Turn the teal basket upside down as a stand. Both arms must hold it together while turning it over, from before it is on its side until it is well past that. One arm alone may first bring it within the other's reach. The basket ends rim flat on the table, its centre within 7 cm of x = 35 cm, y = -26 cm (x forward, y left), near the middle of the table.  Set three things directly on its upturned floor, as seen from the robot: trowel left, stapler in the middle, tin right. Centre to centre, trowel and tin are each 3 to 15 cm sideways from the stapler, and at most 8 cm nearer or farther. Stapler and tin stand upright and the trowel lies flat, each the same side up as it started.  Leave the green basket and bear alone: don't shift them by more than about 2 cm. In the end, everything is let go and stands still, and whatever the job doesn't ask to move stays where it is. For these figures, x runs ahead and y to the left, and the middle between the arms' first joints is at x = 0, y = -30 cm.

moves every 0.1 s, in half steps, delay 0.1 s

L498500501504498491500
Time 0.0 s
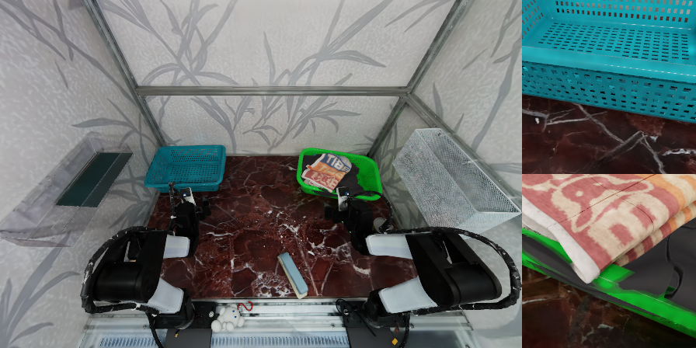C550 R583680362495546589598487512094 L430677360473537589596503527094

L497498502508494482500
L496496505515492469500
L493494508519490460500
L492492511522490453500
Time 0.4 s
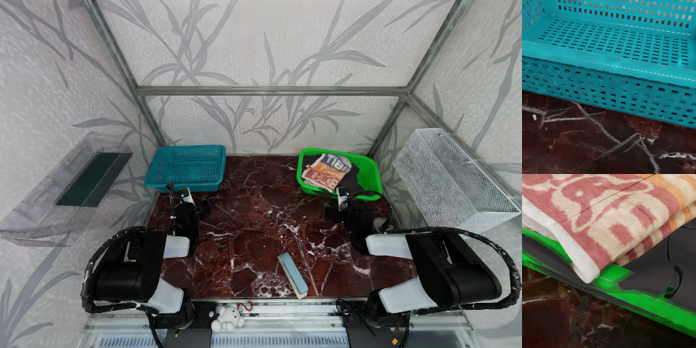C550 R583680362495546589598487512094 L429677361473537589595492532094

L493490513526490449500
L496486514528490448500
L496486514527490446500
L497480515529492445460
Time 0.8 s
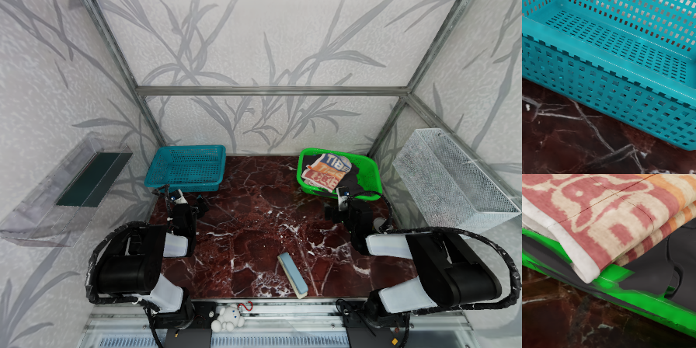C550 R583680362495546589598487512094 L427677362475535590587468537094

L495480516529492445460
L495482516529492445460
L495482516527492446481
L494478517530492447490
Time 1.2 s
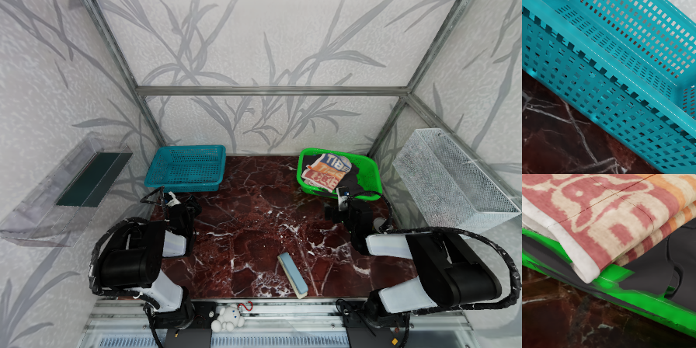C550 R583680362495546589598487512094 L425677363477532592573443538037

L493476520530494447500
L491474521530494447500
L490472524530494447500
L490468526532494446500
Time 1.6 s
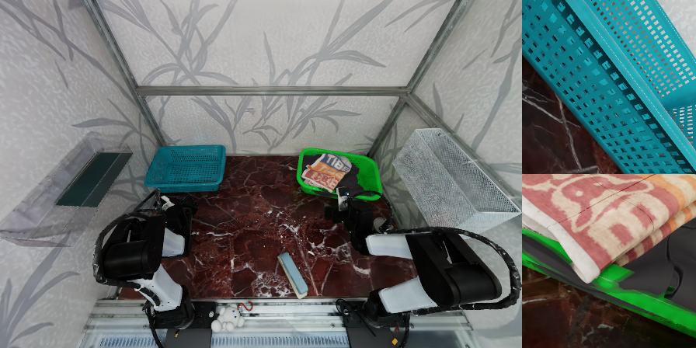C550 R583680362495546589598487512094 L423677364478529593553423536037

L489466529532494447500
L487464530532496447500
L484464529532496447500
L484464529533498452500
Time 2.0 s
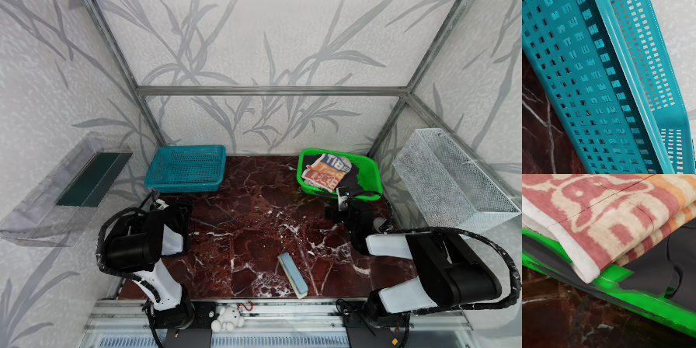C550 R583680362495546589598487512094 L420676367479525595529409530037

L488466527529498458500
L491468525527500462500
L497468520522502474500
L495470519521502477500
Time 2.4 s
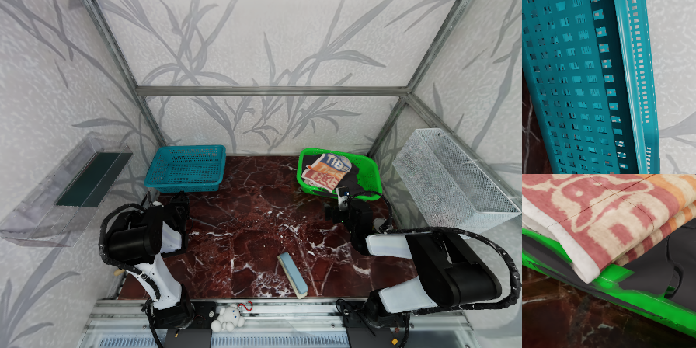C550 R583680362495546589598487512094 L418674369479520596510403523037

L493472520521502477500
L489474522520502475500
L494474517518502483500
L498474513515504489500
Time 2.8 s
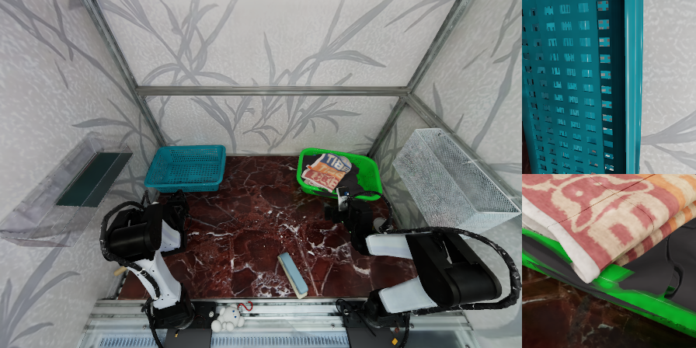C550 R583680362495546589598487512094 L416673370480518596498402518037

L503478510513504495500
L503480510511504499500
L501482511509504500500
L501482511510504501500
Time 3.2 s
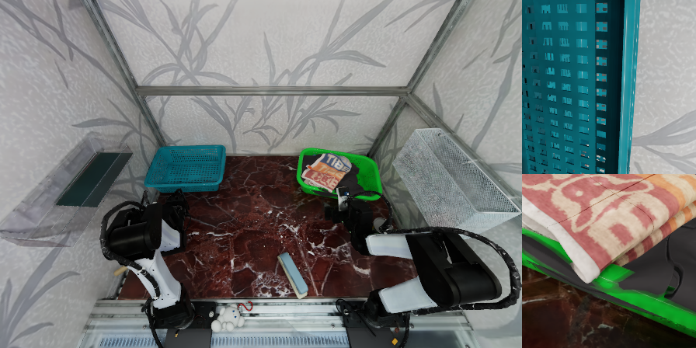C550 R583680362495546589598487512094 L416673371480516597496401516037

L502484508508504502500
L500490504
L499494503
L498496501
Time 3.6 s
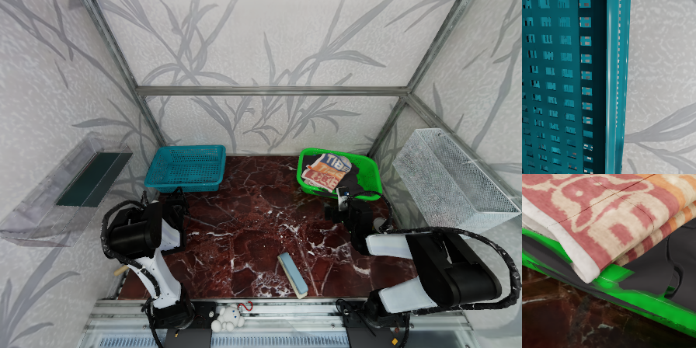C550 R583680362495546589598487512094 L416671372482512598496401512037

hold
hold
hold
L498504513
L498504524
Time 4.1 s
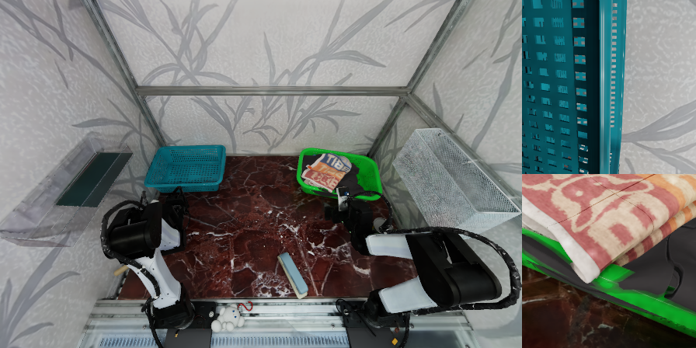C550 R583680362495546589598487512094 L416670372482512598497401511037

L497506527
L498510524
L498516517495498498500
L498518517492498498500
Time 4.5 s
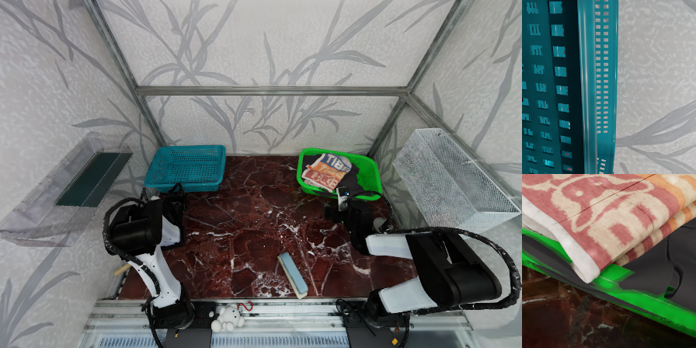C550 R583680362495546589598487512094 L415669377482509598497400509037

L498518517492498498500
L497518515492498498500
L497520515492498498500
L497522511492498498500
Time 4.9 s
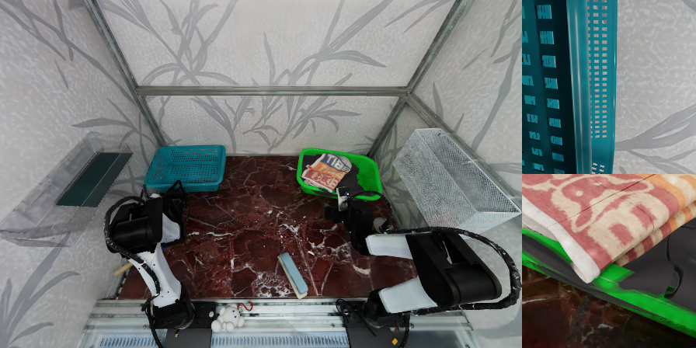C550 R583680362495546589598487512094 L414669379482509598497400509037

L499520507492498498500
L501518502493498499500
L502516499493498499500
L500516500495498498500
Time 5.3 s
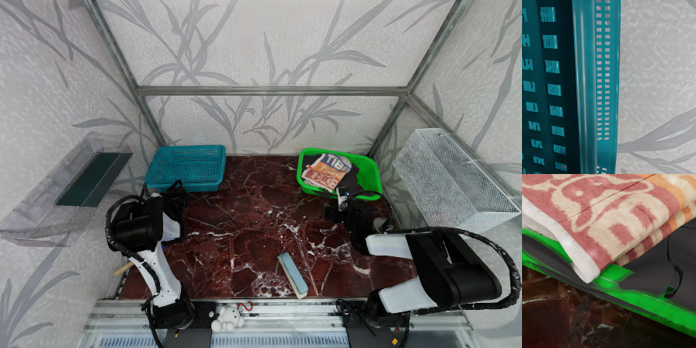C550 R583680362495546589598487512094 L414670380482510598497400509037

L500516500495498498464
L500514500495498498464
L500508500496498500485
L500506500496498497495
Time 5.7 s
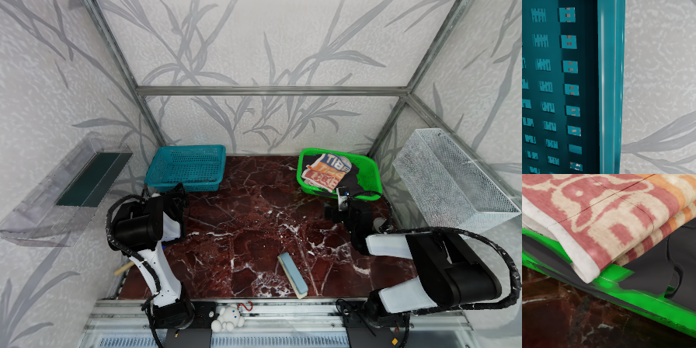C550 R583680362495546589598487512094 L414671380482511598497401511006

L500506500496498497495
L502506499496498497495
L501506497
L501506497
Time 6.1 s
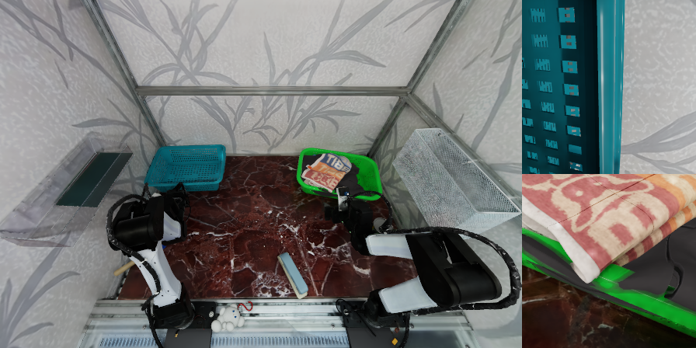C550 R583680362495546589598487512094 L414671381481511598497401511006

L501506497
L501506497
L501506497
L501506497
L501506497
L499506498
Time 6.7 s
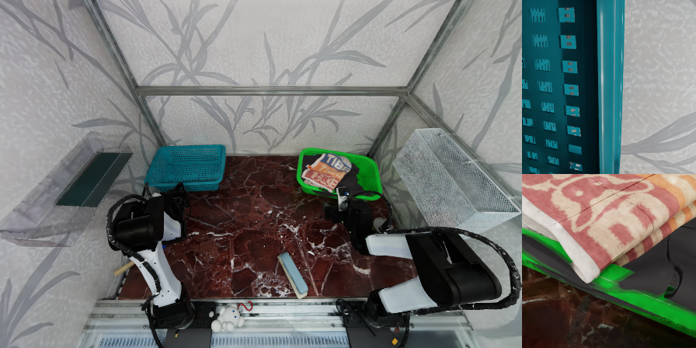C550 R583680362495546589598487512094 L414671381481511598497401511006

L499508498
L499508498
L499508498
L499508498
L499506498
L499480498
L501452497
R496496497498498508500 L501426497
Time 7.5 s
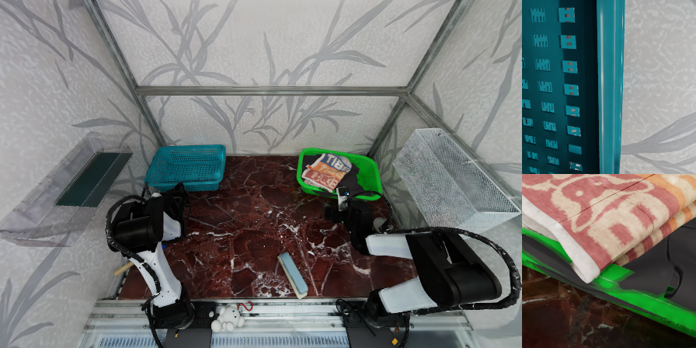C550 R583680362495546589598487512094 L414669380481514597497401513006

R494494497495494516500 L502406499503502501495
R494492497496494518500 L501414502508502502495
R489480497495492528500 L514402504514518504495
R480468497494488538500 L525388504521532504495
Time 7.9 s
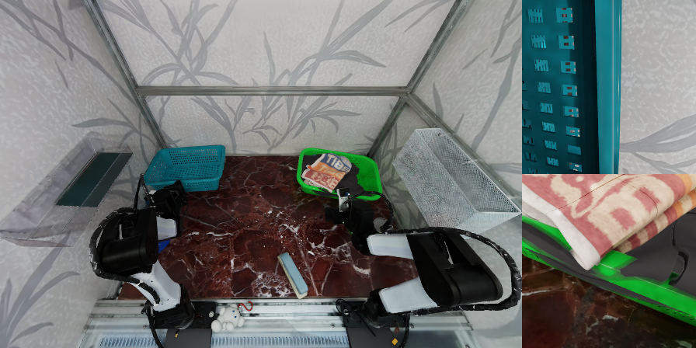C550 R583681360491549587599493514094 L415663378482521596494402520006

R475460496491486549500 L542384502524546505496
R469454497488482552500 L556382501529556507495
R463454495487480555500 L567384501532562507496
R460456490486480556500 L573384500534566508496
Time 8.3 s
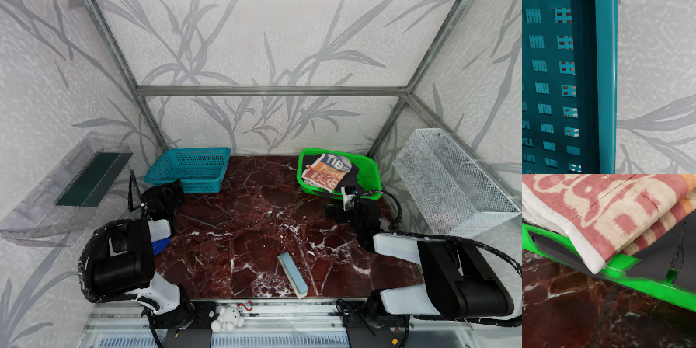C550 R581678359476550583597516519094 L419659376499524597492403524006

R458456487483480555500 L584380494539566508496
R458452487483478555500 L593378487542566509496
R459446488485478554460 L601378480544566510496
R458444487486478556460 L604378474545566511496
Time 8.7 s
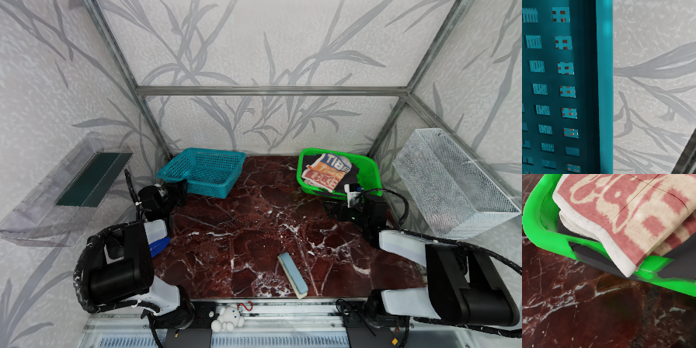C550 R576674357457549576588542523076 L429655373524522594492403525005

R456444483485478554461 L604382469545566511496
R456440483485476554481 L601394464543566511497
R459438484485476554490 L605404462542566509497
R462438485483476555500 L602402461543566508497
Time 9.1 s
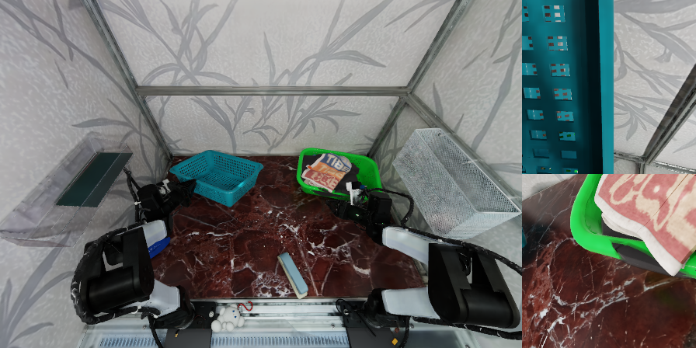C550 R571669355440542568573564524037 L441651369548517586493403524004

R462442482482476554500 L597398460546564509497
R463444479480476555500 L594398459546564509497
R463446479479474553500 L589398459548564508497
R465444483479474553500 L589398459548564508497
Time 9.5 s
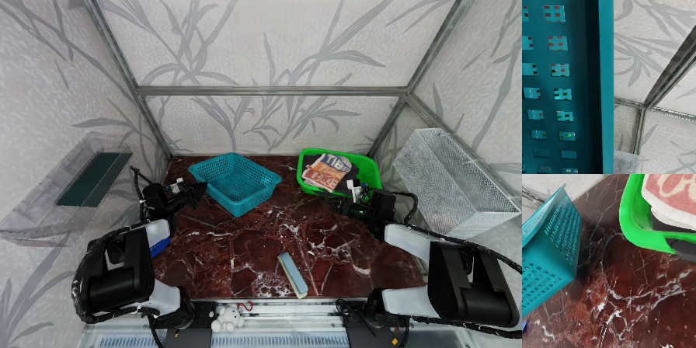C550 R565663352424531557549584521037 L456648363571512569494403523004

R466438485481472552500 L587404458547564506497
R468434484482472549500 L586412457544564505497
R469428481481472547500 L585422455543564503497
R469426481480470546500 L583432456540562503497
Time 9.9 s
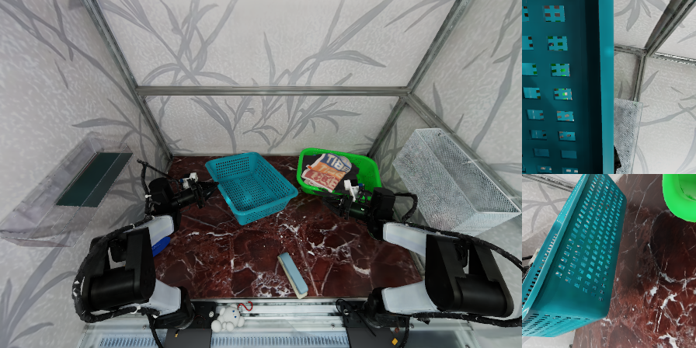C550 R561658350414519547529595514037 L467642358585507551497402519004

R476440486486476533500 L558444468539548504497
R476448486488476527500 L550446467538544502497
R478450485488476523500 L543444471538540502497
R475452484487476521500 L544446473539538501497
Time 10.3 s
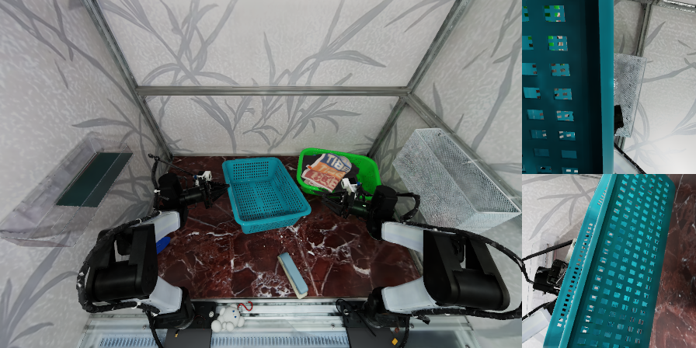C550 R559651348408509539512599507037 L475641354594505534498402520004

R479460487491478517500 L537450477538532502497
R482464489493480513500 L531454478538528502497
R484468493494484510500 L524456482538526502497
R484470493495484507500 L522456486538524502497
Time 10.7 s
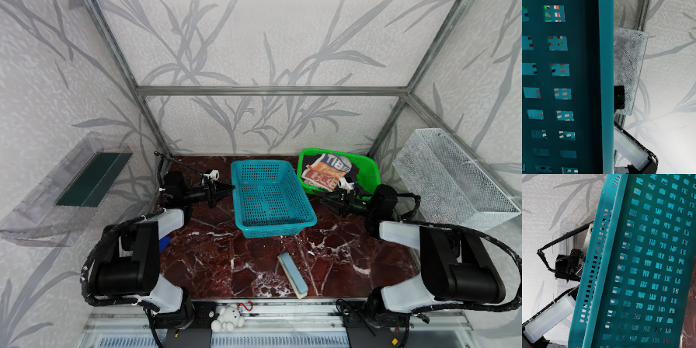C550 R557648347405504532504600501037 L480639351597503524498402519004

R484472493496486505500 L523458487537522500497
R487476493496486505500 L522460486535520501497
R488478495496488505500 L520462487535520501497
R487478493496488505500 L520460487535520501497
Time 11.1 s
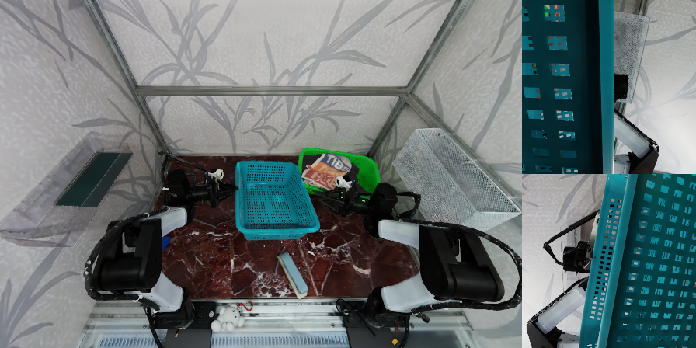C550 R555645346404502527501600497037 L484638350599502517499402518004

R489482497499490503500 L513462490535516501497
R493484499501492502500 L508466493534514499497
R494488501503494501500 L504468495534510499497
R495490503 L503468496535510501497
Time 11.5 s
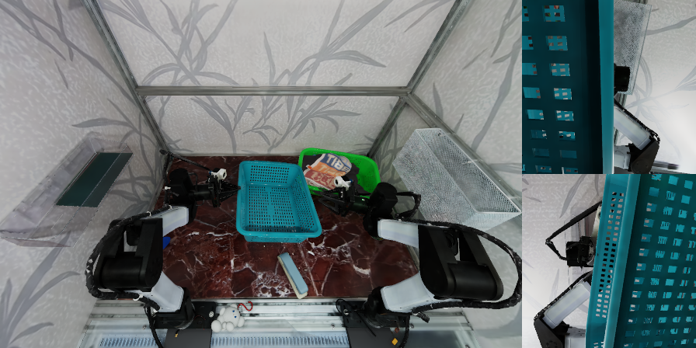C550 R554644345403501525500600495037 L485638349599501513499402518004

R497490502 L503468494535508501497
R497490502 L503468494533508502497
R497492502 L503470496533506502497
R496496500 L501474497529504502497
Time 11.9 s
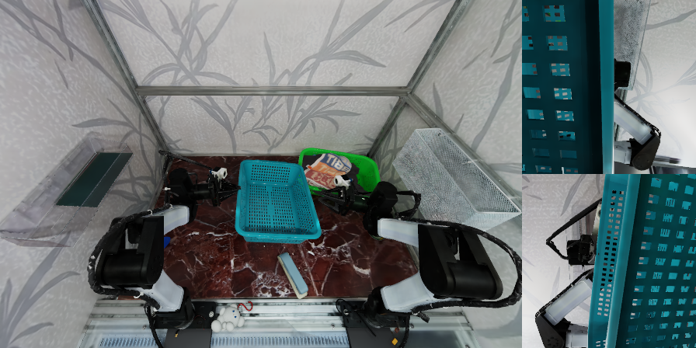C550 R554643345403501523500600497037 L485636349599501511500401513004

L501482497522502502497
L501486497514500501497
L501490497509500500497
L501490497
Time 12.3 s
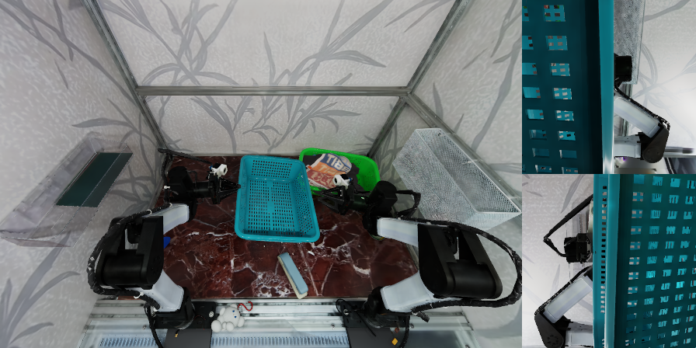C550 R554643345403501523500600497037 L485635349600501509500400504004

L500494500
hold
hold
hold
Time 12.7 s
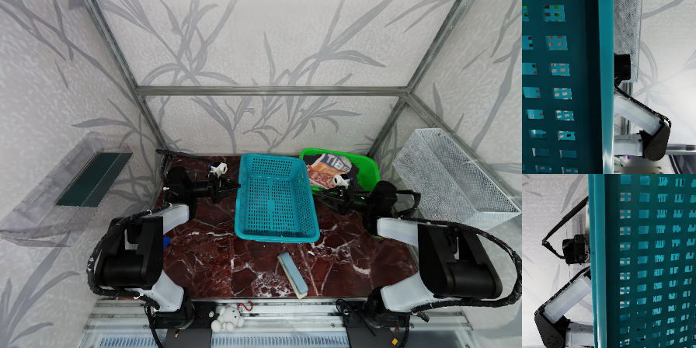C550 R554643345403501523500600497037 L485634348600500509500400502004

hold
hold
hold
hold
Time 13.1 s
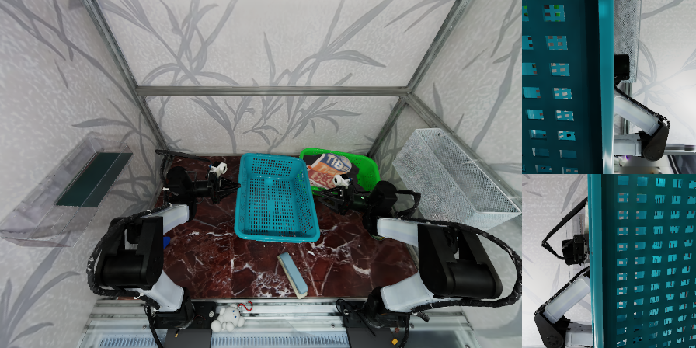C550 R554643345403501523500600497037 L485633348600500509500400502004

L500504500
R488496502500494500500 L500504500
R476492502500490500500 L500504500
R473490501500488500500 L500504500
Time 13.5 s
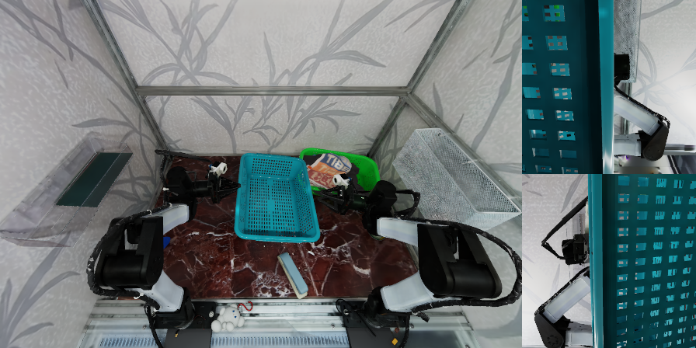C550 R552642346402501521500600498037 L485633348600500509500400502004

R474496499497490499500 L500504500
R478502498496490500500 L500504500
R481506499496490500500 L500504500
R487506498496494500500
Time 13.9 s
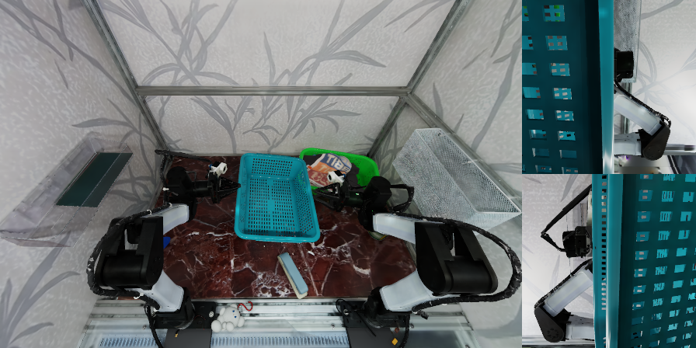C550 R548641346401501515500600498037 L485633348600500509500400502004

R487502498497494499500
R485498497498494501500
R483498498500492500500
R487502498498494501500
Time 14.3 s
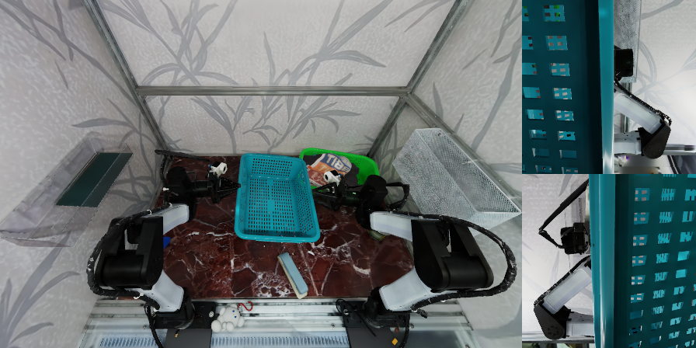C550 R546642346401501512500600497037 L485633348600500509500400502004

R493500499
hold
hold
hold
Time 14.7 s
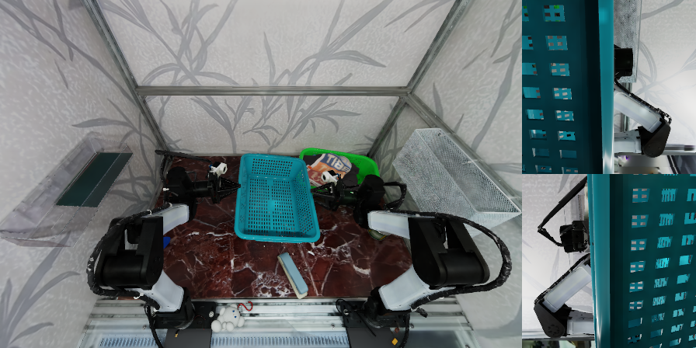C550 R545642346401500512500600496037 L485633348600500509500400502004

R499500498502498499463
R499500498502498499463
R499500498500498500485
R499502498500498500495
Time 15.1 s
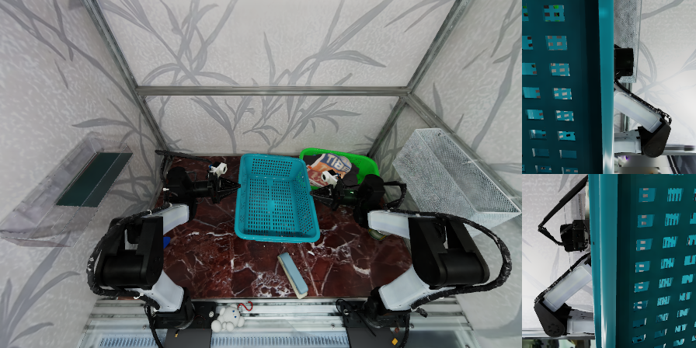C550 R545642346401500511500600497006 L485633348600500509500400502004

R499502498500498500495
R501500497500498500495
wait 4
R501496497 L500508500
R503490496 L500512500
R503484498 L500518500
R503476498 L500522500
R505470497 L500524500
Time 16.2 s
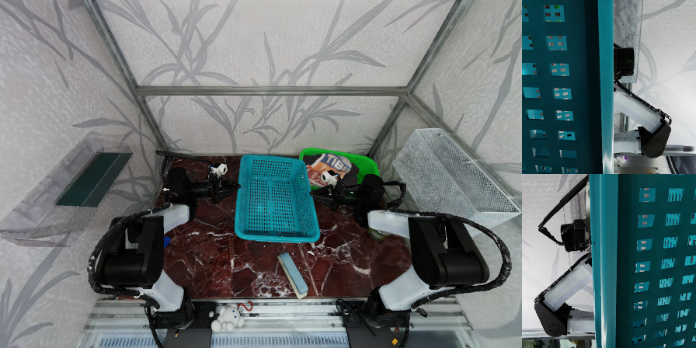C550 R545642346401501511500600495006 L485635348600500509500400504004

R505468497515500498495 L500520500514500501497
R503468498529500498495 L500516500526500501497
R503466496555500497495 L500512500553500505497
R504464495575500495495 L500508500574500505497
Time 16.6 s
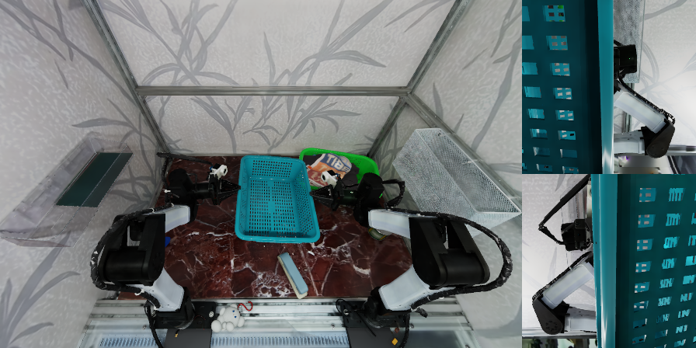C550 R545643346401501510501600501006 L485636348600500509500400498004

R503466494602500493495 L500508500598500507497
R502466492619500491495 L500506500617498508497
R501468490634498489495 L501504502634498510497
R501470490645498490495 L499500503646498510496
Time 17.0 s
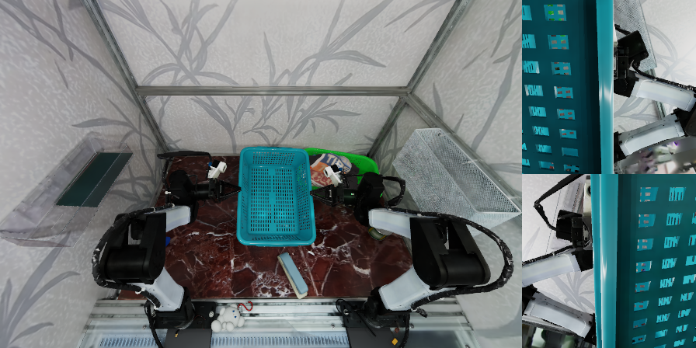C550 R546642347401501512506589545006 L485638348600499508503411454005

R501472490652498488495 L499498507652496509496
R500476488653498487495 L499498507654496510496
R500478488653498487495 L499496507656496509496
R500480488655498487495 L499496510656494509496
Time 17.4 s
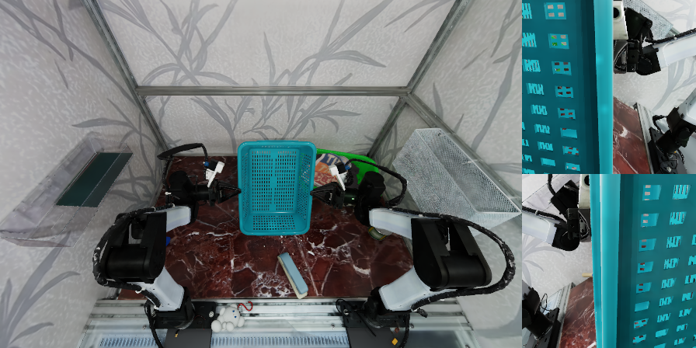C550 R546641347401500511510541591006 L485638347600499505504460409005

R501480490656498488495 L500496512656494509496
R501480493656500488495 L499496514656492509496
R501478493654500489495 L499496514655490507496
R501480493653500487495 L500496516653490508496
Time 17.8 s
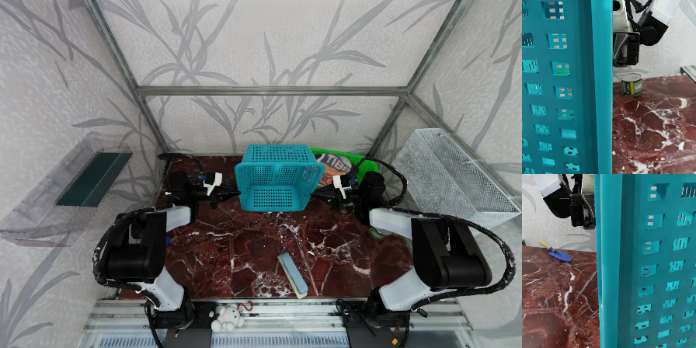C550 R546641347400500509509471595006 L485638346600499502502529404006

R501482493652500488495 L498494517651490507496
R500482496647502489495 L499494519648488507496
R500480496637502490495 L499490519638488505496
R500480496628502490495 L499488519628488504496
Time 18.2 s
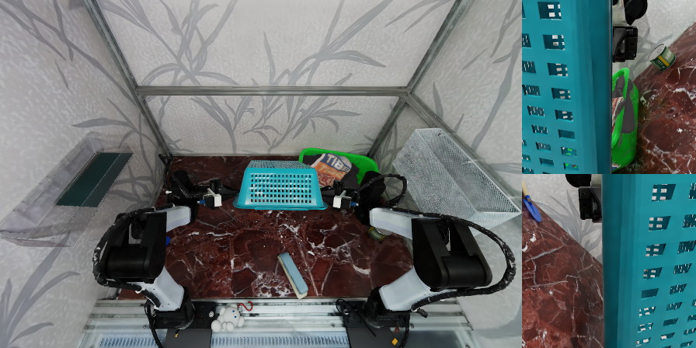C550 R546641348400500508505417555006 L485639346600500500500583445006

R500480496610502491495 L499488519609488503496
R500482496595502493495 L500490521593488503496
R500486496562502495496 L498492522563486502496
R499488494536502498496 L498494522537486500496
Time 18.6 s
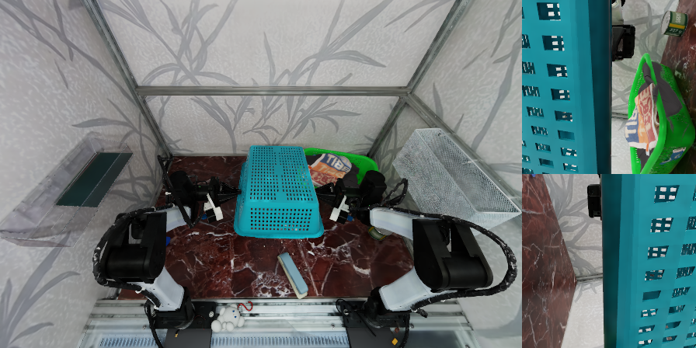C550 R546639348400500508501401510005 L485638346600500500499600490005

R499488494518502499496 L498494522518486499496
R499490494509502500496 L498492522508486498496
R499490494 L498492522502486499518
R499492494 L500492521501486497518
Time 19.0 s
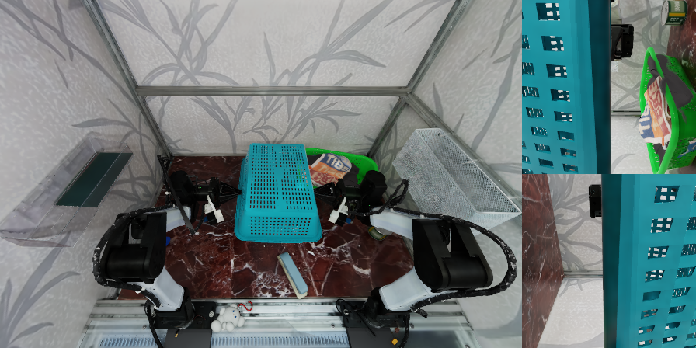C550 R546639348400500508500400503005 L485638347600500501500600498008

R501492493 L498494517499488498514
R502492495 L500496504
R503496496 L500498496
L501498493496506500500
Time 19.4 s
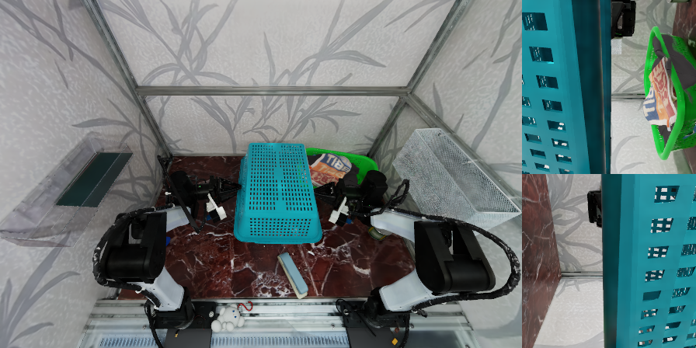C550 R545637347400500508500400501005 L485638350600500508501600500022

R502504503 L500500491496506500500
R502504503 L500500491497506502500
R502502503 L501498493
R502502503 L501498493
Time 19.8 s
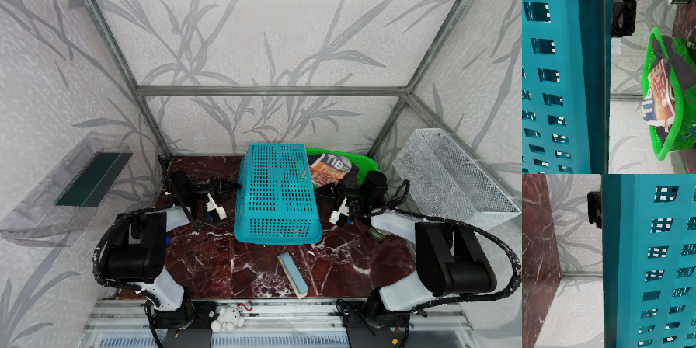C550 R546638346400500508500400502005 L485638350600500508500600496022

R502502503 L500498496
hold
hold
hold
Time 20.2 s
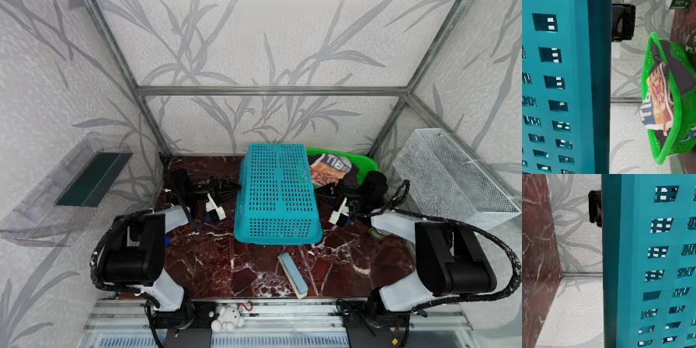C550 R546638346400500508500400502005 L485638349600500506500600497022

hold
hold
hold
L479498500500490500500
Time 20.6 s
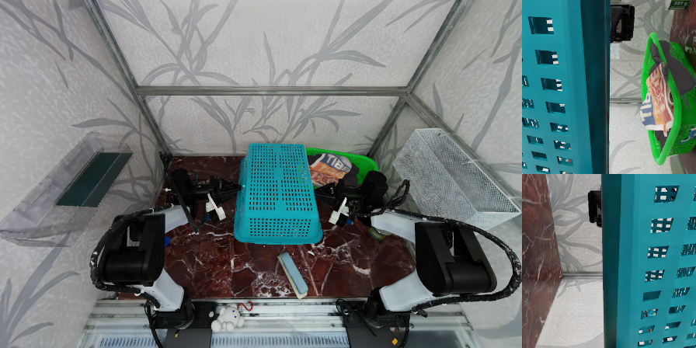C550 R546638346400500508500400502005 L485638349600500506500600497022

L461498499500480500500
L450500496496470497500
L445506496491464496500
L459510500482458492500
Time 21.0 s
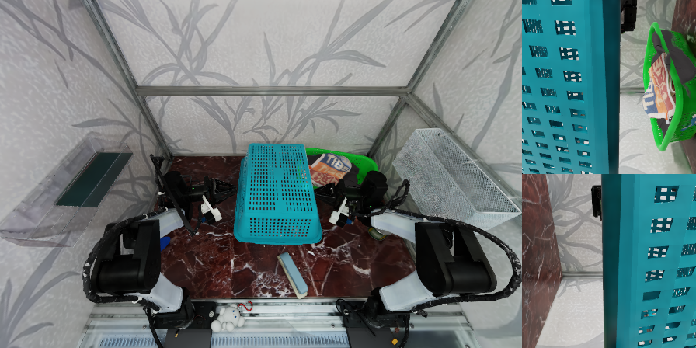C550 R546638346400500508500400503005 L479637347599500515500600498022

L469508506475454489500
L474504507472450486500
L474502510468448484500
L467504511468444479500
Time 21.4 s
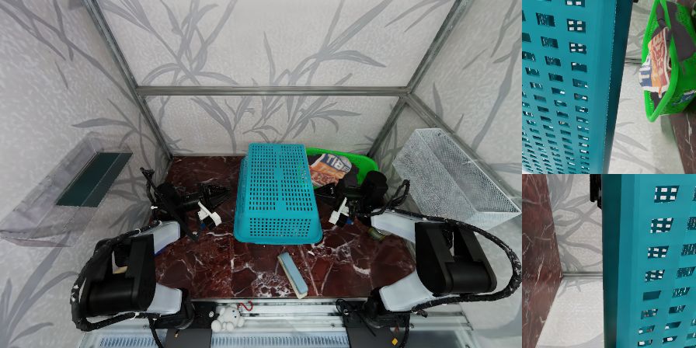C550 R546638346400500508500400503005 L476637346594499534505599489022

L464510513466444476500
L459514514466444471500
L457510513467444470500
L455506509473446467500
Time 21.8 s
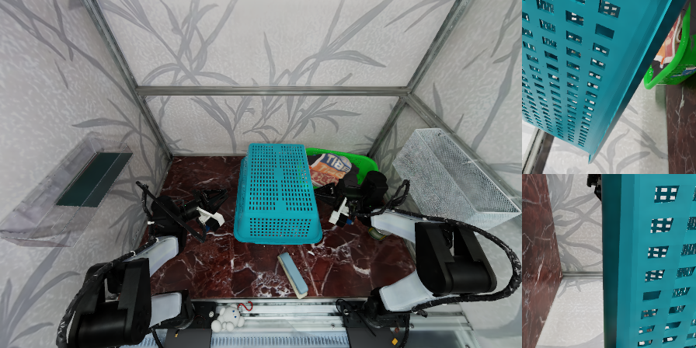C550 R546638346400500508500400503005 L472638345583497556519595477022

L451502507476446465500
L448506506475446464500
L449504503479446462500
L448504502480448461500
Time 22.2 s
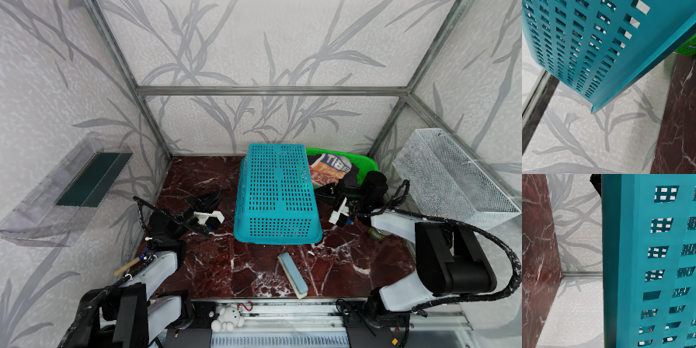C550 R546638346400500508500400503005 L466638344566493574538589474022

L443508500479448459500
L441514501480448456500
L440514499483448457500
L439516497483448457500
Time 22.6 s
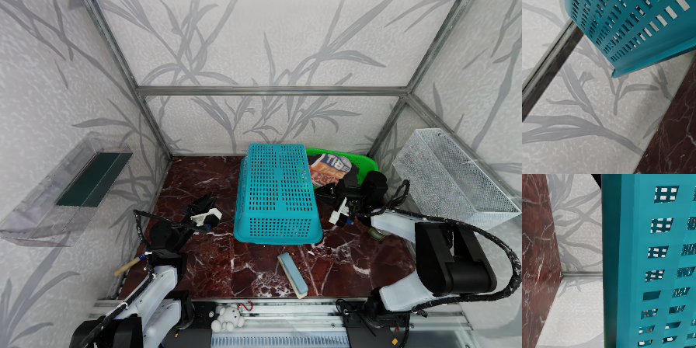C550 R546638346400500508500400502005 L460638343547490587557579478022

L435516498485446456500
L434514496485446456500
L432520497485446456500
L428524494483444457526
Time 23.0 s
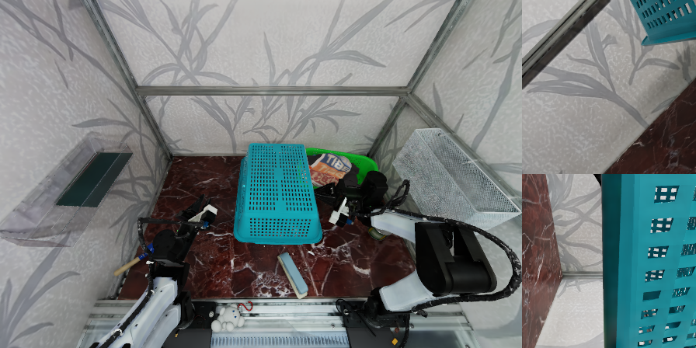C550 R546638346400500508500400502005 L454639342526490596574566487022

L427528493484442459526
L425532489485442460514
L424536487485440460500
L421536482487440461500
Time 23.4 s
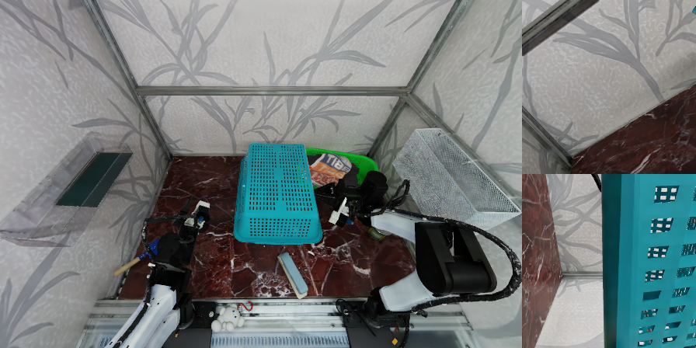C550 R546638346400500508500400502005 L447641340501495600586552502048

L421534478490440462500
R480508493499510498496 L417532475495440462500
R462514485498520497496 L419532474497440463500
R443520477500534496496 L423530472499440462500
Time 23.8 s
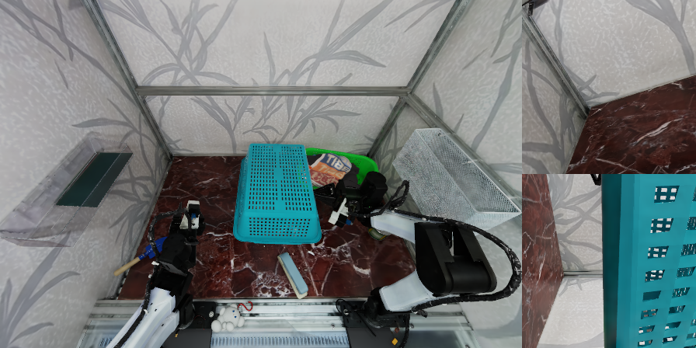C550 R544641346401501512500400506005 L437646337476502597590538521048

R437508473506540494496 L426532470500442463500
R439502481511548491496 L428532469502442462500
R446500494514552492496 L428528469503440464500
R452500500513556490496 L431526470506440465500
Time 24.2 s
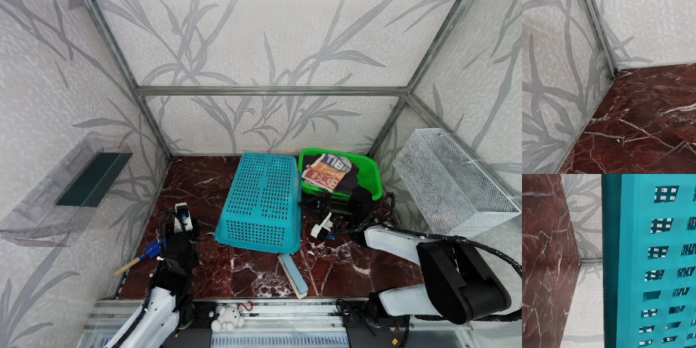C550 R532647338404507527495401510005 L428652333453512588587526543048

R458500503511558491496 L432524469508440466500
R461496504511560491496 L434530468509440467500
R463490503514560492496 L435532465511440466500
R465488503513560495496 L434534464512440468500
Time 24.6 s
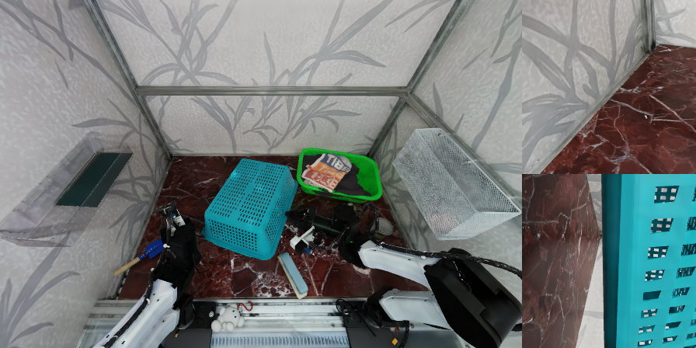C550 R522655332413519546486402514005 L420658330436522574577514563048

R471482505512562498496 L436534463513440470500
R480476509513564502496 L437534462511440471500
R484476512512564505496 L440534462509440472500
R487478514511566508496 L445534462510440474500
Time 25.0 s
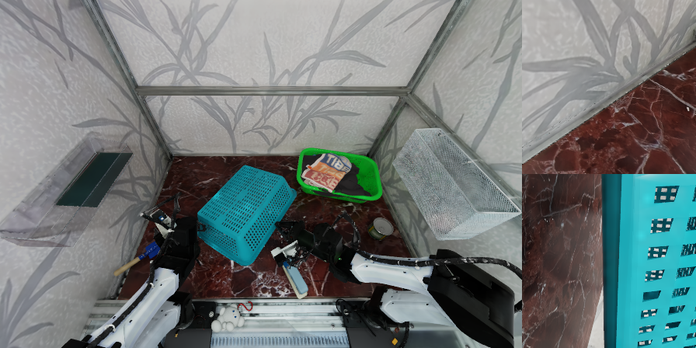C550 R515662326427528562478404517005 L412664326423532555559502581048

R486470517512566514496 L446536461509440475500
R483456519515566519496 L450534459507440476500
R477442520516566525496 L450532459508440477500
R475440516517566527496 L455532461505442476500
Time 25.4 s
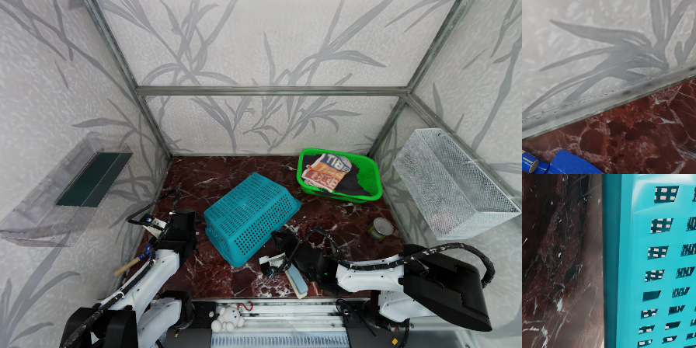C550 R512670323447533578473406522005 L405668323416544533534494594048

R476448511516566528496 L461536462503444477500
R483466507512564525496 L466538464502446476500
R488482502510564522496 L471538464501446474500
R493498499506564519496 L474536462500446475500
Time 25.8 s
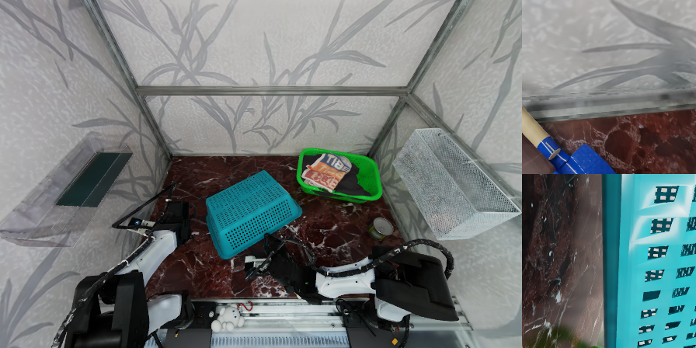C550 R507671322466529590481405523005 L398672320417554511506489599048

R493510495507564517496 L477534463497446474500
R500522496506556515496 L482532464496452477500
R510526497506548510496 L489530465495458482500
R518524499507540508496 L495526466494466485500
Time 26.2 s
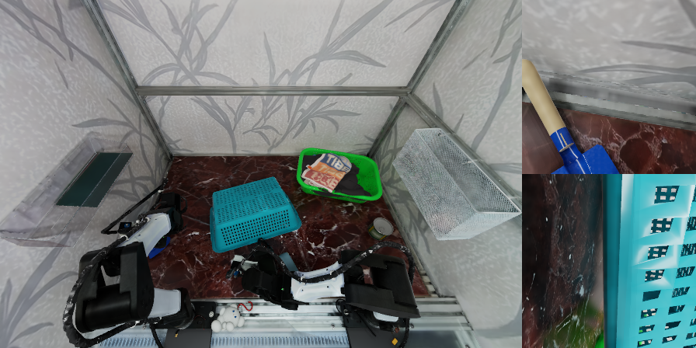C550 R502678320485530594491405529005 L395675318424564494481487597048

R522518502508532502496 L496522468491472489500
R524510502510524497496 L496518472492480493500
R522500502510516494496 L493520472491472489500
R515488503511512496496 L491522471489466485500
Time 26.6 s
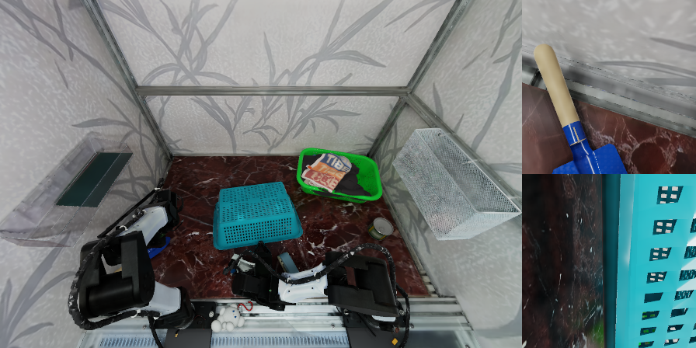C550 R504683319494531595496405531005 L394677317429569486469488594048

R509480504511510496496 L489520472490468487500
R506480503511508496496 L494520469489466485500
R506478503511508496496 L498522464488462484500
R506478503511508496496 L498520467487466484500
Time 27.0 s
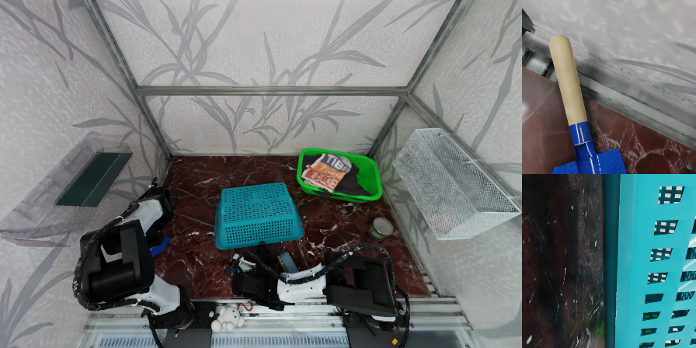C550 R504683319495531595496405531005 L392679316438574475453490588048

R506480503512508498496 L499522466486464483500
R505482504511506499496 L502522462485462481500
R504484503508504502496 L501518465485470485500
R501488502505502502496 L507516467485480490500
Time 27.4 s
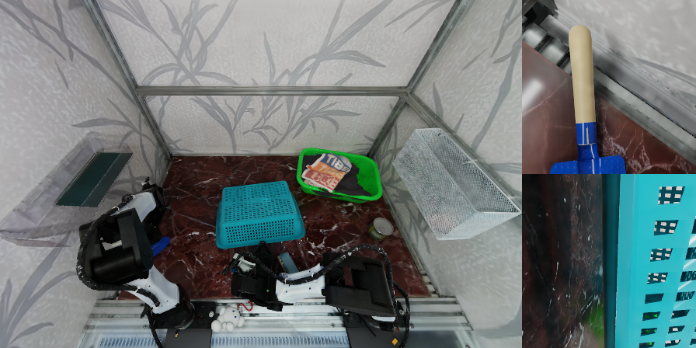C550 R505682319498528596495404528005 L390680316449579466438493578048

R498492501 L511512466485490494500
R498494501 L508510470486494496500
R496496500 L506508474485496497500
R497496499 L506508474485498497500
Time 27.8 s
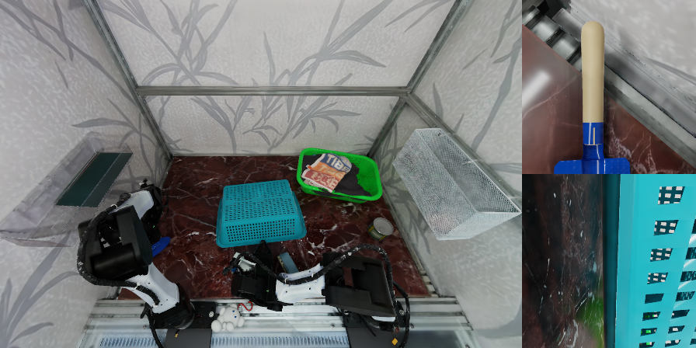C550 R505681320499526597495404526005 L390681315451580464435495576048

L504508475487498498500
L502504483490498499500
L499502487493500499500
L499502489
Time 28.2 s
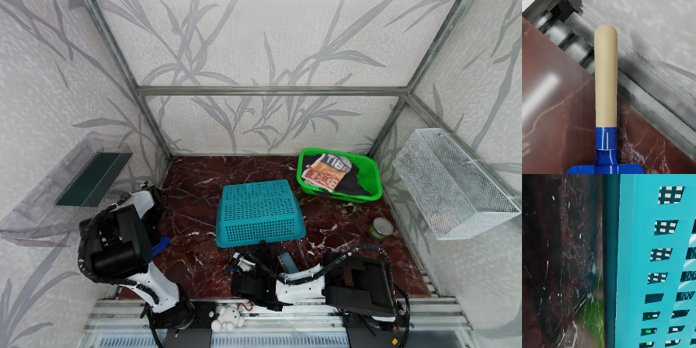C550 R505681320498526597495404526005 L391682313453579460434500575048

L499502494
L498500497
hold
hold
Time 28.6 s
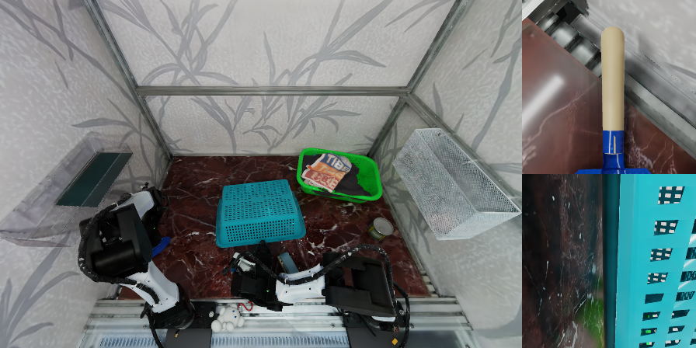C550 R505681320498526597495404526005 L391682312454579459434500575048

hold
R495510498494502501507 L487520493
R492522498488502500500 L478540485
R486532496483504498500 L467560477
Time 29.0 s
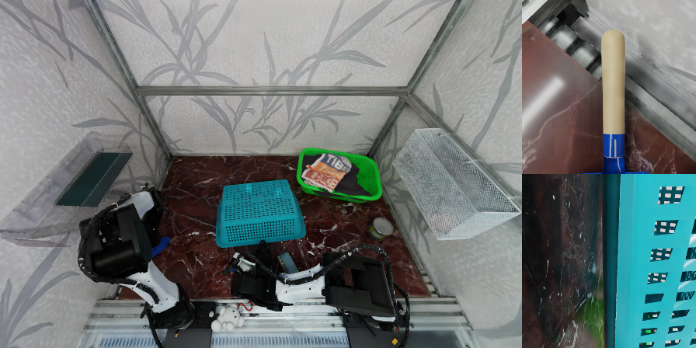C550 R505680320499526596496404526005 L390684310454578457434502575048

R485542494480504497500 L462564485
R492552493478502494500 L462552498507506505500
R501562493476500490500 L463542507510506506500
R505562493476500490500 L466534510510506506500
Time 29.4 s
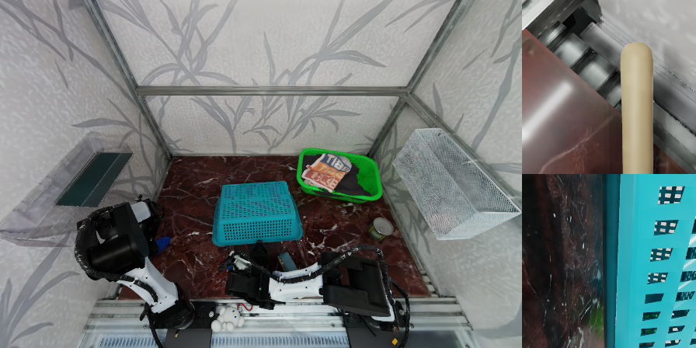C550 R502682319500531595498405531005 L387693304455577455433504574048

R503556496479500491500 L472526511509506504500
R503558496476500490500 L480516513506506503500
R504566495472498491500 L486506517506506503500
R504566495472498491500 L488502516505504504500
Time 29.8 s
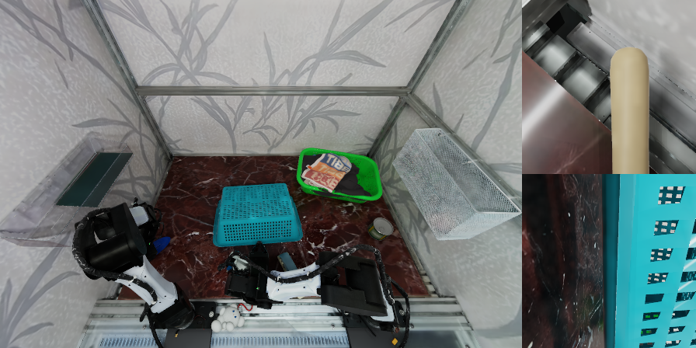C550 R502683319501534594499406534004 L384696304454578457434502575048

R504568495472496491500 L492502514505502504500
R504574495467496491500 L492500511
R506576494466496489500 L492500511
R506582494464496488500 L494500510
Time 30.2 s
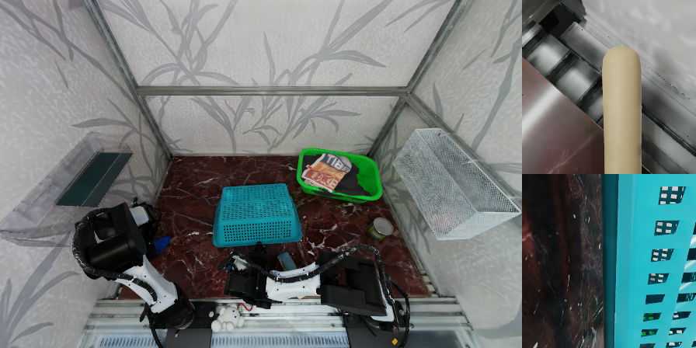C550 R501683319501536593499407536005 L384696304453578458434501575048

R506586494462496489500 L495500507
R507588492462496489500 L498500505
R509584491464496488500
R509580491466496489500
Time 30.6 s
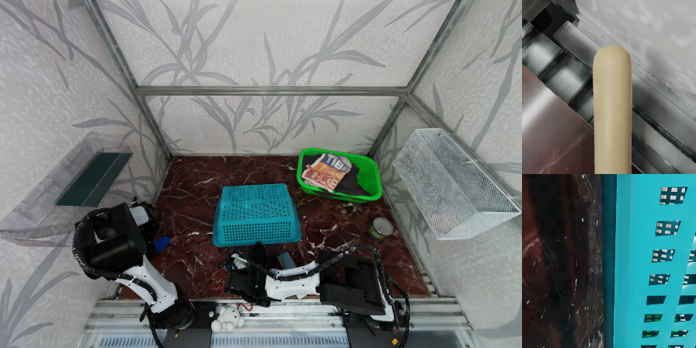C550 R501685319500539592499408539005 L383696305452578459434500575048

R510576490468498488514 L501500502500500500495
R511576491468498488510 L500500500500500500495
R511570491473498488505 L500500500500500500494
R510550494479498491500 L500500500500500500494
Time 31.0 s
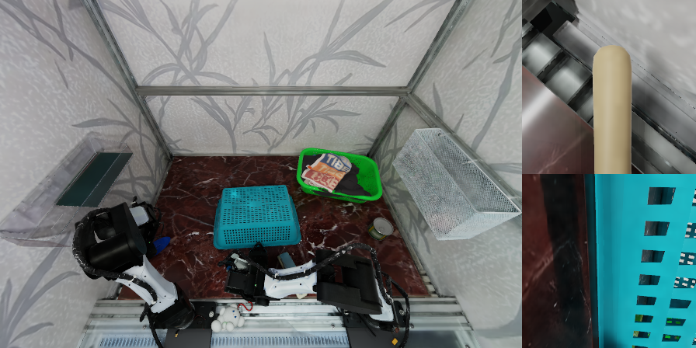C550 R502691319502546589496411546015 L383696305453578459434500575042

R503528494486498496500 L500500500500500500494
R499512494491498500500 L500498500500500500494
R498506497 L500500500500500500494
L500500500500500500494
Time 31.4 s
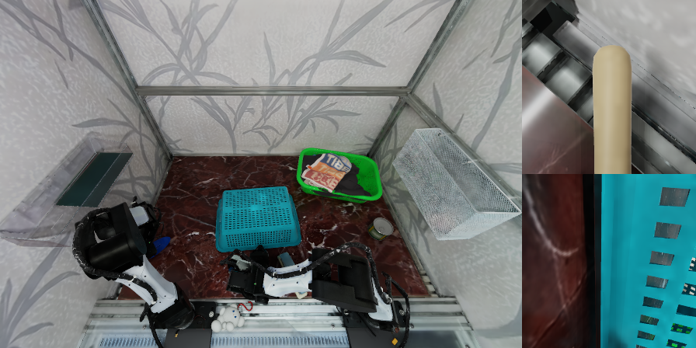C550 R503694318502552586494415552015 L383696305453578459434500575033

L500500500500500500494
L500500500500500500494
L500498500500500500494
L500500500500500500494
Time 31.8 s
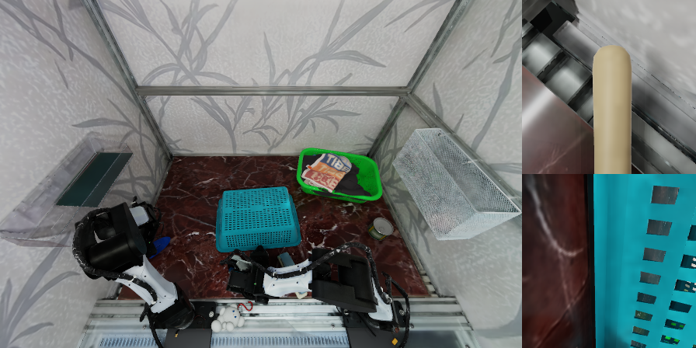C550 R503694318502552586494415552015 L383696305452578459434500575024

L500500500500500500494
L500500500500500500494
L500500500500500500494
L500500500500500500494
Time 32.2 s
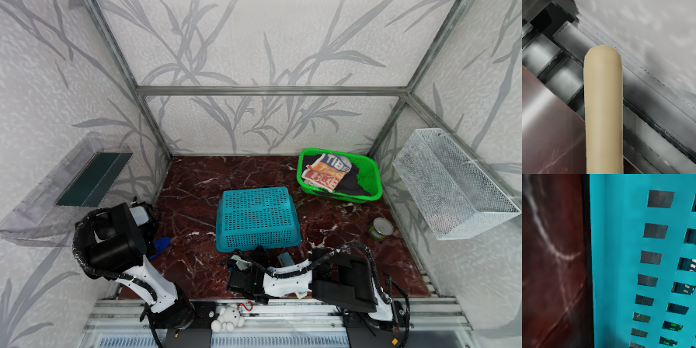C550 R502694318501551586495414551015 L383696305452578459434500575018

L500500500500500500495
L500500500500500500495
L500500500500500500507
hold
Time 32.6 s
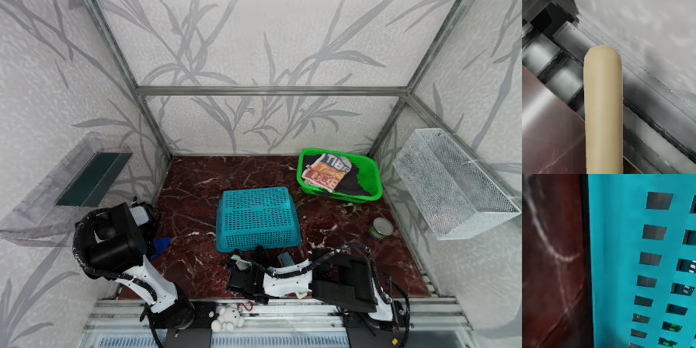C550 R502694318501551586495414551015 L383696305452578459434500575018

hold
hold
R502490483 L514478504500504500490
R501480465 L525458509
R503460460497504504500 L547444515500516500490
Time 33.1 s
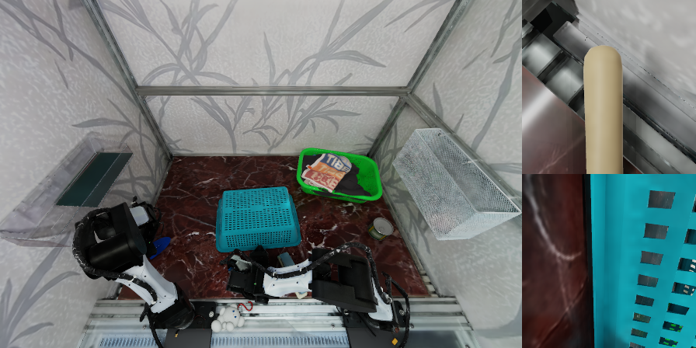C550 R503695318503552585493415552015 L384696305452578459436501576018

R498438460496506509500 L564436524503528501490
R495428471496508514500 L561444523504528500490
R501426477490514526500 L565454514500532500490
R508436477485520534500 L566460511496538497490
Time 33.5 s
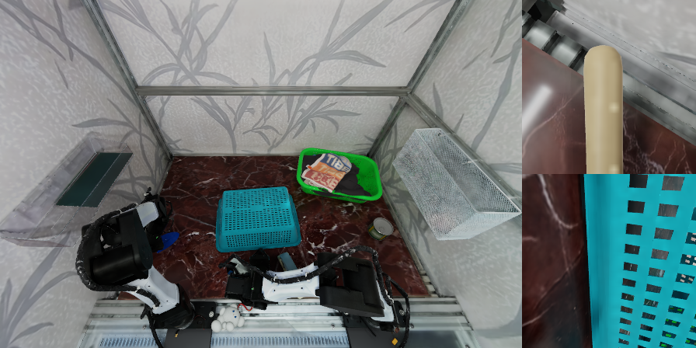C550 R503688314503554584498416554015 L393687312445578470449498586018

R513450474479524537500 L566460511496544497490
R510458474477528540500 L563456518497550499490
R512464473475530541540 L556458519497552499490
R517466472473532542540 L554462518496552500490
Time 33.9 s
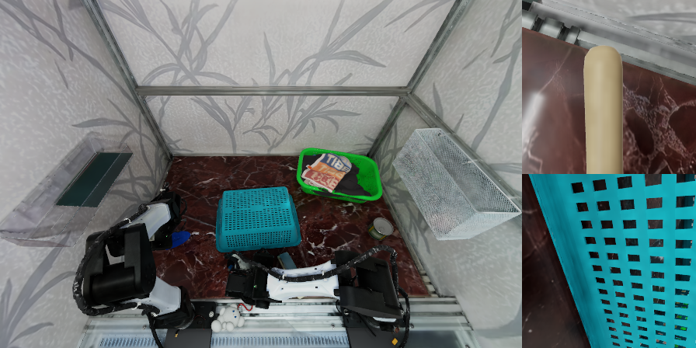C550 R505683310503562578518423560032 L404682316439578485473498596018

R528462464473532542534 L550462520496554500490
R541460459473534542512 L550462520496554500490
R556466453473534542506 L549462523496554500490
R569476448471534539500 L550464525497554502490
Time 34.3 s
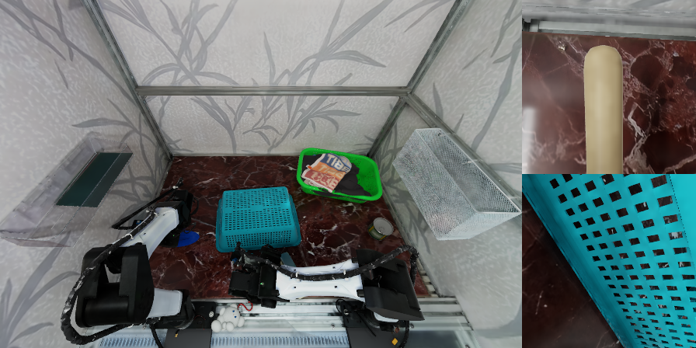C550 R509677306499571571544437564065 L412676320438578502501499600017

R570486445472534536500 L551464526498554501490
R565490445472534536500 L552464528498556501490
R558492444473534538500 L556462531500556500490
R558494444472534536500 L562462537499556498490
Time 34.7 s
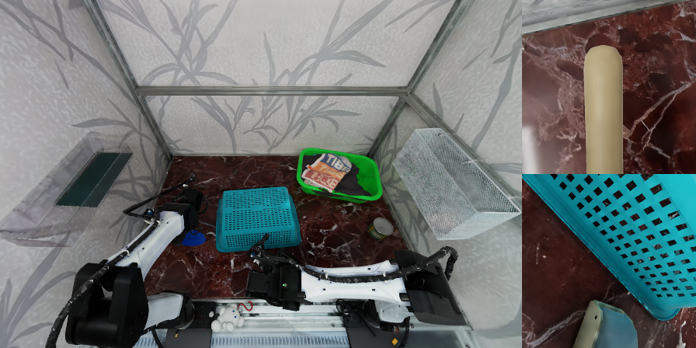C550 R520675300496578562564454562065 L421671324439577518529501596017

R557492445472534536500 L570462543501556497490
R557494445472534536500 L577458551503556496490
R543498458478524526500 L558462543506540494490
R541498459479524523500 L562462545507538492490
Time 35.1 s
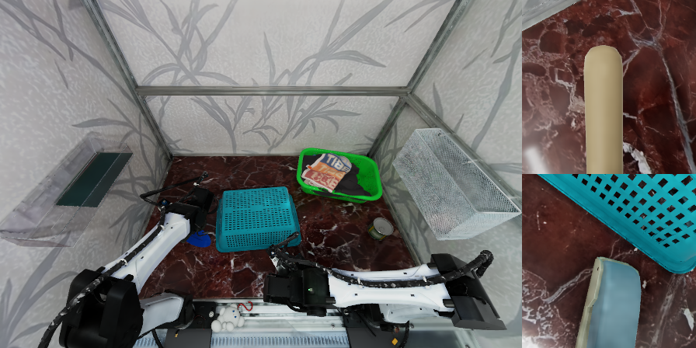C550 R528673293490584554579474555065 L431667329445577531554505584017

R539500460479524523500 L569464549507540492490
R539500462481520520500 L567466545509536491490
R540498461480520522500 L577470551509540491490
R540498461480520522500 L580474554507544492490
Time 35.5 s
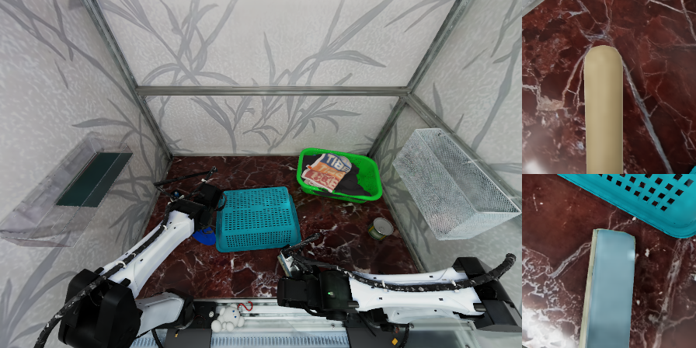C550 R532672289485586548587488548065 L438664333451578539568506573017

R536502466482516517500 L571478550507538492490
R523502476487512510500 L577474556508542489490
R512506484492506502500 L583472559509544488490
R508508489495504498500 L573474553509538488490
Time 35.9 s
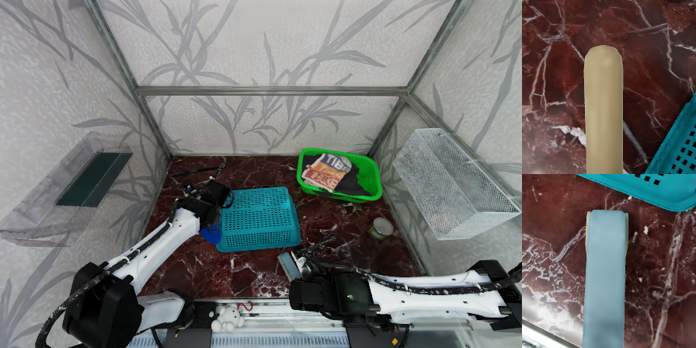C550 R536671286481587544590498543065 L447663338459579546581508558017

R508508489 L580472556511542487490
R508508489 L586472560511546487490
R507506492 L576472554511538487490
R508506493 L580470556513540486490
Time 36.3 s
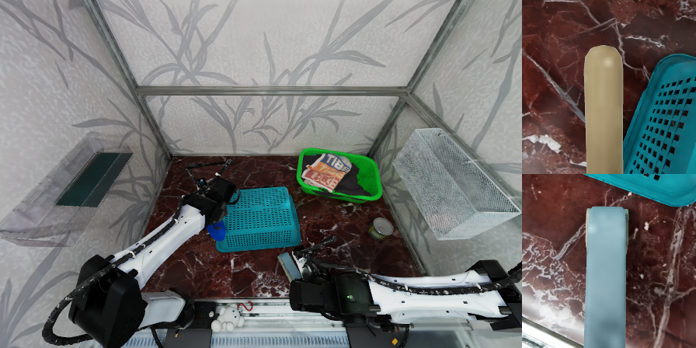C550 R536672285481588544591499542065 L456662343470580552591508542017

R505504497 L575468552511538487490
R503504498 L578466553513538486490
L570468548513530486490
L563468543513526486490
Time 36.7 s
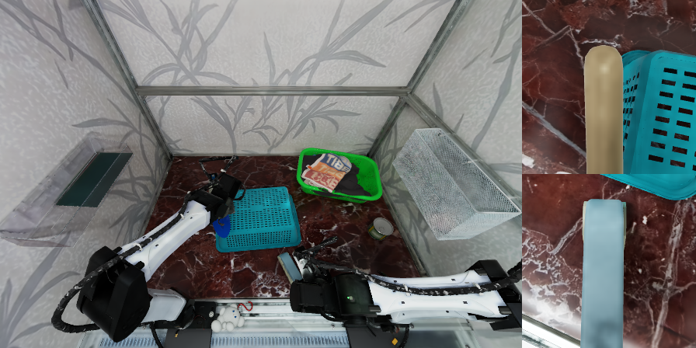C550 R537672285482588543591498542065 L463662347478581555596508527017

L556468539513524486490
L554466539515522485490
L551466538515520485490
L551466538515518485490
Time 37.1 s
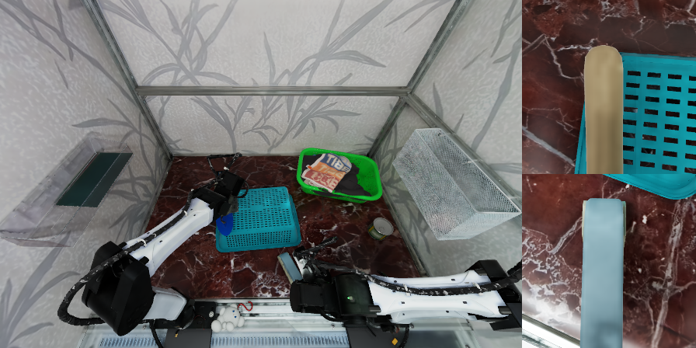C550 R537672285482588543591498542065 L466662349482581555598508519017

L550466536515516485490
L550466536515516485490
L546466534514514483490
L541466532515512482490
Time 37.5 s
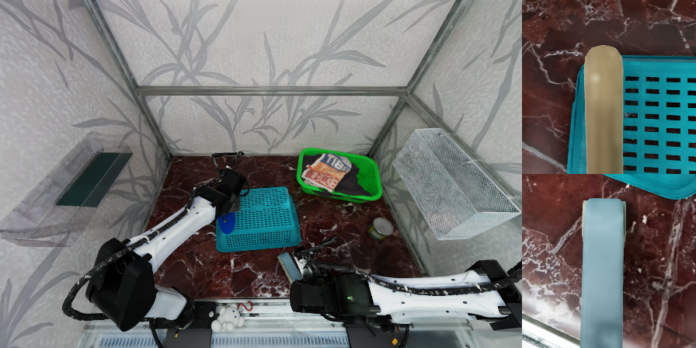C550 R537672285482588543591498542065 L469662351485582556599508514017

L537466530515510482490
L533466527516508484490
L531466526515506485490
L529466527515504485490
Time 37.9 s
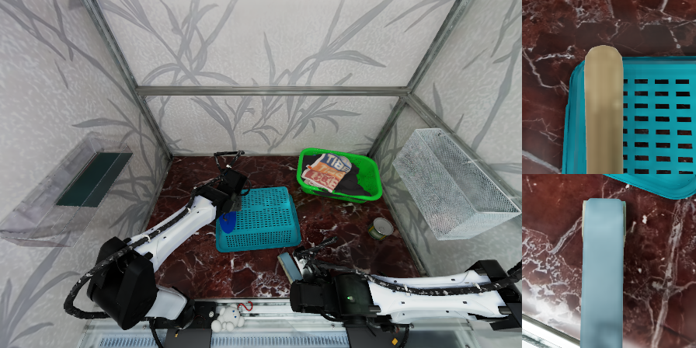C550 R537672285482588543591498542065 L470662351487582556599508512017

L529466527515504485490
L527470524515504485490
L519478517510502490490
L512486509508502493490
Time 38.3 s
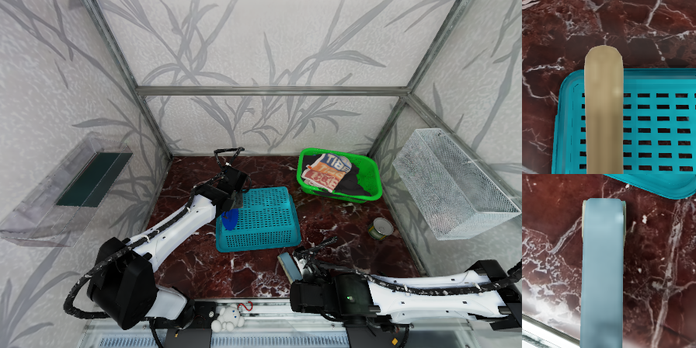C550 R537672285482588543591498542065 L473659354492580560599502511017

L505490504
L501492502
L500494500
L498496497
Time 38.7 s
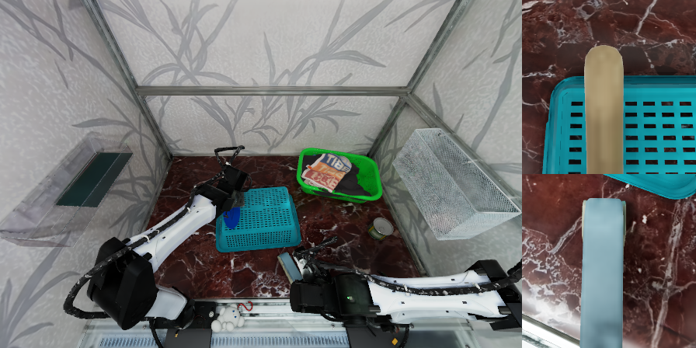C550 R537672285482588543591498542065 L474658355494579561599500510017

L498496497
L496496497
L496498497
hold
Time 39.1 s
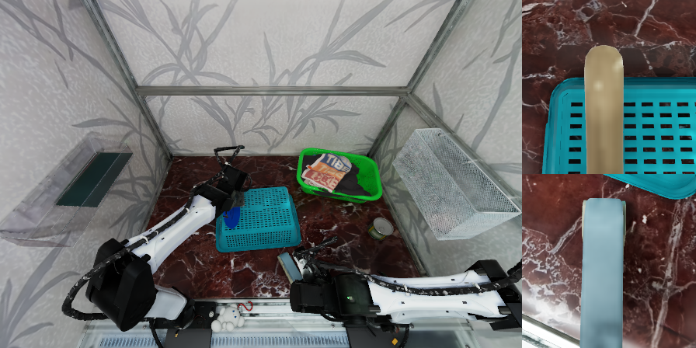C550 R537672285482588543591498542065 L474657355494578562600500510017

L497504499
L497504499
L497504499
L497504499
R489522509 L499528498
R480546518501502502500 L499552498
R482542517 L499550498
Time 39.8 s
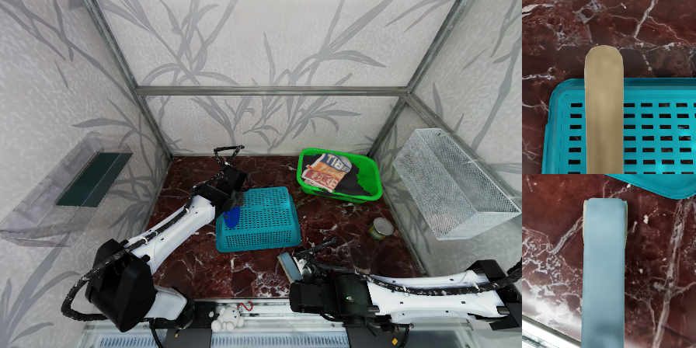C550 R536675285483589543591497542065 L474659355494578562600499510017

R478540522 L500544500
R472530523499500507500 L504532507
R475534525499500507500 L504534507
R478534522 L501536502
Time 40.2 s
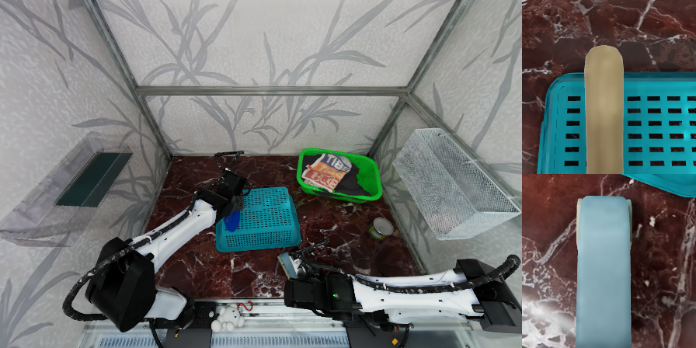C550 R535683288485589543591496541065 L474663354495578563600499510017

R479524516499500507500 L501534502
R480518513499500507500 L501534502
R483514514 L501534502
R487514514 L500536500
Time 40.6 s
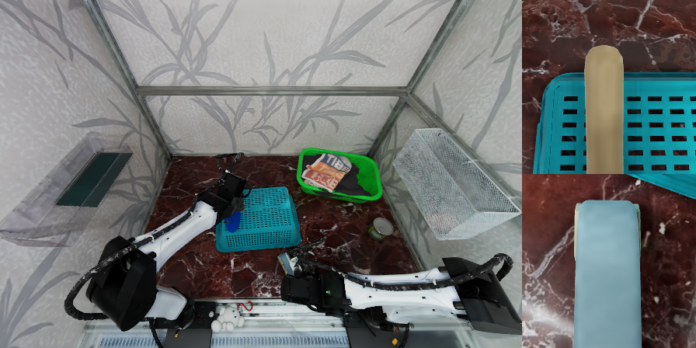C550 R533687290483589543591497541065 L474665355495577563599498510017

R489514513 L500534500495498503490
R489514513 L499534498
R491514512 L500534500
R491508509 L499530498
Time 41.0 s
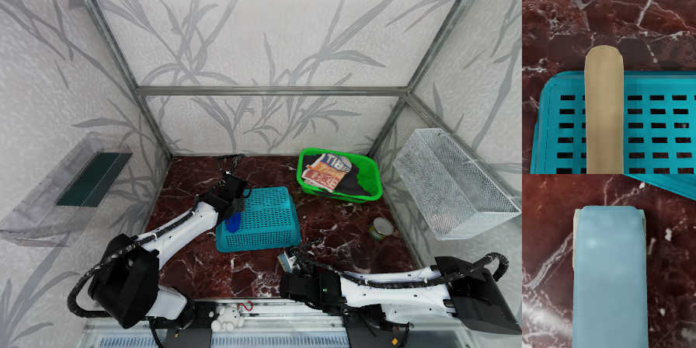C550 R532689291483588543591498541065 L474667355495578563600499510017

R494504506 L499528498
R494500506 L499526498
R496500505 L499524498
R498500505 L498526497
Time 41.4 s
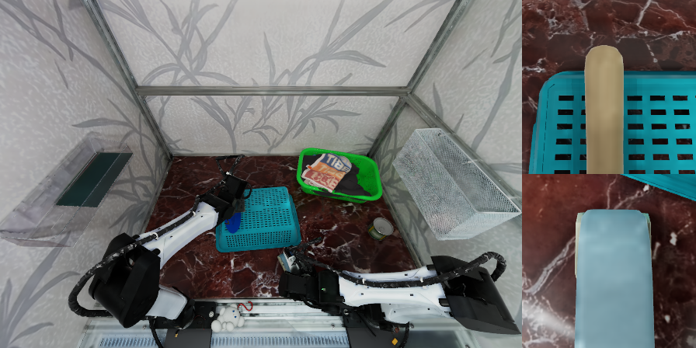C550 R532690292482588543591498541065 L474667355495578563599499510017

R498500505 L498526497
R499500503500500500460 L498522497495498503520
R498500501500500500460 L497512499498500501520
R498500501500500500460 L498502501500500500515
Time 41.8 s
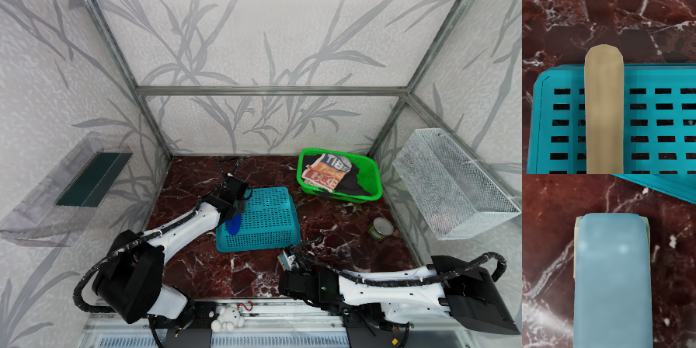C550 R532690292482588543591499541032 L474670355494579561600500510036

R498500501500500500469
R498500501500500500469 L496502497
R498500501500500500469 L496502497
L496502497
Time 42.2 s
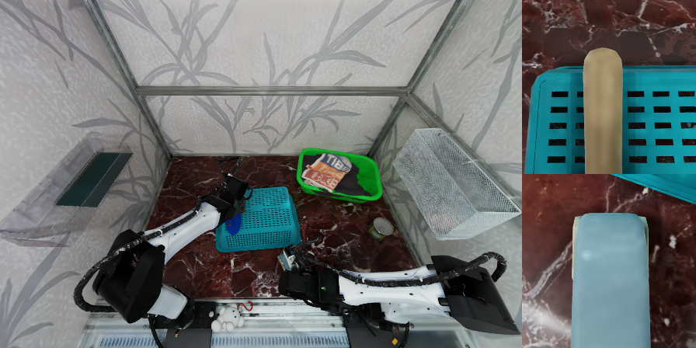C550 R532690292482588543591499541032 L474670355494579562600500510036

L496502497
L498502497
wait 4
R500474500 L500480484
R498446501 L501462469
R491404509500502500490 L479438459497500499500
R479368521502506503490 L458418454497502499500
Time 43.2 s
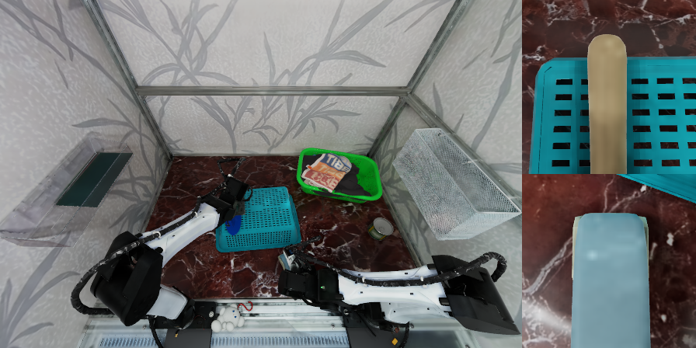C550 R532687292485590541591496541032 L474668351494580560600501509036

R468360534504510507490 L438426459496504497500
R471376539505512504490 L430442461491508496500
R483398539503512498490 L431462463487512498500
R497438527502508495490 L462482469487514498500
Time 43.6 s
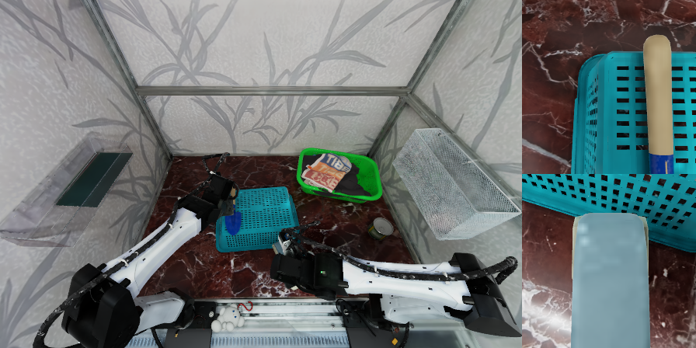C550 R524668298483589543593500536032 L462658345493580559599500511036

R493444532503508496490 L466486468487516498500
R484442541503510498490 L458486466487516498500
R469426556503512501490 L442482462489514497500
R472434543505508504490 L460484470494514497500
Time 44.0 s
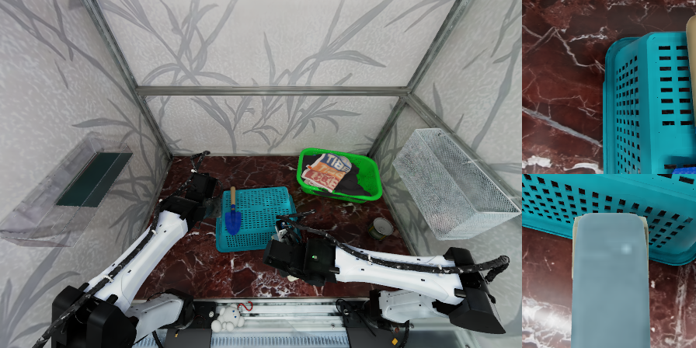C550 R521662304489590543595497530032 L452656341494584554600501510036

R475442546505508504490 L465488467491516496500
R478450551505508502490 L462494464489518497500
R469446568504510503490 L447492459488516495500
R474450551505506504490 L466490468494514497500
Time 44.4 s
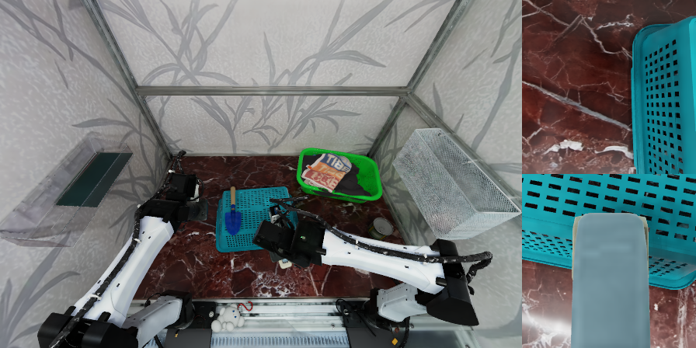C550 R516658313492590543597497525032 L442655337495586551600501509036

R474454551505506504490 L474488471494516497500
R474458556505506504490 L474490471494516497500
R464460575505508504490 L462486469494514497500
R475464558507506505490 L475482480498512497500
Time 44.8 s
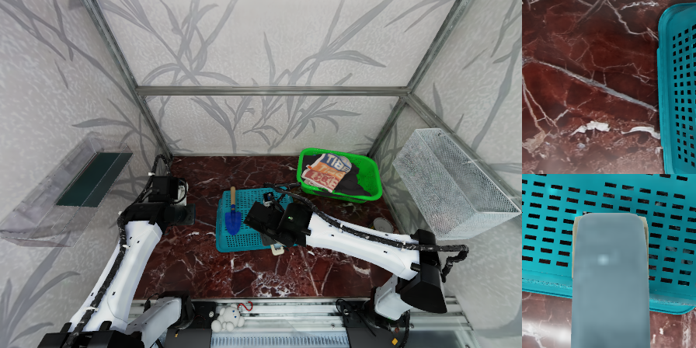C550 R511655324494590543598497520032 L433655331495589546600502508036

R476466555506506503490 L498482492503514496500
R472468557506508503490 L513480502504514495500
R460468575507510505490 L513478507506512494500
R475472558507508505490 L513478507507510496500
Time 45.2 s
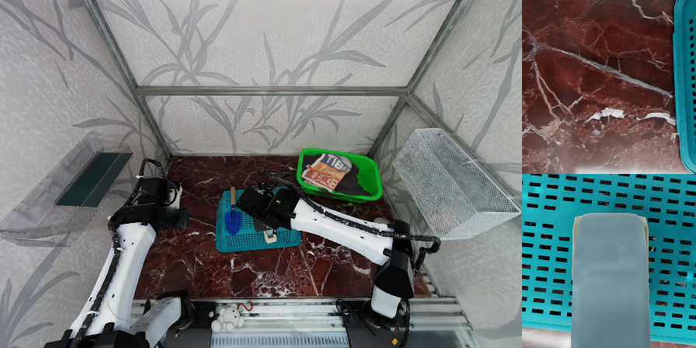C550 R506655332495590544599497517032 L433655329496590544600502505036

R480482555506508503490 L512478509507508496500
R481484552506508503490 L509480509507506496500
R471484562507510505490 L507488505505504497500
R476484555507510505490 L504494503
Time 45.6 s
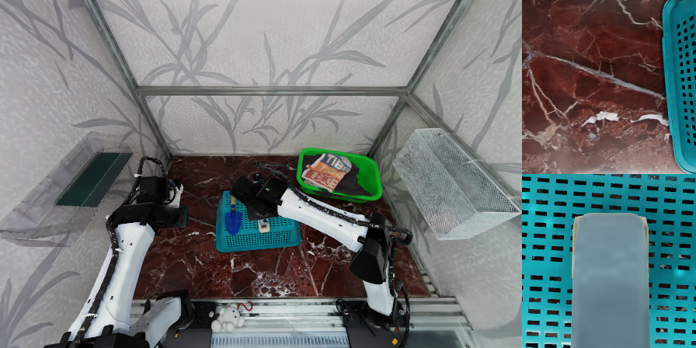C550 R502658341498590544599497512032 L434653330499588547600500501036

R485490538506508503490
R492490523507504505490
R494490517507504505490
R492488518508504507490
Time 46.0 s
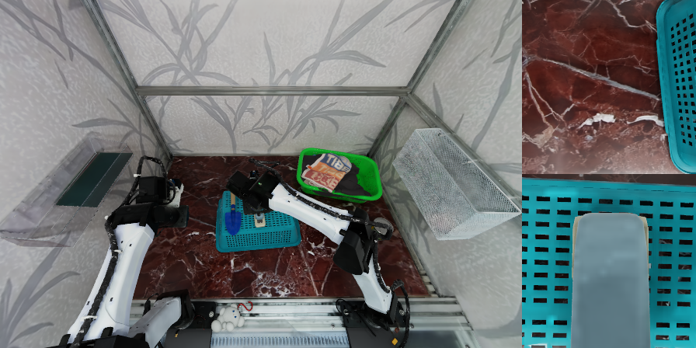C550 R500661346499590543599496510032 L434652330500588547600500501036

R492492518508504507490
R493494516508504507490
R495494512508504507490
R498498508507502505490
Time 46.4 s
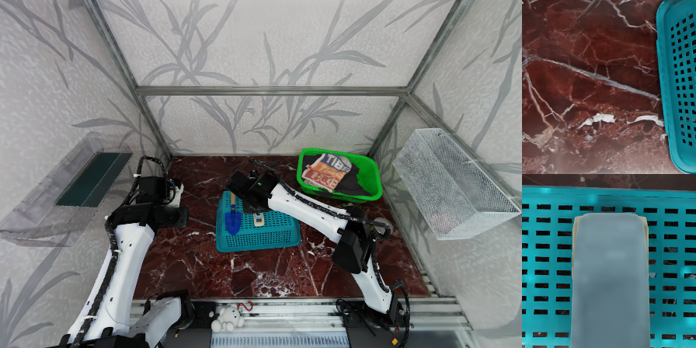C550 R499663347498590544599497510032 L434652330500588547600500501036

R500502504505502504490
R504502500
R509498495
R508498493
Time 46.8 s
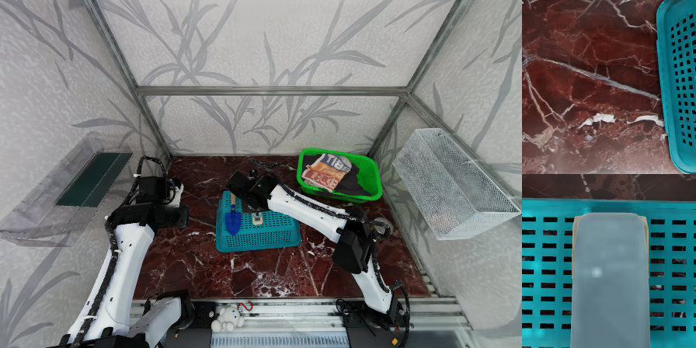C550 R498664349497588547600498509032 L434652330500588547600500501036

R508498493
R508498493
R508498493
R508498493
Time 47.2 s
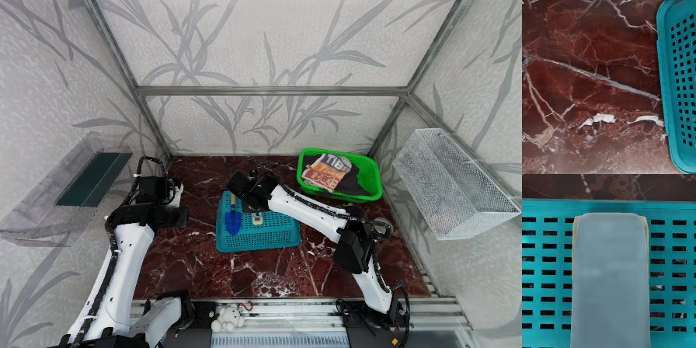C550 R498664349497588547600499509032 L434652330500588547600500501036

R508498493499502498519
R508498493499502498519
R508498493498502497518
R502488499
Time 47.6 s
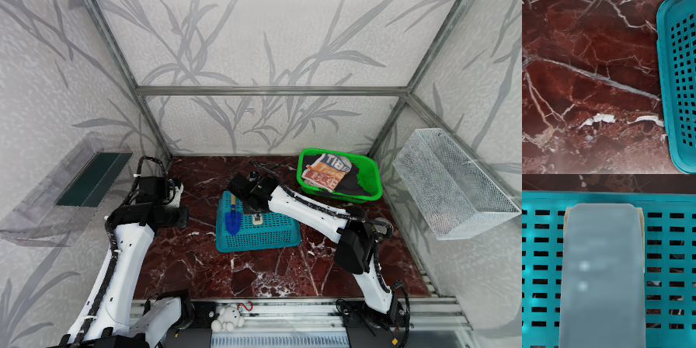C550 R500666347499589545600496509049 L434652330500588547600500501036

R496484505
R492482507503500505500
R491482508506500506500
R491484508505500504500
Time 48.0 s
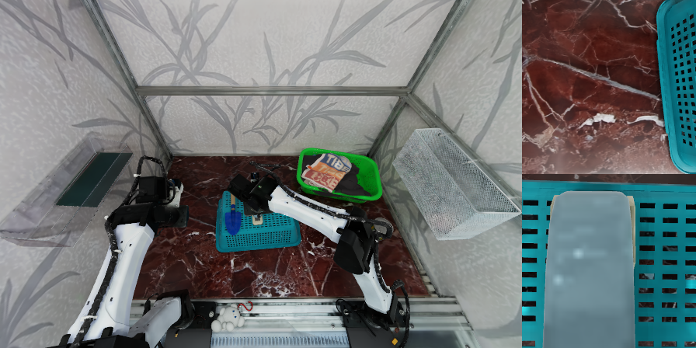C550 R500665347499589545600496509050 L434652330500588547600500501036

R494488506
R494488506
R497496502
hold
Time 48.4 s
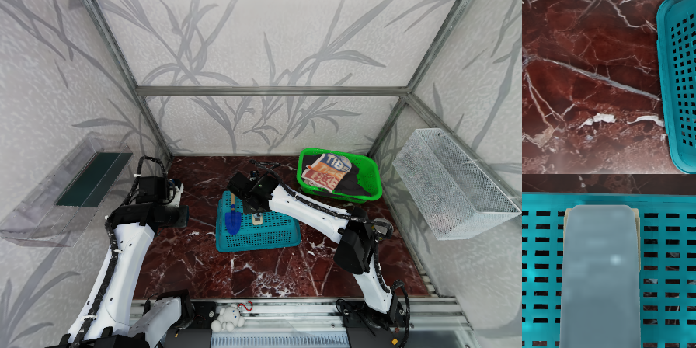C550 R499663348498589546600498509050 L434652330500588547600500501036

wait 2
R502476487
R504452475
R530432460502504499500
R557422450501506497500
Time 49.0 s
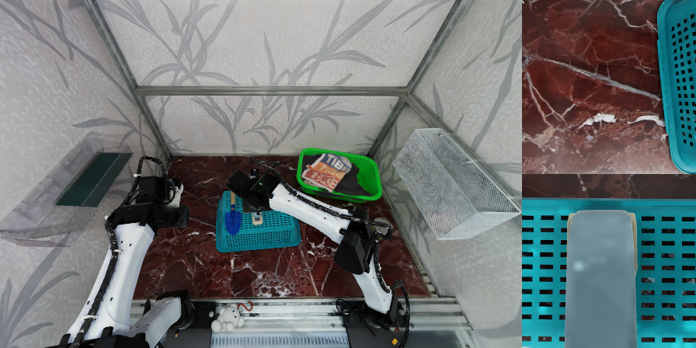C550 R499659347497589546600499508050 L434652330500588547600500501036

R584436449503510496500
R600458458502512495500
R607486465501512490500
R578504479500510491500
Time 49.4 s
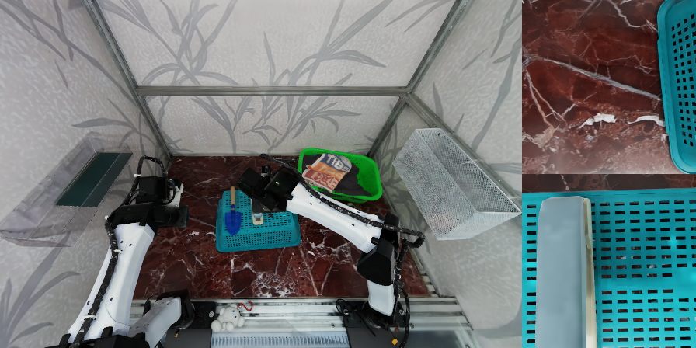C550 R511649339499588548600499504050 L434652330500588547600500501036

R578512488501510493500
R582514491504512495500
R595514486504512495500
R574504493506510499500
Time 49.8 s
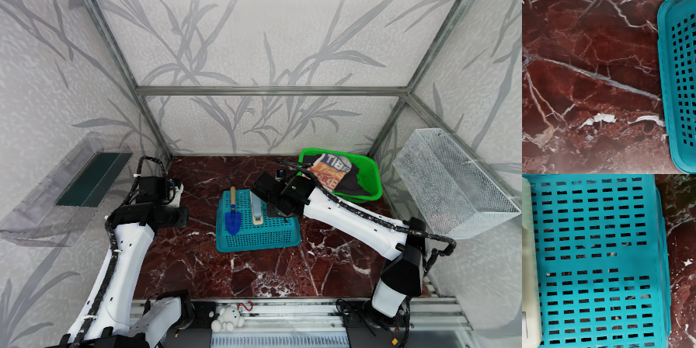C550 R524651336504588547600496499050 L434652330500588547600500501036

R569504496507510501540
R573514496507510501540
R590526489505510497525
R574520493505508497505
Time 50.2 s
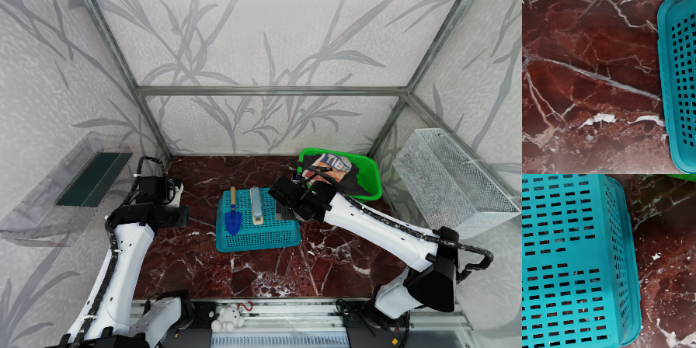C550 R536651334506587548600497493091 L434652330500588547600500501036

R571516495508508498500
R571522497508506498500
R587532492506506494500
R571524495504504495500
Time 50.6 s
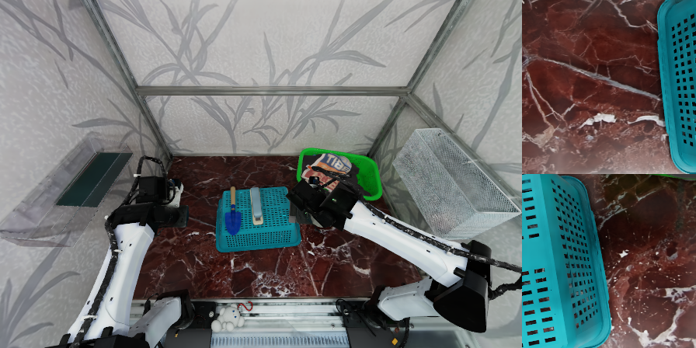C550 R548653332508586550599498487093 L434652330500588547600500501036

R567522497507504496500
R570526498507504496500
R586536493506506494500
R569528496506504494500
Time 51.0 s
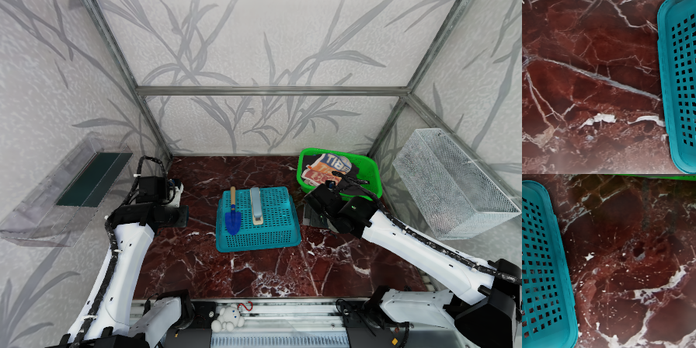C550 R560656331511584552598499481093 L434652330500588547600500501036

R564526496507504496500
R567530497507504496500
R584538494507506496500
R564532496505504497500
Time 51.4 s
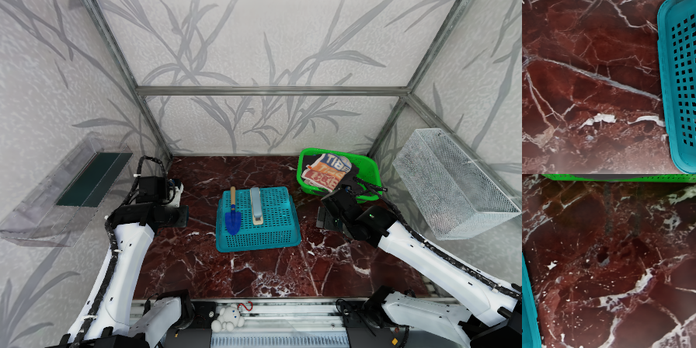C550 R573658330515582555597499475093 L434652330500588547600500501036

R559530495505502497500
R557534496505502497500
R573542491505504497500
R555536492
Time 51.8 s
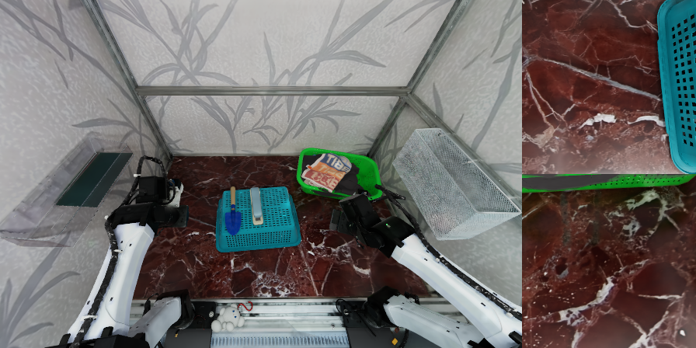C550 R585662328520580557595499468093 L434652330500588547600500501036

R552534494504500500500
R554536495506500499500
R568542490506504499500
R551534492
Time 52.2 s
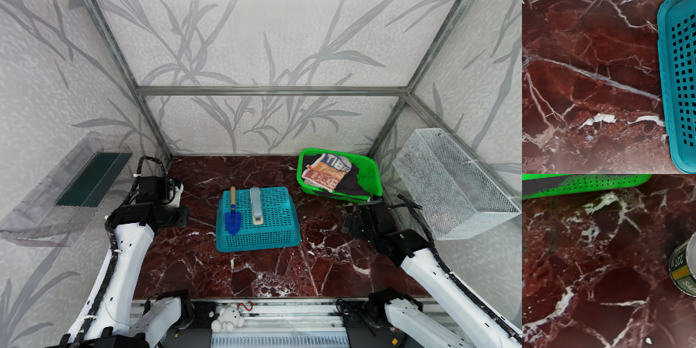C550 R597666326525578558592500460093 L434652330500588547600500501036

R548532496505498497500
R551534497507500496500
R560540492507502496500
R548534496505500497500
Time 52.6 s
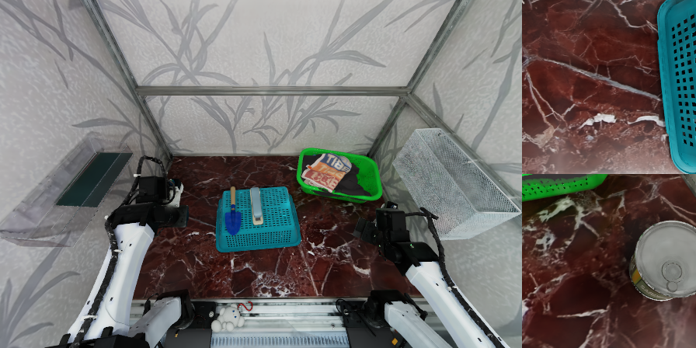C550 R608670323531576557588499453093 L434652330500588547600500501036

R536526503508496498500
R526522506508494498500
R523522503506494499500
R516520505506494499500
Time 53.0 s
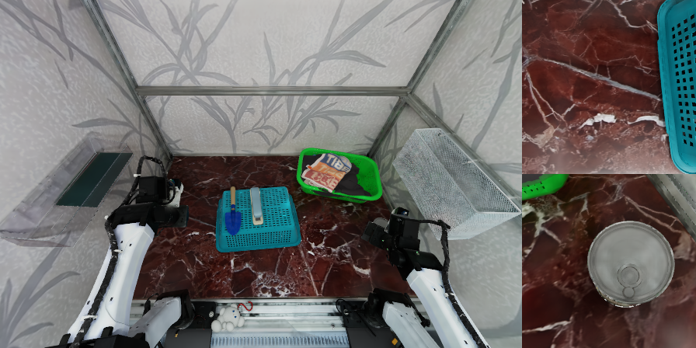C550 R615672321535574558586499449093 L434652330500588547600500501036

R513518507506494499500
R510518506504494500500
R510518506504494500500
R510516506503494498500
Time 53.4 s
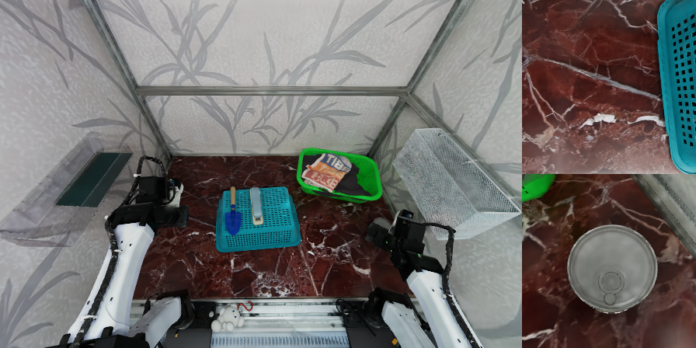C550 R619673321536573558585499448093 L434652330500588547600500501036

R507520505503494498500
R505518504502494499500
R500518504503494501500
R497514506503492501500
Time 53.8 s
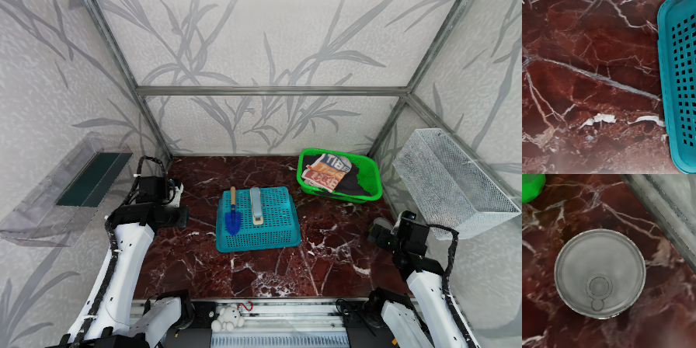C550 R621673321537572559585499447093 L434652330500588547600500501036

R494516506503492501500
R494516506501492502500
R494514506501494502500
R496510505
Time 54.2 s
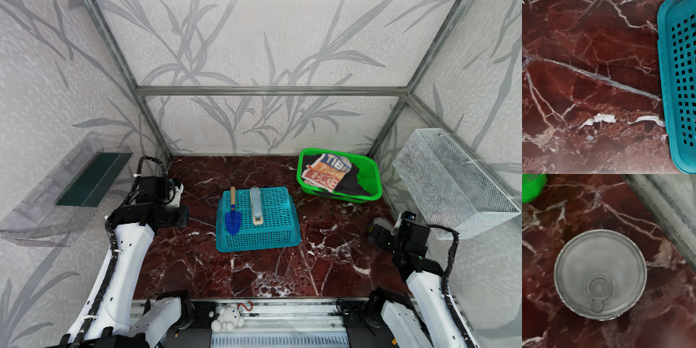C550 R620675321536572559586500448093 L434652330500588547600500501036

R496506505
R497506502
R498504501
hold
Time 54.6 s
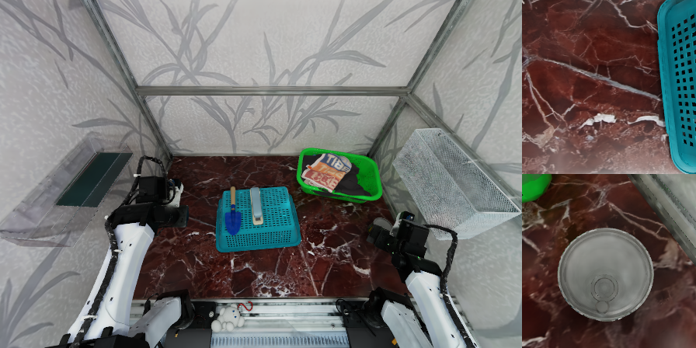C550 R620675322535572560586500449093 L434652330500588547600500501036

hold
hold
hold
R509520520
R518540540
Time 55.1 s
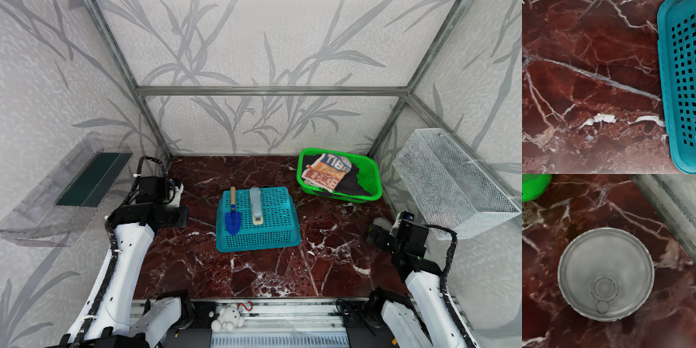C550 R620675322535571561586500449093 L434652330500588547600500501036

R516536537
R518532540
R522512547513500495500
R527512552513500495500
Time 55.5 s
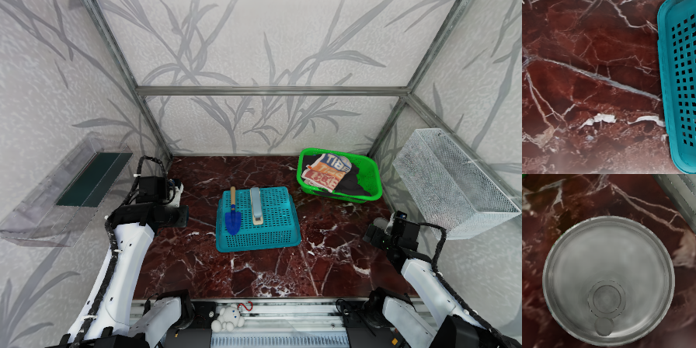C550 R622684327534575557586499450093 L434652330500588547600500501036

R523518542510500497500
R520506535511500496500
R518502531509500495500
R515502526507500496500
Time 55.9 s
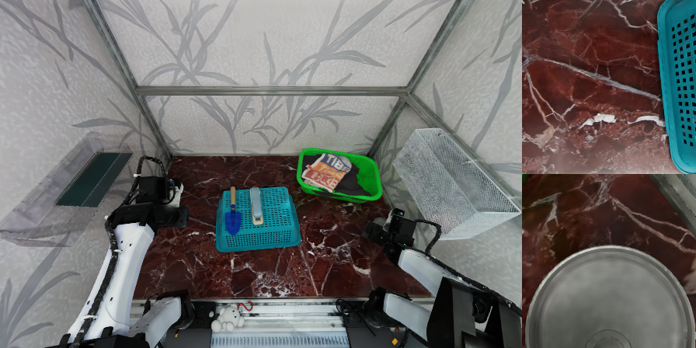C550 R624688332535573558586499450093 L434652330500588547600500501036

R514504522505500497500
R513502520505502497500
R513500520506502499500
R513502520506502499500
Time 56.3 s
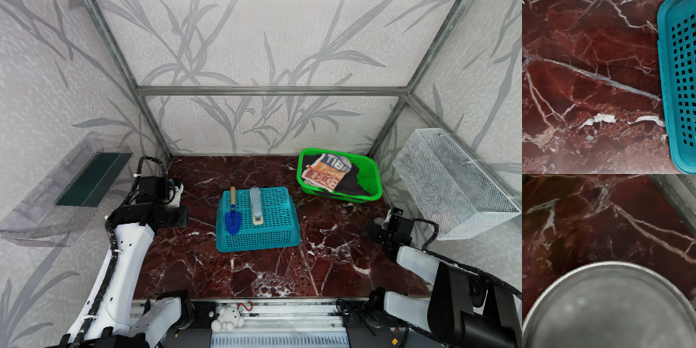C550 R625691333535573558586499450093 L434652330500588547600500501036

R512500518
R512494516
R510490513
R508490509
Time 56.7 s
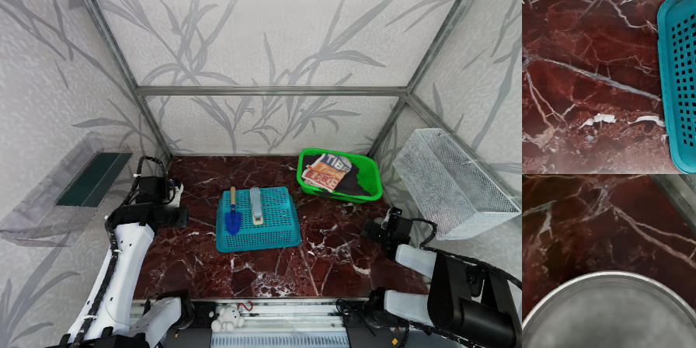C550 R626692335535573559586499450093 L434652330500588547600500501036

R507492508
R508492507
R506494506
R506494506502500499460
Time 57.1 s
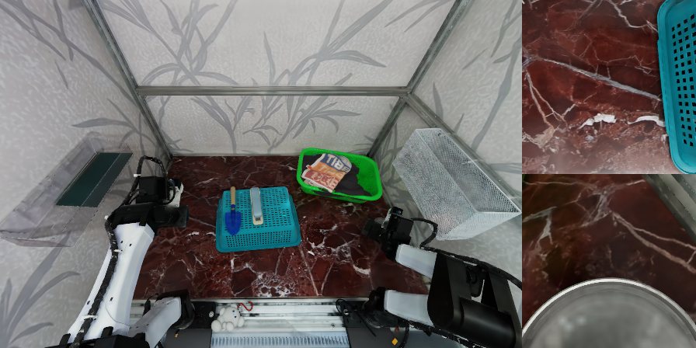C550 R627692335535572559586500449093 L434652330500588547600500501036

R502494508502500499460
R502492508502500499460
R503492505502500499460
R503494505502500499460
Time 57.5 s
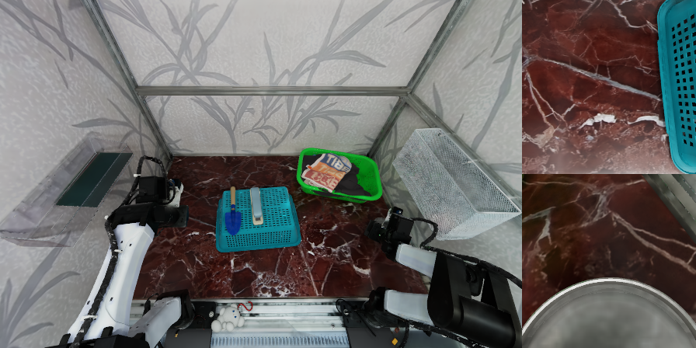C550 R627692335535572559586500449074 L434652330500588547600500501036

R501494506502500499460
R503494505
R502494503
R500494504
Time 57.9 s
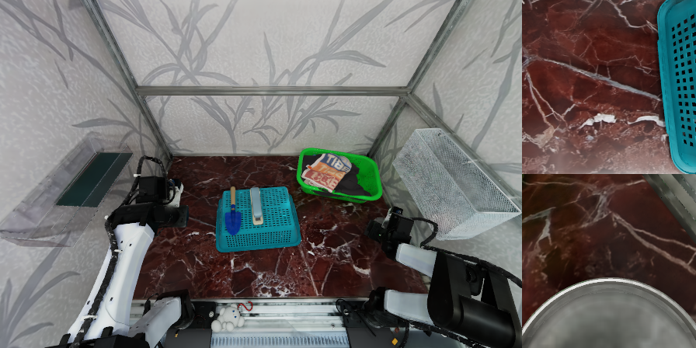C550 R627692335535573559586500449074 L434652330500588547600500501036

R500494504
R500494504
R500494504
R500494504
R500494504
R502494503
R502494503
R501496502
R501496502
R501496502
R499496503
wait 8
R488478500500498500490
R475458500
R448452502500490500490
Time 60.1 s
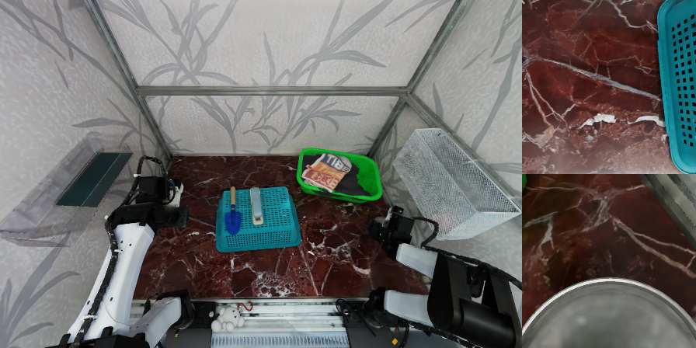C550 R626688336535571561587500450074 L434652330500588547600500501036

R428464499497484502490
R416486490490482503490
R438506480486490503490
R441502485485488502490
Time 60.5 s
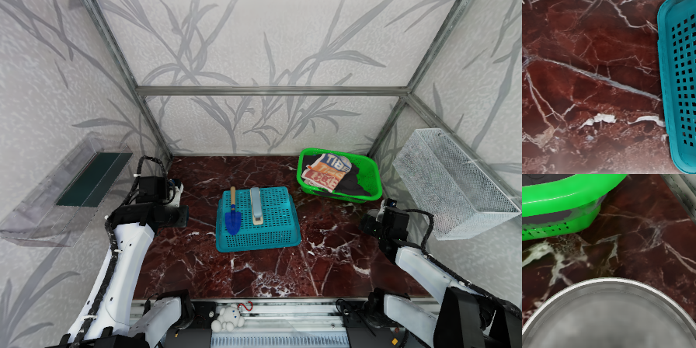C550 R613680339526569568593502462074 L434652330500588547600500501036

R441494492488486500490
R428482499492482498490
R442484498495484498490
R445486496493484499490
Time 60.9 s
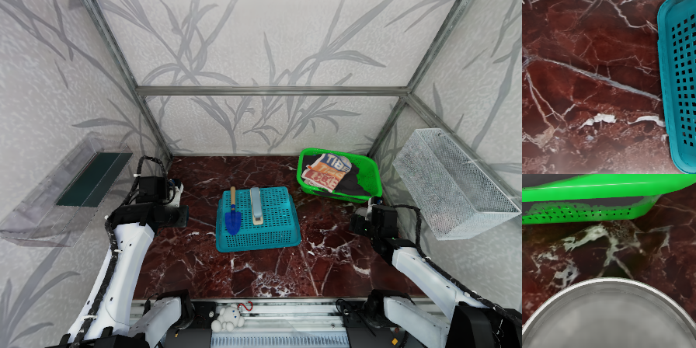C550 R601677340517570570597501475074 L434652330500588547600500501036

R443486497492484498490
R429482501492478498490
R441486501495482498490
R445486501494482497490
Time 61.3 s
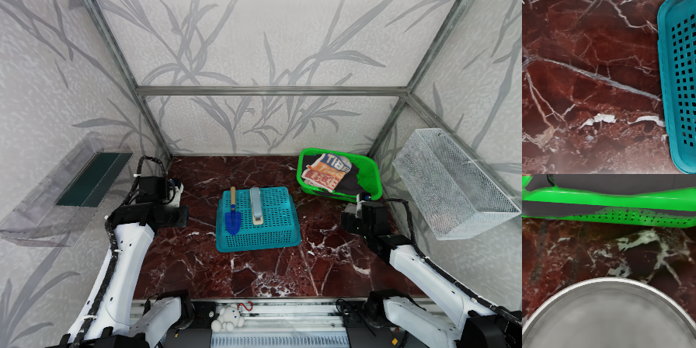C550 R590673341508570571599501488074 L434652330500588547600500501036

R441488501494480497490
R427484504494474497490
R446490505494480497490
R446494505491480496490
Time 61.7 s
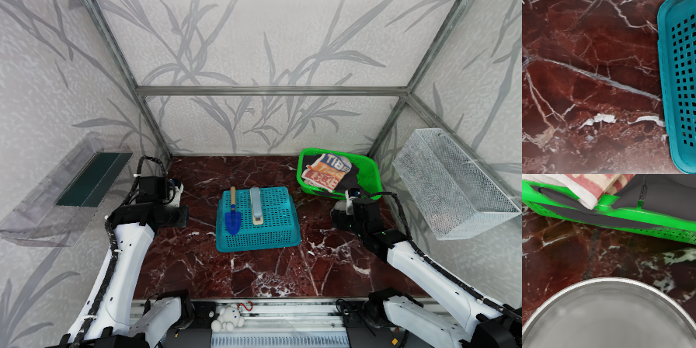C550 R579668343499569573600502500074 L434652330500588547600500501036

R437496503490476494490
R421492505490468494490
R440496504493474495490
R443496504493474495490
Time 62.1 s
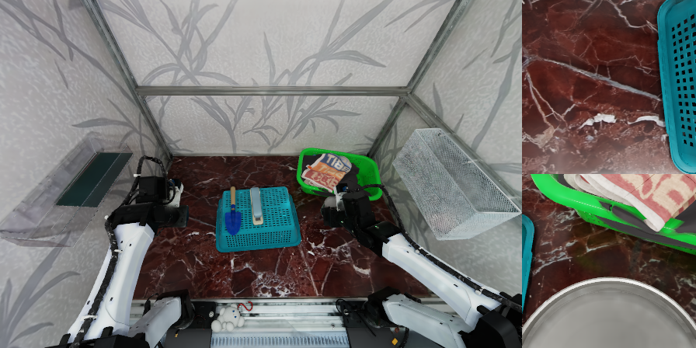C550 R568664345489569572599501513074 L434652330500588547600500501036

R436496504493472495490
R418492505493466495490
R436496504493472495490
R437496506493472495490
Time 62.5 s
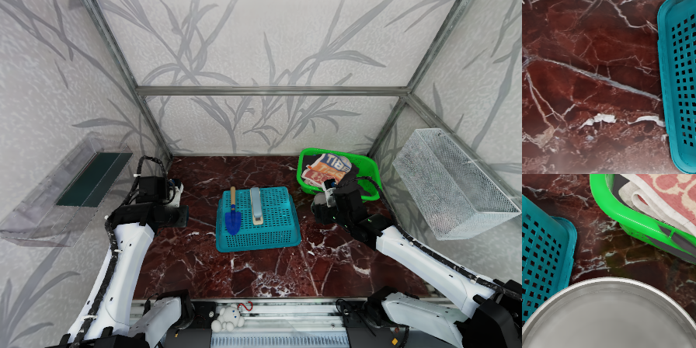C550 R558661347480569569596501527074 L434652330500588547600500501036

R434496505493470495490
R416494506493464495490
R434498500494470494490
R433498503494472494490
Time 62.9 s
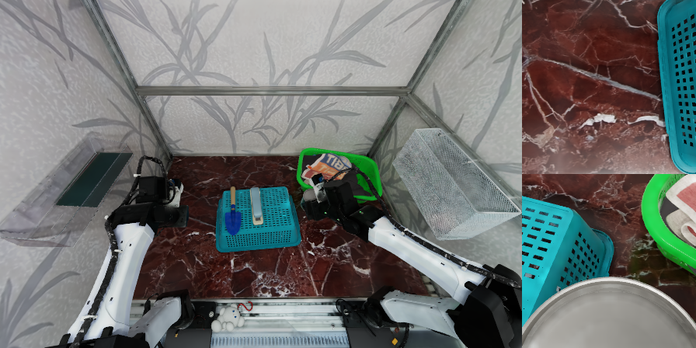C550 R547657349470569566592501540074 L434652330500588547600500501036

R430500502494470494490
R416496506493466495490
R430500502494470497490
R428504502495470496490
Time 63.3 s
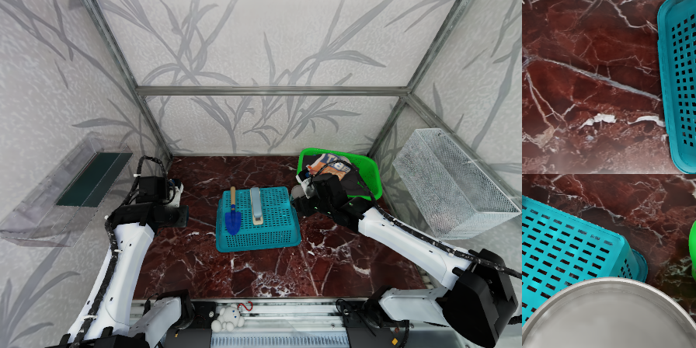C550 R536654351462569562586500552074 L434652330500588547600500501036

R425512501494470494490
R417516503493468492490
R428516499493472495490
R452532497494478497490
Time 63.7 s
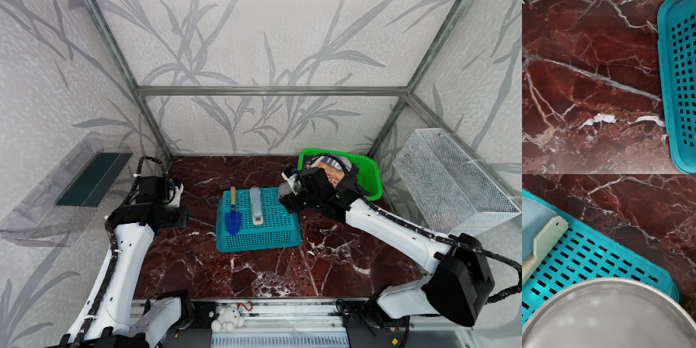C550 R525653353455570556578500562074 L434652330500588547600500501036

R471544493494482497490
R478554494495484496490
R479552496496486497490
R483550494496488497490
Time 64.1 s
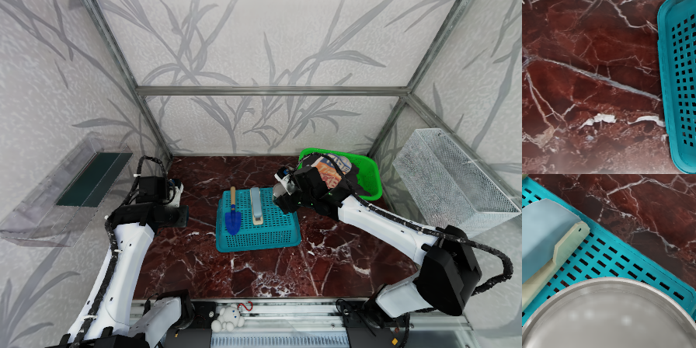C550 R522656354453570553574500567074 L434652330500588547600500501036

R488552491496490497490
R491554489494492497490
R493556488494494497490
R494556490494494497490
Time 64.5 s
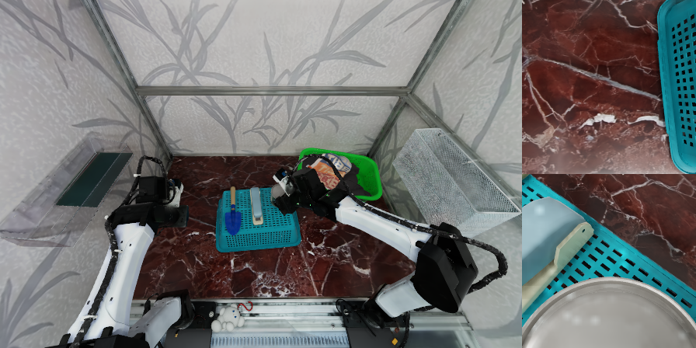C550 R521658354452570553573499568074 L434652330500588547600500501036

R494554490494494497490
R493548488494494497490
R493542488494494497490
R495538487494494497490
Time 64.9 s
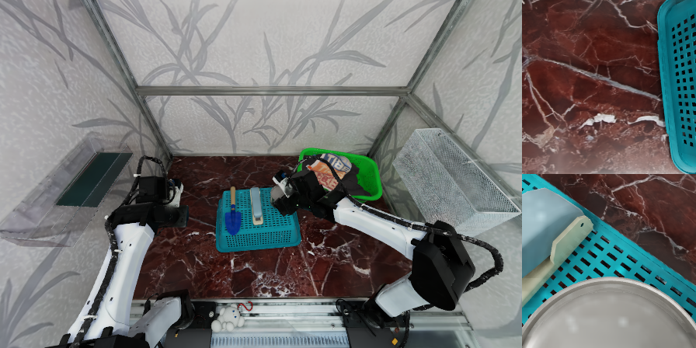C550 R521660354452570553573499568074 L434652330500588547600500501036

R495538487494494497490
R497540486494494497490
R497540486494494497490
R498536488493496495518
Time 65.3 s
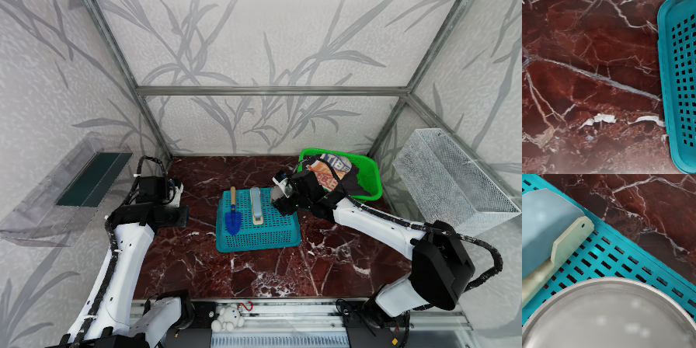C550 R521662354451570552573500569074 L434652330500588547600500501036

R497522490495496496518
R498506497499498498517
R504510495
R509514492495500496500
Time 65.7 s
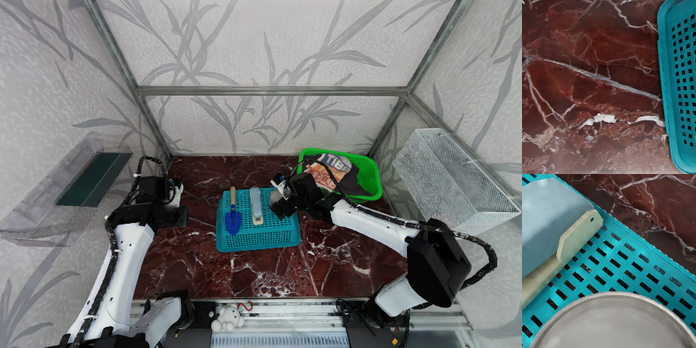C550 R519663354450569551571500570090 L434652330500588547600500501036

R509514492493500495500
R509514492493502495500
R509514492493502495500
R508512493495502496500
R505508497
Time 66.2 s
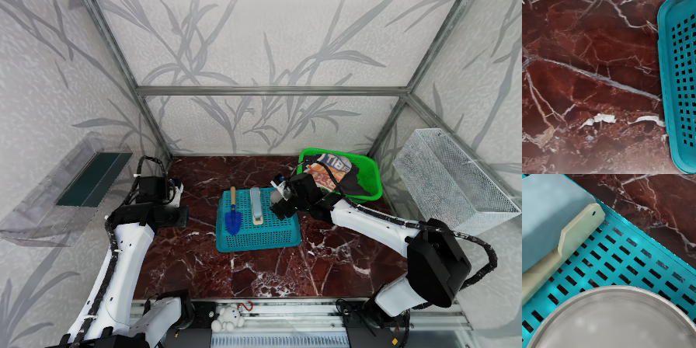C550 R520664353451571550571500570090 L434652330500588547600500501036

R504506500
R504504500
hold
hold
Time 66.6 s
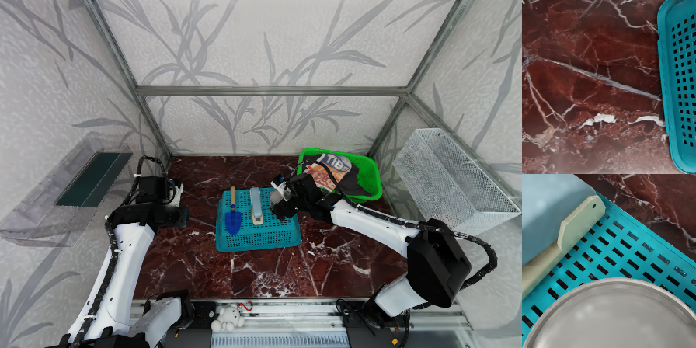C550 R520665352451572549571500570091 L434652330500588547600500501036

hold
R513484490
R524468477
R540446461
R551426451
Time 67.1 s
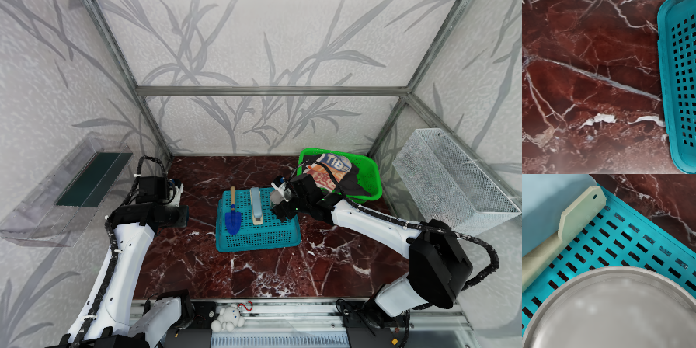C550 R522663350452573548571500570091 L434652330500588547600500501036

R562428447
R574448447
R575472446
R574484445
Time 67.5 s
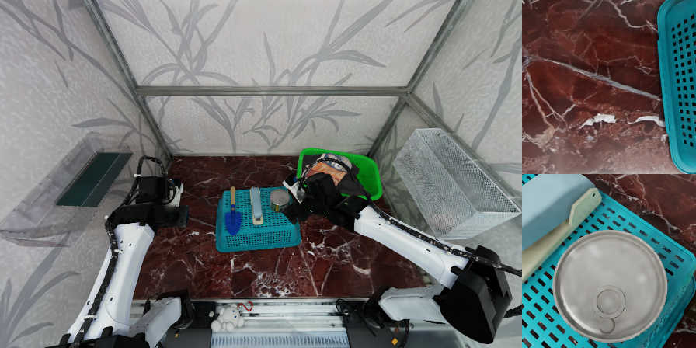C550 R532653343452571552573499568091 L434652330500588547600500501036

R568486446497494499500
R561486450498494501500
R547490458498494501500
R536492462498492501500
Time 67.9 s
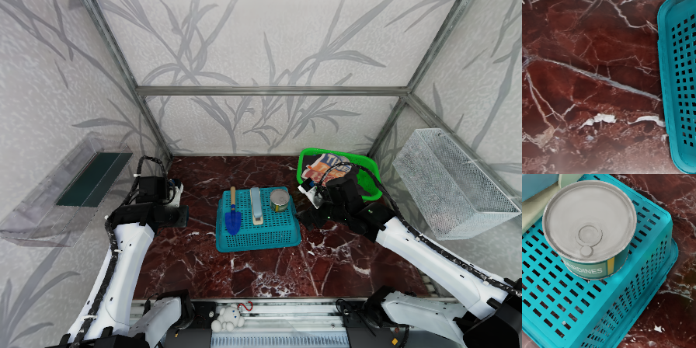C550 R543650336453571552573500568091 L434652330500588547600500501036

R530496467498492501500
R525496470498494501500
R520496475498494501500
R517496477501494502500
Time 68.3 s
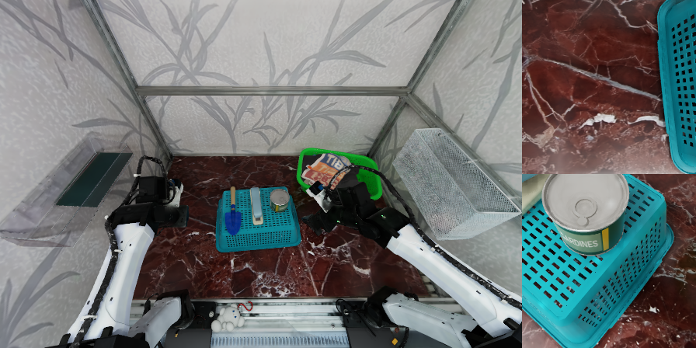C550 R547650333453572551573500568091 L434652330500588547600500501036

R516496480501494502500
R516496480
R514494481501494502500
R511496482
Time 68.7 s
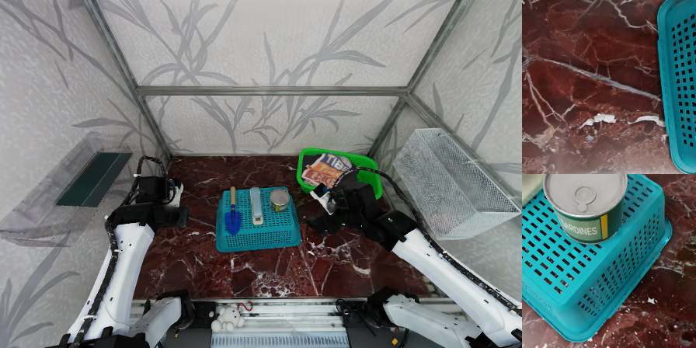C550 R550649331453572551573500569091 L434652330500588547600500501036

R506498485
R503498489
R501498490
R501496493
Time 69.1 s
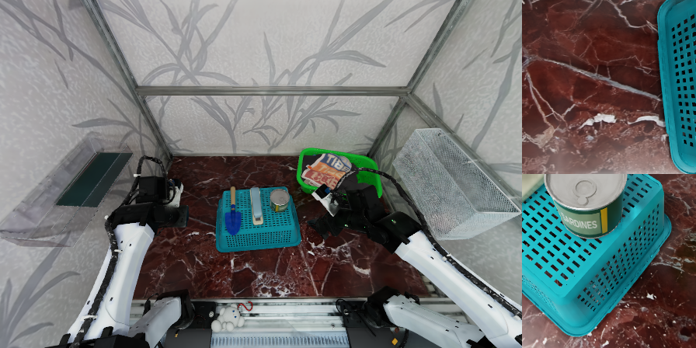C550 R551649330453572550572500569091 L434652330500588547600500501036

R500496491
R499496494
R500498496
hold
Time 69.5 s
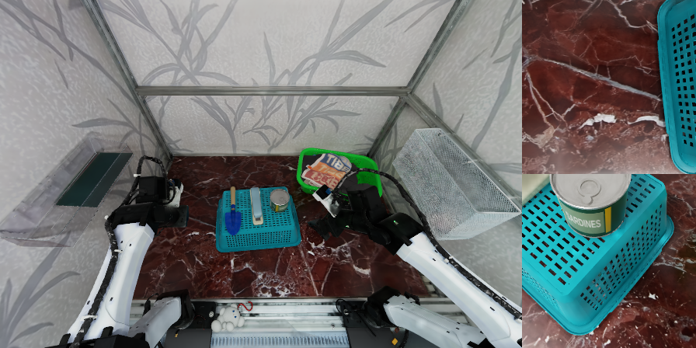C550 R551649330451572550571500570091 L434652330500588547600500501036

hold
hold
hold
hold
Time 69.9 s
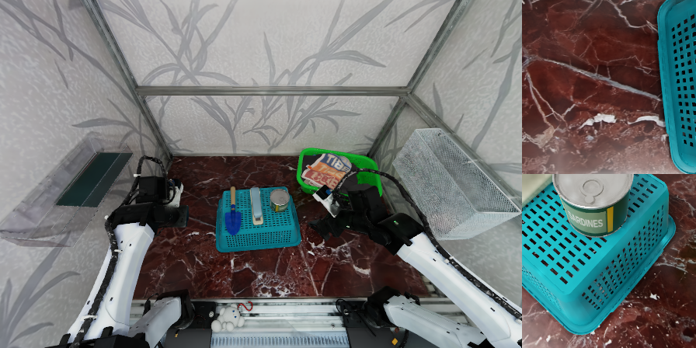C550 R551649329451572549571500570091 L434652330500588547600500501036

hold
hold
hold
hold
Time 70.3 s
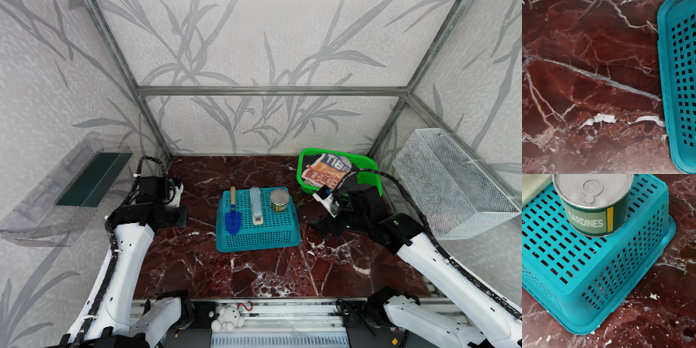C550 R551649329451572549571500570091 L434652330500588547600500501036

hold
hold
hold
hold
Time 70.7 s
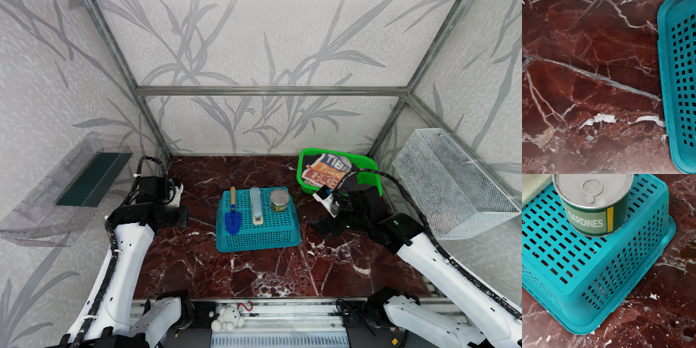C550 R551649329451572549571500570091 L434652330500588547600500501036

hold
hold
hold
hold
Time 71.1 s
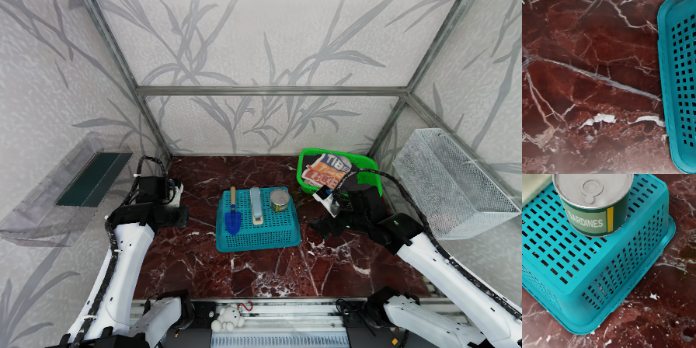C550 R551649329451572549571500570091 L434652330500588547600500501036

done
